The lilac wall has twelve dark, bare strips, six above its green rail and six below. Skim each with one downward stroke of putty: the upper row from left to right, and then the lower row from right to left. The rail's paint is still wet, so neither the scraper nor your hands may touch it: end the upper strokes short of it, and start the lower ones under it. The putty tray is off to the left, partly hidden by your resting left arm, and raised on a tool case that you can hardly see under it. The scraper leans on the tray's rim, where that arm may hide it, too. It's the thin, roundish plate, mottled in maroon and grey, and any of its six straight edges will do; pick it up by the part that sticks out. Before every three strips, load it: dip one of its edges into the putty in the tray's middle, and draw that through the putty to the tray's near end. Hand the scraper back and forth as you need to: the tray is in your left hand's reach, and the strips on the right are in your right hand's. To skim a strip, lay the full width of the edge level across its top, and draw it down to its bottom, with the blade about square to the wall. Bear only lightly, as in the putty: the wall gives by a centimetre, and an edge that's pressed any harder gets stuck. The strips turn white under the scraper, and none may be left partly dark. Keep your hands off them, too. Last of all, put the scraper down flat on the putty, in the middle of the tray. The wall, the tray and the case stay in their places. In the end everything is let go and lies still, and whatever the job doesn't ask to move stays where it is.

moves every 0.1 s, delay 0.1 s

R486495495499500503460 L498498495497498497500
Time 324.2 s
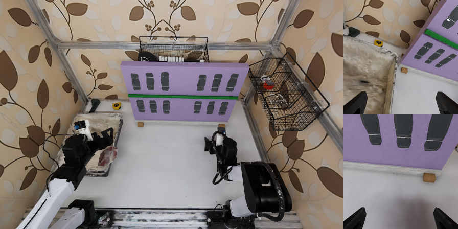C550 R553699377490538592599502510094 L417667364515532594591459499094

R473491491498499505460 L497497489494496493500
R475491491499499505478 L497496490494497493500
R475490490498501506500 L496491489494495492500
R474493488496503507500 L496490488492494490500
R466490485495503509500 L495491484491494489500
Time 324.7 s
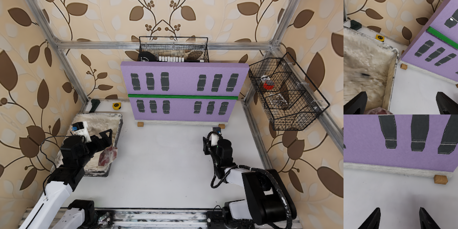C550 R544696374484538591599507514054 L417667361515537592588453504094

R475490490497503507500 L495492487493494491500
R479488492497505507500 L495495486491494491500
R476486493497505508500 L494497486490493490500
R466480491498504509500 L493493484489493488500
R475480495499504508500 L493495487492494491500
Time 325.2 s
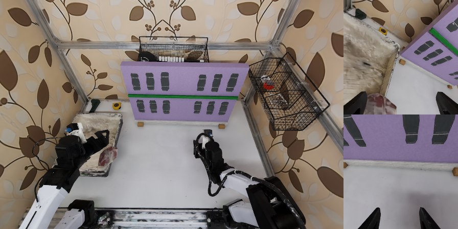C550 R530694368479541589598516516054 L416664356514543589582445514094

R477482495498505508500 L494496485491494490500
R476483493498505508500 L496496483490494489500
R466480490498504509500 L495493481489494488500
R475481494499504508500 L496492486492495490500
R476481495499505509500 L497494484492495490500
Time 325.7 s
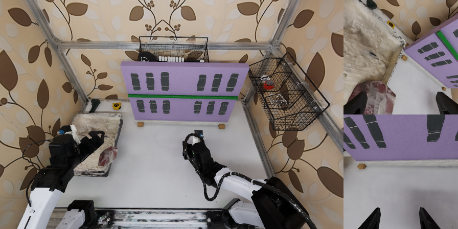C550 R516689364474542587595524517054 L413662351512551585574438526094

R474484493498505509500 L498498483490495489500
R465484490497504509500 L497495481489494488500
R473487494498504507500 L497494485492495490500
R476489495498505507500 L498495484491496489500
R474490493497505507500 L498498483490495488500
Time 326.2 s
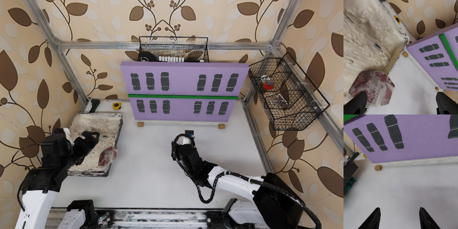C550 R503685360470541586593534516054 L412660346513557581564433537094

R463489489497503509500 L498496481489495487500
R472488493498504508500 L501496485491497490500
R473489494498505508500 L502498486492497491500
R472491493498505508500 L502499487492498491500
R462490490498503509500 L500498487492497491500
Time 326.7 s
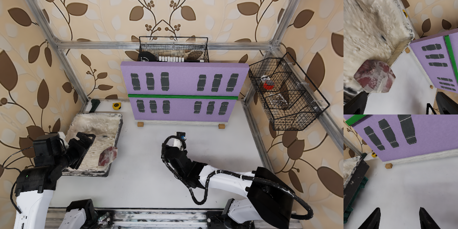C550 R490683356466542584589542515054 L411659341515563576555431547094

R472491492499503507500 L500496490494497493500
R473491493499504507500 L502497493496499495500
R471491493498504508500 L503499495497500496500
R461492490498503509500 L502498497498500497500
R471493492498503507500 L501497498
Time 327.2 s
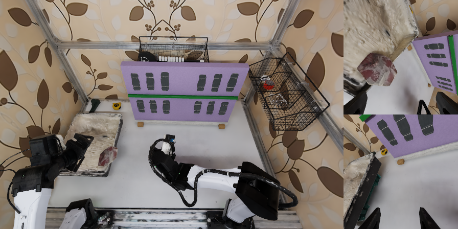C550 R476682351461541582585551514054 L410659338517566573550431552094

R471494492498503507500 L501496499
R470495492498504508500 L501497499
R461496489498503509500
R470496491498503507500
R471496491498503508500
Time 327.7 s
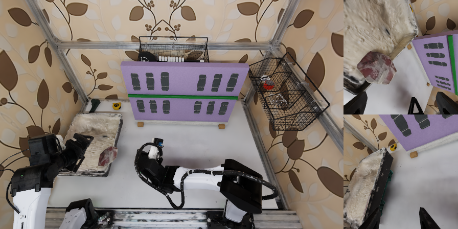C550 R462682346457541580580559513054 L411658338518567572548430553094

R469495492498503508500
R460496489498503509500
R469497491499502507500
R470498491499503507500
R472497492499503507500
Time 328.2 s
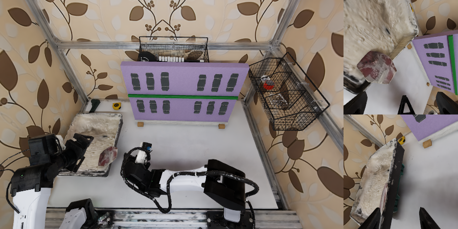C550 R449682341452539579574566511054 L411658338518567572548430553094

R467496492499503508500
R470496491499502507500
R480496494499503505500
R485496496499503504500
R487497497500503504500
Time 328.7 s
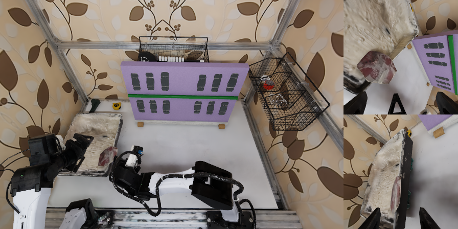C550 R438683338449537578568572510054 L411658338518567572548430553094

R487498496500502503500
R488500496
R488498496
R489496497500502502500
R489497497500502502500
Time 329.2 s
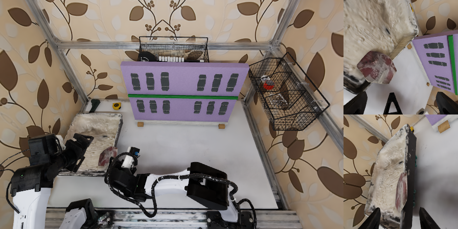C550 R433683337448537577566575509054 L411658338518567572548430553094

R491499497
R494500498
R497501499
hold
hold
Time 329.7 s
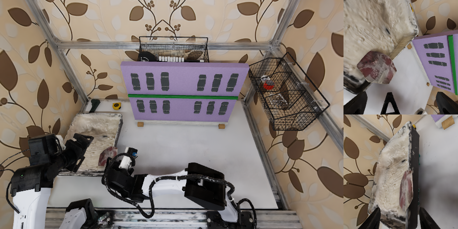C550 R431682336447536577564576508054 L411658338518567572548430553094

hold
hold
hold
hold
hold
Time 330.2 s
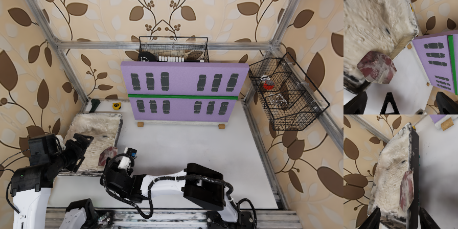C550 R431682336449536578565576508054 L411658338518567572548430553094

hold
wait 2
R500507501500501507500
R501514503500502514500
R501522508499503519500
R500526513499504520500
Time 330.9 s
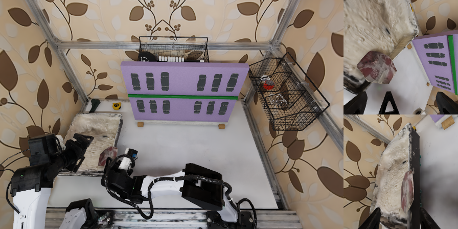C550 R431684336448533579560579507054 L411658338518567572548430553094

R499514512500503516500
R496503515500502513500
R495496517501501510500
R494498518500501508500
R492500516500500505500
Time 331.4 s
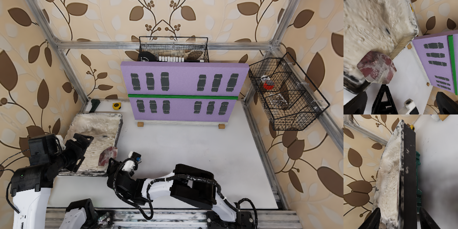C550 R429691340447526580550586505054 L411658338518567572548430553094

R491498512500499504479
R491496510500498504479
R492497509500497504489
R493500510500497503500
R493501510500498502500
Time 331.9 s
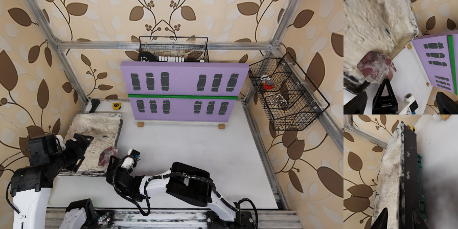C550 R427692344447525581548588504033 L411658338518567572548430553094

R494499507
R495497504500497502500
R497497503500497501500
R498498503
R498498503
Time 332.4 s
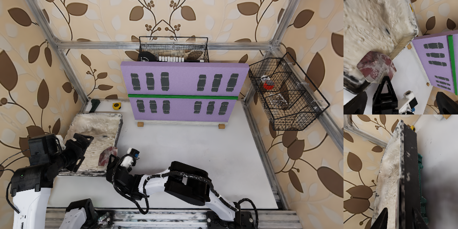C550 R426693345447525581547588504033 L411658338518567572548430553094

R498498503
R499498503
R499497501
R499498500
hold
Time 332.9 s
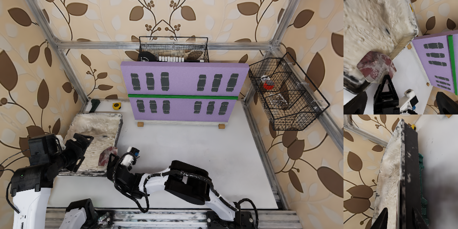C550 R426692346446525580547588504033 L411658338518567572548430553094

hold
hold
hold
hold
R501500500500500500466
R501500500500500500466
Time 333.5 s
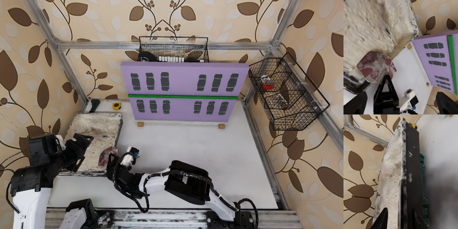C550 R425692346445524580546589505023 L411658338518567572548430553094

R501500500500500500487
hold
hold
hold
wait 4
R507489500
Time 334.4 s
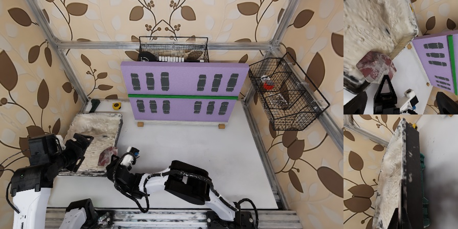C550 R425692346445524580546589505003 L411658338518567572548430553094

R514476501
R521464502
R524454503
R522452504
R524457507500499502497 L505499504502500498460
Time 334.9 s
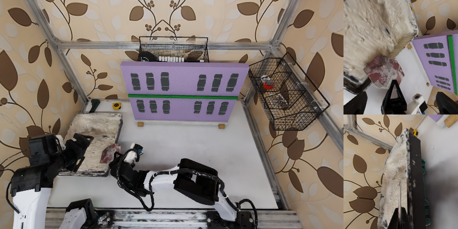C550 R431683347445524580546589505003 L411658338518567572548430553094

R527465510499498503497 L511499507505501495460
R528472512499497503497 L514499509506501494472
R528473515498496505497 L519501512508501491493
R527472516498494508497 L522502516509501488500
R526473516498493509497 L522502518510500487500
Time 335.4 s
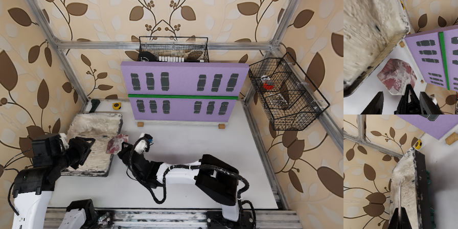C550 R443671353443522579541591504003 L416656340524560576546424546050

R526474518498492511497 L522499520511499487500
R525472519498491514497 L523496521512499486500
R523472517499491515497 L522495520512499487500
R523471518499490517497 L521494521513498486500
R522469518499489518497 L521493521514498486500
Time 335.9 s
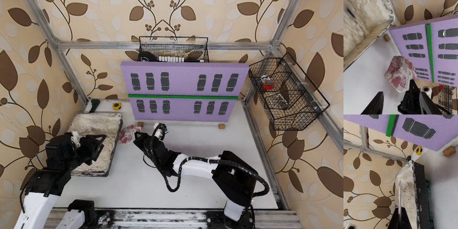C550 R456667363438520576533594502003 L426657346536546581535413534049

R521470517499489518497 L521493521513499486500
R521468517499489518497 L521491521514499486500
R521468516500489518497 L521490522514499485500
R520468514500489518497 L521492520513499486500
R511473507501490514497 L514493515510498489500
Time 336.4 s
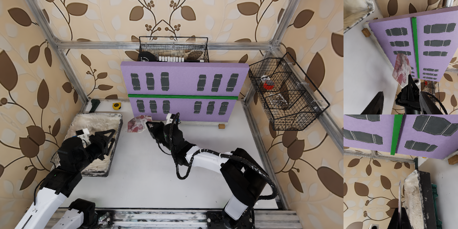C550 R469662375431512571517599499003 L436656353544529585522405521049

R507474502501491513497 L514490514511499489500
R505475501501491512497 L513490514511499489500
R506476502501492511497 L515494513511500489500
R509478504502494510497 L514497512509500490500
R506480502502496508497 L510495508508499492500
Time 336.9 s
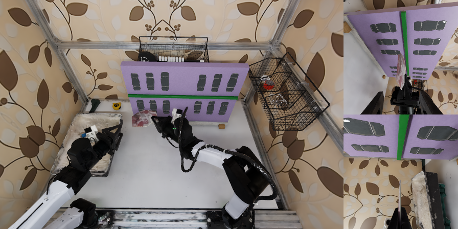C550 R474658379426506567506600498003 L442656359547515587511401511049

R500482497502496506497 L507493506507499493500
R497485496502497505497 L506492504507499493500
R498485496502497504497 L506497504506499494500
R498485497502498504497 L507502504504500495500
R498485497503498504497 L507503504504500495500
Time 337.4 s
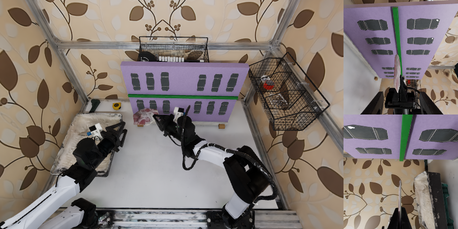C550 R475657380424504565503600498003 L446654362548506588505400504049

R499486497503499504497 L505501503504500495500
R500487498503499503497 L503502501503500496500
R500490499 L501502499502500497500
R500494500 L500503498
R500497500 L500506498
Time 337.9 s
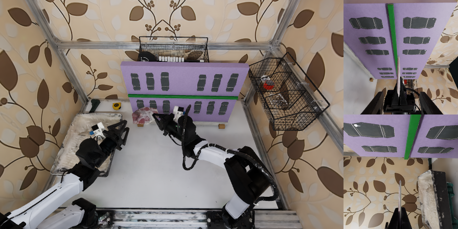C550 R475654379423500564500600500003 L448652363548500588501400499049

L500508498
L501508498
L501504499
hold
hold
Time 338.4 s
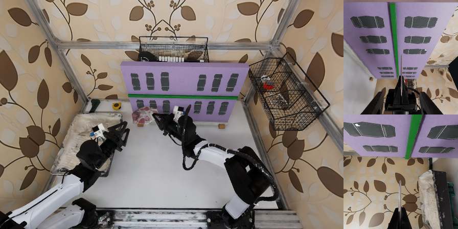C550 R475654379423500564500600500003 L448654363548500588500400500049

hold
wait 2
L512501506
L523501512500499500500
L521498512
L517487516504498498500
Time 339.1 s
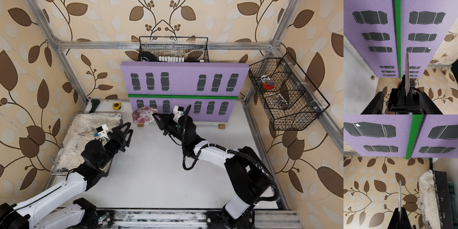C550 R475654379423500564500600500003 L453659364550504587501400503049

L511475518507497497500
L514474519507498497500
R496502496 L514476517506499497500
R491503492499496500497 L512477512506500497500
R489503489499494500497 L511477511506500497500
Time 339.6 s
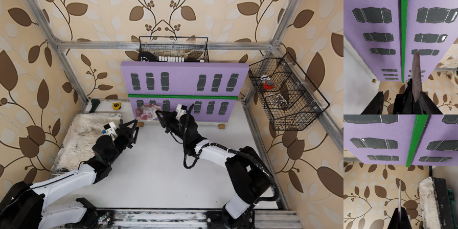C550 R479653383428499569500600501003 L457660370546505588502400504049

R487503488499493500497 L511477510506501497500
R486503487500492499497 L512478511505502498500
R485503486500491499497 L513478511505503498500
R484503485500490499497 L513478511505503498500
R482504483500489499497 L513479510505503498500
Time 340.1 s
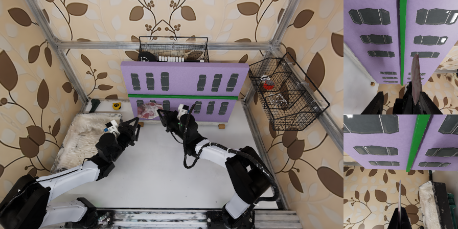C550 R481653385431499573499600500003 L459659373545504589501400503049

R481504481499488499497 L512479508505503498494
R479504480499487499497 L511480506505503498494
R479504479499486499497 L510481504504503498500
R478504479499486499497 L510483504504503499500
R478504479499486499497 L510483504504503499500
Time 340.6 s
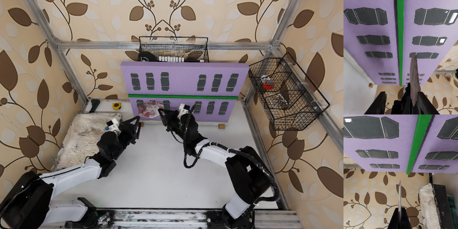C550 R481653385433499574499600501003 L459659374544502590501400502044

R478505479499486499497 L510483504504503499500
R478505479499486499497 L510483503504504499460
R478504479499486499497 L510483503504504499460
R478502479500486500497 L509489503502504500477
R478499478501485501497 L509498502499504502500
R478499479501485501497 L509498502499504502500
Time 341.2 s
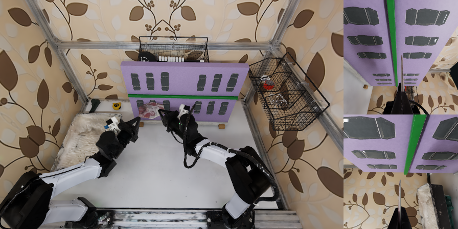C550 R482654386433501574501600499003 L459655375544497590498400498000

R478499479501486501497 L509497502499504502500
R478499479501486501497 L509498502499504502500
R478499479501486501497 L509498502499504502500
R478499479501485501497 L509498502499504502500
R478499478501485501497 L509497502499504501500
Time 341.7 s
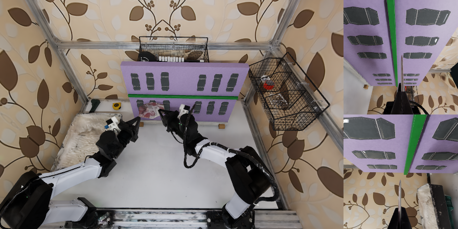C550 R482654386433501574501600499003 L460655375544498590498400498000

R478499478501485501497 L509497501499504501500
R477499478501485501497 L509498501499504501500
R478499478501485501497 L508497501500504501500
R478499478501485501497 L508498501500504501500
R477499478501485501497 L509498501500504501500
R477499478501485501497 L508498501499504501500
R478499478501485501497 L508498501500504501500
R477499478501485501497 L508498501500504501500
R477499478501485501497 L509497501500504501500
R477499478501485501497 L504498493500504501515
R478499478501485501497 L500498486500504501515
R478500478501485500497 L496498479500504501532
R479503480500486499497 L495497476500504501521
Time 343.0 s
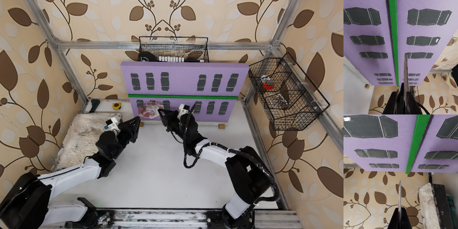C550 R481653385432499573499600501003 L459655373544499590499400500019

R484506484499489498497 L496496478501504501512
R489509489498492497497 L499495482501504500500
R493510493498494497497 L502495487502503500500
R496510496498497497497 L502495489502503500521
R498510498498498497497 L502495489502503500521
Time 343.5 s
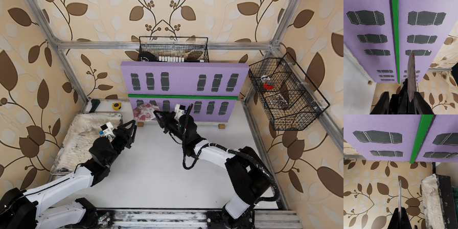C550 R476651381425497566497600502003 L455656367544501590500400501039

R499510499498499497497 L501492488503504499512
R499511500497499497497 L500487488504503498500
R501511502497501497497 L500486488504503498500
R503511503497502497497 L501486490504503498500
R504510505498503497497 L502486492505503498500
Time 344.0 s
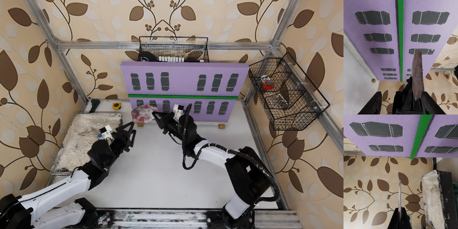C550 R475651379422497563497600502003 L454658364545504589502400503054

R505509506498504498497 L503485494505503497500
R505508506498504498497 L503484495506503497500
R505506506499504498497 L503482495506503497500
R505506506499504499498 L504482496506503497500
R505505506500504499497 L504481496506503497500
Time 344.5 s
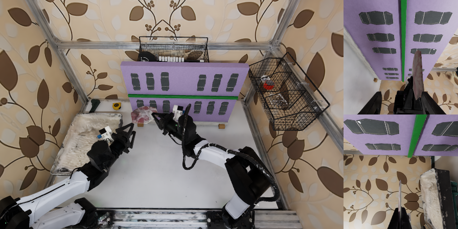C550 R474652378422499562499600500003 L454659363545505589502400505054

R506504507499504499497 L503483497506502497500
R514496516501509502497 L499492500
R518489521503512504497 L498502502
R517487520503511505497 L498506503498499502500
R513488516503509504497 L498507503497499502500
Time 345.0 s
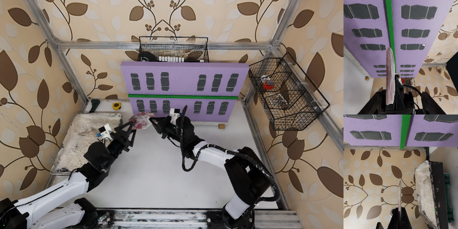C550 R472656375418504558504600497003 L455653362548496588498400497055

R509489512503507504497 L498507503497499502500
R505492507502505503497 L499506502497499502500
R502494504501502502497 L500506501
R500496501 L499505501
R499498500 L499504501
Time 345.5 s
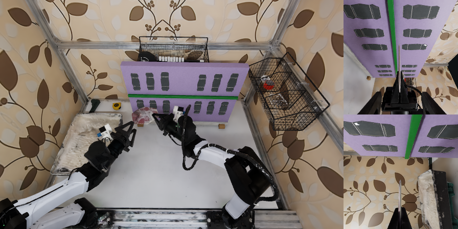C550 R475654379423500564500600500003 L456654362548498588499400499055

L499502501
hold
hold
hold
hold
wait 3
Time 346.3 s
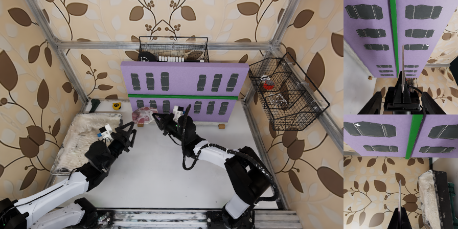C550 R475654379423500564500600500003 L456654362548500588500400500055

hold
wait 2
L501496505
L503492511
L507492516
L509493519
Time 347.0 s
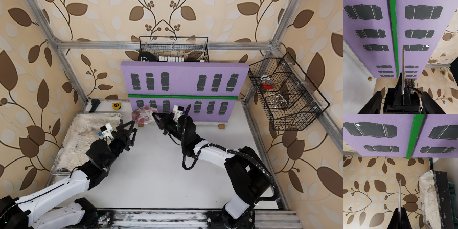C550 R475653379423500564500600500003 L456654364548500588500400500055

L509498519
L509497517
L507494513503501498500
L505491510504501498500
L504491508504501498492
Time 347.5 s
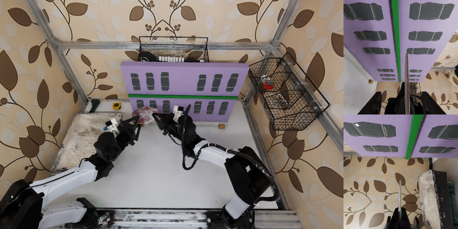C550 R475654379423500564500600500003 L460655371547503588501400502055

L504492508504502498492
L505493508503502498494
L505494508503502498500
L505493506503502499500
L503493504503502499500
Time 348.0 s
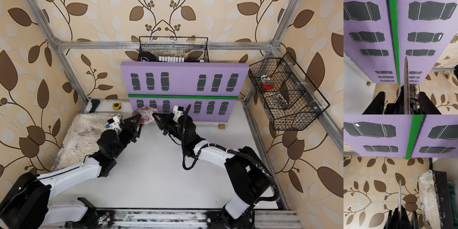C550 R475654379423500564500600500003 L462655375547501588501400501047

L502493502502502499500
L501494501
L501495500
L501497500
L501497500
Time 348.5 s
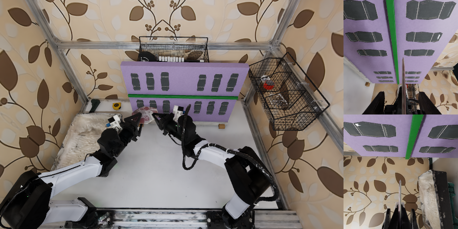C550 R475654379423500564500600500003 L462654375547500588500400500047

L500497500
L501497500
L501498500
hold
hold
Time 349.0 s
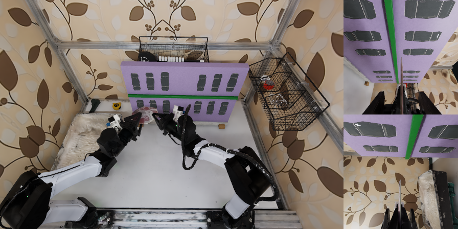C550 R475654379423500564500600500003 L462653375548499588500400499047

hold
hold
L500501500500499500460
L500501500500499500460
L499500500500499500473
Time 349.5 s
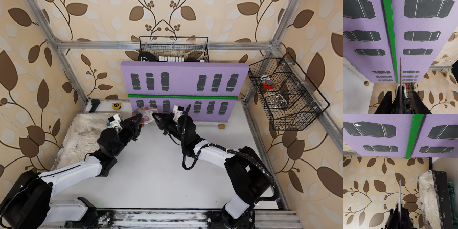C550 R475654379423500564500600500003 L462653375548499588500400499016

hold
hold
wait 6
R500501500499501501516
R500501500499500501516
R500501500500500501513
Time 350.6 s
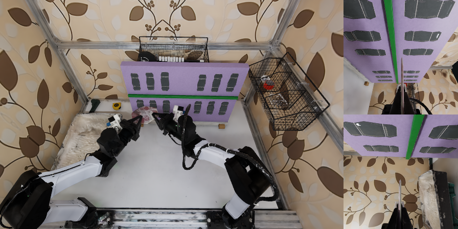C550 R475653379423500564500600500011 L462653375548499588500400499003

hold
hold
hold
R511500493500501500530 L494500499
R522501486500500500530 L487500499
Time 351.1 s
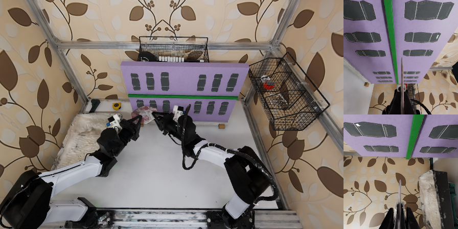C550 R475653379423500564499600500025 L462653376547499588500400499003

R531502485499507500516 L473501499
R535495486501512501500 L463505498
R526491490502512501500 L470509497498503501498
R529495494501517501500 L474512493490504501498
R532498494500520500500 L477515491483505502498
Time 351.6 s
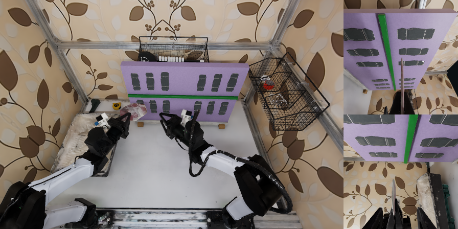C550 R484654376429500570500600499047 L449650377543496590499400496003

R538500492500524500500 L469517489476503502498
R541498492500525501500 L466516490472502502498
R543500493499527500500 L466517490469503501498
R543503494499527500500 L466522488466503501498
R544505494498527499500 L466528485465503501498
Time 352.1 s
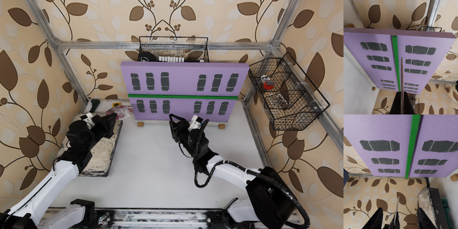C550 R496653373449498586498600501047 L432649375540516590502401517003

R545508493497528499500 L467529483464503501498
R541508494497525499500 L468528482465504500498
R536508493497522498500 L468529482465504500498
R526509495497515498500 L469530481465504499498
R517510496497510497500 L470530479466503499498
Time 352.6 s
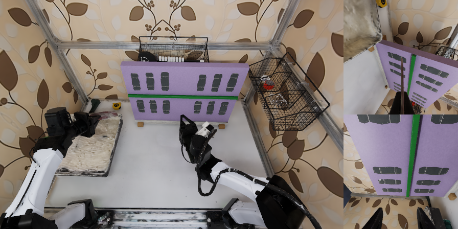C550 R509652371475497597497600502047 L414652373534548581503413550003

R510510496497506497500 L471530479467503498498
R507509496497503497500 L471530479467503498498
R504509495497502497500 L471533480467503498498
R504509496497501497500 L472535480467502498498
R503508496498501497500 L476542480469502497498
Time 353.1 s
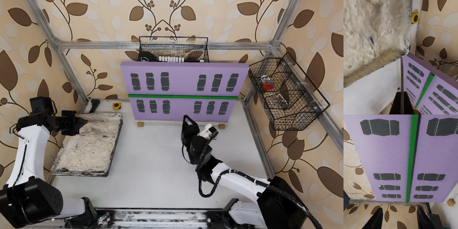C550 R512653371481498598498600502047 L398658371531573561504435576003

R502505498 L478547481470501498498
R501502499 L485541483475501498498
R500500499 L489541487478500498498
L492538490481500498498
L493538492483499498498
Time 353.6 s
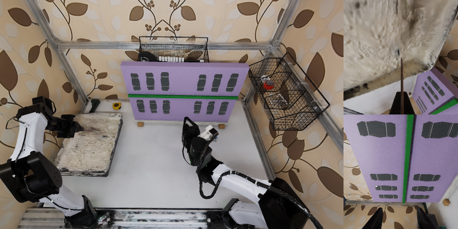C550 R512655370482500598499600500047 L390672369531587538506458591003

L493536493485499498498
L496527493488499498498
L497524493489499497498
L498523493489498497498
L498523493489498497498
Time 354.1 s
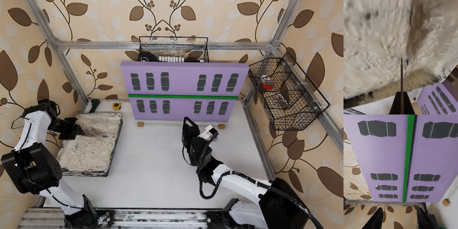C550 R512654370481500598500600500047 L387681369531591529506468594003

L498522493490498497498
L499520493491498497498
L500519492491498497498
L500520492490498496498
L501520491490498496498
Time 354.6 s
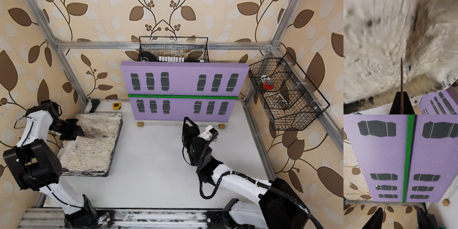C550 R512654370481500598500600500047 L386685370530592526507471595003

L501518490490498496498
L502514490491499496498
L502512490492499496498
L502511490492499496498
L502510491493498497498
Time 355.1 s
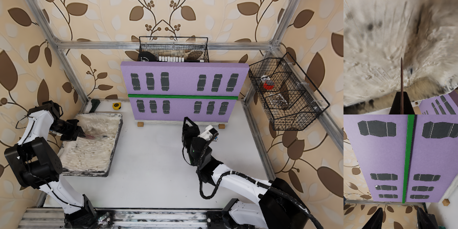C550 R512654370481500598500600500047 L385687370530592524507473596003

L502510491493498497498
L502509491493498497498
L502507492494498497498
L502504493496499498498
L502501496
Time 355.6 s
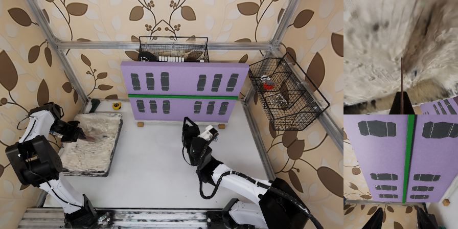C550 R512654370481500598500600500047 L385689369532593520506478597003

L502500498
hold
hold
hold
L501506499
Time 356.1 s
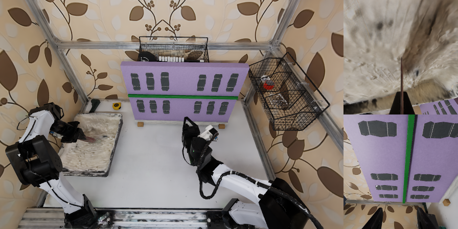C550 R512654370481500598500600500047 L386689368532593519505479598003

L500512499
L500511497
L500507495
L500506483
L500506470
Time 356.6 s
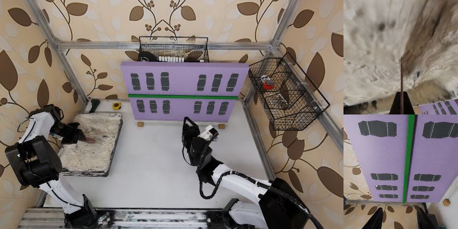C550 R512654370481500598500600500047 L386691367533592520504477597003

L500506457
L499505445495502501498
L499505445493503501498
L500504443493503501498
L501505440492504501498
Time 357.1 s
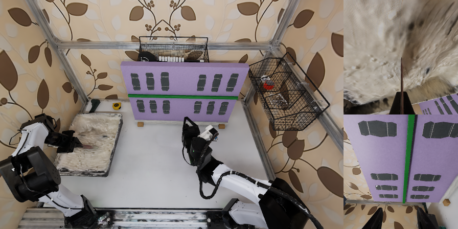C550 R512654370481500598500600500047 L384691356533591526501472596003

L503504442492504501498
L504504443491504501498
L504505449491505500498
L504505454492505500498
L504505459492505501498
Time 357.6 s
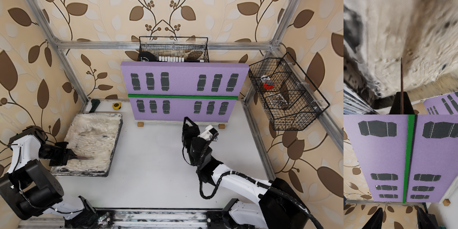C550 R512654370481500598500600500047 L383690341532591526500472596003

L505505466492505501498
L506505469492505500498
L505505471492504500498
L505505471493504500498
L505505471492504501498
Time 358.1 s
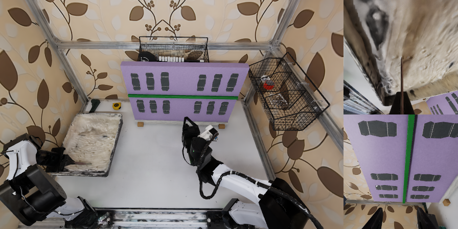C550 R512654370481500598500600500047 L383690335532591526501472596003

L505505472492504500498
L505505473492504500498
L505505474492504500498
L505505477492504501498
L505505480492503501498
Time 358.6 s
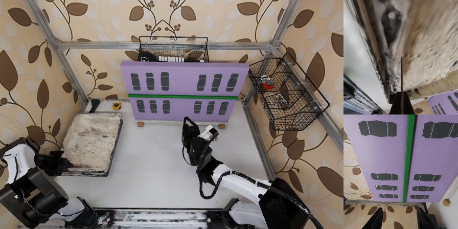C550 R512654370481500598500600500047 L383690331532591526502472596003

L505505482492503500498
L505505482492503500498
L505505483492503500498
L505505483493502500498
L504505484493502500498
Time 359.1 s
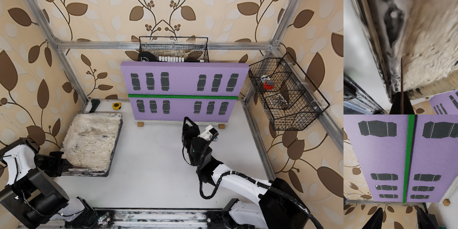C550 R512654370481500598500600500047 L383690330532591526503472596003

L504505486493502500499
L503505487493501500498
L503504489493501500499
L503504489493501499499
L503504489493501499499
L503504489493501499499
L503504489493501499499
L503504489493501499499
L503504489493501499499
L503504490494501499499
L503504490494501499499
L503504490494501499499
L503491500498501499499
L503477511502501499499
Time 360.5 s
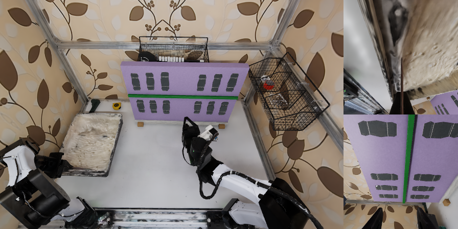C550 R512654370481500598500600500047 L383690329532591525504473596003

L504473512508501499499
L502471519519500499499
L500469526531499499499
L498464532540499500499
L499463535544499499499
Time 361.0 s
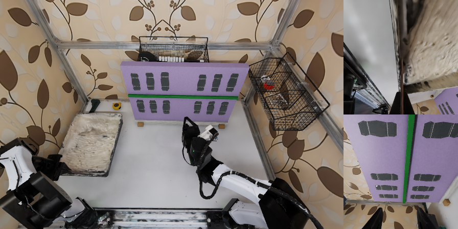C550 R512654370481500598500600500047 L385685323533592522504476597003

L500461537546501499499
L501458540547501499499
L502454542548502500499
L507449547549502501499
L511445550549501502498
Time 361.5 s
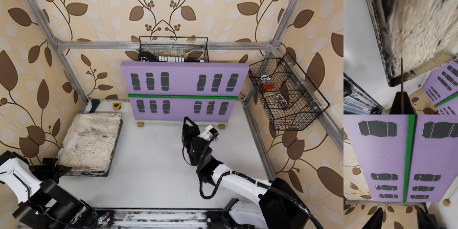C550 R512654370481500598500600500047 L388679325535580548501448585003

L517440557550501502498
L510445551542500502498
L514440554543501501498
L520434559543501499498
L517439552538503499498
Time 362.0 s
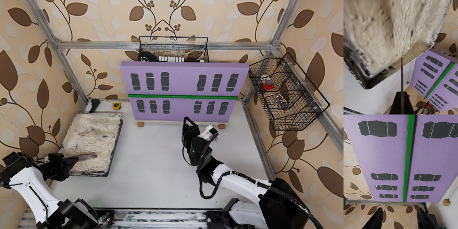C550 R512654370481500598500600500047 L396673334532565569500427568003

L510439541533503499498
L512433544534502498498
L524434548534505499498
L524438541532507500498
L522430540533505501498
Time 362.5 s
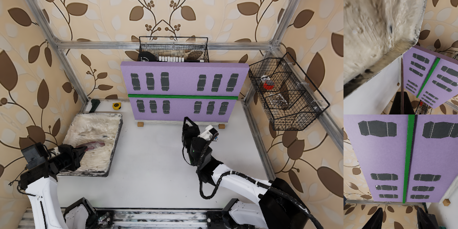C550 R512654370481500598500600500047 L405668345532552579499417555003

L511435532529503501498
L523435534530506500498
L519439527528507500498
L527436531529507500498
L532431534531508500498
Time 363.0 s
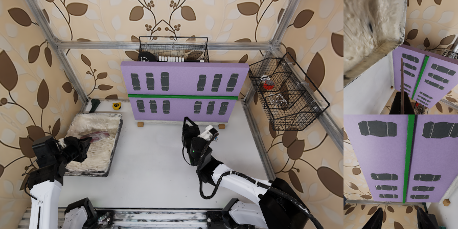C550 R512654370481500598500600500047 L408662352528544585499411546003

L530434530529509499498
L530431531530508498498
L522434524528506497498
L522436518527508497498
L528430521529509496498
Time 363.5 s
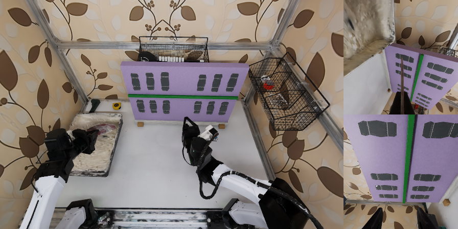C550 R512654370481500598500600500047 L414660360527540587502409541003

L526431518528509496498
L526433516527511496498
L529427520529510495498
L528427517529510495498
L527427514528511495498
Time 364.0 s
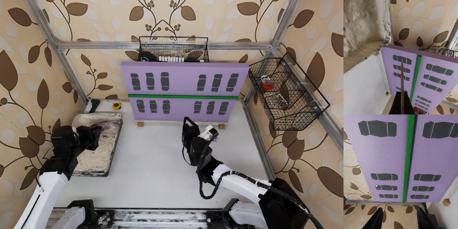C550 R512654370481500598500600500047 L417659365525538589503408539003

L521427509527510494498
L520428507527510494498
L520428507527511494498
L521429507526512494498
L530426515528512494498
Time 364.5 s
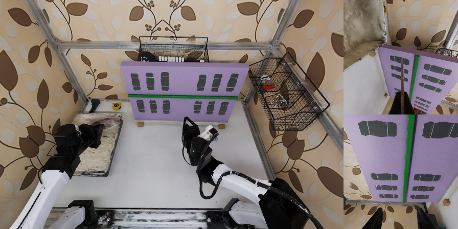C550 R512654370481500598500600500047 L418657367524535590502407536003

L529437513525511496498
L534447519523510497498
L532453524521506497498
L535449530523505497498
L525451522522503497498
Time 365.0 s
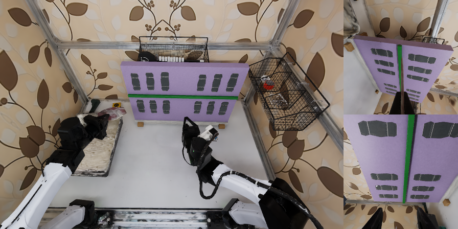C550 R512654370481500598500600500047 L428647373532523592503403524003

L523447522523502496498
L525444523524502496498
L533442528525503496498
L525450520522503496498
L521452517522503496498
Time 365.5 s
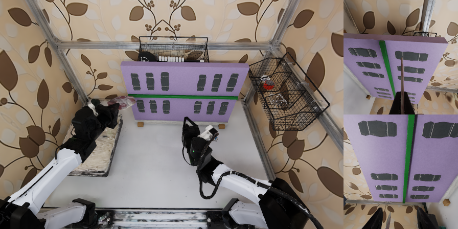C550 R512654370481500598500600500047 L438640383533514594503401514003

L519452514521503496498
L522452515521504497498
L518458515519504497498
L512462513517504497498
L508466512515504497498
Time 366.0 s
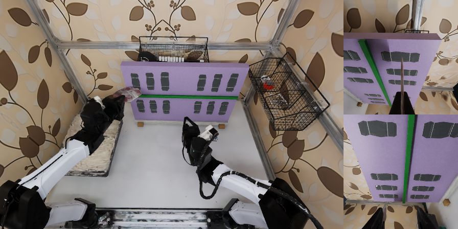C550 R512654370481500598500600500047 L443635390531506595502400506003

L507467509515504498498
L507469508514505498498
L508470507514505498498
L507471508514505498498
L507471508514505498498
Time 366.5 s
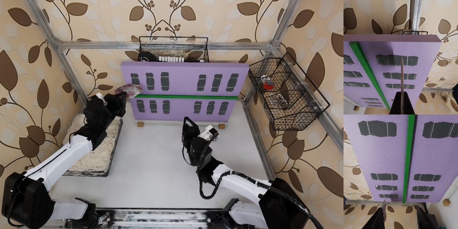C550 R512654370481500598500600500047 L445634394531505595502400505003

L506471506513505498498
L505470503513505498498
L504470501513505498498
L504472500513505498498
L505474500513505498498
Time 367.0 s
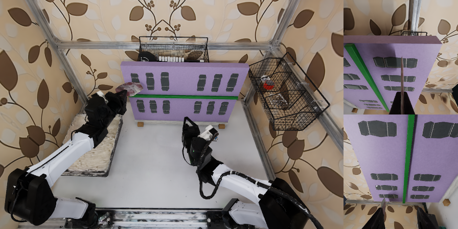C550 R512654370481500598500600500047 L445633396531504595502400504003

L505475499512505498498
L506477498511505498498
L504480498509504498498
L502484498507502498498
L501489499505501499498
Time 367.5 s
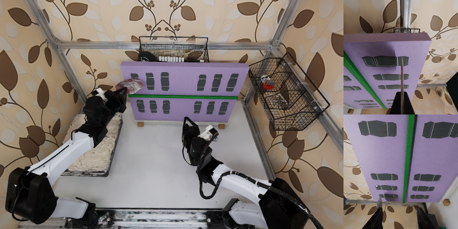C550 R512654370481500598500600500047 L446629397535497594501400496003

L500494500
L500497500
hold
hold
L499502500
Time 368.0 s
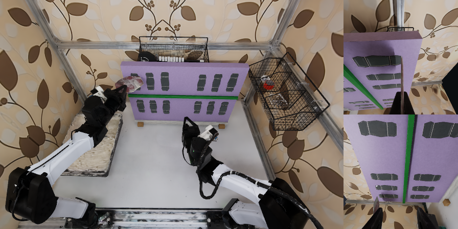C550 R512654370481500598500600500047 L446626396536492593500400492003

L499502500
L499502500
L499502500
L499502500
L499502500
L499502500
L499502505
L500502509
L500501512
L501502512
L501502507
L502500506
L503499506
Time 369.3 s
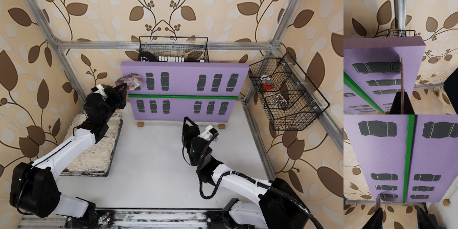C550 R512654370481500598500600500047 L446627400534493594500400493003

L503499509
L502501507
L502502504
L502502503
L502501502
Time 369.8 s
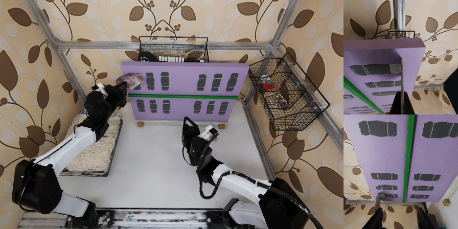C550 R512654370481500598500600500047 L446626402535493594500400492003

L502502502
L502502502
L502502501
L502501501
L502501500
L502502500
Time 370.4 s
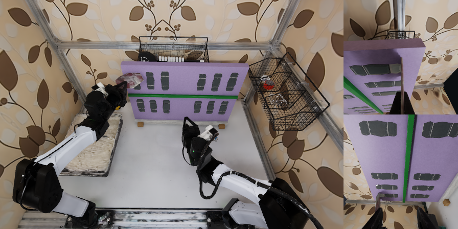C550 R512654370481500598500600500047 L446626403535493594500400492003

L502501500
L502501500
L502501500
L502501499
L502501499
L502501500
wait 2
L501512500
L501523501
L501538501
L501549501
L501548501496499501498
L500551502493499502498
L498550502492498502498
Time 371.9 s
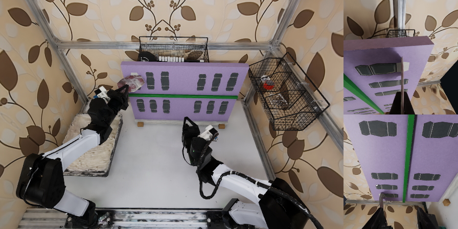C550 R512654370481500598500600500047 L446631403536485592498401485003

L497552502491498502498
L497552503491497503498
L497549503490497503498
L496547502490497503498
L496546502489497503498
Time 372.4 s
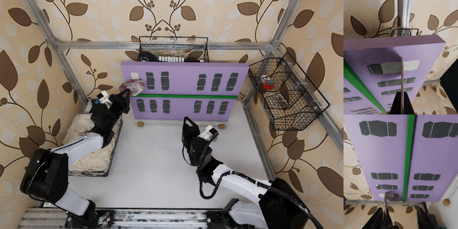C550 R512654370481500598500600500047 L447638403536483592497402483003

L496546502489497503498
L496545502489497503498
L496545502489497503498
L496544502488497503498
L495540502488497503498
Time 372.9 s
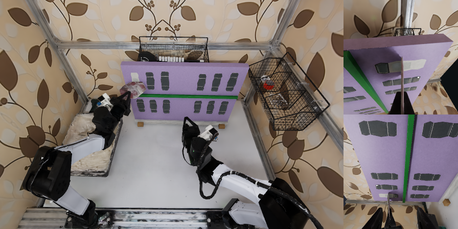C550 R512654370481500598500600500047 L447641403536482592497402482003

L495538502488497503498
L496538501488497503498
L496538501488497503499
L496538501488497503498
L496532502490497503498
L496521502493497502498
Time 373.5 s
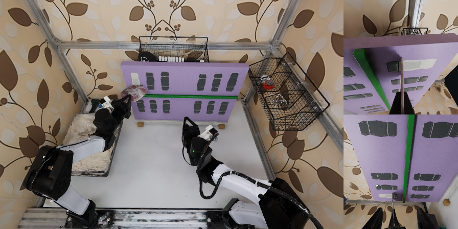C550 R512654370481500598500600500047 L447647402537488592498401487003

L496512502496497502498
L497507502497498501498
L498503501
L498501501
hold
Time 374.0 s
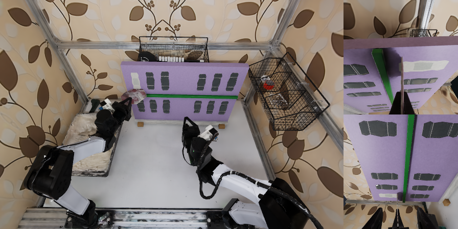C550 R512654370481500598500600500047 L446651403535493593500400493003

hold
L499498500
L500498500
L500498500
L500498500
L499498500
L500498500
L500498500
L499481486
L498463472
L511449466
L527431464506501498498
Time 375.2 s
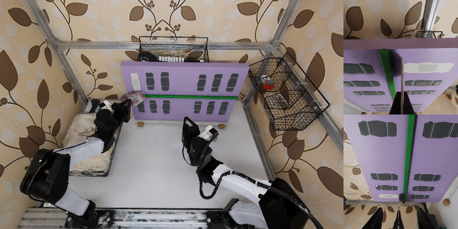C550 R512654370481500598500600500047 L445652400533500594502400500003

L541426476508503497498
L543426488509502497498
L534433501509500497498
L528443510509499497498
L516461510507499497498
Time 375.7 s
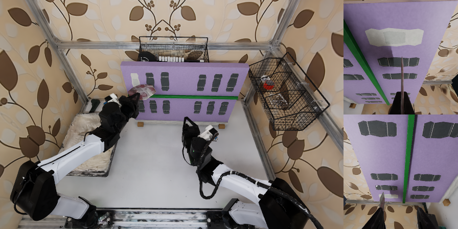C550 R512654370481500598500600500047 L461634394535500594502400499003

L508470504507500497498
L502470497508502496498
L503463494510503495498
L503461494511503494498
L503460494511503494498
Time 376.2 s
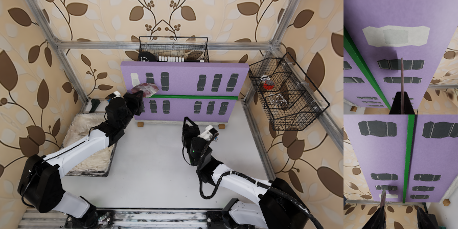C550 R512654370481500598500600500047 L463635397532504595505400503003

L503461494511503494498
L503466494510503495498
L502474494508502496498
L502482494506502497498
L501488496504502498498
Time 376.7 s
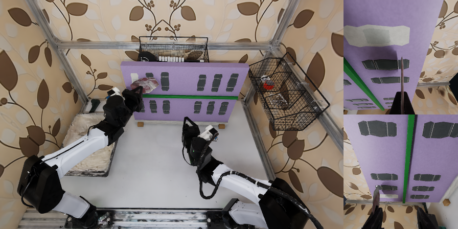C550 R512654370481500598500600500047 L463628397533496594501400495003

L501494498
hold
L500503500
L499503501
L499504501
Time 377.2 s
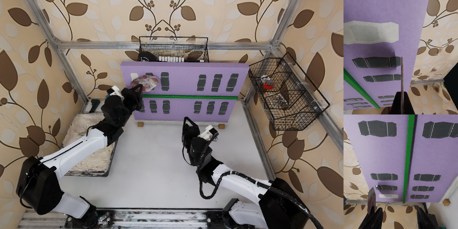C550 R512654370481500598500600500047 L464625396535492593499400492003

L499504501
L499504501
L499504501
L499503501
L499503501
L500503500
L501503505
L501503509
L501503512
L502503514
L501506514
L500507515
L500507515
L501506516
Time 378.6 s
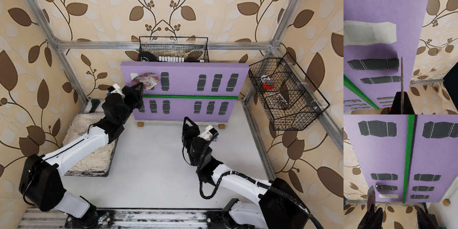C550 R512654370481500598500600500047 L464624398535491593499400491003

L500506514
L500507511
L500508508
L500508507
L500508507
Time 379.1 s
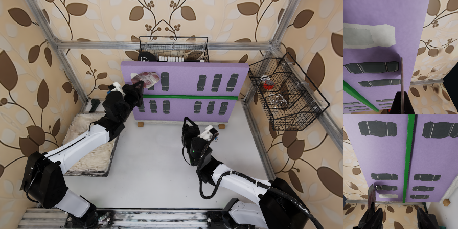C550 R512654370481500598500600500047 L465623400535491593499400491003

L500508507
L500507507
L500505505
L500505503
L500505502
L500504502
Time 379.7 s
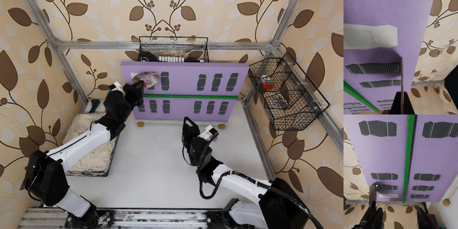C550 R512654370481500598500600500047 L465624402535492593499400491003

L500504502
L500504501
L500505501
L500505501
L500504501
L500504501
L500504501
L500504501
L500504501
L500515502
L500526502
L500541502
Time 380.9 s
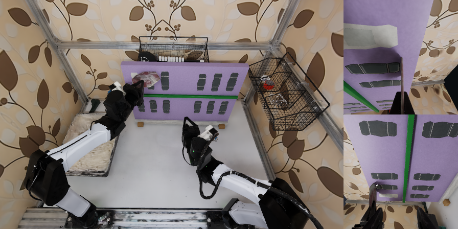C550 R512654370481500598500600500047 L465624402535491593499400491003

L500552502497500502498
L500548502496499503498
L500545502496499503498
L500542501496499503498
L500547501494499504498
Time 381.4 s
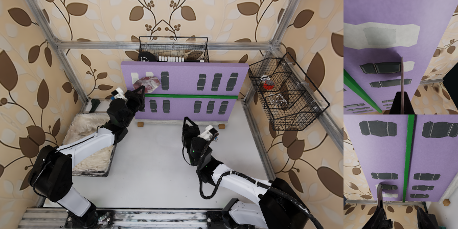C550 R512654370481500598500600500047 L465633402535487593496401487003

L500546501494499504498
L499541500494499504498
L499536500494499504498
L499533500494499504498
L499532500495499504498
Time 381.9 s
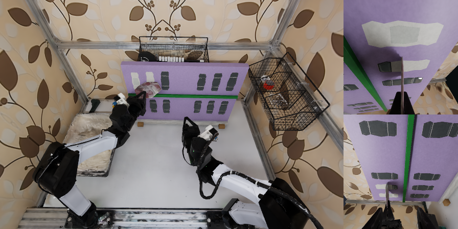C550 R512654370481500598500600500047 L465641402536487593497401487003

L499534499494499504498
L499536499493499504498
L499533500493499504498
L499528500494499504499
L499526499494499504498
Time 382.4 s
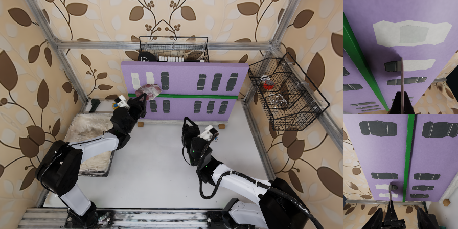C550 R512654370481500598500600500047 L465644402536487592496401487003

L499525499494499504498
L498525499494499504499
L499525499493499504498
L499522500494499504499
L499515501496499503498
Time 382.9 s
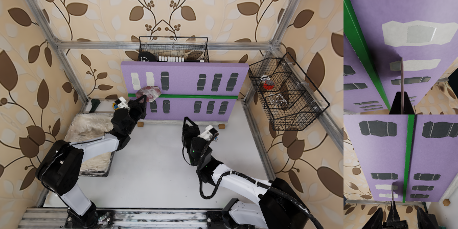C550 R512654370481500598500600500047 L465647402536489593498401489003

L499509501497499502498
L499503500
hold
hold
L499497500
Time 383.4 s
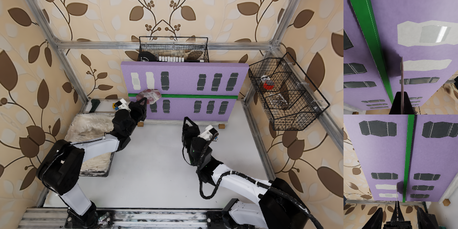C550 R512654370481500598500600500047 L465651402536494593500400493003

L499497500
L499497500
L500497499
L500497499
L499497500
L499497500
L499480485
L498463471
L511447465
L526429465506501497498
L527436476508502495498
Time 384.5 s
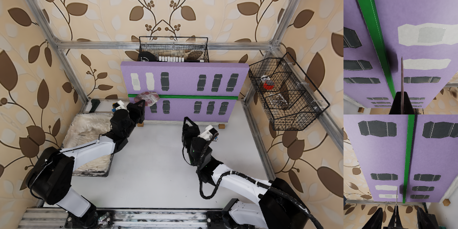C550 R512654370481500598500600500047 L465649396533502594504400500003

L530436488509501495498
L530435494508500495498
L532432503509500494498
L535437509509502494498
L522458508508502495498
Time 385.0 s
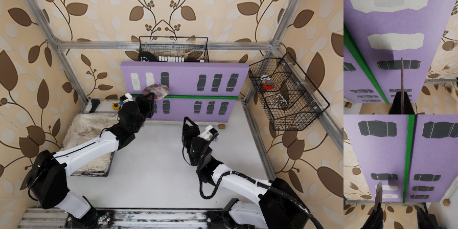C550 R512654370481500598500600500047 L477633394534500594504400499003

L512472504506501496498
L507475497506502495498
L506469495508503494498
L507465495510503493498
L507463495510503492498
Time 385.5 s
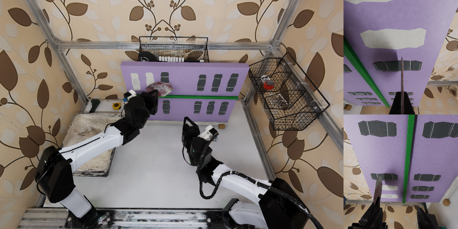C550 R512654370481500598500600500047 L480633397532504595507400502003

L506464495510503492498
L505470496509503493498
L502480497506502495498
L501488498504502497498
L501493498502501499498
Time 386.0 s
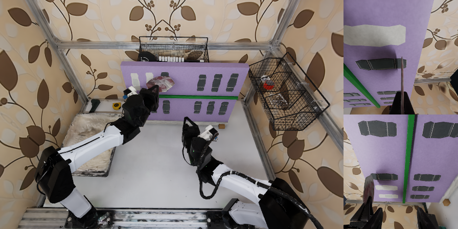C550 R512654370481500598500600500047 L481626396533495594501400494003

L501496498
L500498499
hold
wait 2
L500500504
L500499508
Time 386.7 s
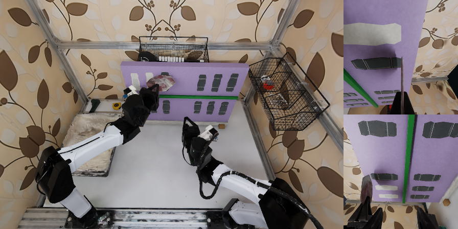C550 R512654370481500598500600500047 L482624396534493594500400493003

L500500512
L501506514
L502514513497500502498
L499517514497500503498
L497515515497499502498
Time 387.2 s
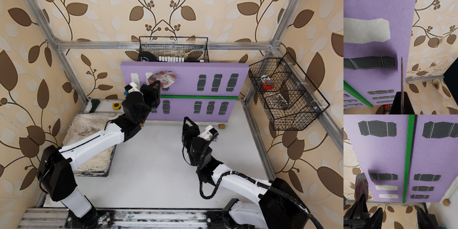C550 R512654370481500598500600500047 L483621397536490593498400490003

L497512516497499502498
L497511515498499501498
L498512512497499502498
L497514510497499502498
L497513509497499502498
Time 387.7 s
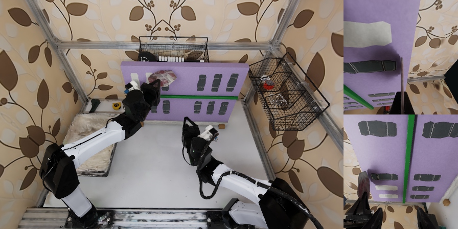C550 R512654370481500598500600500047 L483621400536490593498401490003

L497513508497498502498
L497513508497498502498
L497513508497498502498
L497512508497498502498
L497509505498499501498
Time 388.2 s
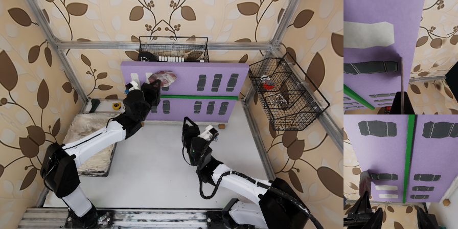C550 R512654370481500598500600500047 L483622400536491593499400491003

L497509504
L497508504
L498508503
L499508503
L499508503
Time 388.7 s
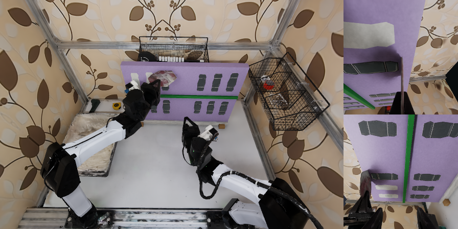C550 R512654370481500598500600500047 L483622401537491593499400491003

L499508502
L499508502
L499507502
L499507502
L499507502
L499507501
L499507501
L499506501
L499506501
L499506501
L499506501
L499506501
L500505500
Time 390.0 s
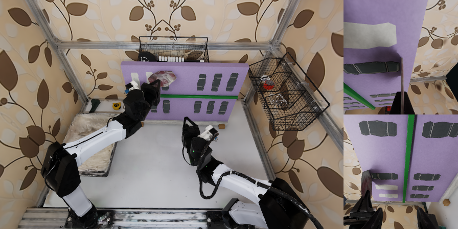C550 R512654370481500598500600500047 L483623401536491593499400491003

L500503500
hold
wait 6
L500513501
L500526502
L501538502
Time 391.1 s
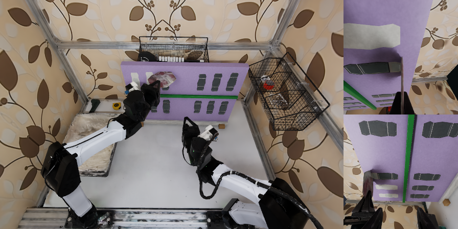C550 R512654370481500598500600500047 L483626401536493593500400492003

L503538502
L504525501
L504519500503501499498
L504513499504501499498
L505513498504501499498
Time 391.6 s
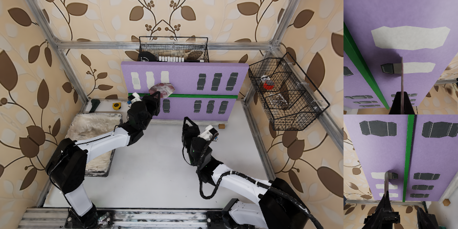C550 R512654370481500598500600500047 L482642402534496594500400496003

L505513499503502500498
L505512499503502501498
L505508498503502501498
L505508498502502502498
L506508499502502502498
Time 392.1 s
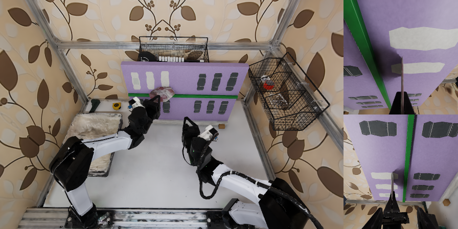C550 R512654370481500598500600500047 L481648402534494594499400494003

L506505499502502501498
L506505499503502501498
L506505498502502501498
L506503498502502502498
L506499498502502502499
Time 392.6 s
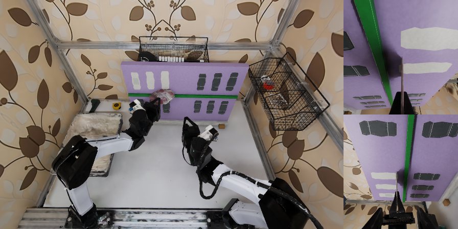C550 R512654370481500598500600500047 L481651402534494594498400494003

L506497498502502502498
L506497498502502502499
L506497498502502502499
L506497498502502502499
L506497498
L505497498
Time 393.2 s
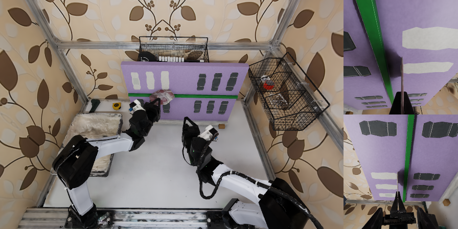C550 R512654370481500598500600500047 L481652402534494594500400494003

L505497498
L505497498
L504497499
L503497500
L502497500
L502497500
L502497500
L501497500
L501497500
L501497500
L502497500
L502497500
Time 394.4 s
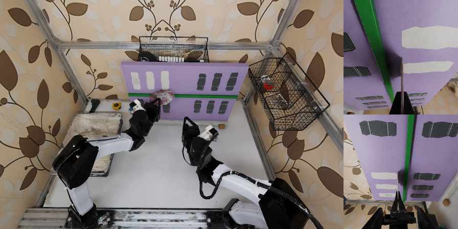C550 R512654370481500598500600500048 L481652402534494594501400493003

L501497500
L501497499
L501497499
L500480485
L499463471
L490463460
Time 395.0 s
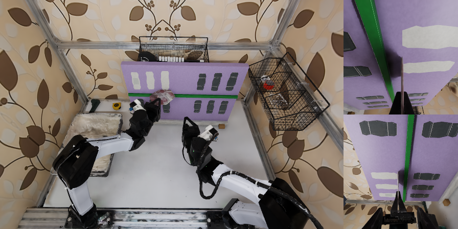C550 R512654370481500598500600500048 L482652402535496594502400495003

L478461453504499496498
L466467456505497495498
L459476463502496495498
L455480468499495495498
L451480470497495494498
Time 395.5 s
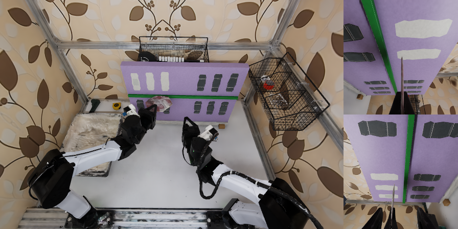C550 R512654370481500598500600500048 L477648387538502592506400500003

L460480478499496493498
L458485483496496494498
L457492485492497495498
L451497483488497496498
L460493484492497495498
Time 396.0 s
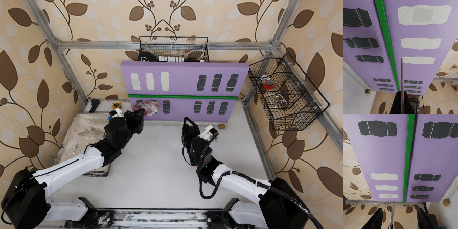C550 R512654370481500598500600500048 L463647380536512592506401511003

L462496484490498495498
L462501485488499496498
L456500486486498496498
L453493486487498495498
L456487486488499495498
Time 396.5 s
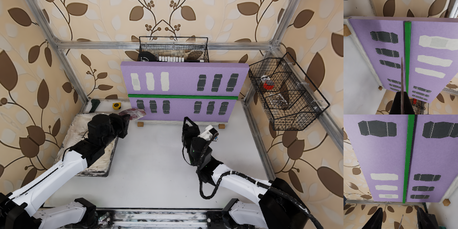C550 R512654370481500598500600500048 L446653376533533588507406532003

L460486486489500495498
L462490486488501496498
L462492485487502497498
L465492487489502499498
L465496488489502500498
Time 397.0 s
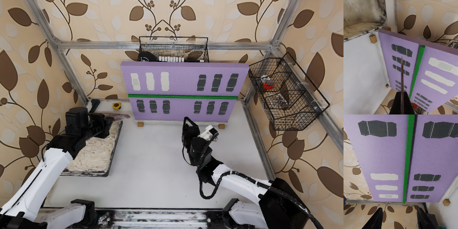C550 R512654370481500598500600500048 L428654372532552579502416554003

L466501488487503501498
L467501489488503501498
L466501490488503501498
L466503489488503502498
L468503490489503502498
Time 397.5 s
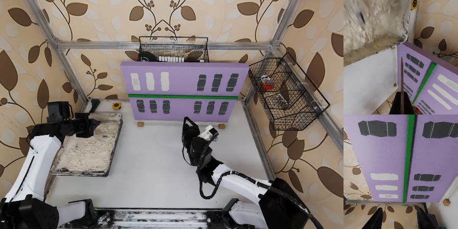C550 R512654370481500598500600500048 L412658370533568565500431573003

L468508490488503503498
L467511490487503503498
L469510491488503504498
L470516493488503504498
L472520493487503504498
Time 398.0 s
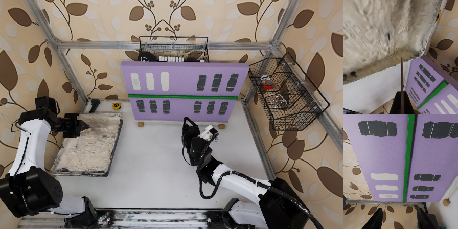C550 R512654370481500598500600500048 L399665368535581547501449586003

L472522494487502504498
L475528497488501505498
L479530498489501506498
L483528499491500507498
L483524500493500507498
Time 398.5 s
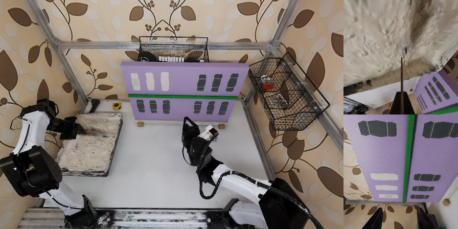C550 R512654370481500598500600500048 L392677367538588529503467594003

L485516500496499507498
L486513500497499507498
L486511501498499507498
L486512501498499507498
L487511502499499507498
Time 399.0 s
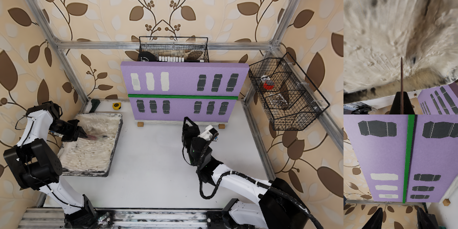C550 R512654370481500598500600500048 L390684367538590521504475597003

L487509502499499507498
L488508501499499507498
L489509501499499506498
L489508501499499506498
L490505501500499506498
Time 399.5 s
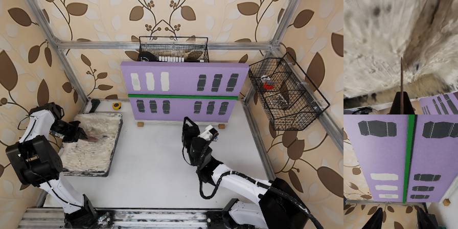C550 R512654370481500598500600500048 L389688368537591518505479598003

L490503500500499506498
L491501500501499506498
L491500500501499506498
L491500500501499506498
L491500500501499506498
L493499500501499505498
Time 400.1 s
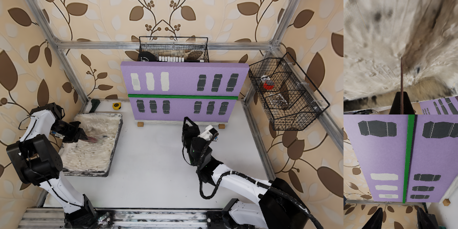C550 R512654370481500598500600500048 L388690368535592517505480598003

L495499500501499503498
L496498499
L498498499
L499498498
L500498498
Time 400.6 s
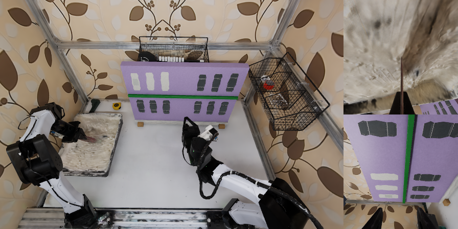C550 R512654370481500598500600500048 L386690368533593518506479598003

L500497498
L500497499
L501498499
L502499500
hold
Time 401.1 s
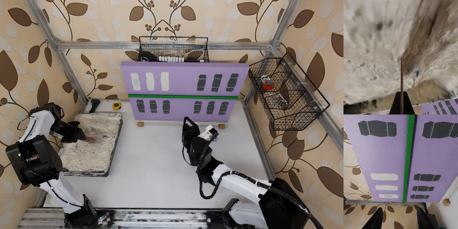C550 R512654370481500598500600500048 L386690368532593518505479598003

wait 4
L501505499
L501511499
L501511496
L500509495
L500508482
L499508470
L499507456
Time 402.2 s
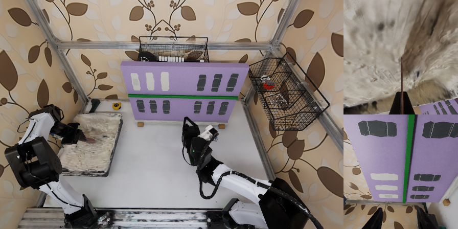C550 R512654370481500598500600500048 L386690367532592522504476597003

L499507448495501500498
L499507451495502500498
L500507450494503500498
L501508448494503499498
L501508449493503499498
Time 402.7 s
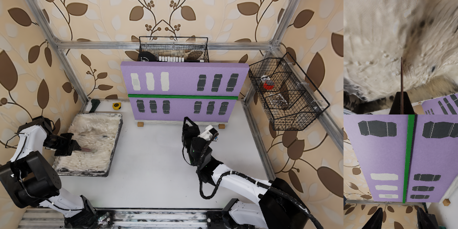C550 R512654370481500598500600500048 L384689351531592525502473596003

L502507451493504499498
L503507455493505499498
L503508460493505499498
L504508464493504498498
L504507472493504499498
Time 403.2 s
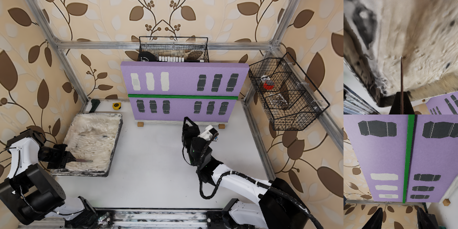C550 R512654370481500598500600500048 L384689337530592525501473596003

L503507475493504499498
L503507478494504499498
L502507479494503499498
L502507480494503499498
L502506480494503499498
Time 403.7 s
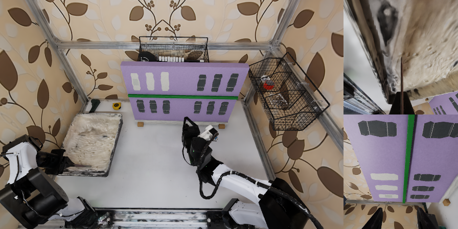C550 R512654370481500598500600500048 L384689332531592524503474596003

L502506480494502499498
L502506481494502499498
L502506485495503499498
L502506488495503499498
L502506491495503499498
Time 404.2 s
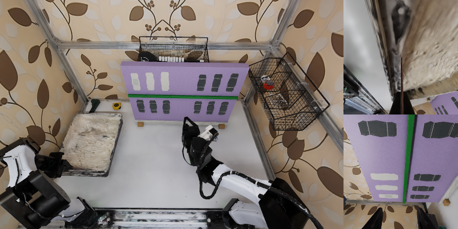C550 R512654370481500598500600500048 L384689328531592523503475597003

L502506492495502499498
L502506492495502499498
L502506492496502499498
L502506492496502499498
L502506493496501499498
L502505493496501499498
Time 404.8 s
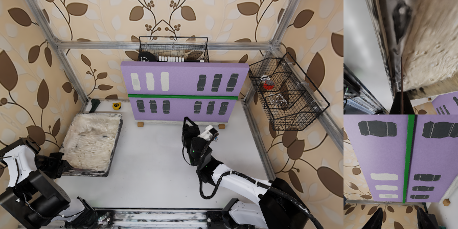C550 R512654370481500598500600500048 L384689328531592523504475597003

L502505493496501499498
L502505493496501499498
L502505493496501499498
L502505493496500499498
L502505494495500499498
L502505494495500499499
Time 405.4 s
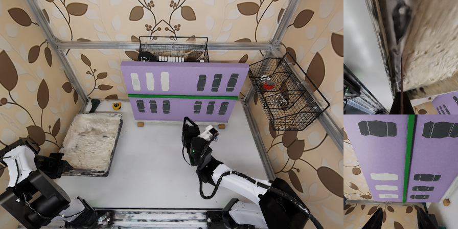C550 R512654370481500598500600500048 L384689328531592523504474597003

L502505494495500499498
L502505494495500499498
L502505494495500499499
L502505494495500499499
L502493503499501499498
L503481513503501499499
L502479515503500499499
L502474515511500499499
L501472517520498499498
L501468520529498500499
L501463522535498500499
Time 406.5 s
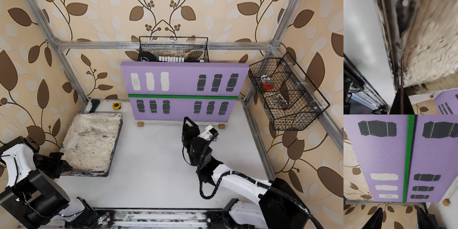C550 R512654370481500598500600500048 L385686326533592522505475597003

L504463523538500499498
L503462525540501499498
L507461527540502499498
L509458529541502500498
L517455535542502501498
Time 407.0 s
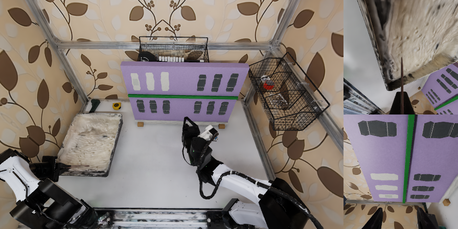C550 R512654370481500598500600500048 L386680327533581549502448585003

L522453540543501501498
L527454544541500502498
L529453547538499501498
L529452547535499500498
L527451548532498498498
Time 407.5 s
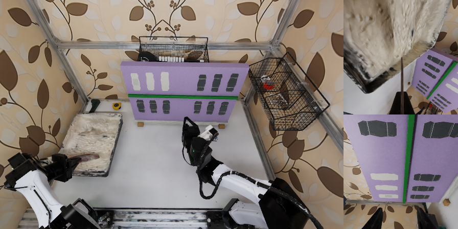C550 R512654370481500598500600500048 L399675334532563571503425566003

L528450548530497497498
L528450547528496498498
L516451539524495498498
L515448538524494498498
L518447539525494498498
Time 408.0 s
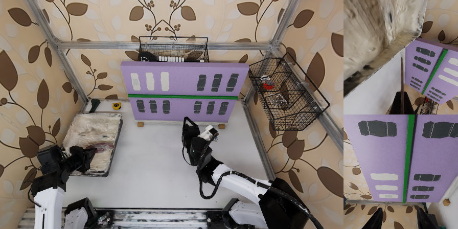C550 R512654370481500598500600500048 L412672345532551579503415553003

L532449541525497498498
L524450533524497497498
L522448535524495496498
L524446536525494495498
L536445538525497495498
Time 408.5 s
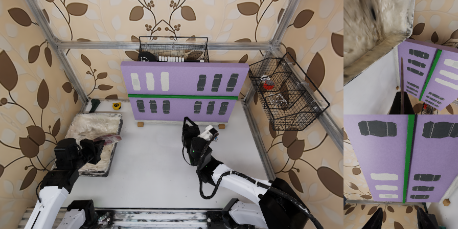C550 R512654370481500598500600500048 L420671354528547584505412547003

L529447531523498493498
L526444531524497492498
L531441532525497491498
L529439527525499490498
L534437528525500489498
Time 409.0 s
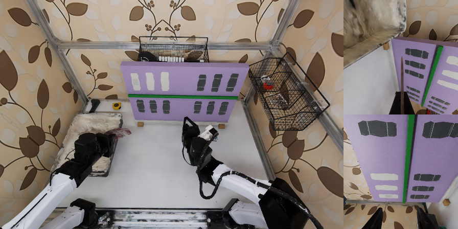C550 R512654370481500598500600500048 L431672363523544587509410543003

L523435523524500488498
L520434519523501487498
L529433522524502486498
L528434519523503486498
L540435524524504487498
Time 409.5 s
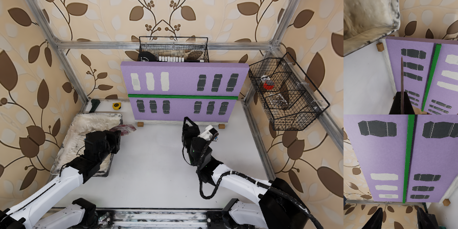C550 R512654370481500598500600500048 L436672368520540589510408539003

L530434520522503486498
L526434517522503486498
L530433520523503485498
L529436517521503485498
R494500500 L541437521522504486498
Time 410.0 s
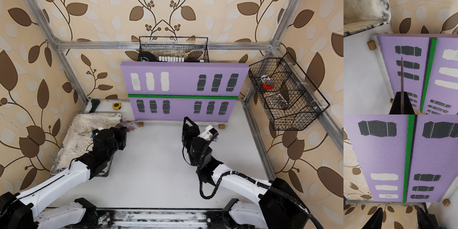C550 R512654370481500598500600500048 L442670372519535592511407534003

R494500500 L533437517521504485498
R489500501 L540435521523503485498
R493497502 L531437516521503485498
R490494502 L541437519522504485498
R493491502502501503500 L533438515521504485498
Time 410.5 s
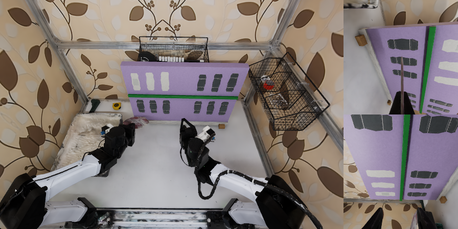C550 R509657370480502598502600498048 L451669377518531593512405529003

R487490502502501503500 L543439515522504485498
R484491502502502503500 L546440512523504485498
R486491502502502503500 L540441510521505485498
R488492502502502503500 L537441509521505485498
R492491502502503503500 L533439509521504485498
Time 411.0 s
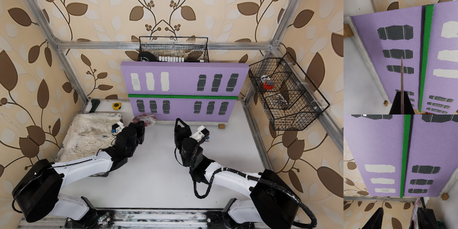C550 R503656370479502598502600499048 L461669380519524595513403522003

R492491502502502503500 L532441509520504485498
R491492502501502503500 L534444506518505485498
R493493502501502502500 L530446504518505485498
R493494502501502502500 L530446504517505484498
R494495501 L529448503517506485498
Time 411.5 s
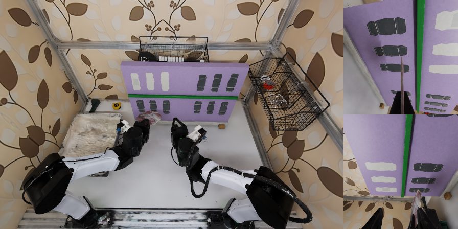C550 R500655370480501598501600499048 L467667382518518597513402516003

R494495502 L528448503516506485498
R494494502501502502500 L527448502516506485498
R494493502501502502500 L527448502515506485498
R495494501501501502500 L527449502515506485498
R497495501501501502500 L524450502514506485498
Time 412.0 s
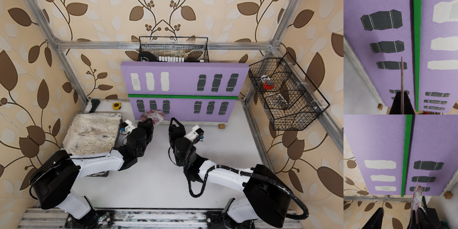C550 R498655370480501598501600499048 L471667382517515597513402513003

R498495502 L521451502514506485498
R498496502 L519452501513506485498
R499495502 L519452501513507485498
R499495502501501502500 L519453501513507485498
R499495501 L519453501513507485498
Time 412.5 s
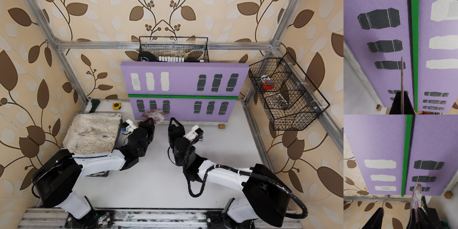C550 R497655370480501598501600499048 L472666382517513598513401511003

R499497500 L518457500512507486498
L513467499509506489498
L508479499506504492498
L503487499504502494498
L501491499503501496498
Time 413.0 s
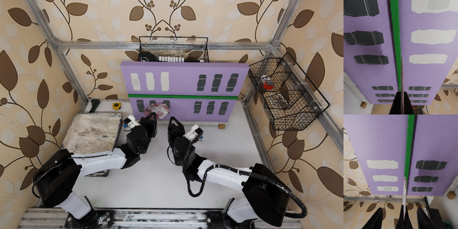C550 R497654370481500598500600500048 L476656383523503597504400502003

L500494500501500497498
L500498500
hold
hold
hold
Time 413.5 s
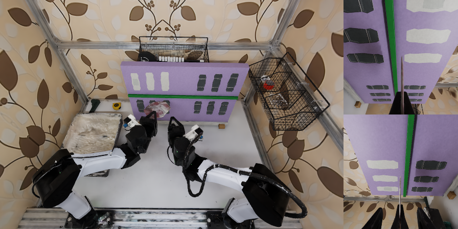C550 R497654370481500598499600500048 L477654383524500597500400500003

hold
hold
hold
L499502500
hold
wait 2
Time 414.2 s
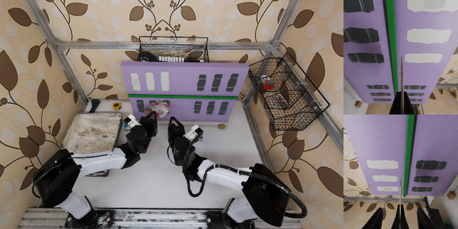C550 R497654370481500598499600500048 L477654383524500597500400500003

hold
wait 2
R490499509
R481498517
R481497516
R485497517
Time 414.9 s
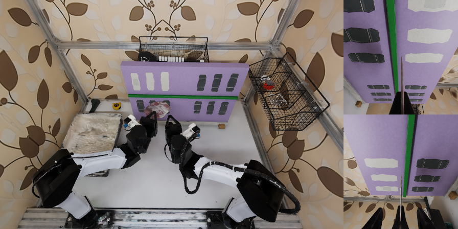C550 R493654373481500598500600500048 L477655383524501597500400501003

R490498516
R490498518
R492500517
R496500512
R498500510
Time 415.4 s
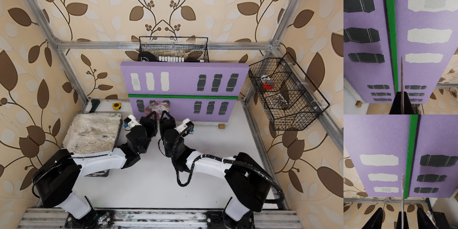C550 R488653379481500598499600500048 L477655383524501597500400501003

R498501510
R498501511
R498502512
R498502511
R498501511
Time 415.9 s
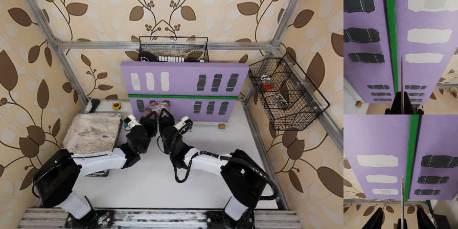C550 R487654382482500598500600500048 L477655383524501597500400501003

R499501508
R500501505
R500501503
R501501503
R501501503
R501501503
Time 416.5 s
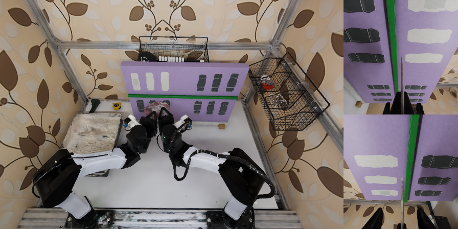C550 R486654384481500598499600500048 L477655383524501597500400501003

R500501502
hold
hold
hold
hold
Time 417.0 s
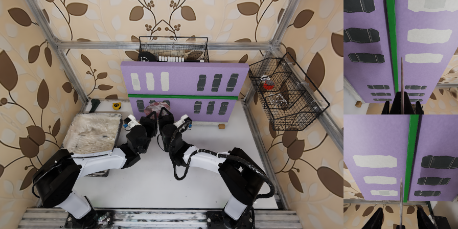C550 R487654384481500598500600500048 L477655383524501597500400501003

R501500501500501500460
R501500500500501500460
R501500500500501500471
R501500500500501500493
hold
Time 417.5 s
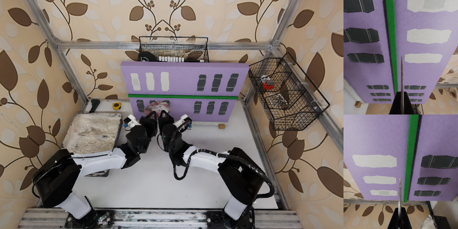C550 R486654384481500598500600500003 L477654383523500597500400500003

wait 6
L500500500500500501526
L500500500500500501526
L500500500500500501519
hold
hold
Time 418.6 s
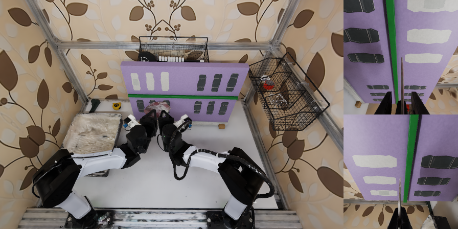C550 R486654384481500598500600500003 L477654383523500597500400500027

hold
R507499500 L494500490500500500521
R514499500 L489500480500500500521
R528499499 L480502472500500500519
R540499497 L473505470500500500508
R536497495 L477508478499499501505
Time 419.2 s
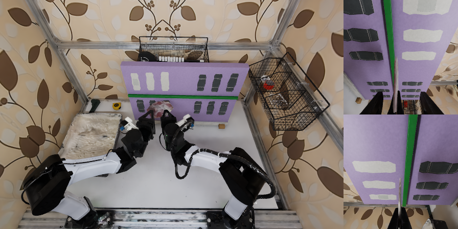C550 R492655386484501599500600499003 L473652376525499597499400499053

R531485494501497501497 L482509483
R526478493501495501497 L486510487
R526477492500495500497 L487513487498499502500
R529477492500495499497 L490513491498499502500
R529482494498496498497 L495511496
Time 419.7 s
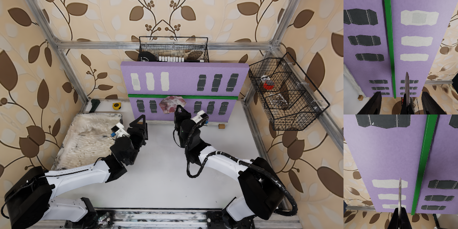C550 R506645386485496599497600503003 L466652369524498597498400498055

R526487494497495497497 L498511499498500502500
R525485494496495497497 L499511500498500502500
R525481494497495498497 L499511500498500502500
R524477494498495499497 L499511500498500502500
R523474494499494500497 L499510500498500502500
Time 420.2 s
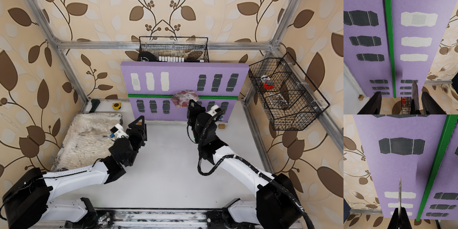C550 R520637386486497599498600502003 L466652369524498597499400498055

R520476494499494500497 L500507501
R511485494499494500497 L500504501
R502493493502498478497 L500503501
R496499494505502455497 L500503501
R496499494508505436497 L501503501
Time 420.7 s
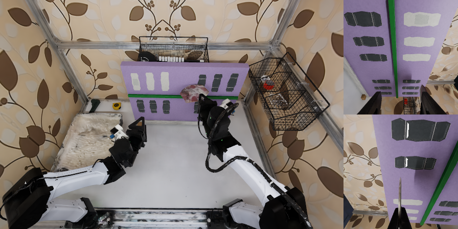C550 R528630386486497599506600504003 L465654368524499597500400499055

R497497494510507427497 L501502500
R500496496510510422497 L501502500
R501496497510511419497
R501496498508512418497
R502495498508512418497
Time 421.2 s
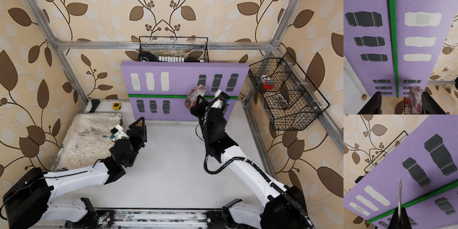C550 R526631385491499600580559508003 L466654369524500597500400500055

R503493498506512418497
R503492498506512418497
R503492498504513419497
R502492498503513419497
R502492497501513419497
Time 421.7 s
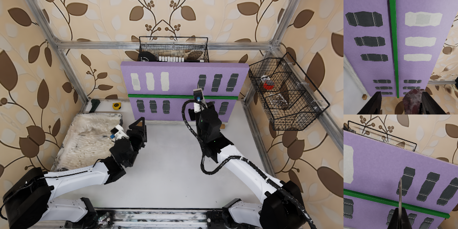C550 R527631385501498600594465499003 L466654369524500597500400500055

R503491497499513419497
R503490497497513420497
R502490497496514420497
R502488505498510442497
R502487511499506465497
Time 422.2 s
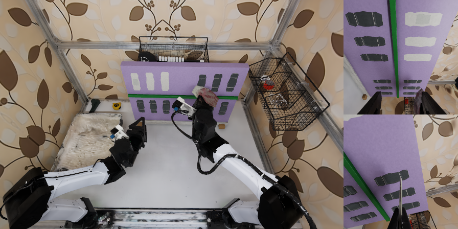C550 R527631386511496599523403494003 L466654369524500597500400500055

R503484515501503483497
R503484513502501493497
R502488511502500497497
R500493507
R498496506
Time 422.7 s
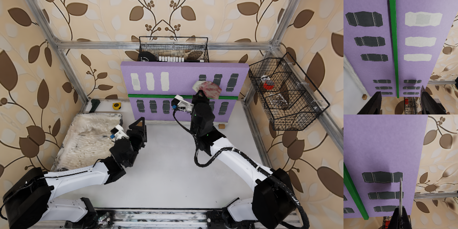C550 R528628391515494599501400494003 L466654369524500597500400500055

R498497507
R498496508
R498496509
R497495507
R497495504502497500497
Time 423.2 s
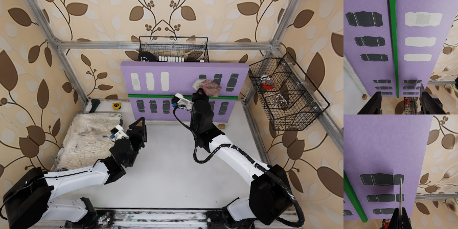C550 R528628394516495599500400495003 L466654369524500597500400500055

R497495501502497500497
R498495500502497500497
R498495500
R498495500
R498495500
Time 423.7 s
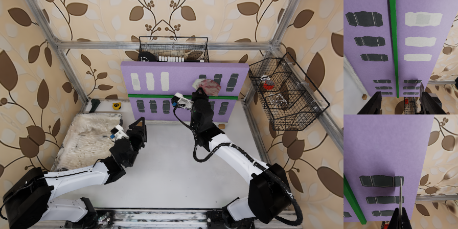C550 R528628395515494599499400495003 L466654369524500597500400500055

R499496499
R500497499
R500498499
hold
hold
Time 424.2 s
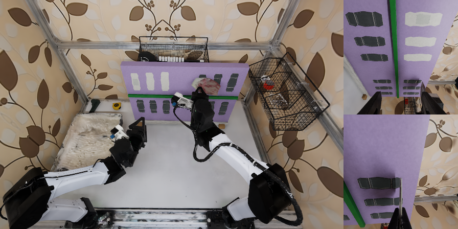C550 R527627395513493599500400493003 L466654369524500597500400500055

hold
R501499504
R501499508
R501499511
R499501513
R498503511
R498504510
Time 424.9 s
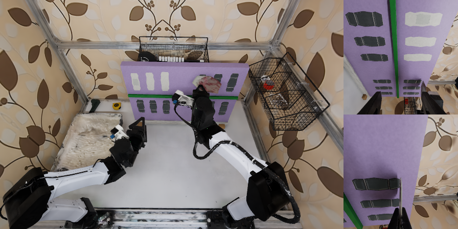C550 R528626397514492599500400492003 L466654369524500597500400500055

R498502510
R498502512
R498502510
R498503507
R498503504
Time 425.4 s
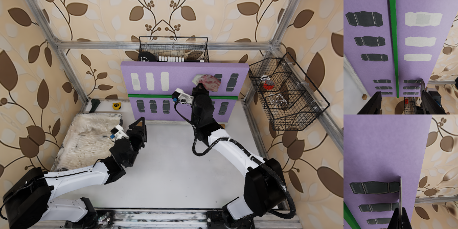C550 R528626400513492599500400492003 L466654369524500597500400500055

R498503504
R498504504
R498503504
R498503503
R498503502
R498503501
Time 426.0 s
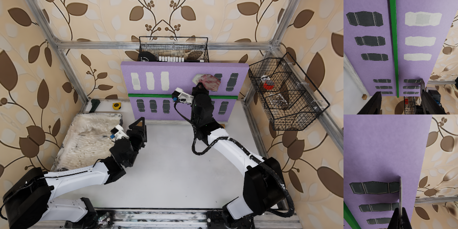C550 R528626401514492599500400492003 L466654369524500597500400500055

R498503501
R498503500
R498503500
R498503500
R498503500
R499503500
R499503500
R499503501
R499513501
R499524503
R499538503
R499549502
R499548502495500498497
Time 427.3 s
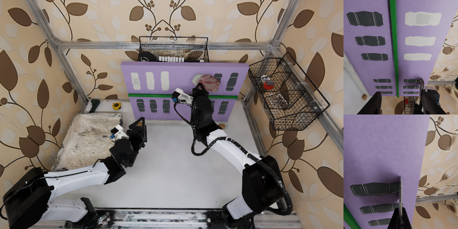C550 R528628401513488598502401488003 L466654369524500597500400500055

R500548502494501497497
R502544502494502498497
R502546501493502497497
R503545501492502497497
R503543501492502496498
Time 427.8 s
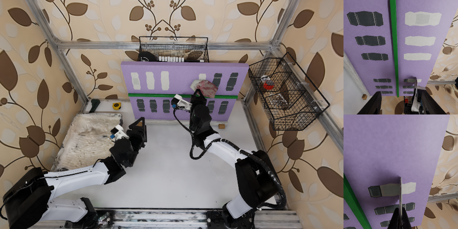C550 R527637401512486598504401486003 L466654369524500597500400500055

R504540500492502496498
R504538500492503496498
R504538500491503496498
R504538500491503496498
R504539500491503496498
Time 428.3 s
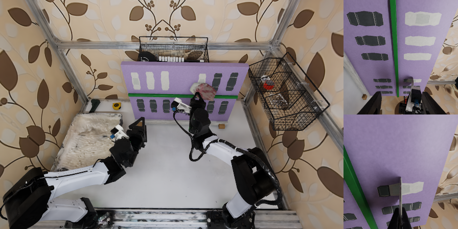C550 R526641401511485598504401485003 L466654369524500597500400500055

R504538500490503495498
R505534500490503495498
R505532500490503495498
R505531500490503495498
R505531500490503495498
R505531500490503495498
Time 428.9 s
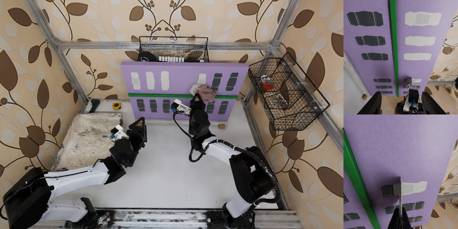C550 R526643401511485598504401485003 L466654369524500597500400500055

R504528500491503496498
R504519501494503498498
R504513500496502499498
R504511500496502499498
R504509500497502499498
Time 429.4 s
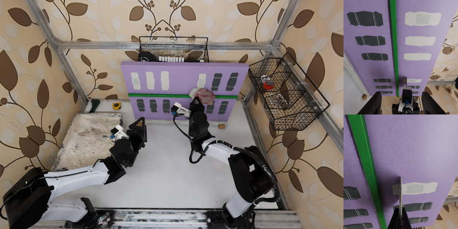C550 R526649401511491599501400490003 L466654369524500597500400500055

R503505500
R503503500
R503501500
R503499500
R502497500
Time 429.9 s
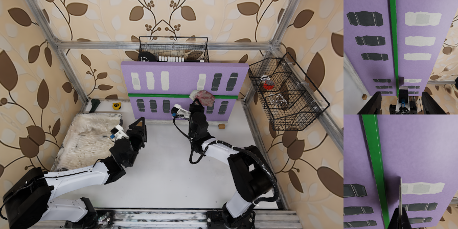C550 R527651401512493599500400493003 L466654369524500597500400500055

R502497500
R502497500
R502497500
R502497500
R502497500
R502497500
R502497500
R501480486
R501463472
R513449465
R523434464504500502497
R531433474505498502497
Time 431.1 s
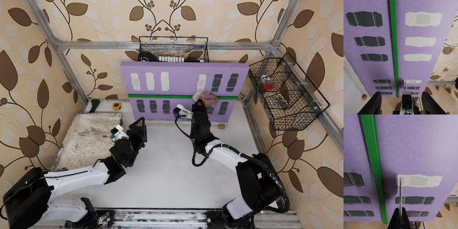C550 R531646395516497599498400497003 L466654369524500597500400500055

R535441486504497501497
R524453497504495501497
R506460501505492501497
R494465501506490502497
R490465500507490502497
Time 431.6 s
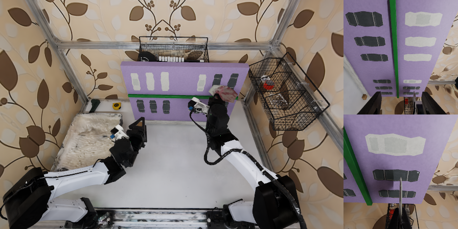C550 R547635393522499597498400500003 L466654369524500597500400500055

R492463500508491502497
R494462500509493503497
R494462500510493503497
R492463500510493503497
R491465499510493502497
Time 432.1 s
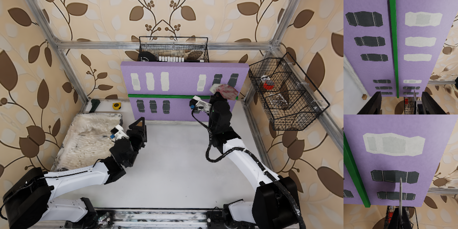C550 R548634394520501598498400501003 L466654369524500597500400500055

R489466498509493502497
R488466497509493502497
R488466497509493502497
R489466497510493502497
R489466497510494503497
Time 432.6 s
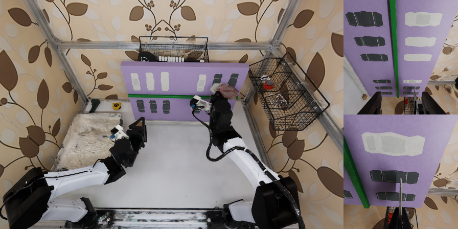C550 R548633395519501598498400501003 L466654369524500597500400500055

R491469497509495502497
R494476496508496502497
R497483496506498502497
R499490496504499501497
R500493497
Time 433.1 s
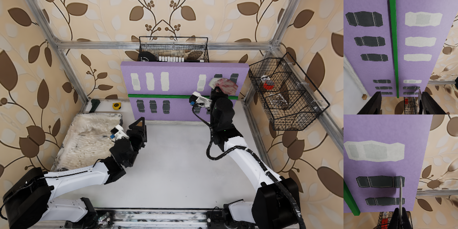C550 R546627395515495599500400495003 L466654369524500597500400500055

R500497498
hold
R500502499
R500503500
R500503500
R500503500
R499503500
R500503500
R500503500
R500503500
R500503500
R500503505
R500503509
R500503512
R500502515
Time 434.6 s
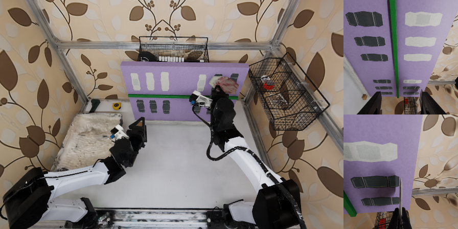C550 R546625394514492599500400492003 L466654369524500597500400500055

R501500514
R501498513
R501497513
R501497515
R502498513
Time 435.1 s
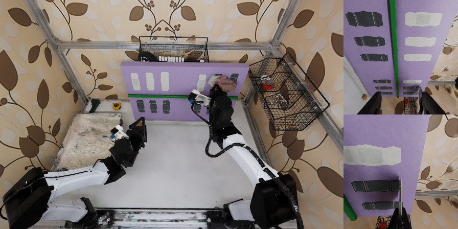C550 R545626398514494599500400493003 L466654369524500597500400500055

R502498510
R502498507
R502497507
R502497507
R502497507
R502497505
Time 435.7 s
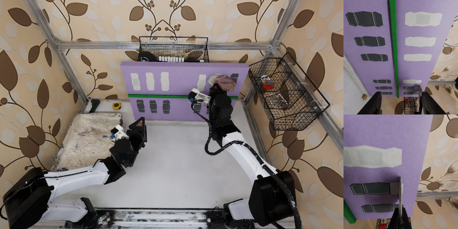C550 R545626399514494599500400494003 L466654369524500597500400500055

R501497503
R501498502
R501498501
R501497500
R501497500
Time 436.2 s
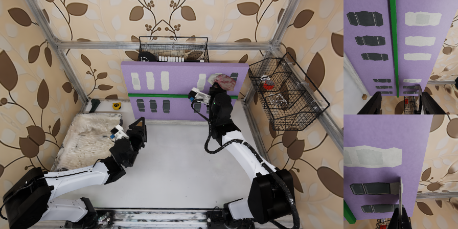C550 R545626400514494599500400494003 L466654369524500597500400500055

R501498500
R501498500
R501498500
R501498500
R501498500
R501498499
R501509500
R501521501
R501536501
R500547500
R500548501496500499497
R499555503492500498497
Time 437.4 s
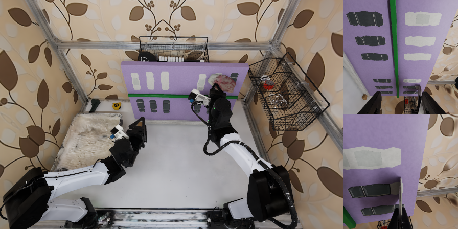C550 R545628400514485598502401485003 L466654369524500597500400500055

R499561503489500497497
R499566504487500497497
R499566504486500496497
R498562503485500496497
R498561503484500496497
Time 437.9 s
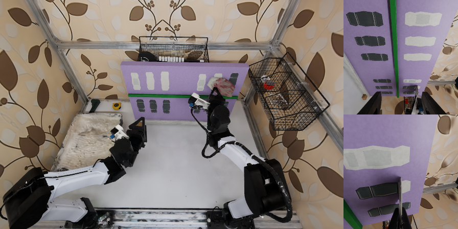C550 R546633400514479597504402479003 L466654369524500597500400500056

R498561503484500496497
R497561503483499496497
R497562503482500495497
R497563503482500495497
R497561503482500495497
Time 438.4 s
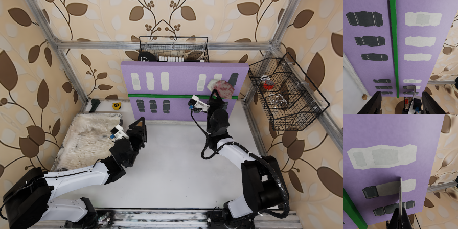C550 R546636400514478596505403477003 L466654369524500597500400500056

R497559503482500495497
R497555502482500495497
R497554502482500495497
R497554502481500495497
R497554503481500495497
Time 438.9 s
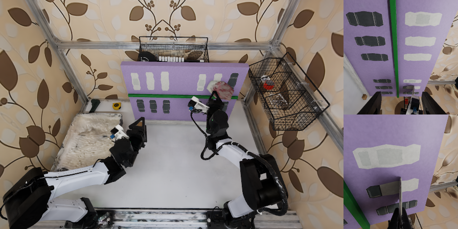C550 R546638400514478596504403477003 L466654369524500597500400500056

R497548503483500495497
R498538503486500496497
R499527502489500497497
R499519502491500498497
R499514501493500498497
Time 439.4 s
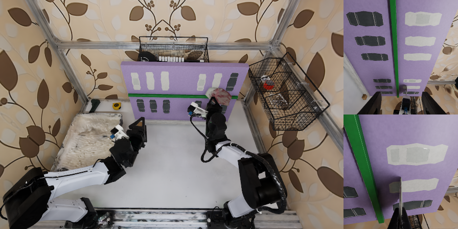C550 R546648400514488598502401487003 L466654369524500597500400500056

R500510501495500498497
R500505500
hold
hold
R500498500
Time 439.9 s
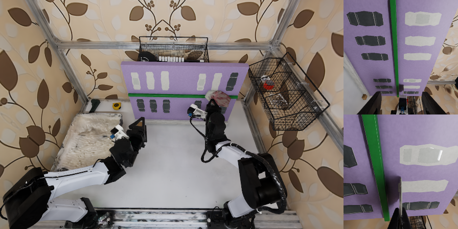C550 R546652401514493599500400493003 L466654369524500597500400500056

R500498500
R500498500
R500498500
R500498500
R500498500
R499498500
R499498500
R499480485
R499463471
R513447465
R526428465507500503497
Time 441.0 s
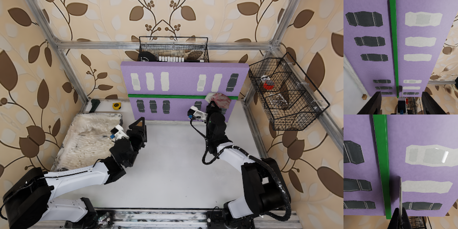C550 R546651397514499599497400499003 L466654369524500597500400500056

R538425477508500503497
R542427489508499503497
R533435503508497503497
R524443510508495503497
R509455508509493503497
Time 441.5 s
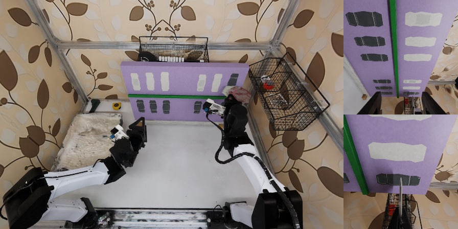C550 R563634392520500598497400501003 L466654369524500597500400500056

R499464504509493503497
R493468499510494503497
R494464497511496503497
R495462497513497503497
R496460497513498503497
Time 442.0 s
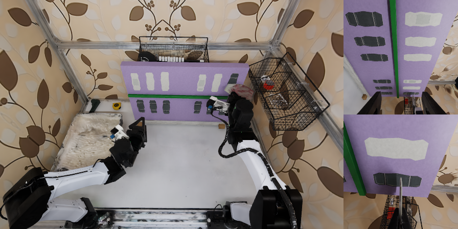C550 R565634394516504599498400504003 L466654369524500597500400500056

R497462497513498503497
R499467496512499502497
R500477496509500501497
R500486496505500500497
R500491497503500500497
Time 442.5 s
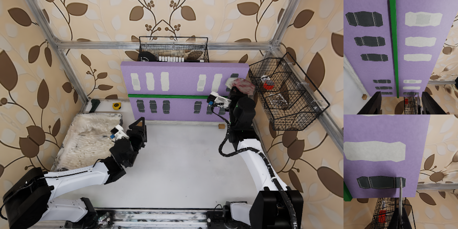C550 R564626394514495599500400495003 L466654369524500597500400500056

R501495497
R500497498
R500500499
hold
R501502501
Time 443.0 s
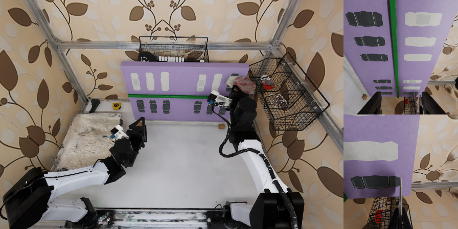C550 R564623393514492599500400492003 L466654369524500597500400500056

R501502501
R500502501
R499502501
R500502501
R500503501
R500503501
R500503501
R500503506
R500503510
R500503513
R500506514
R500506510
R500504510
R500502510
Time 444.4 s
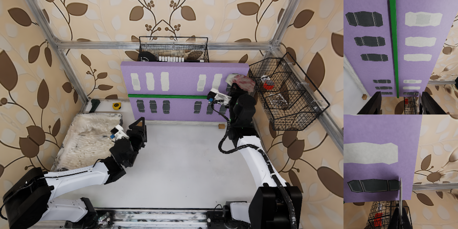C550 R564623397514493599500400493003 L466654369524500597500400500056

R500502512
R500504510
R501504507
R501503505
R501503505
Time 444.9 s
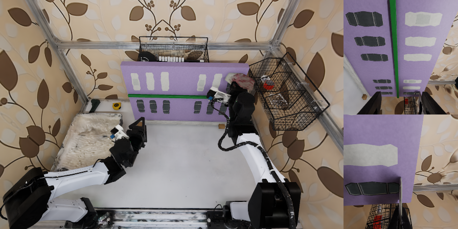C550 R564623399514493599500400493003 L466654369524500597500400500056

R501503505
R500503505
R500503504
R500503503
R500503502
R500503501
R500503501
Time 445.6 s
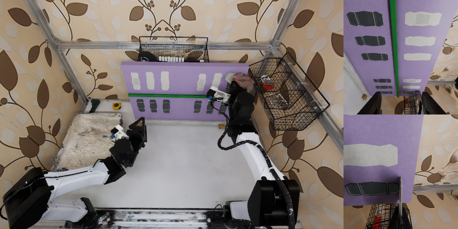C550 R564623400514492599500400492003 L466654369524500597500400500056

R500503500
R500503500
R500503500
R500503500
R500503500
R500503500
R500503500
R500514501
R500526501
R500541501
R500552502
R500553504494500500497
R501552504493501500497
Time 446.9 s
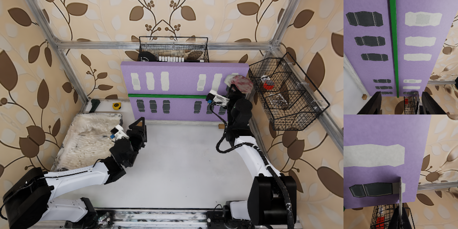C550 R564629399513487598500401486003 L466654369524500597500400500056

R501548503493501500497
R501549502492501500497
R501551503490501500497
R501548502490501500497
R501543502490501501497
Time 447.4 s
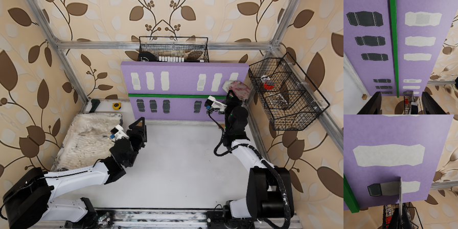C550 R564637400513484598500401484003 L466654369524500597500400500056

R501541501490501501497
R501540501490501501497
R501541501490501501497
R501541501490501501497
R501539501490501501497
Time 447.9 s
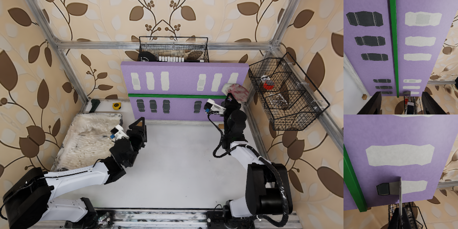C550 R564641400513484598500401484003 L466654369524500597500400500056

R501536501490501501498
R501533501490501501498
R501532501489501501498
R501531501489501501497
R501532501489501501497
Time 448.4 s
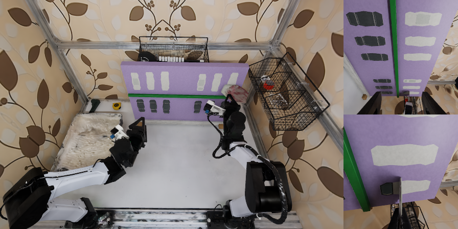C550 R564643400513484598500401483003 L466654369524500597500400500056

R500529501490500501497
R500522501492500500498
R500515501494500500497
R500511501496500500497
R500508501497500500497
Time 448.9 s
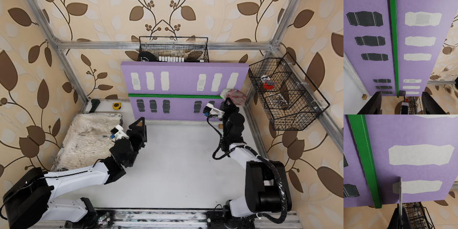C550 R564649399513490599500401490003 L466654369524500597500400500056

R500507501
R500505501
R500502500
hold
hold
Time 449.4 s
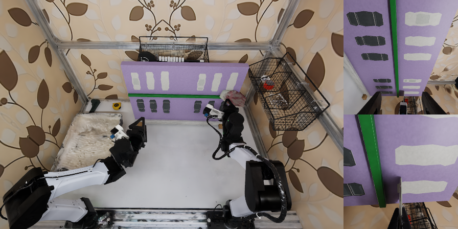C550 R564651400513493599500400492003 L466654369524500597500400500056

hold
hold
R500481486
R499464472
R491462460
R483456455507500501497
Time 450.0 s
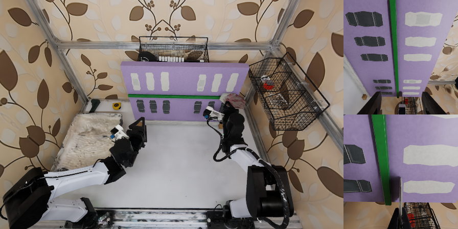C550 R564652396513500599500400500003 L466654369524500597500400500056

R482465463508500501497
R474478473507501501497
R470481479507503501497
R469479481509503501497
R470474485511504502497
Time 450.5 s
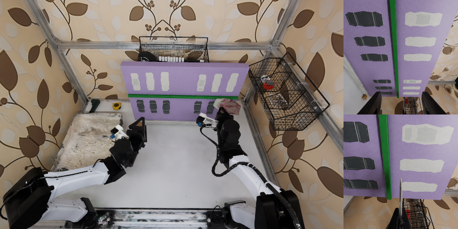C550 R552651385510504599499400504003 L466654369524500597500400500056

R473471489513506502497
R473470493514506503497
R470473498514505503497
R470472500514506505497
R471467500515505506497
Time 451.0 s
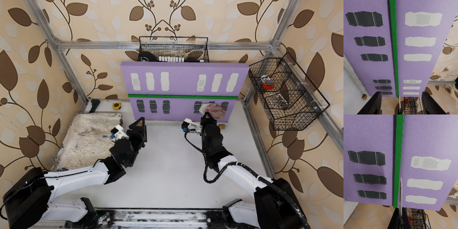C550 R536657383509506599495400507003 L466654369524500597500400500056

R472462501517505508497
R474455502518505509497
R483452502520502532497
R493451500520499555497
R501450499520497574497
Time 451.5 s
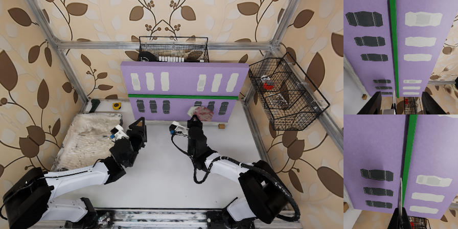C550 R524662384510506599500400507003 L466654369524500597500400500056

R501451499519495584497
R501451499518493589497
R500453498516491591497
R498456498514491592497
R496459497512490591497
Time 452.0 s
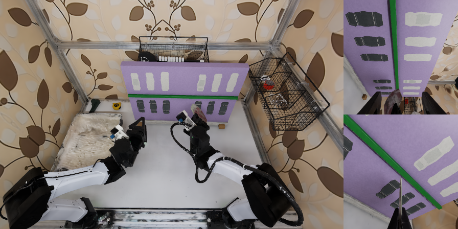C550 R525659384505506600577436500003 L466654369524500597500400500056

R496461497509490591497
R496462497508490591497
R497462496506491590497
R496463496504491590497
R496464496502491589497
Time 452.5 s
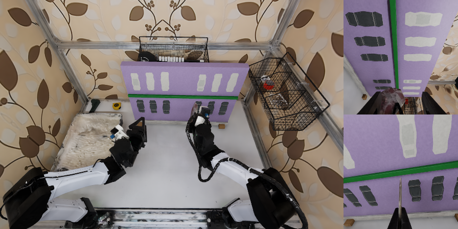C550 R525658385495508600595531502003 L466654369524500597500400500056

R496464496501492589497
R496465496499492588497
R496464495498492588497
R482465495501494565497
R467467495505496542497
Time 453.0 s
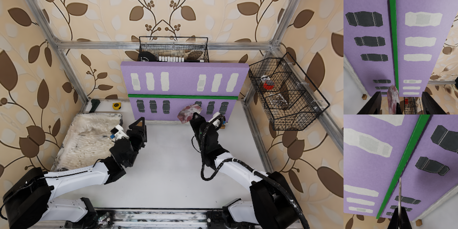C550 R525659385486510598527596494003 L466654369524500597500400500056

R470467496508497524497
R467466500510499515497
R468457503513502512497
R461453504515503511497
R468452502515502510497
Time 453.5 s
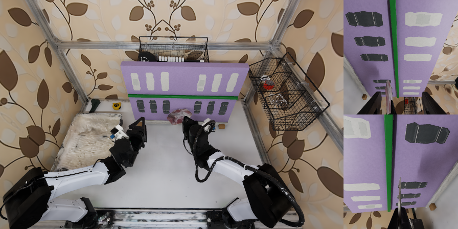C550 R511664383479515597508599486003 L466654369524500597500400500056

R472453503515504511497
R475453504515505511497
R470454504514504511497
R471455502514503510497
R482454503513504511497
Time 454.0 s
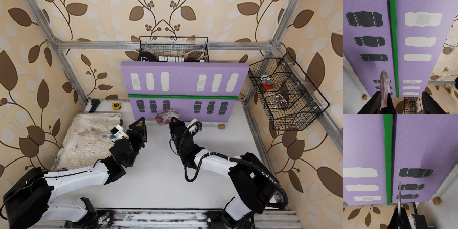C550 R497665383478513597508599488003 L466654369524500597500400500056

R486454503513504511497
R487455503512503511497
R486456502512502511497
R487458501512502510497
R488458501512502510497
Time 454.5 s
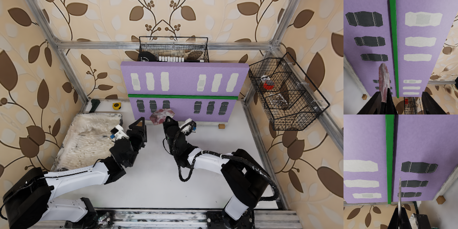C550 R491665384480512597508599490003 L466654369524500597500400500056

R488458501512502510497
R488457502512502510497
R489457501511502510497
R492457501511501510497
R495457501511501510497
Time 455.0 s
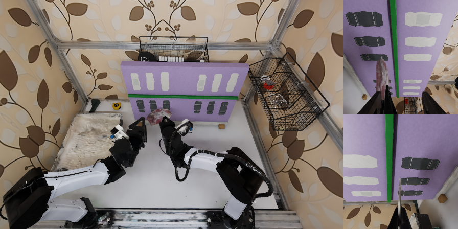C550 R488665384480511597508599490003 L466654369524500597500400500056

R497459501511501510497
R497459501511501510497
R497459501511501510497
R497459501510501509497
R497463501509501509497
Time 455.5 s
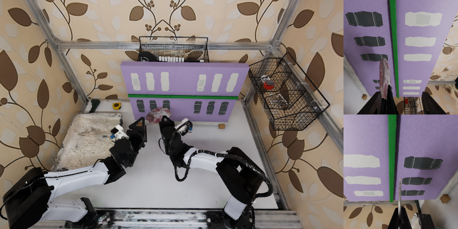C550 R487663384481509598506600492003 L466654369524500597500400500056

R498471500508501507497
R500481499505500505497
R501489498503500502497
R501493499
R501495499
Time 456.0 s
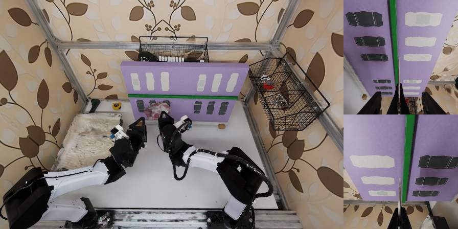C550 R486656385481501598500600499003 L466654369524500597500400500056

R501496499
R500496499
R500498499
hold
hold
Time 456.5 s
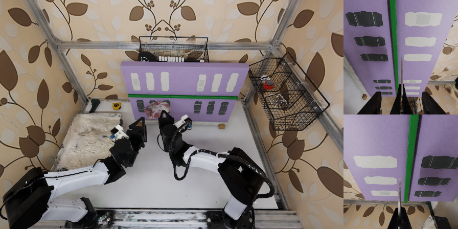C550 R487654384481500598499600500003 L466654369524500597500400500056

hold
L507497505
L515495510
L522494518
L524492520
L518493515
L513494514
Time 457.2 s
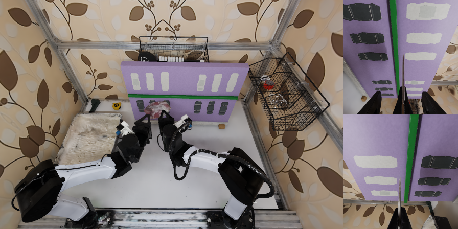C550 R487654384481500598499600500003 L471655374524501597501400501056

L510494514
L510494515
L509495514
L506494513502500498489
L504494513502500498489
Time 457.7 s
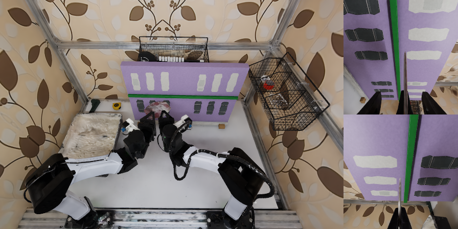C550 R487654384481500598499600500003 L476656378524502597502400501054

L504493512502501498493
L504493512
L504493511
L504494509
L504494506
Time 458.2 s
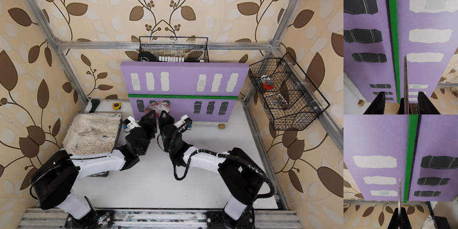C550 R487654384481500598499600500003 L476656381524501597502400501045

L503494504
L502493504
L502493504
L502493504
L501495503
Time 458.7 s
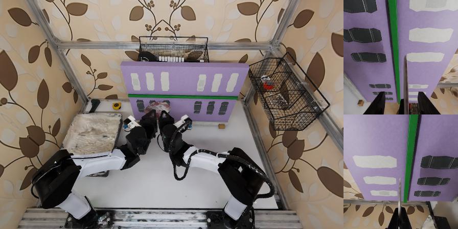C550 R487654384481500598499600500003 L477655382524501597501400501045

L501497502
hold
hold
hold
L500500500500500500460
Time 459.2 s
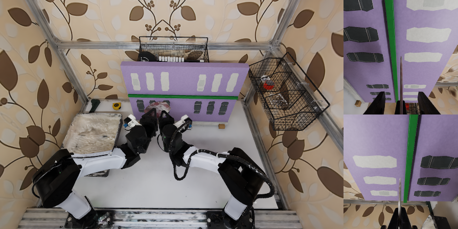C550 R487654384481500598499600500003 L477654383525500597500400500045

L500500500500500500460
L500500500500500500476
hold
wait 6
R500500500500500500516
R500500500500500500516
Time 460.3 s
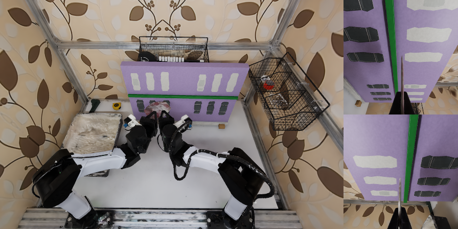C550 R487654384481500598499600500004 L477654383525500597500400500003

R500500500500500500513
hold
hold
hold
R505501490500500500530 L493500500
R510501480500500500530 L485500500
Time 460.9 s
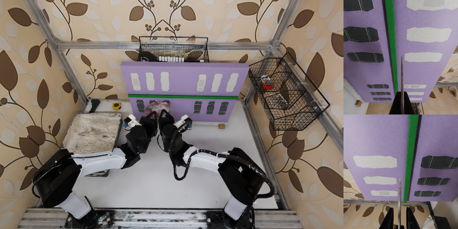C550 R487654384481500598499600500025 L477654383525500597500400500003

R518502471500500500516 L471500499
R526505469 L460500496
R524506477 L465498494
R522507482 L466497490494502499498
R518508484 L468502486487504500498
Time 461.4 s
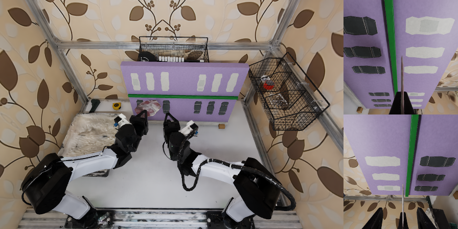C550 R493652374479499598498600501047 L465653385522500598500400500003

R515510487499502498500 L472508486486504501498
R511509492499502498500 L468515485482504501498
R506509497499502498500 L468526485477505502498
R504511499498502498500 L470530485476505503498
R504511499498502498500 L467524483476505502498
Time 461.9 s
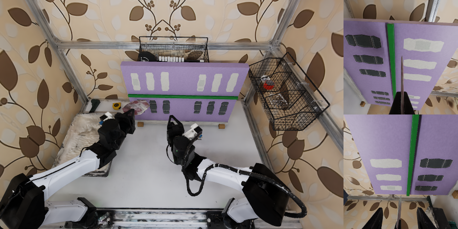C550 R496652370480498598497600502047 L450650382523512597498401513003

R504511499498502498500 L468519482476506501498
R504511500498501497500 L471514483479506500498
R503510500 L470512481479506500498
R502507500 L470513479477507499498
R501504500 L473513481479506500498
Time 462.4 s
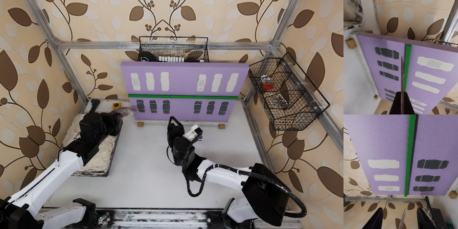C550 R497653370481499598499600500047 L435654379525534591499407536003

R501502501 L472512479479507500498
R501502501 L473513476478508500498
L474512478480507500498
L474515479478508500498
L474521478476509500498
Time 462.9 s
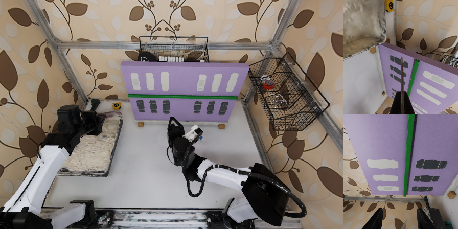C550 R497654370481500598499600500047 L419653375526552581498416554003

L478520479478508500498
L477520477478508499498
L477521476477508499498
L479518479480507499498
L478522478478507499498
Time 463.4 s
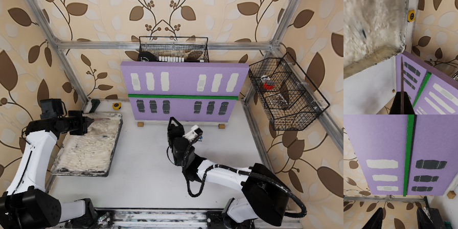C550 R497654370481500598500600500047 L404658373528570566499431573003

L479526476476508498498
L483522479479507498498
L485529480479506498498
L488534479478506497498
L488532482480504497498
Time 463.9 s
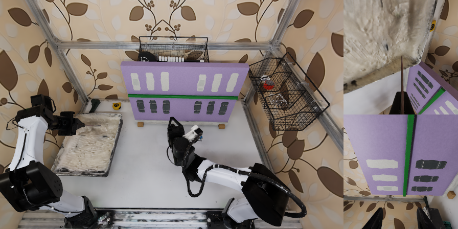C550 R497654370481500598500600500047 L393665370530582548502449586003

L489537485481503498498
L495537486482503499498
L497535488484503500498
L497532489485502500498
L499524489488501500498
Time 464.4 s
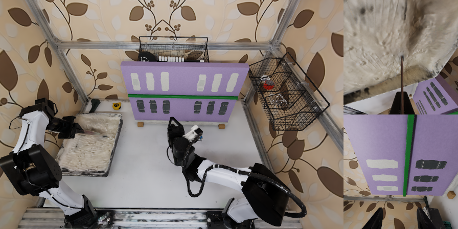C550 R497654370481500598500600500047 L387678370533589533503464593003

L500520488490501500498
L500518489491501500498
L501518489490501500498
L501520488490501500498
L502518488490501500498
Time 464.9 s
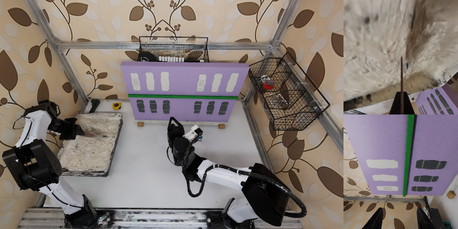C550 R497654370481500598500600500047 L386684370532591528504470595003

L502516488491501500498
L503517487490501499498
L503517487490501499498
L504514487491501499498
L505510487492501499498
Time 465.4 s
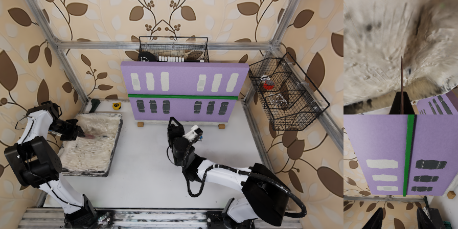C550 R497654370481500598500600500047 L385687371532592525504473596003

L505507487493501499498
L506507486493501499498
L506507486493501499498
L506507486493501499498
L506507487493501499498
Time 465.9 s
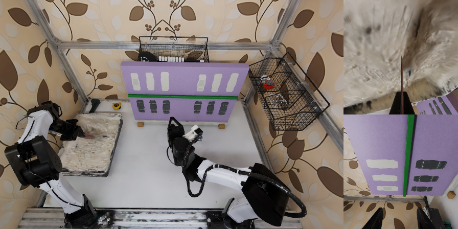C550 R497654370481500598500600500047 L384688371531592524504473596003

L505506488494501498498
L504505491495500498498
L503503494497500499498
L502502498
hold
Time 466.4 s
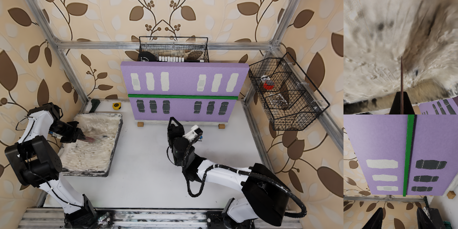C550 R497654370481500598500600500047 L385689368532593519504478598003

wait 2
L500506501
L500512500
L500511498
L499507496
L500507483
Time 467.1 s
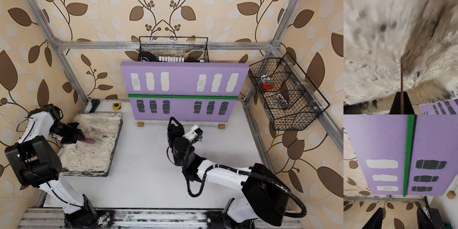C550 R497654370481500598500600500047 L385690367533593519504478598003

L500507471
L500506457
L500505445495502500498
L500504440492502500498
L500504437490502500498
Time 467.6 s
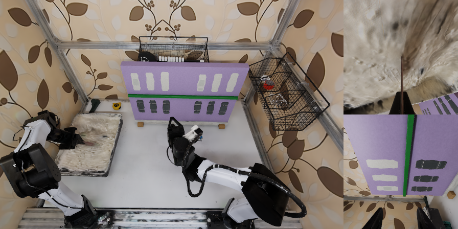C550 R497654370481500598500600500047 L385690361533590528503470595003

L500504434489502500498
L501504436489502500498
L503504438489502500498
L504504443490502500498
L504504448490502500498
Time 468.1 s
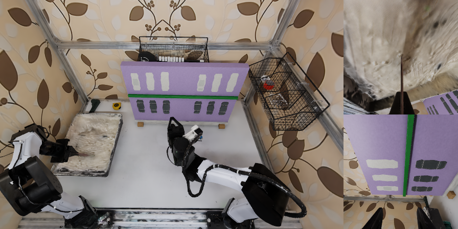C550 R497654370481500598500600500047 L383690345533590528502470595003

L505504453490502500498
L505503460489503500498
L505503461489503501498
L505504465489502501498
L504504466490501501498
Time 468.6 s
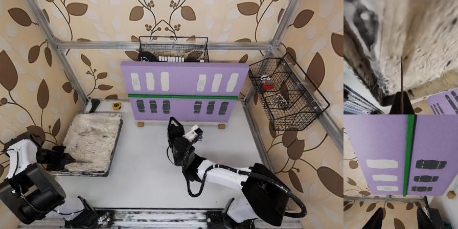C550 R497654370481500598500600500047 L383690337533590527503470595003

L504504467490501501499
L503504467490501501499
L503504468490501501498
L503504469490501501499
L503504473490502501498
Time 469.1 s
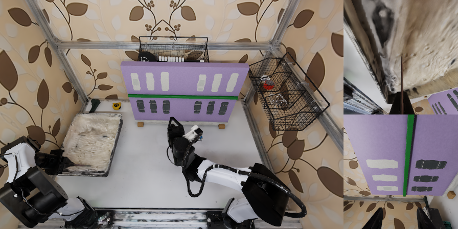C550 R497654370481500598500600500047 L383689332534590527503470595003

L503504476490502502499
L503504478491501502498
L503504479491501501499
L503504479491500501498
L503504479491500501499
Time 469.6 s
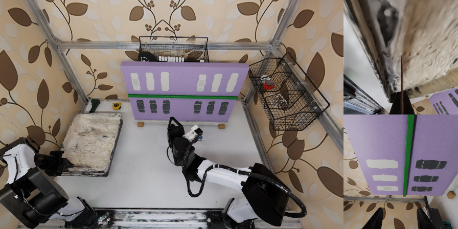C550 R497654370481500598500600500047 L383689331534590527504470595003

L503504480491500501499
L502504482491501501498
L501504486492501501498
L500504489493501501498
L500504489494501501499
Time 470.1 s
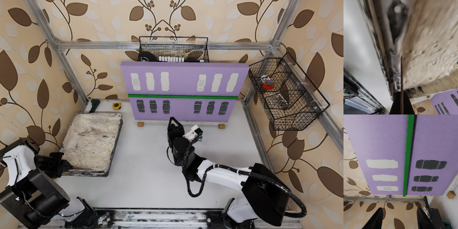C550 R497654370481500598500600500047 L384689329533591525504473596003

L500504490494501501498
L500504490494501501499
L500504490494501501499
L500504490494501501499
L500504490494501501499
L500504490494501501499
L500504490494501501499
L500504490494501501499
L500504490494501501499
L500504491494501501499
L501491501498501500499
L501478512502501500499
L502473513509501500499
L500472519520500500499
L500469526532499499499
L499465532540499500499
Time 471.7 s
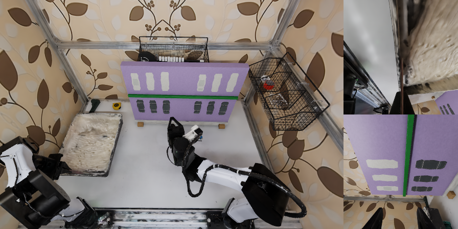C550 R497654370481500598500600500047 L385686323533593518505480598003

L501463535544500499499
L502461538546501498499
L504459541548502499499
L505456543549502500499
L512453548550502501499
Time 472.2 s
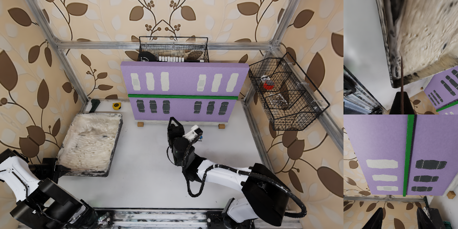C550 R497654370481500598500600500047 L388681324534583543501454589003

L516449552551501503498
L521449556548501503498
L525447558546500503498
L526446558543500500498
L515448549537500499498
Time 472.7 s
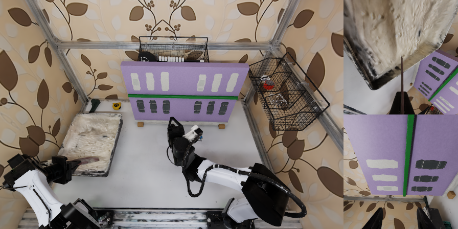C550 R497654370481500598500600500047 L398677332531568567502429571003

L516444549534501498498
L521444550532502498498
L533444551533504499498
L524444541530503499498
L511442534528501499498
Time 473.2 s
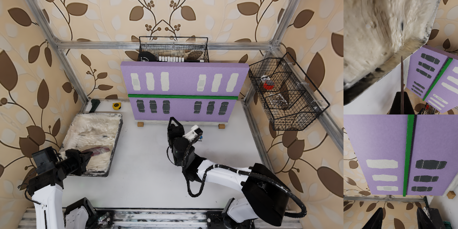C550 R497654370481500598500600500047 L408675342530557577501419559003

L515442536528501498498
L531444539528504499498
L533446534527507498498
L533441536529504497498
L521441532528502495498
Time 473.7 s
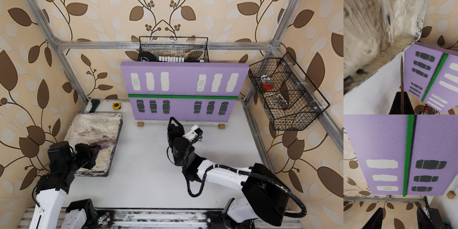C550 R497654370481500598500600500047 L414673349525553581502416554003

L534441535528505495498
L540440538528505494498
L536441533527506493498
L540439534528505491498
L529438527527504490498
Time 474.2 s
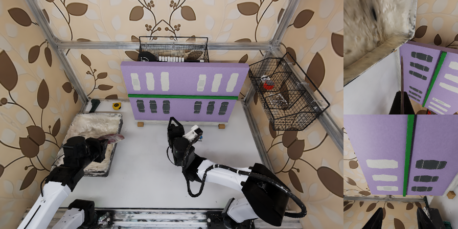C550 R497654370481500598500600500047 L422673356521550584506413550003

L529438522526507490498
L535438525526507489498
L533439522525508489498
L546438527527509488498
L538438523525509487498
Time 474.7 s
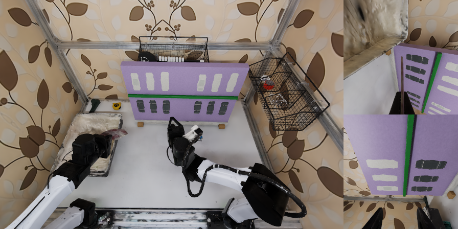C550 R497654370481500598500600500047 L426672362517546587508411545003

L534436519525509486498
L539432523526509485498
L537434521525509486498
L536436518524510486498
L529433514523510485498
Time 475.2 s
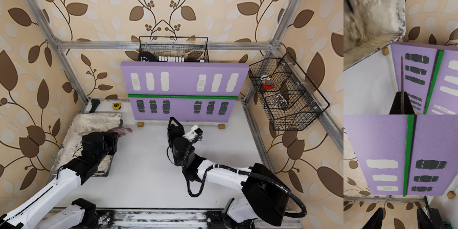C550 R497654370481500598500600500047 L431674366515544588510410543003

L527429513524510484498
L528431512523511484498
L529432511523511484498
L529436510522511485498
L538447515521510487498
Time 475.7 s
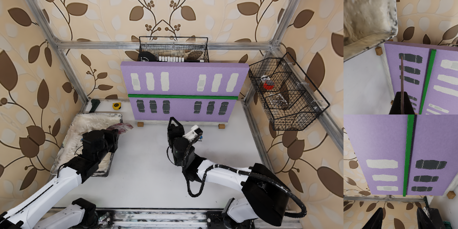C550 R497654370481500598500600500047 L432668368516538591507407537003

L545459521519508490498
L550468526517506493498
L534473521514503494498
L530469520516500493498
L532466521517499493498
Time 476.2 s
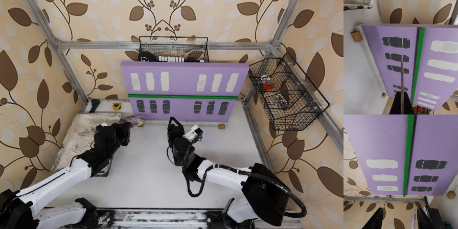C550 R497654370481500598500600500047 L447662374524528593506404527003

L542469524517500493498
L532474518515500494498
L531475514516499494498
L531474510516499495498
L536476510516501495498
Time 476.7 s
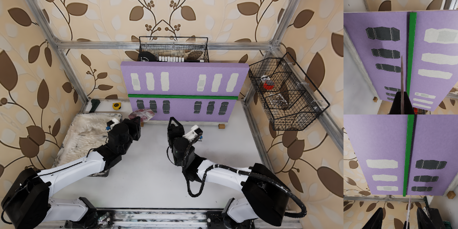C550 R497654370481500598500600500047 L459660380523519595504402519003

L532479508515501496498
L521479507513500495498
L518479505512501495498
L516480504511501495498
L517483502510502496498
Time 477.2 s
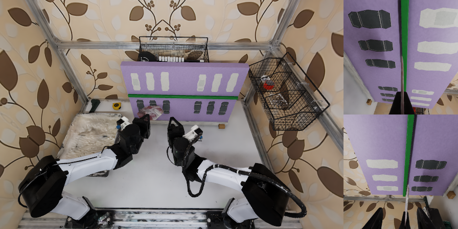C550 R497654370481500598500600500047 L469658382522511597503401510003

L517486502509502497498
L516488501509502497498
L515488502509502497498
L515488501508503497498
L514487501508503497498
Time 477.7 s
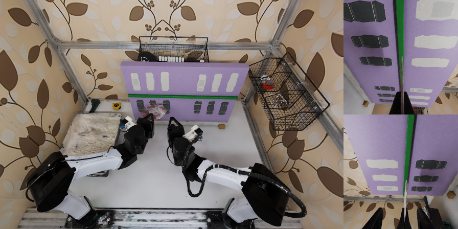C550 R497654370481500598500600500047 L473658382522507597503400507003

L511487501507503497498
L509488501507503497498
L508490501506503497498
L508490501506503497498
L508491501506503497498
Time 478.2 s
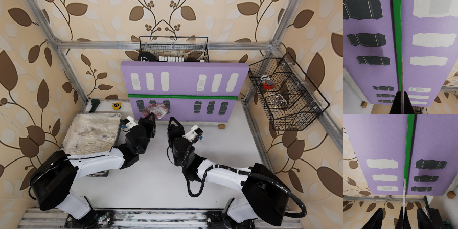C550 R497654370481500598500600500047 L475657382521505598503400505003

L508491500506504497498
L507491500505504497498
L505491499504503497498
L504492499503502497498
L503496499502502498498
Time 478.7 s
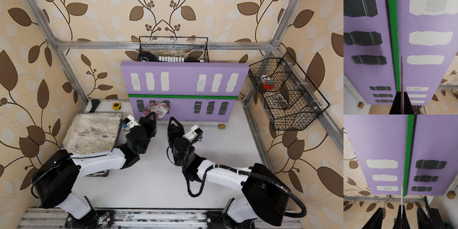C550 R497654370481500598500600500047 L476655383522501597501400501003

L502499499
hold
L500503500
L499504500
L499504500
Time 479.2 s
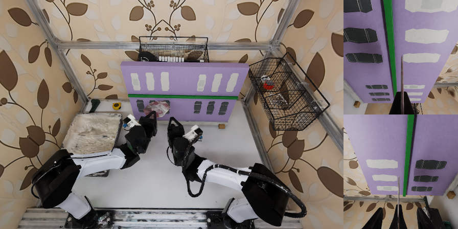C550 R497654370481500598500600500047 L477653383524499597500400499003

L499504500
L499503500
L499503500
L499503500
L499503500
R490499508 L499503500
R481497515 L499503500
R481495515 L499503500
R483489517502500502500 L499503500
R487488517502500503500 L499502500
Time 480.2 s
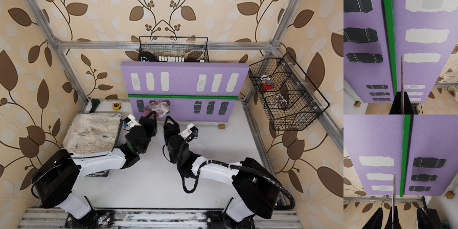C550 R492656373481502598502600498047 L477654383524499597500400499003

R487490519502500502500 L499502500
R489490518
R492490512
R494490510502500502500
R495491509
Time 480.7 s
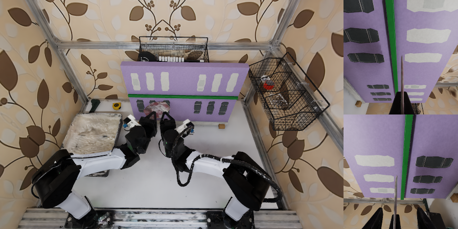C550 R489656379482502598501600499047 L477654382524500597500400500003

R495492511
R495492512
R495492512502499502500
R495491511502499502500
R495491508502499502500
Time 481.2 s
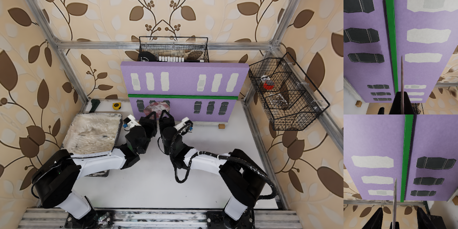C550 R488657382482502598501600498047 L477654382524500597500400500003

R496490505502499502500
R497490503502499502500
R497491503502499502500
R497491503502499502500
R498491503502499502500
R498492502
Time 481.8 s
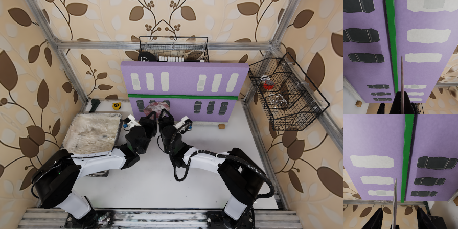C550 R487656384482501598501600499047 L477654382524500597500400500003

R499494501
R499497500
hold
hold
hold
R500500500500500500460
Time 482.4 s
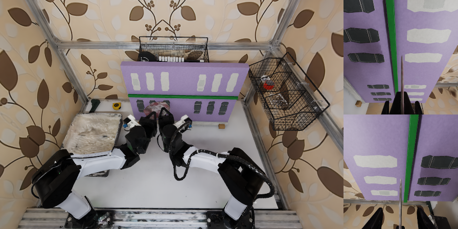C550 R487654384481500598499600500047 L477654382524500597500400500003

R500500500500500500460
R500500500500500500472
R500500500500500500493
hold
hold
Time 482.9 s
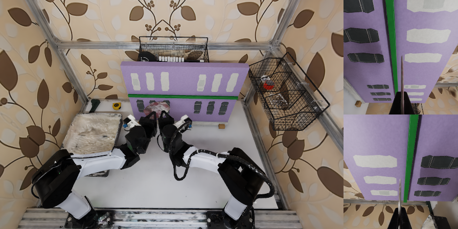C550 R487654384481500598500600500003 L477654382524500597500400500003

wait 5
L500500500500500500526
L500500500500500500526
L500500500500500500519
hold
hold
hold
R507500500 L495500491500500500521
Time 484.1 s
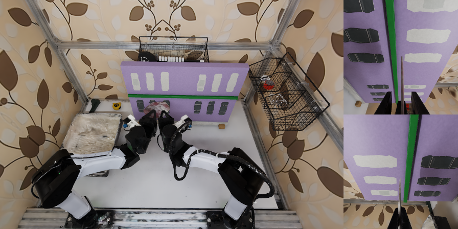C550 R487654384481500598500600500003 L477654382524500597500400500027

R514500500 L489500481500500500521
R528500499 L480499472500500500519
R541500497 L475490467502499498508
R537497494 L478486475502499498505
R535500493502500502497 L482490481
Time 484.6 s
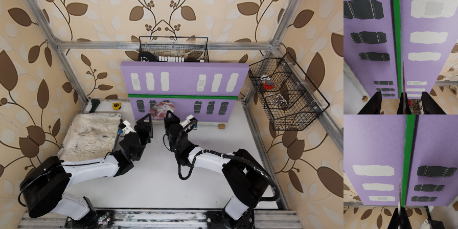C550 R495656386483501599501600499003 L471656375525501597501400501055

R532510492503500501497 L486496485
R534518491503500500497 L486501485
R538518493504502500497 L491500489
R540510493507502501497 L495497493
R537505491508501502497 L498497496
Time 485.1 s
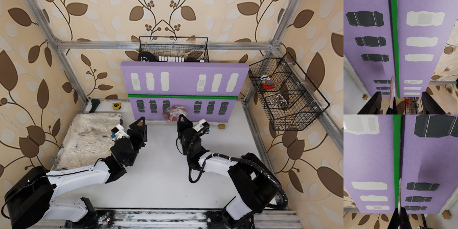C550 R510663385486501599501600499003 L466655370524500597500400500055

R538504491508501502497 L499498497
R538503491509501502497 L498497497
R536502491509501502497 L498497497
R537503492508500502497 L499497497
R537505493507500501497 L499498498
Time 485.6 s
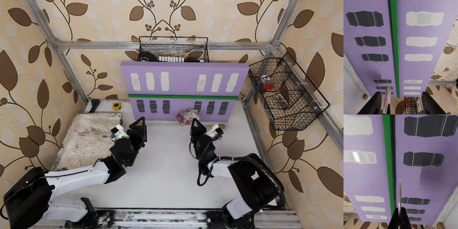C550 R527669384492496600500600504003 L466655369524500597500400500055

R535508494506499500497
R535509494505498499497
R535507494505497499497
R534504494505497500497
R533502495504496500497
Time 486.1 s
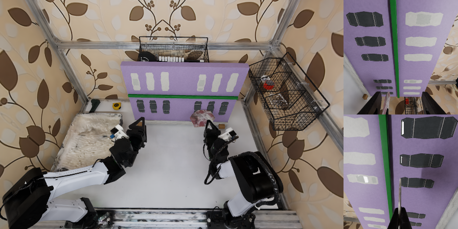C550 R545672384496491600500600509003 L466654369524500597501400500055

R532501496503495500497
R531500496503495500497
R531502497502495500497
R530502498501494500497
R529500498501494500497
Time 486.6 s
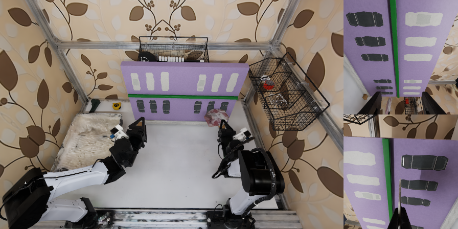C550 R563673385498488599501599512003 L465654369524500597501400500055

R525497500501494500497
R518495501502494500497
R509496501502494500497
R501499506501495501497
R496499509501495501497
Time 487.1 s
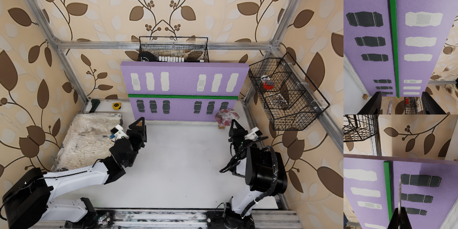C550 R575673386496488599501599512003 L465654369524500597501400500055

R496497512502497501497
R497497509
R497498508
R496498507
R496499508
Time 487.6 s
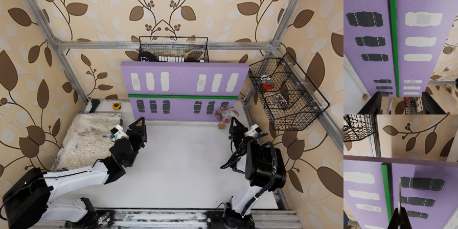C550 R575673390494487599500599513003 L465654369524500597501400500055

R497500508501499501497
R497501506
R497501504
R496499501
R496498500
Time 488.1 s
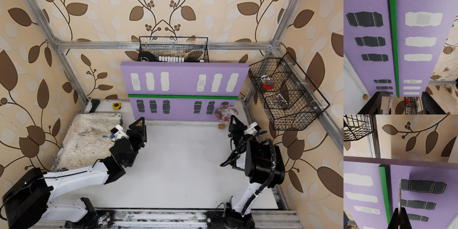C550 R575673393494487599500599513003 L465654369524500597501400500055

R496498499
R496498499
R497498499
R498498499
hold
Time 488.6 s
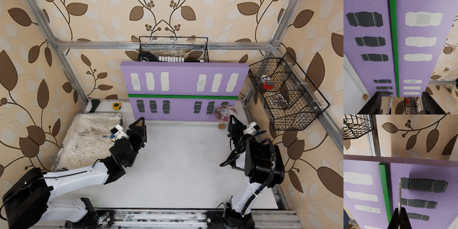C550 R574673393493486599499599514003 L465654369524500597501400500055

hold
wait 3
R501501504
R501501508
R501501511
R501500513
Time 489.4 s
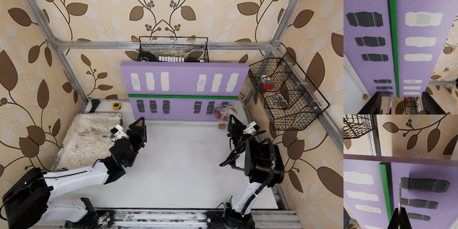C550 R574672394492485599499599515003 L465654369524500597501400500055

R501501511
R502502511
R502504511
R502505512
R502506509
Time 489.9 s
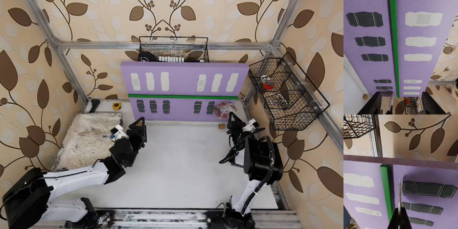C550 R573671397492483598499599517003 L465654369524500597501400500055

R502507506
R502507505
R502506504
R502507504
R502506504
R502505504
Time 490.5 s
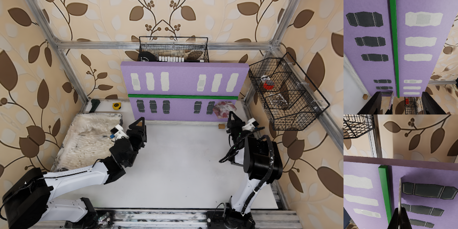C550 R573671398492484598499599516003 L465654369524500597501400500055

R501504503
R501504502
R501503501
R501503501
R501503501
R501503500
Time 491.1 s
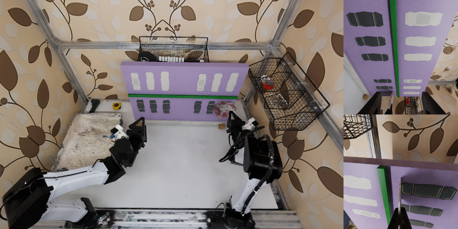C550 R574672399492484598499599515003 L465654369524500597501400500055

R501503500
R501503500
R501503500
R501503500
R501503500
R501503500
R501514500497500500497
R501525501495500500497
R500538501492500500497
R499547501489500501497
R499540499490500501497
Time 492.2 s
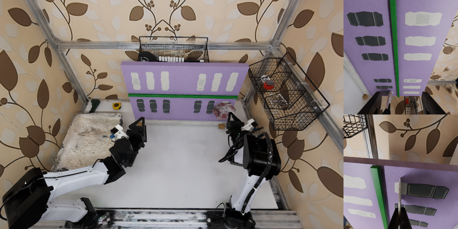C550 R574676399493487599501599514003 L465654369524500597501400500055

R499538498490500502497
R499537497489500501497
R499538497489500501498
R499537496489500501498
R499536496489499501498
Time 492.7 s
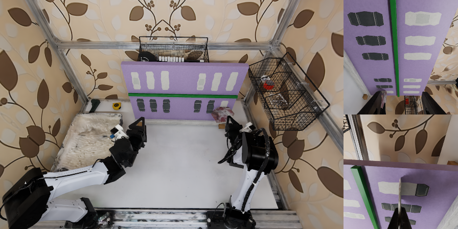C550 R574684400493492599500600508003 L465654369524500597501400500055

R498533496489499501498
R498532496490499501498
R497531496490499501498
R497533495490499501498
R497531495490499502498
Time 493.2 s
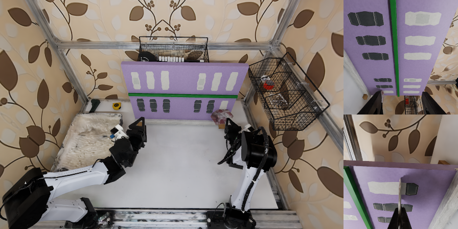C550 R574689400493496600501600504003 L465654369524500597501400500055

R498528495491499502498
R498524495492499502498
R497522495492499502498
R497521495492499502498
R497521495492499502498
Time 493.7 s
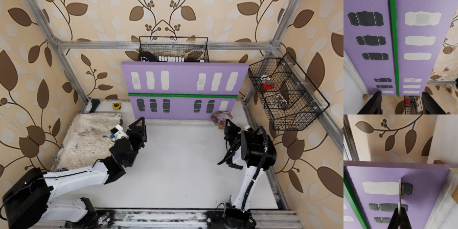C550 R574691400493498600501600502003 L465654369524500597501400500055

R498521495492499502498
R497520495493499502498
R497516496494499502498
R498507498
R499497499
R499491501504499499497
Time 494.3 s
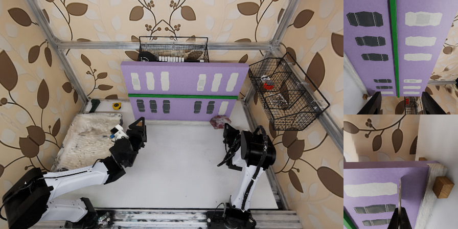C550 R574698399493507599498600492003 L465654369524500597501400500055

R499491501504499499497
R499491501504500499497
R500491501504500499497
R500491501504500499497
R500491500504500500497
R500491501504500500498
R501492501504500500497
R501492501503500500497
R500492501503500500497
R499492501
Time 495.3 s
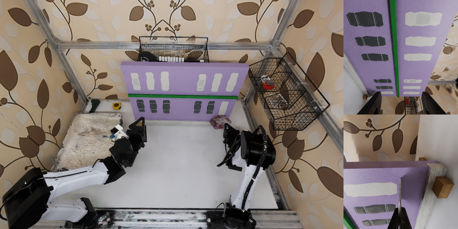C550 R574699399493507600499600493003 L465654369524500597501400500056

R500492501
R500475487
R500457473
R485447469508500499497
R473451473511500499497
R462471486508500501497
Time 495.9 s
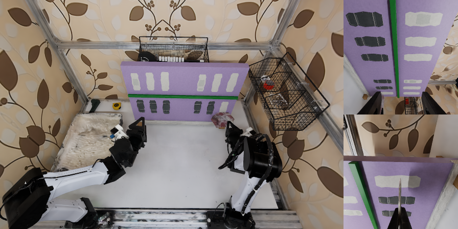C550 R572683392493497600500600503003 L465654369524500597501400500056

R456478495506500502497
R471478503506502501497
R487482505505505501497
R499489507502506500497
R501492509501505500497
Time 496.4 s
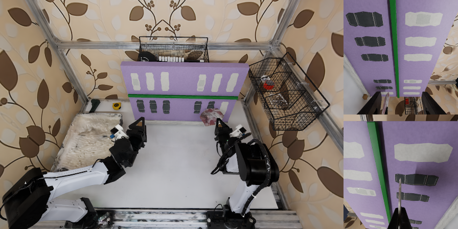C550 R557675390489488599499599512003 L465654369524500597501400500056

R498493509501503500497
R495495509
R495497508
R495500507
R498503506
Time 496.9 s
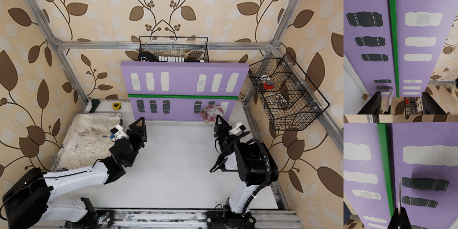C550 R556671392492483598498599516003 L465654369524500597501400500056

R499505505497502499497
R499506505497501499497
R499506505497501499497
R499506505497501499497
R499507504496501499497
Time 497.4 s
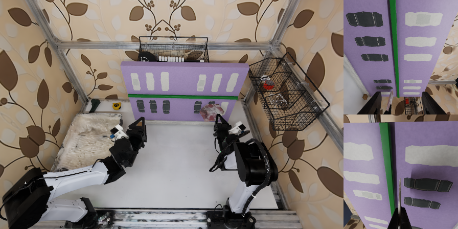C550 R556670393493482598498598518003 L465654369524500597501400500056

R499508503496501499497
R500508502497500499497
R500504501
hold
hold
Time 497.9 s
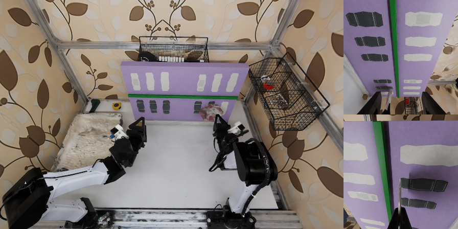C550 R555672394493486599499599514003 L465654369524500597501400500056

hold
hold
R500498505
R501498509
R501499511
R501501510
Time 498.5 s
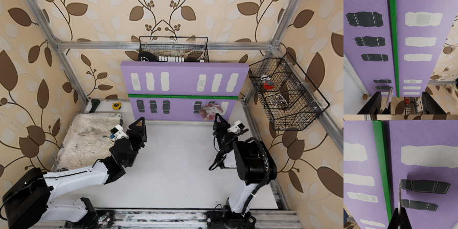C550 R555672395493485599499599515003 L465654369524500597501400500056

R500503506
R500502506
R501502507
R501502509
R500502506
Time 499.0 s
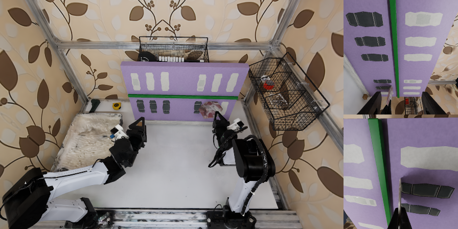C550 R555672399493485599499599515003 L465654369524500597501400500056

R500502503
R500502502
R500502502
R500502502
R500502502
R500502501
R500502501
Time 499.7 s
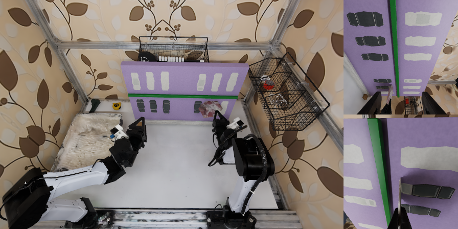C550 R555672400493485599499599515003 L465654369524500597501400500056

R500502500
R500502500
R500502500
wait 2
R500513500497500500497
R500523499496500500497
R500537499492500500497
R500547499488500500497
R500545499487500500497
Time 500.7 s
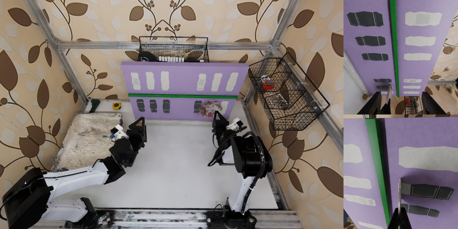C550 R555674400493483598499599517003 L465654369524500597501400500056

R500546498485500500497
R500547497485500500497
R500549497484500500497
R501551496483500500497
R501549496483500501498
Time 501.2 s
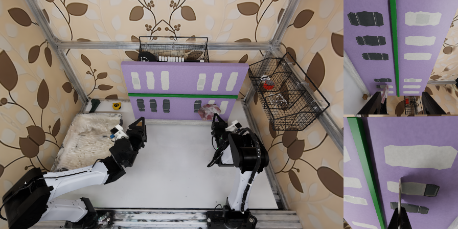C550 R555679401492486599499599514003 L465654369524500597501400500056

R501548495483501501498
R501548495483501501498
R501547495483501501498
R501548495483501501498
R501547495483501501498
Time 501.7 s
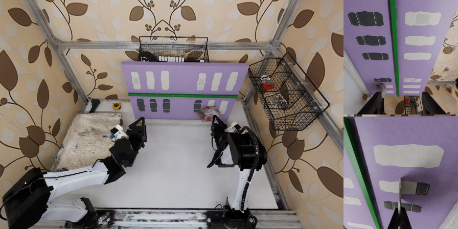C550 R555683401492489599499599511003 L465654369524500597501400500056

R501544495483501501498
R501541494484501501498
R501539494485501501498
R501538494485501501498
R501538494485501501498
R501538494485501501498
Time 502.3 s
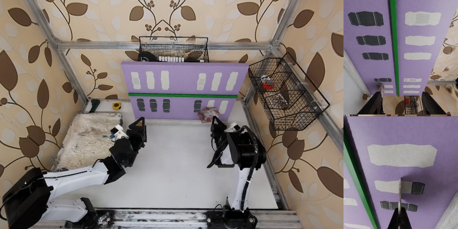C550 R555685401492491599499600509003 L465654369524500597501400500056

R501535495486501501498
R500524497490501501497
R500507499
R501492501503501500497
R502487501506501500497
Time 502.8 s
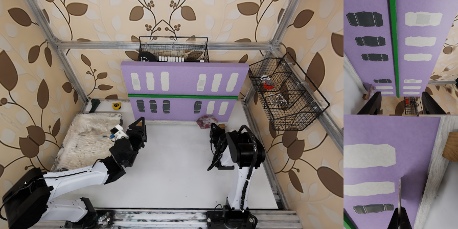C550 R555699399492510599499600490003 L465654369524500597501400500056

R502486501506501500497
R502486501506501500497
R501487501506501500498
R501487501506501500497
R501487501505501500498
R502487502505501500497
R502487502505501500497
R501470488505501499497
R500453474505500499497
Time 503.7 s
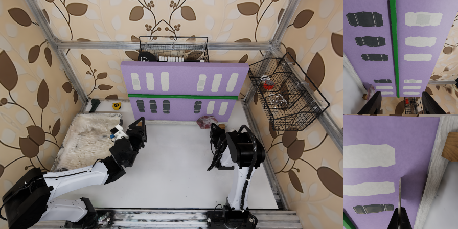C550 R555698399492509599498600491003 L465654369524500597501400500056

R486446470510500499497
R470454474512498499497
R456476487508497499497
R453483494505498498497
R468483502505500498497
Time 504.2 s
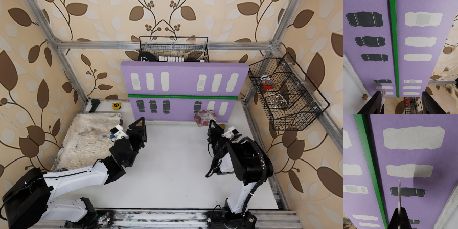C550 R547679390492492599498600508003 L465654369524500597501400500056

R481484507504501498497
R491487510503501498497
R492494510
R489499509499499497497
R486501509498498497497
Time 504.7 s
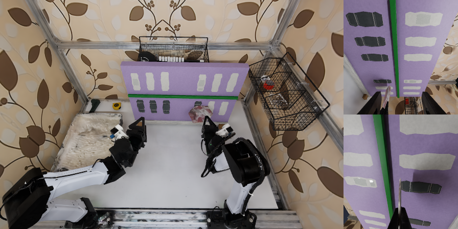C550 R541672392495484599497599516003 L465654369524500597501400500056

R485504509498497496497
R486506508497497496497
R489509507496497496497
R489508505496497496497
R490508504496496496497
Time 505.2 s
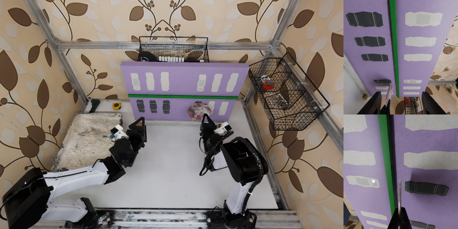C550 R540671393496482598497598518003 L465654369524500597501400500056

R490509504496496496497
R490509504496496496497
R490509504496496496497
R490509504496496497497
R492509503496497497497
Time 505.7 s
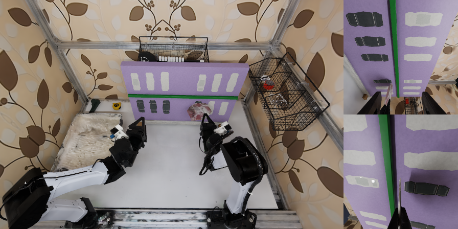C550 R539671394496482598498598518003 L465654369524500597501400500056

R494507502497497498497
R497505501498498499497
R498502500
hold
hold
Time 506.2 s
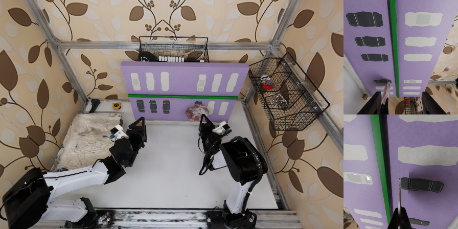C550 R537673394493486599500599514003 L465654369524500597501400500056

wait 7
R501498505
R501498508
R501499511
R502501511
R502503509
R502503509
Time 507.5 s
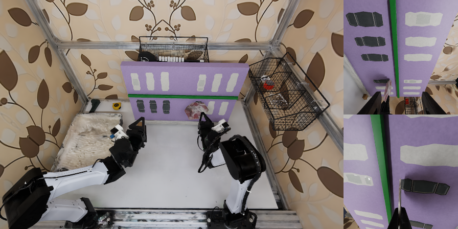C550 R536672397493484598500599516003 L465654369524500597501400500056

R503504509
R503504510
R503505507
R503505504
R503504503
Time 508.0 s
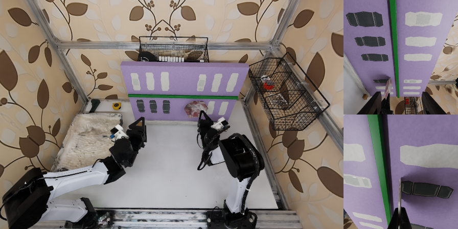C550 R536672399492484598500599516003 L465654369524500597501400500056

R503504503
R503504503
R503504503
R503505503
R503504502
R502504501
R502504501
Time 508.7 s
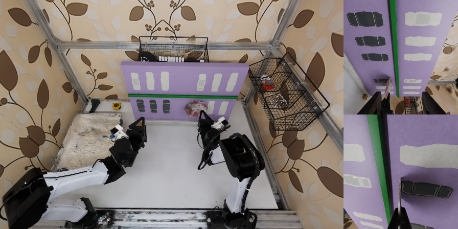C550 R536672400492484598499599516003 L465654369524500597501400500056

R502504501
R502504501
R502504500
R502504500
R501504500
R501504500
R501504500
R501504500
R501504500
R501504500
R501514500497501500497
R501524500496501500497
R501536500493501500497
R501542499490501500497
R500535498490500500497
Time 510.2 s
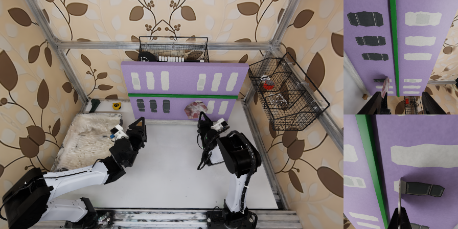C550 R536676401492486599499599514003 L465654369524500597501400500056

R500533497490500500497
R500534496490500499497
R500536496489500499497
R499535496490500499497
R499530496491500499497
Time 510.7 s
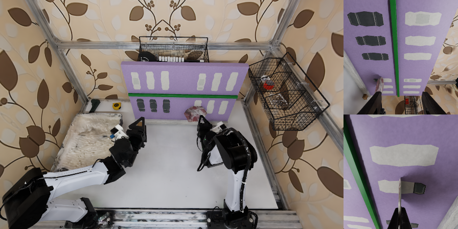C550 R537684401492492599498600508003 L465654369524500597501400500056

R499527496492500499497
R499524496493500499497
R499524496493500499498
R499524496492500499498
R498522496493500499497
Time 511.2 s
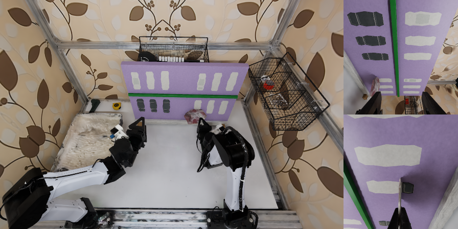C550 R537689401493496600498600504003 L465654369524500597501400500056

R498519496494499499498
R499519496494499499498
R498516496494499499497
R498515496495499499497
R498515496495499498497
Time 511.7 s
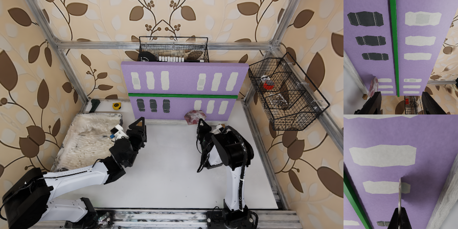C550 R537691401493497600498600502003 L465654369524500597501400500056

R498515496495499498498
R498514496495499498498
R498510497496499499498
R498505498
R498501498
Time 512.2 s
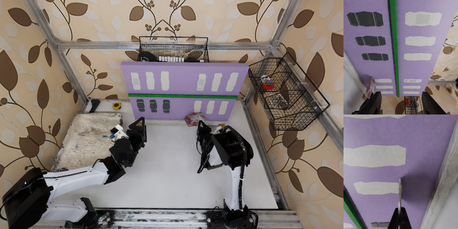C550 R537694400493502600499600498003 L465654369524500597501400500056

R498500498
R498498499
R498495500
R498494500
R499495500
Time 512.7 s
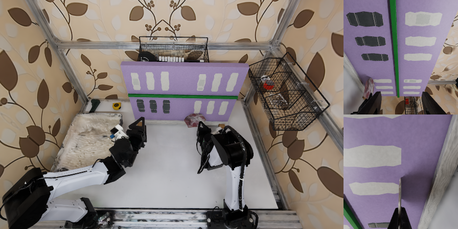C550 R537696400493504600499600496003 L465654369524500597501400500056

R499494500
R499495500
R500495501
R500477486
R499460472
R492446460503501500497
R482434460507501501497
R468441465505500501497
R463454469
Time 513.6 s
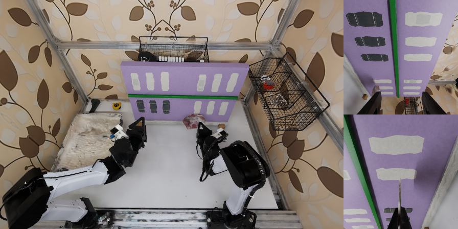C550 R533682388490503599499600497003 L465654369524500597501400500056

R464466481499502500497
R467471491500503500497
R470470500501503501497
R480473501502503501497
R478471502503502502497
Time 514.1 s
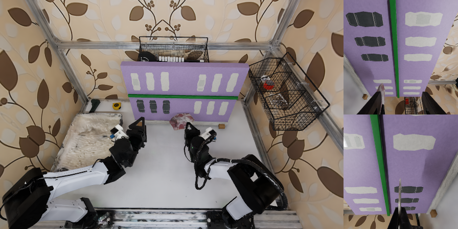C550 R516672381486505599501600495003 L465654369524500597501400500056

R475469503504502502497
R465463504505500503497
R472469504504500503497
R473473504503501502497
R475476504502501502497
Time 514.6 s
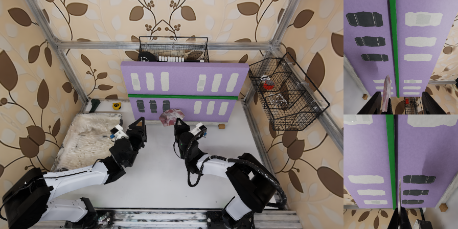C550 R504665382484503599501600497003 L465654369524500597501400500056

R471474504503500502497
R474473503503500503497
R483477502503501503497
R486479502503501502497
R488480502503501502497
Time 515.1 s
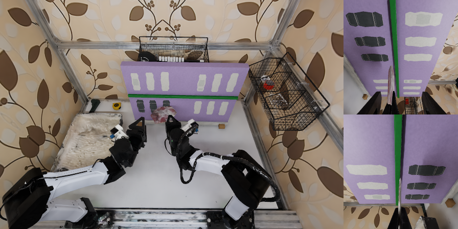C550 R494661383482504598501600497003 L465654369524500597501400500056

R487479502503501503497
R488478501504500503497
R489479501504500503497
R490479501504501503497
R490479501504501503497
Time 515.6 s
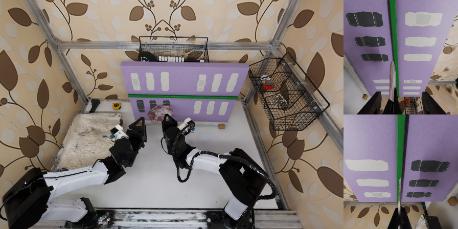C550 R490660384481504598502600496003 L465654369524500597501400500056

R490478500504500503497
R494480500503501503497
R496481500503501503497
R497482500503501503497
R498483500504501503497
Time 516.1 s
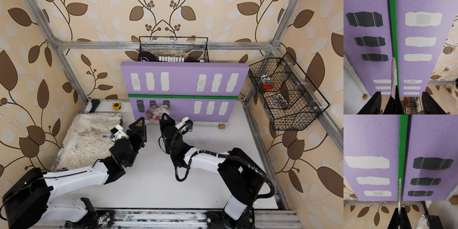C550 R488659384481504598502600496003 L465654369524500597501400500056

R498482500504501504497
R498482500504501504497
R498483500504501504497
R499487500503500503497
R500491500
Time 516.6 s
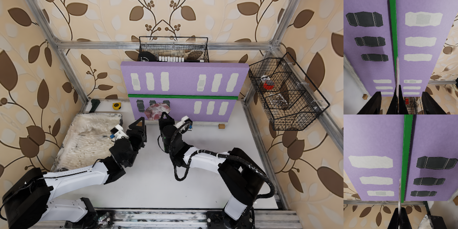C550 R487656384481502598501600498003 L465654369524500597501400500056

R500495500
R500495500
R501496500
R501497500
hold
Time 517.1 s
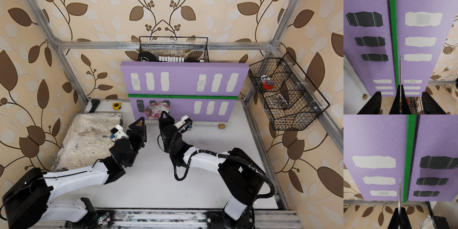C550 R487655384481501598500600499003 L465654369524500597501400500056

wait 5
L507498505
L515497509500500499500
L522496517
L525495520
L518494515
L514495515
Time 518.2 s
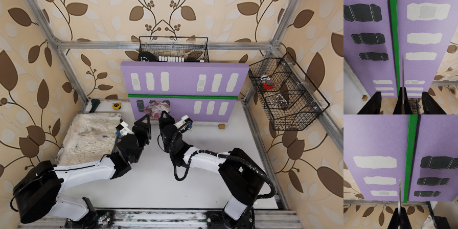C550 R487654384481500598499600500003 L471655373524502597502400501056

L511495514
L511496516
L510497514
L506497511
L504497511501500498489
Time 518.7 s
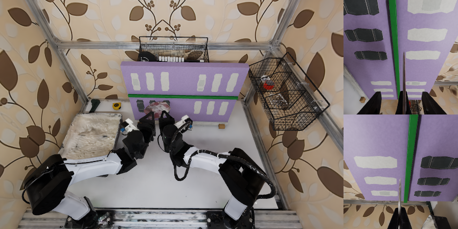C550 R487654384481500598499600500003 L475655377524501597502400501056

L504496511501500498489
L505497513501500498493
L505497513
L505498512
L504498509
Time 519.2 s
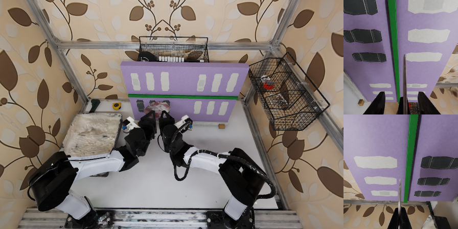C550 R487654384481500598499600500003 L476655380523501597502400501045

L504497507
L503497505
L503497505
L502497505
L503497505
L502498504
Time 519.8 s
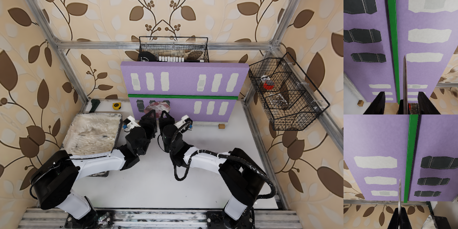C550 R487654384481500598499600500003 L476655382523501597501400501045

L502499502
L501499501
hold
hold
L499500500500500500460
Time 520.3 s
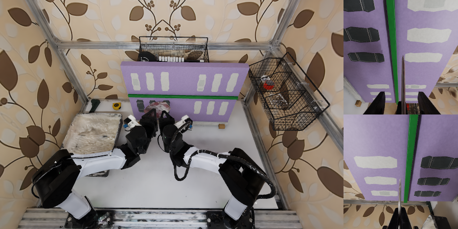C550 R487654384481500598499600500003 L477654382524500597500400500045

L499501500500500500460
L499501500500500500475
hold
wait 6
R500501500500500501516
R500501500500500500516
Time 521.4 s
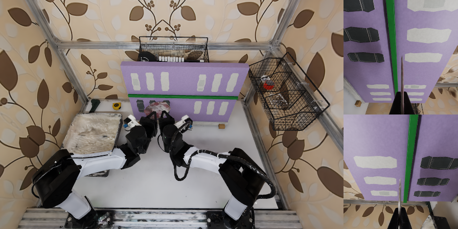C550 R487654384481500598500600500004 L477654382524500597500400500003

R500501500500500500512
R500501500
L501501499
L501502499
R504501490500500500530 L494502499
R509501480500500500530 L487502499
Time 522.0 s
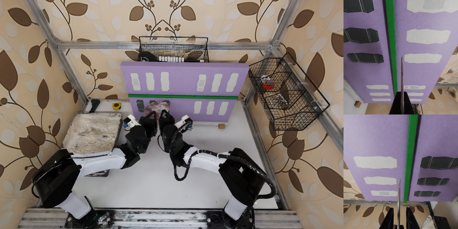C550 R487654384481500598499600500024 L477654383524500597499400500003

R524501479500500500516 L476501499
R534499483 L467494499
R541499490 L465487498
R543502494 L473487496501502503498
R541505494 L483492494499503509498
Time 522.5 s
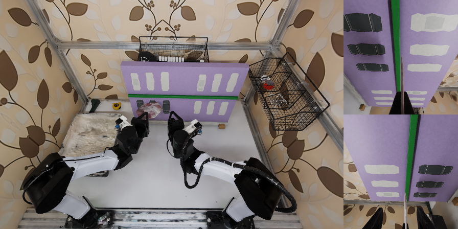C550 R499653377483499599498600501047 L466656383522501598500400501003

R537506493499498498500 L489498493497503514498
R536507492498497497500 L489502493495503518498
R536509492498496497500 L487505494494503521498
R536512492497496496500 L485505494493502522498
R535514493496496496500 L486504494494503522498
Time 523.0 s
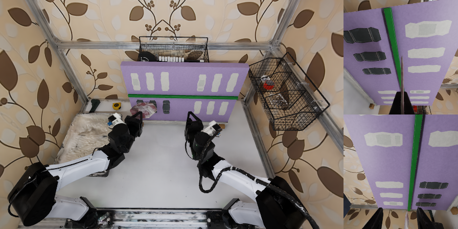C550 R519651375485496599496600503047 L460654382524507597513401504003

R533514493496495496500 L486502494494503523498
R532515493496495496500 L486499495495503522498
R532516492495494496500 L486495495496502522498
R531517492495494496500 L486492495496502521498
R530516493495494497500 L485492495496502521498
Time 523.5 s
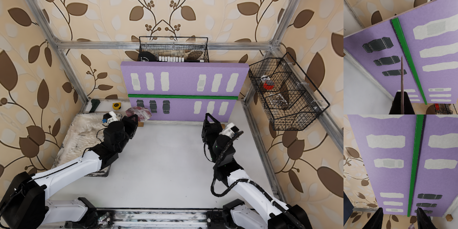C550 R537650372487495599497600505047 L454657380523521595537408511003

R528517493495493497500 L482492494496503524498
R526517494494492497500 L479493493495503526498
R512516495494492498500 L477493492494504529498
R498515497495492499500 L476494491494504530498
R488515498495492499500 L476495490493505531498
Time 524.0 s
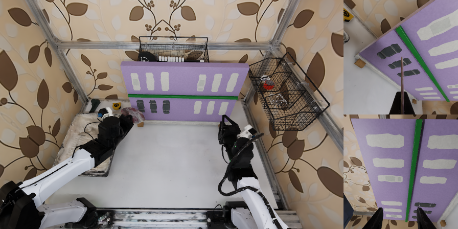C550 R553651370488496599499600504047 L448657378519533592560422515003

R490514500495495500500 L475497489493505531498
R493512500496497500500 L475497489492506531498
R495511500496497500500 L475496489492507530498
R496510500497498500500 L475495489492508530498
R498508501 L475494489493509530498
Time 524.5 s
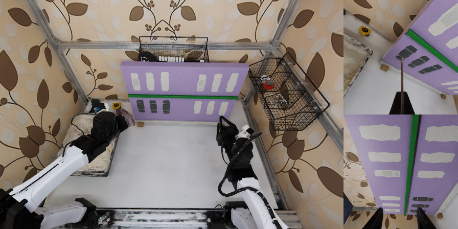C550 R550653369482498598499600501047 L439658376511547588584448517003

R500505501 L475495488492510530498
R500502501 L476494488492511529498
L476493488492512529498
L477494488491512528498
L477496488490513528498
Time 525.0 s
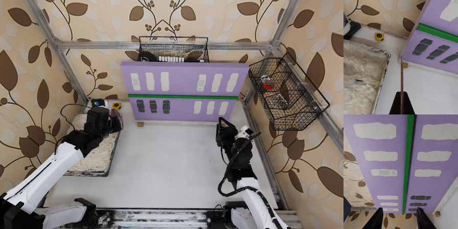C550 R550654370482500598499600500047 L431658374504558581597479511003

L478496489490514528498
L478499489489514528498
L479500489488515527498
L479501489487516527498
L479499490487516526498
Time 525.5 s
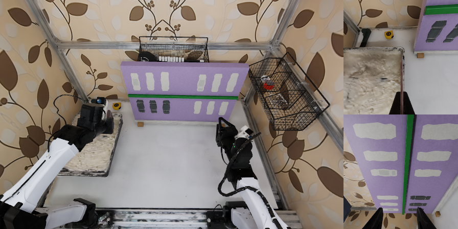C550 R550654370482500598499600499047 L423658371497567574600509496003

L479499489487517525498
L480499489487517525498
L480500489486517524498
L481500489486518524498
L481502489486518523498
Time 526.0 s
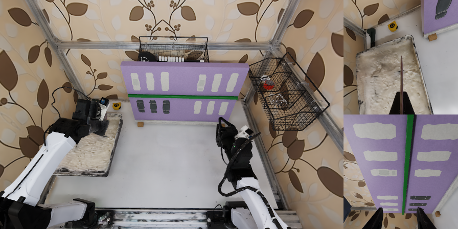C550 R550654370482500598499600499047 L415658370490575565591533475003

L480503489486518523498
L481503489485519523498
L481504491485519522498
L480505491485519522498
L479507491486519522498
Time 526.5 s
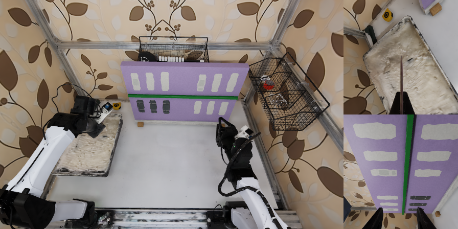C550 R550654370482500598499600499047 L409661368484582555573547451003

L480509491485519521498
L480510493485520521498
L481514494484520520498
L481517494483521519498
L482522495482521518498
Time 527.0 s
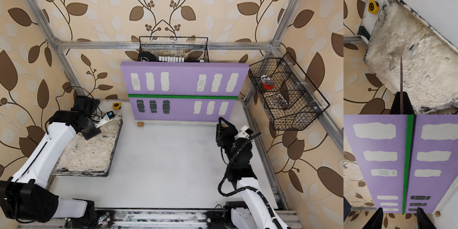C550 R550654370482500598499600499047 L403667367478586546548550428003

L483528494481521517498
L485534495480522515498
L486535495480521514498
L489525497485516510498
L491521497488515509498
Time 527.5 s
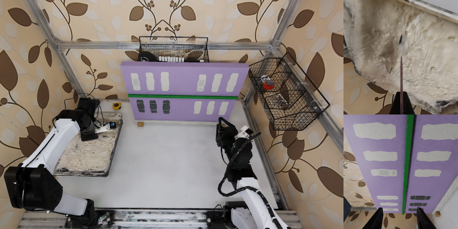C550 R550654370482500598499600499047 L399678368474591533521539411003

L491517497489513508498
L491518496489512508498
L492518495489510507498
L493513494491507506498
L493511493492506505498
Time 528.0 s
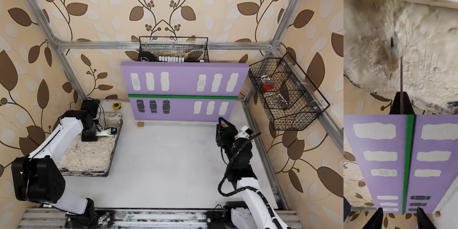C550 R550654370482500598499600499047 L397684369473592529506531405003

L493510493492506505498
L492511493491506505498
L493513492490506506498
L493512492491505506498
L493509491492504505498
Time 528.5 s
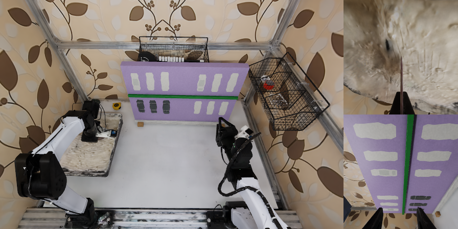C550 R550654370482500598499600500047 L396687370473593526499527404003

L494506491494502504498
L495504491494501503498
L495504491494501503498
L495504490494500503498
L495503490495500503498
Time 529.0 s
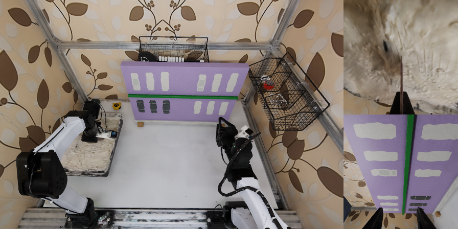C550 R550654370482500598499600500047 L396688370472593525496525403003

L495502491495500503498
L497502492496500502498
L498502494497500501498
L499501497
hold
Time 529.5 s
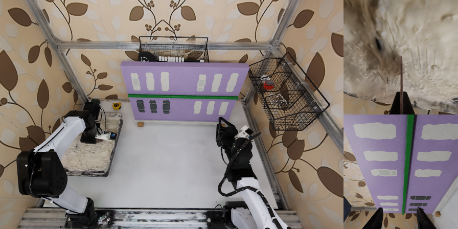C550 R550654370482500598499600500047 L395689368470593522495521402003

hold
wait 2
L501506500
L501512499
L501511497
L500507496
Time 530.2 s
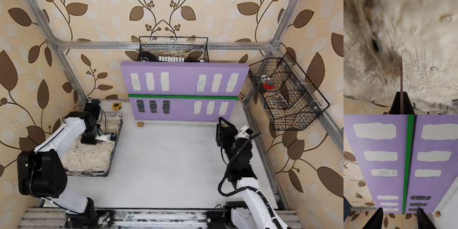C550 R550654370482500598499600500047 L395690367469593521495521402003

L500507482
L500506470
L499505458
L498504446495500500498
L499505443492500499498
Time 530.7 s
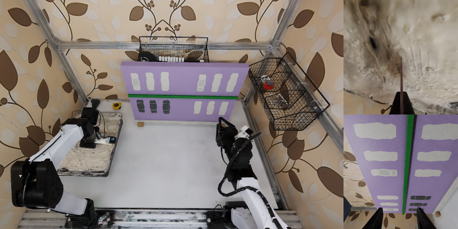C550 R550654370482500598499600500047 L395690363469591528495528404003

L499504441492500499498
L499505440491500499498
L499505442491500499498
L499505444491500499499
L500505449491500499498
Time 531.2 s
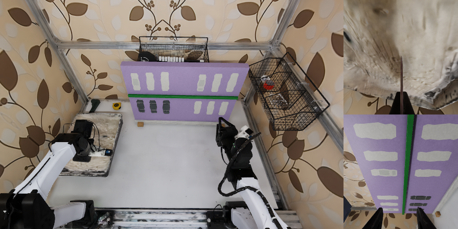C550 R550654370482500598499600500047 L393689346469591529495529404003

L501505455492501499499
L501505460492501499499
L501506468493500499499
L501505472493500499498
L501505475494500499499
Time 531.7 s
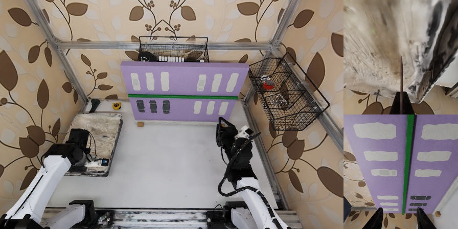C550 R550654370482500598499600500047 L393689335469591527495527404003

L501504475494500499499
L501505475494500499498
L501505476494500499498
L501505477494500499498
L501504478494500499498
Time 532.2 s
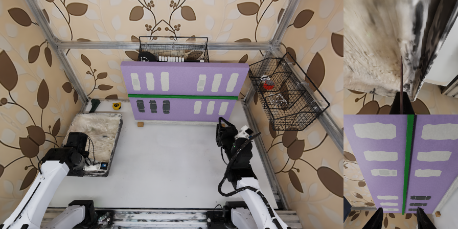C550 R550654370482500598499600500047 L393689331468591527495526404003

L501505481494500499499
L501505484494500499498
L501505486495501499499
L501504487495501499498
L501504487495501499499
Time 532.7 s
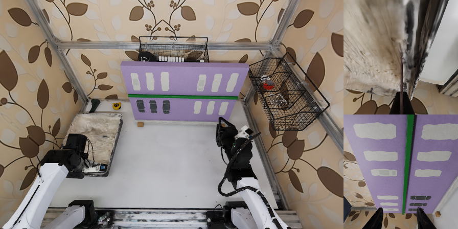C550 R550654370482500598499600500047 L393689329468591526495526403003

L502504488495500498498
L502504488495500498498
L502504490496500499498
L502504491496500499498
L502504493496500499499
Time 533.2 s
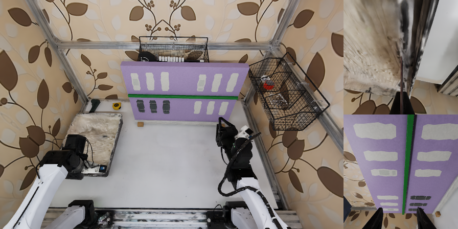C550 R550654370482500598499600500047 L393689328468592525495525403003

L502504494496500499499
L502503494497500499499
L502502495
L502502495
L502503496
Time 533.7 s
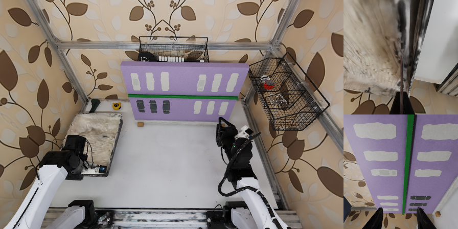C550 R550654370482500598499600500047 L393689327468592524495524403003

L501502497
L501502497
L501502497
L501502497
L501502497
L501502497
L501502497
L501502497
L501502498
L501502498
L502493507
L502484517
L502483531
L502482545503500500499
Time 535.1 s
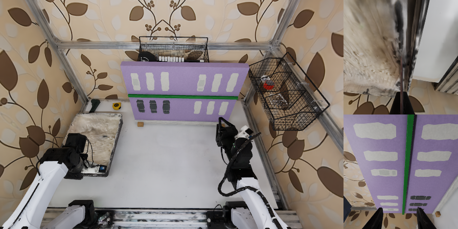C550 R550654370482500598499600500047 L393689327469593518496517402003

L502481558509500500499
L502483570515500500499
L503485581520500500498
L503485576524500500498
L503485573528500500498
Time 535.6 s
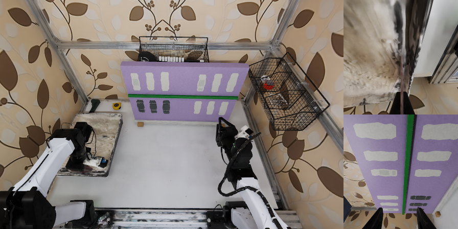C550 R550654370482500598499600500047 L393688330469595496496495400003

L502485571531501500498
L503485585532501500498
L503485585532501500498
L503485584533501500498
L503485581536502499498
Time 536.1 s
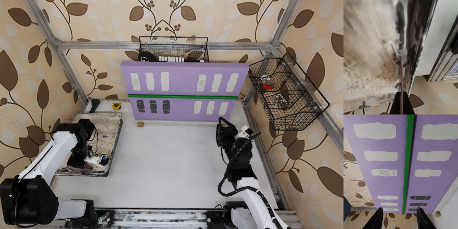C550 R550654370482500598499600500047 L393689332468594490497489401003

L503485581537502499498
L503485581537502499498
L503485581537502499498
L503485581537502499499
L503485581537502499498
L503485581537502499498
L503485581537502499498
L503485581537502499499
L503485581537502499499
L503485581537502499499
L500500500500500500499
hold
L500500504
L500500505
L500487502507501500498
L500474500512502500498
L500460502519502500498
L498449513528501501498
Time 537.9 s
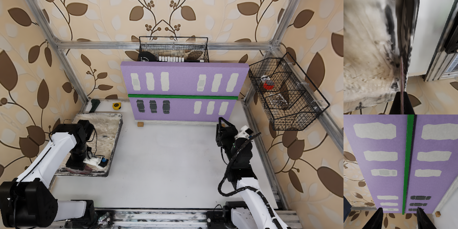C550 R550654370482500598499600500047 L394686328470595490497489401003

L496455521527501502498
L495464529525501503498
L494474539523501504498
L494477548526501504498
L494475552528501504498
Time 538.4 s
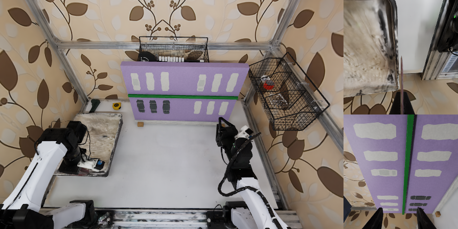C550 R550654370482500598499600500047 L395679323473596497496496400003

L494474554529501504498
L494473556531501505498
L494473555530500505498
L493473553529500505498
L493473550528500505498
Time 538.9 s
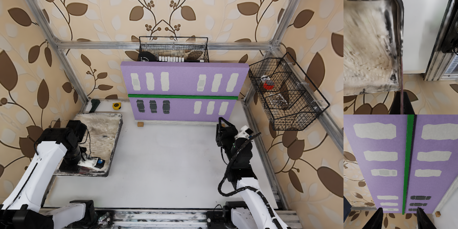C550 R550654370482500598499600500047 L395678325473596500496499400003

L493473550528500505498
L493473549527500505498
L493473549527500505498
L494476546525500504498
L494483538521500504498
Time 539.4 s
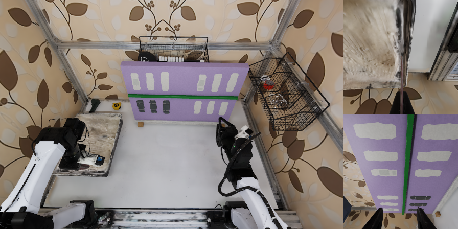C550 R550654370482500598499600500047 L395675329472596508496507400003

L496490532516500503498
L497493527513500502498
L499495522510500501498
L500496518508500500498
L501497514506500499498
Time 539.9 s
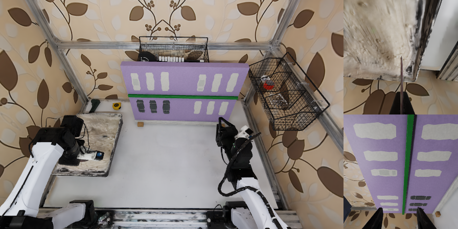C550 R550654370482500598499600500047 L393672334469593518496518402003

L501498509504500499498
L501499506
L501501502
hold
hold
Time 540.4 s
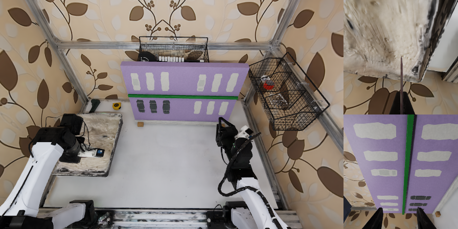C550 R550654370482500598499600500047 L393671337469592523496523403003

L501502499
L501501499
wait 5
L501501505
L501503522
L501508545
L502515566
L503520576502500500498
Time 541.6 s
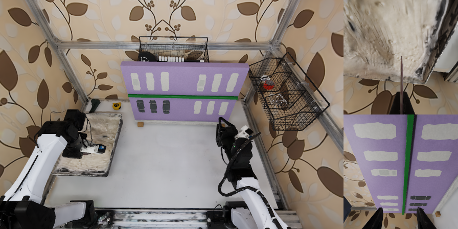C550 R550654370482500598499600500047 L393674344469593519496519402003

L503522572503500500498
L503516554505500500498
L503507531505500500498
L502499514505500500498
L502496507504500500498
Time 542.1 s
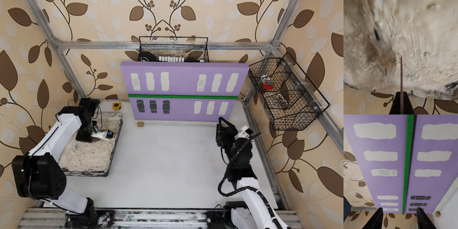C550 R550654370482500598499600500047 L394682365469593519495519402003

L502498504
L502498503
L502498503
L501498502
L500498501
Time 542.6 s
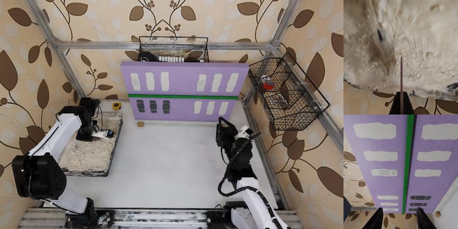C550 R550654370482500598499600500047 L394682366470593521495520402003

hold
hold
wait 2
L500508501
L500515502
L500519501
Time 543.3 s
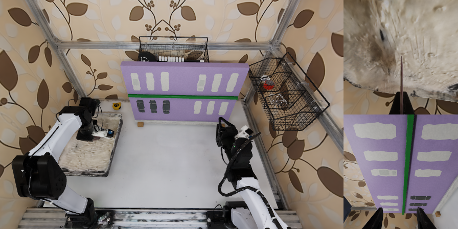C550 R550654370482500598499600500047 L394682367470593522495522403003

L500522498
L500521498
L500519499
L500518498
L500515498
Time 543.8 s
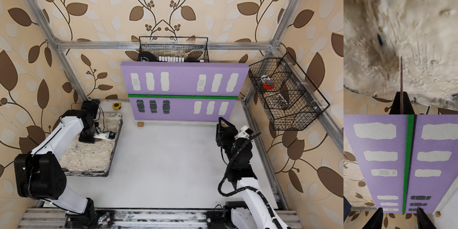C550 R550654370482500598499600500047 L394687368470592523495523403003

L500516497
L500517497
L500519496497500500498
L500517496496500500498
L500514496496500500498
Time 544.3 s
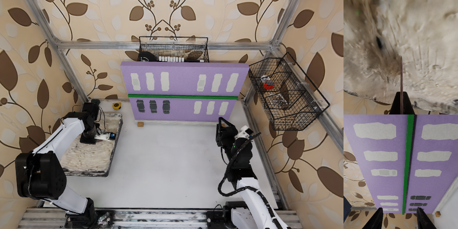C550 R550654370482500598499600500047 L394689368470592524495524403003

L500513496496500500498
L500513495496500500498
L500513495496500500498
L500512495496500500498
L500509495496500500498
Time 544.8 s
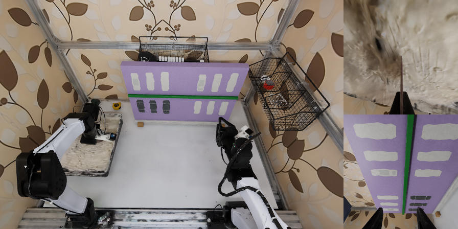C550 R550654370482500598499600500047 L394690368470592524495524403003

L500508495497500500498
L500508495497500500498
L499507495497500500498
L499507495497499500498
L499507495497499500498
L499507495497499500498
L499507495497500500498
L499507495497500500498
L499507495497500500498
L499507495497500500498
L498507483497500500498
L498507470496500500498
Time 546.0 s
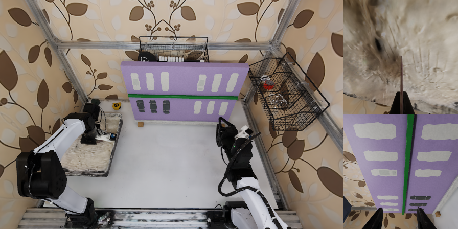C550 R550654370482500598499600500047 L394690368469592524495524403003

L497506457496500500498
L497505445493500500498
L497504438490500500498
L497504433488500500498
L497504431488501500498
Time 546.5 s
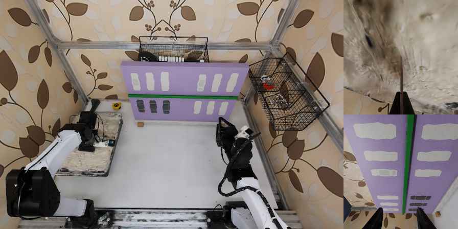C550 R550654370482500598499600500047 L394690360470590532496532405003

L497504431488501500498
L497504433488501501498
L497504439487500500498
L496504445488500500498
L496504451488500500498
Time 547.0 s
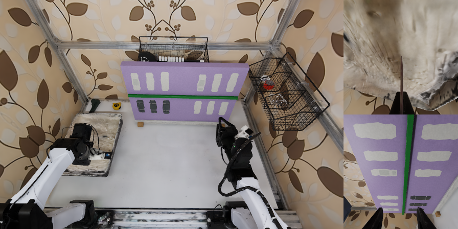C550 R550654370482500598499600500047 L394690344470590531496531405003

L497504459489501500499
L497504461489501500499
L498504464490501500499
L498504465490501500499
L498504466490501500499
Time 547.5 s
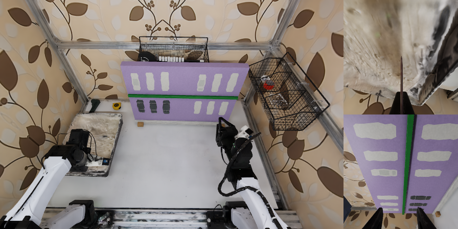C550 R550654370482500598499600500047 L394689336469590530496530405003

L498504467490501500499
L498504468490501500499
L498504468490501500499
L498504471490501500499
L498504474490500500499
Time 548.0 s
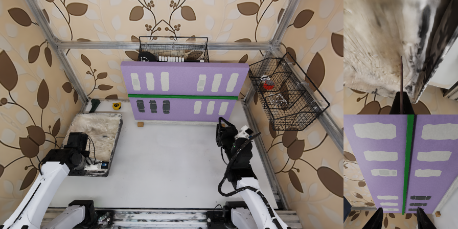C550 R550654370482500598499600500047 L394689333469590529496530405003

L498505476491500500499
L498504477491500500499
L498504478491501500499
L498504478491501500499
L498504478491501500499
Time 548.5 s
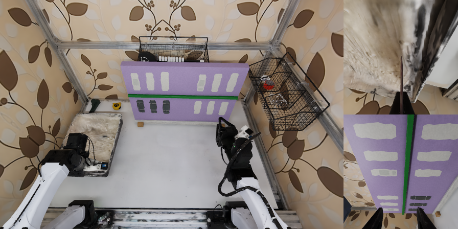C550 R550654370482500598499600500047 L393689332469591529496529404003

L499505481492500500499
L500505484493500500499
L500505487494500500499
L500504489494500500499
L500503492495500500499
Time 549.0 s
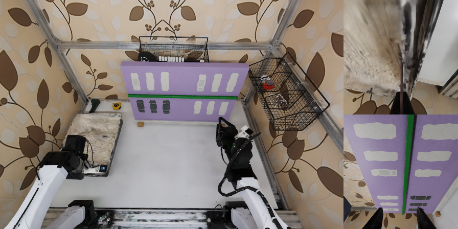C550 R550654370482500598499600500047 L393689328469591527495527404003

L500503493496500500499
L500503493496500500499
L500503493496500500499
L500503494496500500499
L500503494496500500499
L500503494496500500499
L500503494496500500499
L500503494496500500499
L500503494496500500499
L500503494496500500499
L501489504500500500499
L501475514505500500499
L502463517512500499499
L504452524523500499499
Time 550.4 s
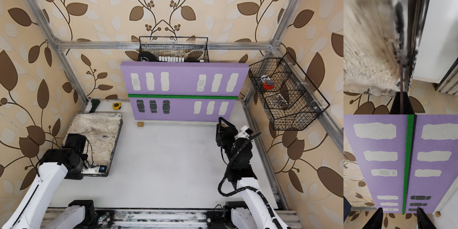C550 R550654370482500598499600500047 L393688326469593520495519402003

L508442534535500499499
L510431544544500499499
L509441546540499499499
L517446552541498498499
L525449558542497498499
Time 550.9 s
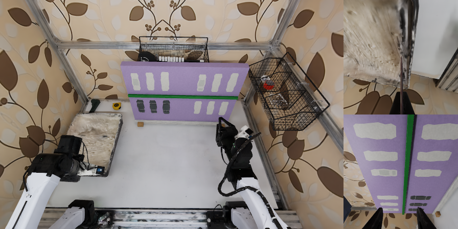C550 R550654370482500598499600500047 L395678324471590532493531405003

L523452556540497497499
L518452553540494495499
L523453555541492494498
L535453559543493493498
L533457555539494492498
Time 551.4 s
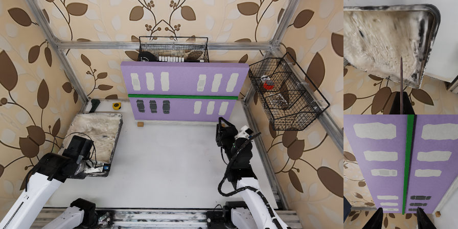C550 R550654370482500598499600500047 L402675330469583546487544411003

L534459554540492489498
L527460548537491488498
L538460550538494487498
L545460553539494486498
L540462548536495485498
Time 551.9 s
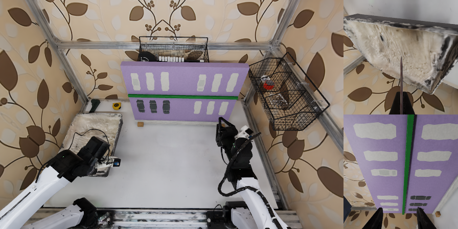C550 R550654370482500598499600500047 L411673337466574558485556419003

L543462548537494483498
L536461542535494482498
L545460545537495482498
L552462546537495481498
L558464548537496481498
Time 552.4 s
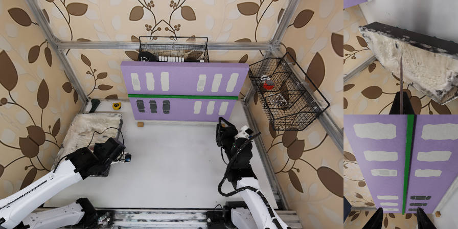C550 R550654370482500598499600500047 L420674345464565567482566427003

L548462542534495479498
L537460535532495478498
L541458536533495477498
L551461539534496478498
L561465542535497479498
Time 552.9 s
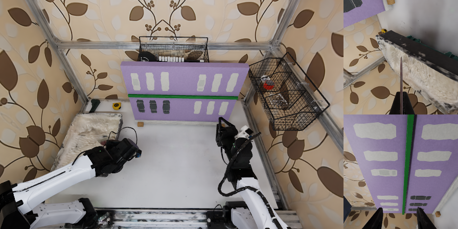C550 R550654370482500598499600500047 L430674352464555575481574436003

L551461537532497477498
L540455531531496475498
L543452532532496475498
L553455536533497476498
L550457533530498476498
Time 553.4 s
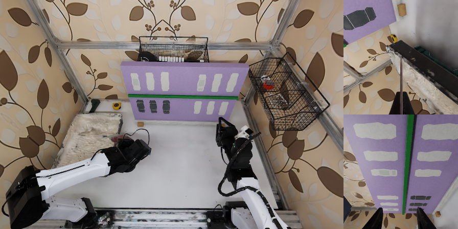C550 R550654370482500598499600500047 L440677358465547581479580445003

L553455534532498475498
L543449529530497474498
L540449526528497475498
L545451528529498476498
L553452532531498476498
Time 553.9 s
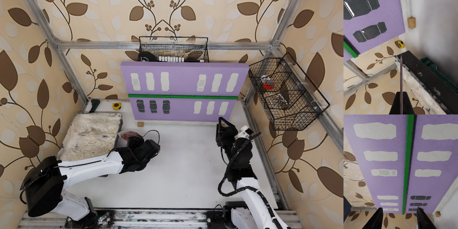C550 R550654370482500598499600500047 L449679363466539586479585453003

L549454529529498476498
L552453529530498475498
L543447524529497474498
L550448527531497474498
L554450528531498474498
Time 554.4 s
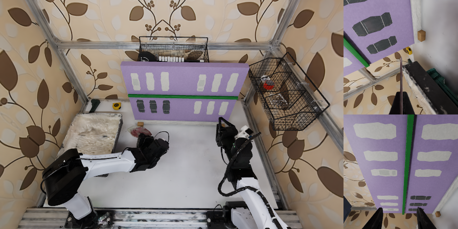C550 R550654370482500598499600500047 L460681370468530590477589462003

L546450524529497474498
L547450524529497473498
L538445519528497473498
L545446522529497472498
L548449522530498472498
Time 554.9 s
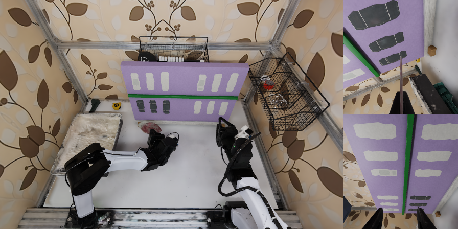C550 R550654370482500598499600500047 L472682377470519594475593473003

L554450524531498472498
L543449517529498472498
L541447516529498471498
L538447514528498471498
L534448511527498471498
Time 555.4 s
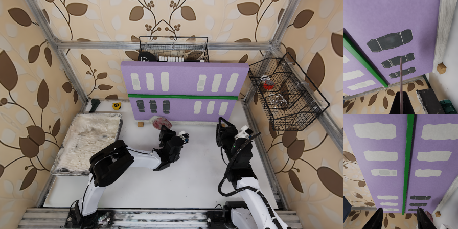C550 R550654370482500598499600500047 L486683385473507596475596486003

L522449504523498471498
L510449503520498472498
L503449504518498472498
L503451508517499472498
L503456507517499473498
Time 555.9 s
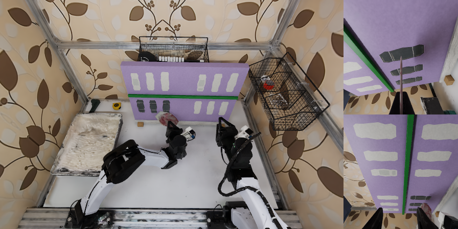C550 R550654370482500598499600500047 L493681390473500596477597493003

L502461508516499474498
L501463509515499475498
L501463509515500475498
L502461509515501475498
L504461508516501474498
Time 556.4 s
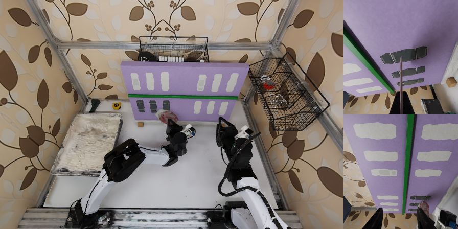C550 R550654370482500598499600500047 L493680393471500596477597493003

L505461505516501474498
L505461502516501474498
L504461501516501475498
L504460500516501474498
L504460500516501474498
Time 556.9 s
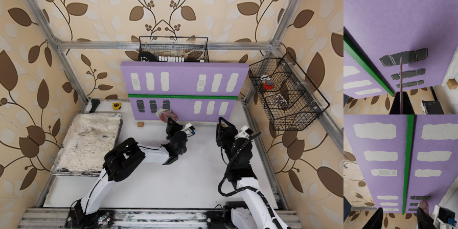C550 R550654370482500598499600500047 L493680394471500596478597493003

L503462500516501475498
L501468498514501478498
L499474497512500482498
L498480497510500485498
L498482497509500487498
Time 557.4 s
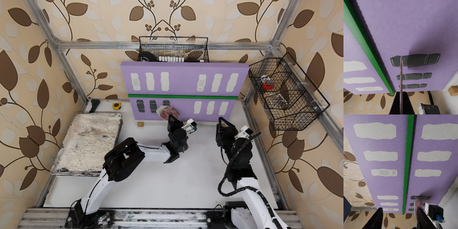C550 R550654370482500598499600500047 L494675395472497596489599500003

L498485498508500489498
L498488498506500491498
L498491499505500494498
L498495499503500496498
L499497499
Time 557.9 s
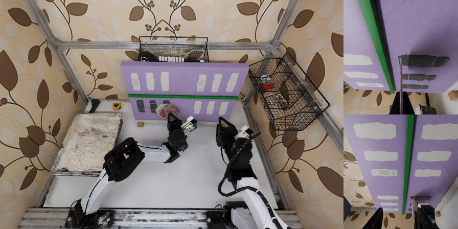C550 R550654370482500598499600500047 L494671395471494596498600506003

hold
hold
hold
L500502500
L500502500
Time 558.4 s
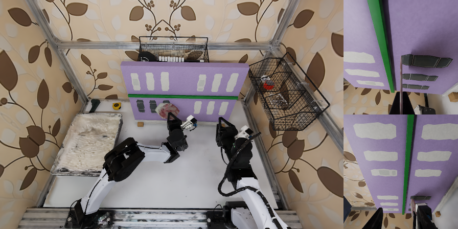C550 R550654370482500598499600500047 L494670395471493595501600508003

L500502500
L500502500
L500502500
L500502500
L500502500
L500502505
L500502509
L501501511
L501498513
L500496511
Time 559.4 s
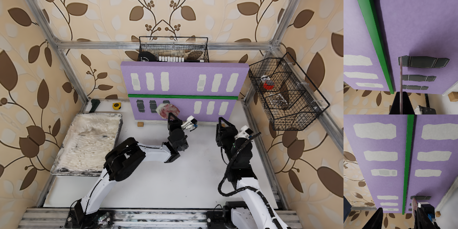C550 R550654370482500598499600500047 L494672396471493595498600506003

L500495511
L501496511
L502497512
L501497509
L500497507
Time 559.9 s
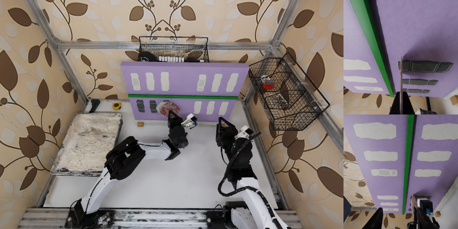C550 R550654370482500598499600500047 L494671399471493595497600506003

L500496504
L500496504
L500496504
L500496504
L500496503
L500496503
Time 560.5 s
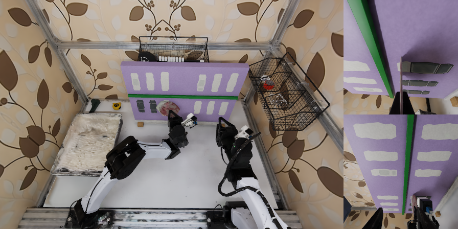C550 R550654370482500598499600500047 L494671400471494595498600506003

L500496502
L500497502
L500496501
L500496501
L500497501
L500497501
L500497500
L500497500
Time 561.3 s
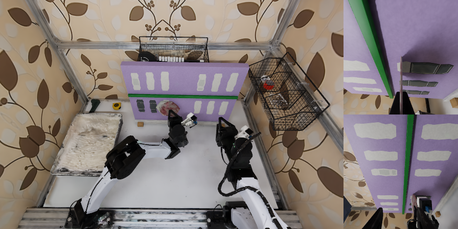C550 R550654370482500598499600500047 L494671400471494596498600506003

L500497500
L500497500
L500509501
L499520502
L499535502
L498547502
L498548501497499505498
L497553500494499507498
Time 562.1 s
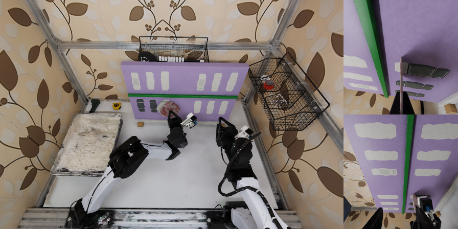C550 R550654370482500598499600500047 L495675401472490596506599512003

L496552500493498508498
L495550499493498508498
L495549499493497509498
L495547499492497509498
L494544499492496509498
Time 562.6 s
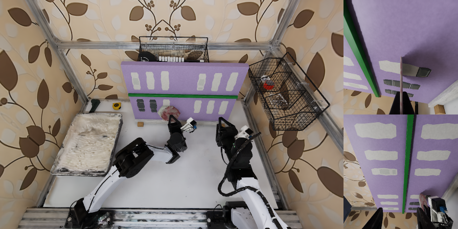C550 R550654370482500598499600500047 L495684401474489596507599514003

L494540499492496509498
L494539499492496509498
L494540499492496509498
L494542499491496510498
L494541499491496510499
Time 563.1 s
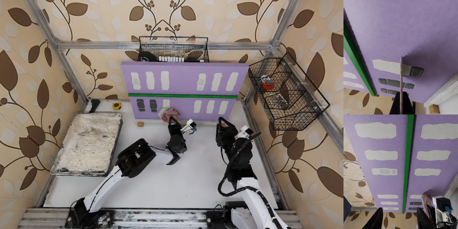C550 R550654370482500598499600500047 L495687401474488596509599515003

L493538498491497510499
L493536498491497510499
L493534498491497510499
L493534498491496510499
L493534498491496510499
L493534498491496510499
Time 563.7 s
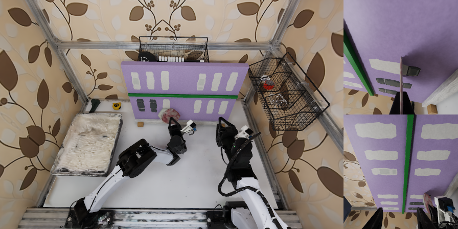C550 R550654370482500598499600500047 L495689401474488596509599515003

L494532498491497510499
L494526498492497509498
L494518498494497506498
L495510499496497504498
L495506499497497502498
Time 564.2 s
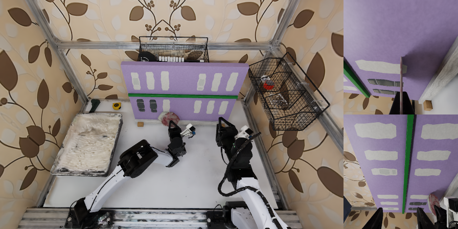C550 R550654370482500598499600500047 L495696401474492596502600509003

L496504499498498502498
L497503499
L497501499
L498499500
L499498500
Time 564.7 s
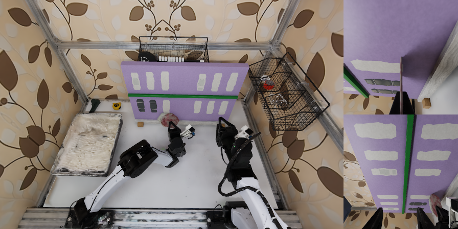C550 R550654370482500598499600500047 L494698401473493596500600507003

L499497500
L499497500
L499497500
L500497500
L500497500
L500497500
L500497500
L499480486
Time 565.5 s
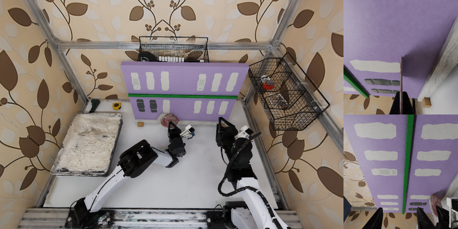C550 R550654370482500598499600500047 L494698401473493596499600506003

L498463472
L487447467
L481424470505502493498
L492428479508504489498
L488433488508505489498
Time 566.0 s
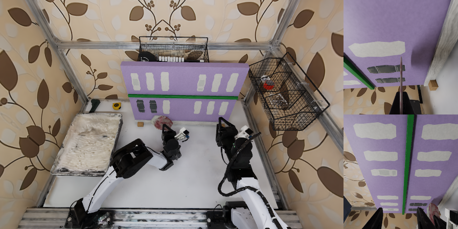C550 R550654370482500598499600500047 L484692394468497595490600500003

L482444495507505492498
L483457499505506495498
L491460505506506493498
L501465507506507492498
L508472504506508493498
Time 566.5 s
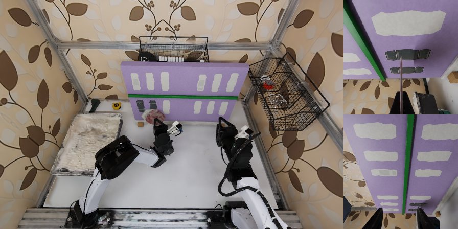C550 R550654370482500598499600500047 L475679393465496594493600502003

L509474503505508493498
L507473503506508493498
L505470503506507492498
L506470502507507492498
L509471500507507491498
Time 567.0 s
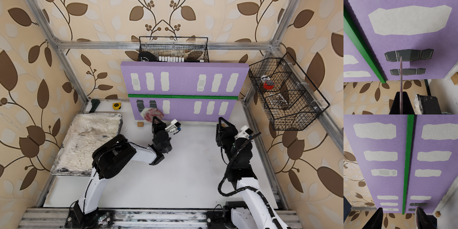C550 R550654370482500598499600500047 L473678395466497594491600500003

L511473499507507491498
L511473498507507492498
L511473498507507492498
L511473498507507492498
L509475497506506492498
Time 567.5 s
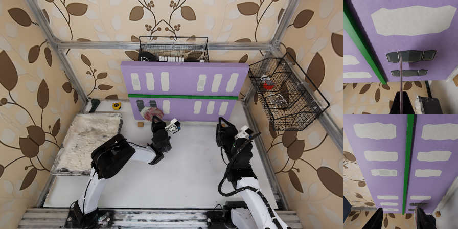C550 R550654370482500598499600500047 L473677396468496595492600502003

L507482497505504493498
L505492498503503496498
L503500499
L503503499
L502503499
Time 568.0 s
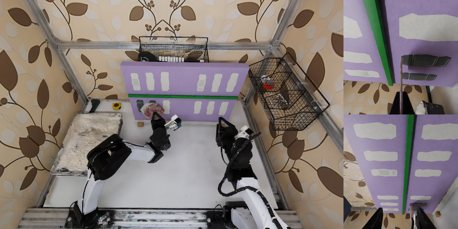C550 R550654370482500598499600500047 L474670396471493596500600507003

L502504499
L501504499
L501504500
L500504500
L500504500
L500504500
L500504500
L500503505
L501503510
L501503513
L502502515
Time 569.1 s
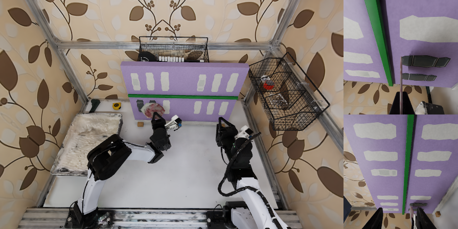C550 R550654370482500598499600500047 L475671396472493596500600507003

L502501513
L500501514
L499501515
L499501516
L499502515
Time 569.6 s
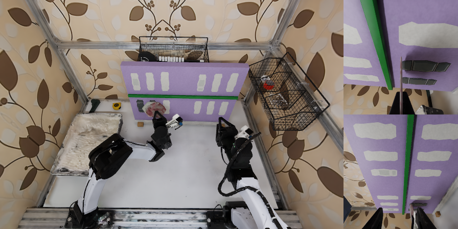C550 R550654370482500598499600500047 L476671398473493596500600507003

L498501513
L499502510
L499501509
L499501508
L499501508
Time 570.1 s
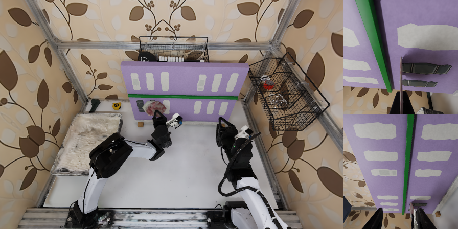C550 R550654370482500598499600500047 L476671400473493596499600507003

L498501508
L498501507
L498501504
L498501503
L498501503
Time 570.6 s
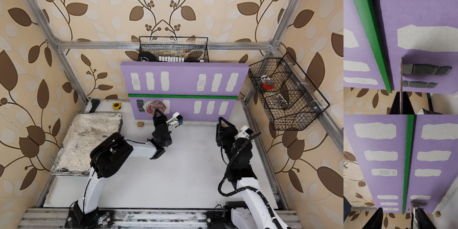C550 R550654370482500598499600500047 L476671401473493596500600507003

L498501502
L498501502
L498501501
L498501500
L498501500
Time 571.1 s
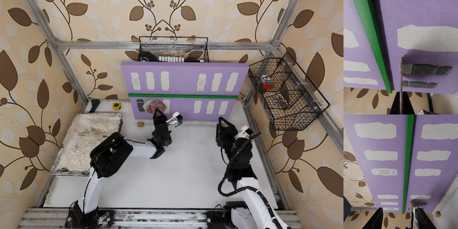C550 R550654370482500598499600500047 L476671402473493596499600507003

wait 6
L498512500
L498523500
L497538500
L497549500
L497545499497499504498
L498543498496500505498
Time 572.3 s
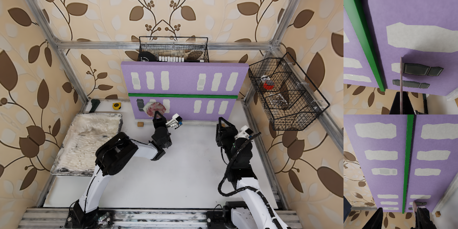C550 R550654370482500598499600500047 L476677402472491596503599511003

L498538497496500505498
L499537497496500505498
L499537497495500506498
L500534497495500506498
L500529497495500506498
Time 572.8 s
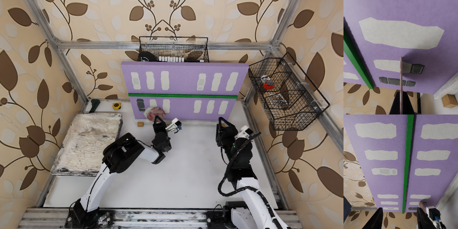C550 R550654370482500598499600500047 L475686402472490595505599511003

L501526497495500506498
L501525497495500506498
L501525497495500506498
L502525497495500506499
L502522498495500506499
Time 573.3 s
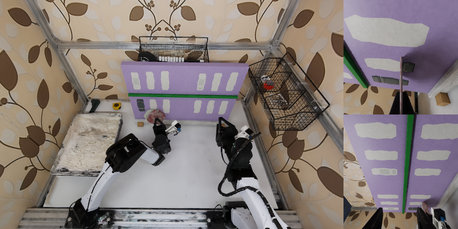C550 R550654370482500598499600500047 L475691402472491595504599511003

L502519498495500505499
L502516498496500505499
L503515498496500505499
L503514498496500505499
L503514498495500506499
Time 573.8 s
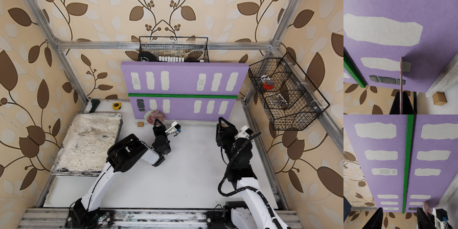C550 R550654370482500598499600500047 L475693402472490595504599511003

L503514498495500506499
L502514498495500506499
L502512498496500505499
L502508498497500504499
L502503498
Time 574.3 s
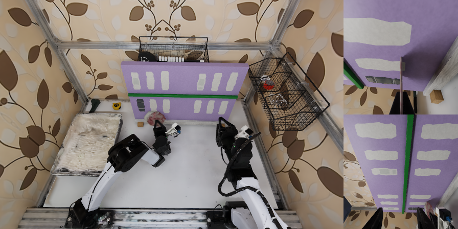C550 R550654370482500598499600500047 L475696402472492596501600508003

L502500498
L502500498
L502500498
L502499498
L502499498
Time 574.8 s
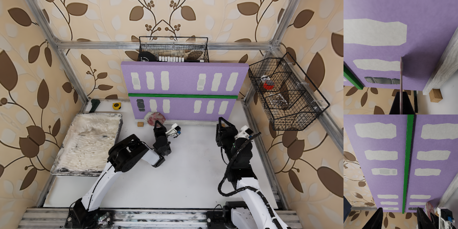C550 R550654370482500598499600500047 L475696402472493596499600507003

L501499498
L501499499
hold
hold
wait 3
L501498500
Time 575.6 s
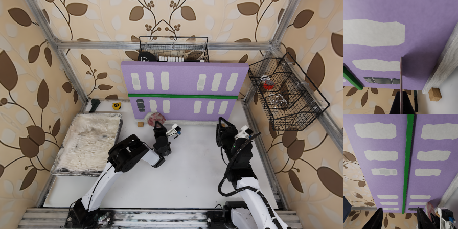C550 R550654370482500598499600500047 L475697402471494596498600506003

L501497500
L501497500
L500480486
L500463472
L486448469
L478426472506499492498
L479433484508498489498
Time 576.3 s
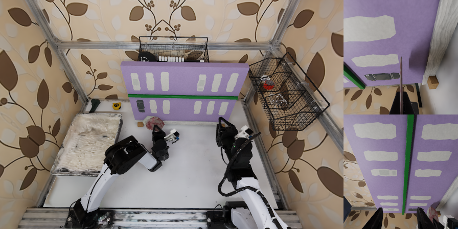C550 R550654370482500598499600500047 L472695394474498597490599500003

L473440494508498490498
L466450501506498492498
L466460505504498494498
L475461508506499492498
L489466509507500491498
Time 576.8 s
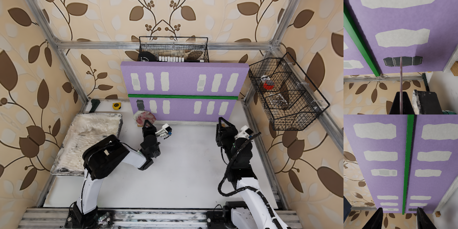C550 R550654370482500598499600500047 L461680392472497596492600501003

L494474507506501493498
L494474506506501493498
L492470507507500492498
L491468507508500491498
L493466505508500490498
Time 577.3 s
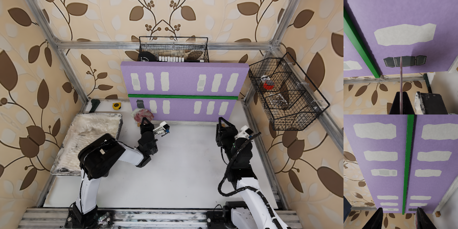C550 R550654370482500598499600500047 L459680395473498596490600499003

L495467503508500490498
L496468502509500490498
L497469501509500490498
L496469501509499490498
L496469501509499490498
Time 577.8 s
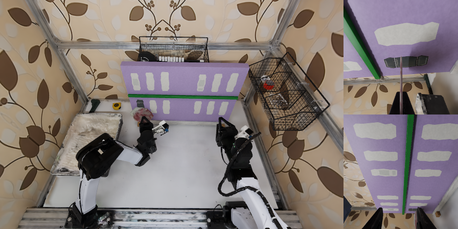C550 R550654370482500598499600500047 L459679396473498596491600499003

L496472501508499491498
L497477501507499492498
L499486501505499495498
L501494500502500498498
L500500500
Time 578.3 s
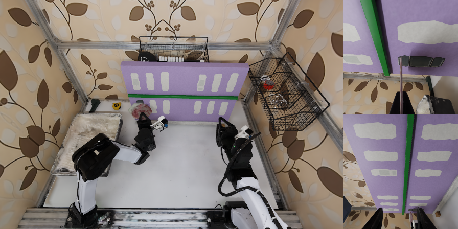C550 R550654370482500598499600500047 L458671396472493596499600507003

L500502500
L500502500
L500502500
L500503500
L500502500
L500502500
L500502500
L500502500
hold
L500502505
L500501509
L501500512
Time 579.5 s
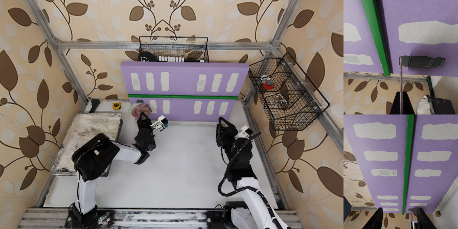C550 R550654370482500598499600500047 L457671396472493596499600507003

L502501513
L504505509
L505509509
L505511510
L505511513
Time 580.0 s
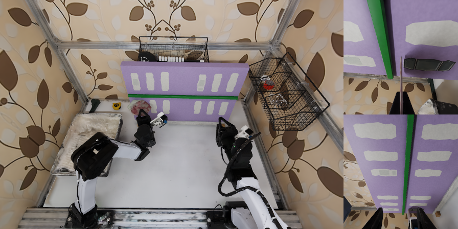C550 R550654370482500598499600500047 L457668399471492595500600508003

L504513511
L504515508498501502498
L505515505498501502498
L505515505498501502498
L505515505498501502498
L505515504497501502498
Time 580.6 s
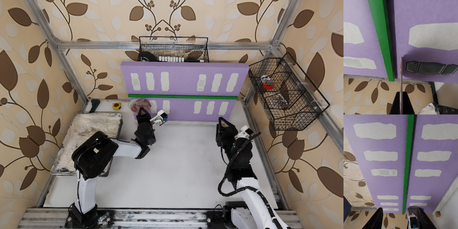C550 R550654370482500598499600500047 L457667401471491595501600509003

L505514503497502502498
L504514502496502503498
L504512502496502503498
L503511501496501504498
L502509501497501503498
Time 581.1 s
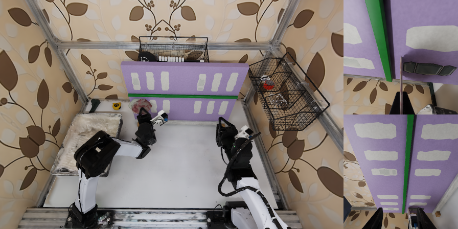C550 R550654370482500598499600500047 L457669402471491595502600510003

L501507500498500503498
L501505500
L500504500
L500503500
L500501499
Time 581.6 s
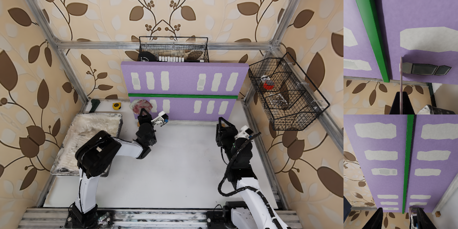C550 R550654370482500598499600500047 L458671402472492596501600508003

hold
hold
L499512499
L498522499
L497536499
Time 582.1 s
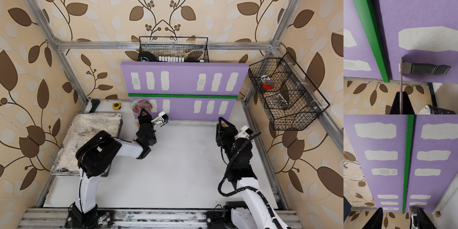C550 R550654370482500598499600500047 L458672402472492596499600508003

L496540499
L495531498
L494526497
L494519497
L494516498502500498498
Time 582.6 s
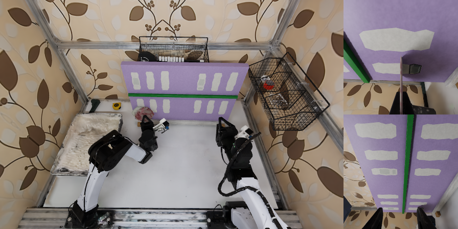C550 R550654370482500598499600500047 L459686403473494596497600506003

L494515498
L494512498
L494508499502499497498
L493507499502499496498
L493505499502499495498
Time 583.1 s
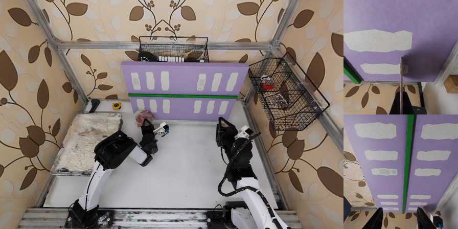C550 R550654370482500598499600500047 L459693402473494596495600504003

L494503499503499495498
L494504499503499495498
L494502500503499495498
L494497500504499494498
L494492500505499493498
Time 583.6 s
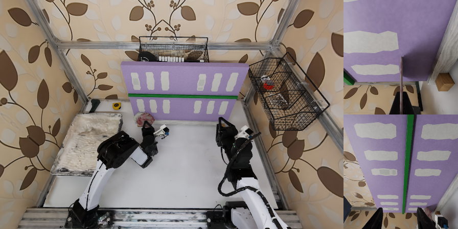C550 R550654370482500598499600500047 L459697402474496596493600502003

L494490500505499493498
L494491500505499493498
L494491500505499493498
L494491500504499494499
L494491500504499495499
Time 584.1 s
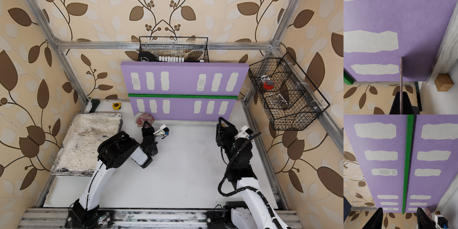C550 R550654370482500598499600500047 L459697402474496596495600503003

L494492500503499496499
L495492500503498497498
L495492501502498498498
L496493501502498498498
L496493501502498499498
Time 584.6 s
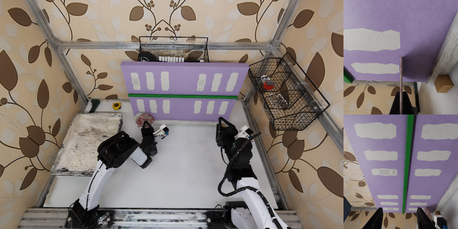C550 R550654370482500598499600500047 L458697402475495597498600505003

L497493501
L497493500
L498494500
L498494500
L499495500
L500495500
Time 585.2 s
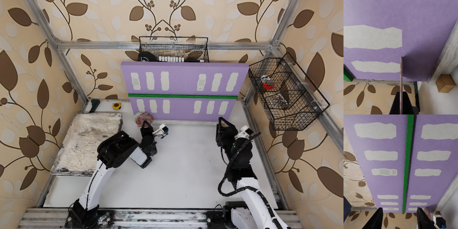C550 R550654370482500598499600500047 L458697402474494596499600505003

L500496500
L501496500
L501496500
L501496500
L501496500
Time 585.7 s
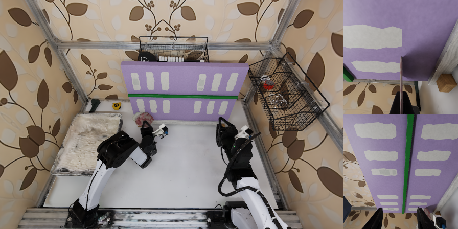C550 R550654370482500598499600500047 L457696402473494596498600505003

L501496500
L501496500
L501497500
L501497500
L501497500
L501497501
L501497501
L502498501
L502498501
L503498501
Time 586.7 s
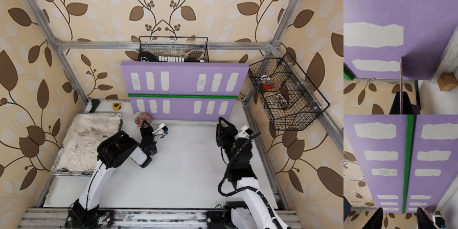C550 R550654370482500598499600500047 L457696402472494596498600506003

L502481486
L501464472
L501450462
L504452460498502502498
L505466460492504506498
L501477461486504511498
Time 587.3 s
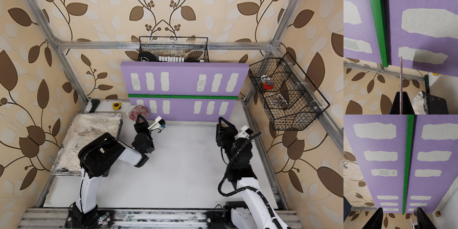C550 R550654370482500598499600500047 L454671393468487594509598516003

L489493467481504513498
L482504475479504512498
L478518480476505513498
L488535488477506514498
L484542492475507514498
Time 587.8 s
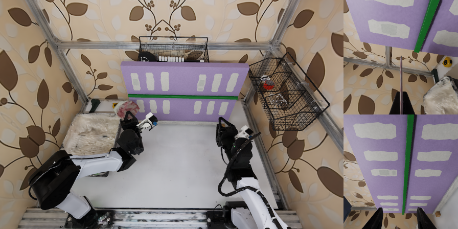C550 R550654370482500598499600500047 L445650380469493595511599511003

L481545494473508514498
L473542491471509513498
L482538492475509510498
L483542492474509509498
L483548495471510510498
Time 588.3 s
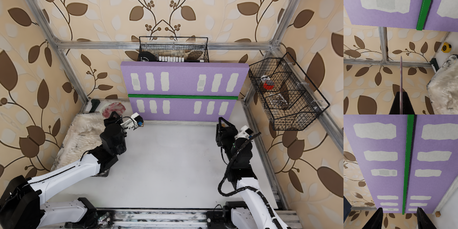C550 R550654370482500598499600500047 L431647376470506595507600497003

L474545494469510509498
L482537494475509507498
L484533493476510504498
L483537494474511504498
L474538493472511504498
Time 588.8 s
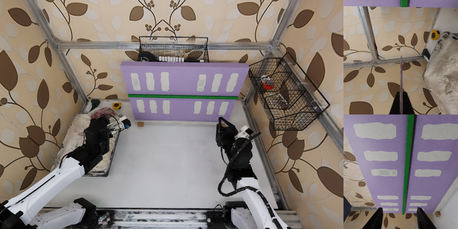C550 R550654370482500598499600500047 L417651374473522594503597478003

L483534494476510504498
L487537493475512503498
L486542494474513502498
L477545493472512502498
L485540493477511501498
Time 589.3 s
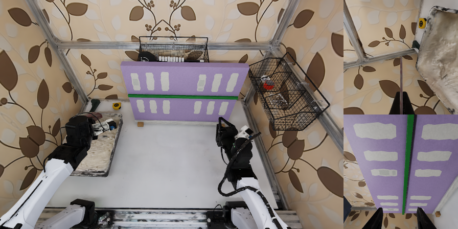C550 R550654370482500598499600500047 L402653371473538588502592461003

L494546494479513500498
L496555496479513499498
L491562495479512499498
L495560496480510499498
L505569497482510498498
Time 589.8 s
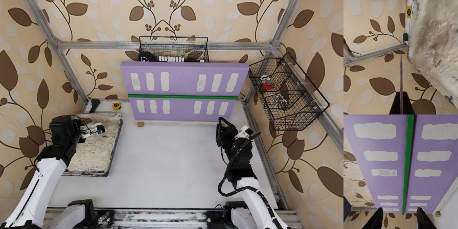C550 R550654370482500598499600500047 L390659369474549584500586450003

L512569499486510498498
L511570499488508498498
L508563500490507498498
L508547502492506498498
L508540502493506498498
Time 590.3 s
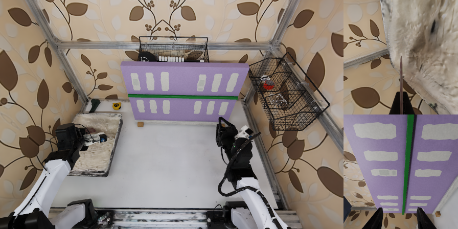C550 R550654370482500598499600500047 L389675368477555580497582443003

L509539501493506497498
L509543498492506497498
L509544497491505497498
L510542497491506497498
L510540497491505497498
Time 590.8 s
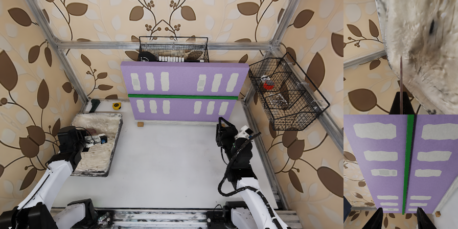C550 R550654370482500598499600500047 L389679370478553582497583445003

L510541496491505497498
L510541495490505497498
L510539495490505497498
L510536494490505497498
L510534494490505497498
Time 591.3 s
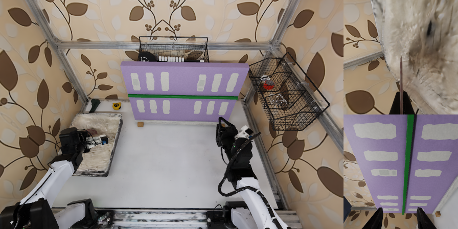C550 R550654370482500598499600500047 L388682370478553582497584446003

L510534493489505497498
L510535493489505497498
L510535493489505497498
L509531493490505498498
L507519495493504499498
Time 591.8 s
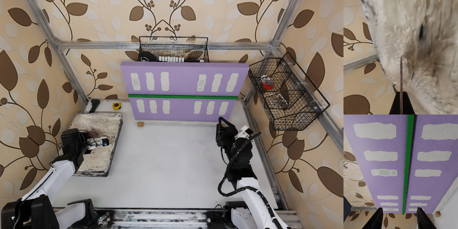C550 R550654370482500598499600500047 L389687370480557580497581442003

L505508497497502499498
L503503499
L502503499
L501503499
L500502499
L499502499
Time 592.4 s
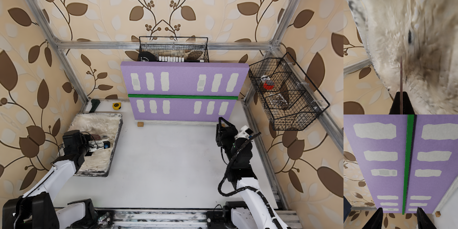C550 R550654370482500598499600500047 L391690369482560578496579439003

hold
hold
L500507500
L500514500
L500516501
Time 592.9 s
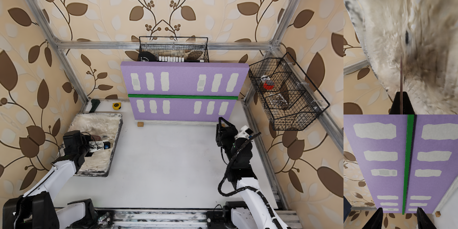C550 R550654370482500598499600500047 L391692368482561577496578437003

L499510503
L498505504
L499505502
L499506500500500500517
L499506498500500500517
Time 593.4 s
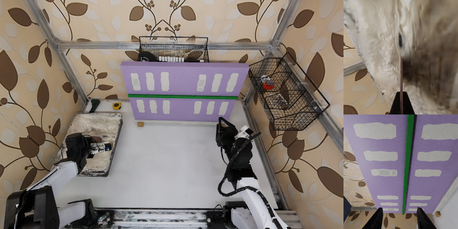C550 R550654370482500598499600500047 L391695369482560578496579439004

L499506498499499500532
L500501500501500500519
L500497501502500500529
L499496499502500500519
L499495496502500500527
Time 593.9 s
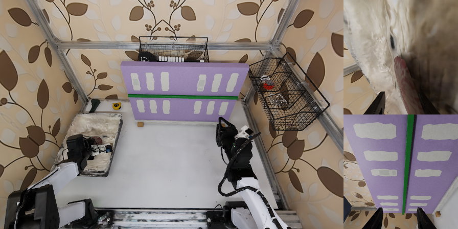C550 R550654370482500598499600500047 L391698367483562577496577437050

L499494494503500500518
L499493486502500500510
L498496479
L498490475
L498486473
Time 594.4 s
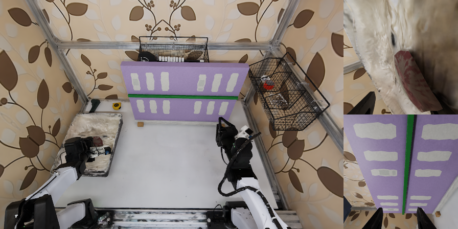C550 R550654370482500598499600500047 L391696363483559579497579439072

L499475476
L500468477497501501500
L500454483496501500500
L499438489
L499441492
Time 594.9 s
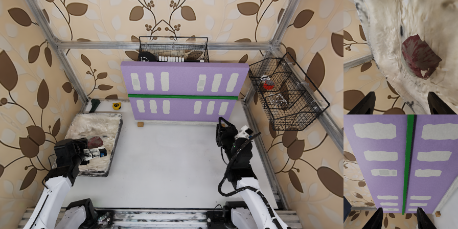C550 R550654370482500598499600500047 L390682356482558579497580441072

L500454492496501500500
L501479491495501500500
L500493492495500500500
L500499494496500500500
L499496496
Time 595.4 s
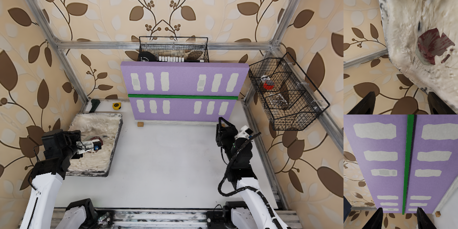C550 R550654370482500598499600500047 L391669355483560578497579439072

L498492499
L498489500
L498489501503500502500
L499493501
L499497500
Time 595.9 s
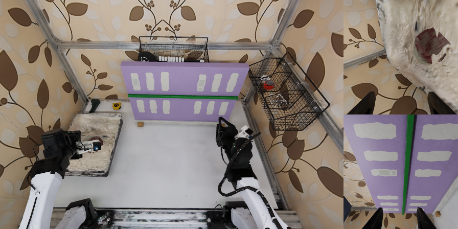C550 R550654370482500598499600500047 L391668355483561577497578438072

L499498500
L499498500
hold
hold
hold
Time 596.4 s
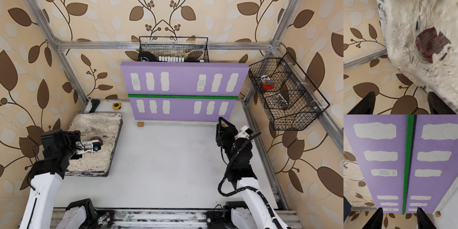C550 R550654370482500598499600500047 L390668354483560578496579438072

hold
hold
hold
hold
hold
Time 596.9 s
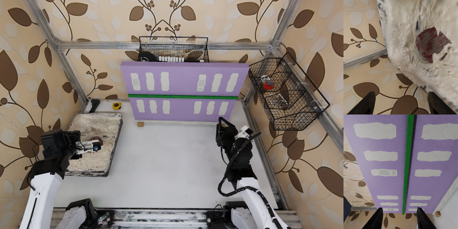C550 R550654370482500598499600500047 L390668354483560578496579438072

hold
hold
hold
hold
hold
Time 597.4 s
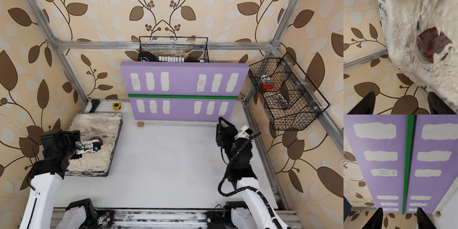C550 R550654370482500598499600500047 L390667355483560578496579439072

done
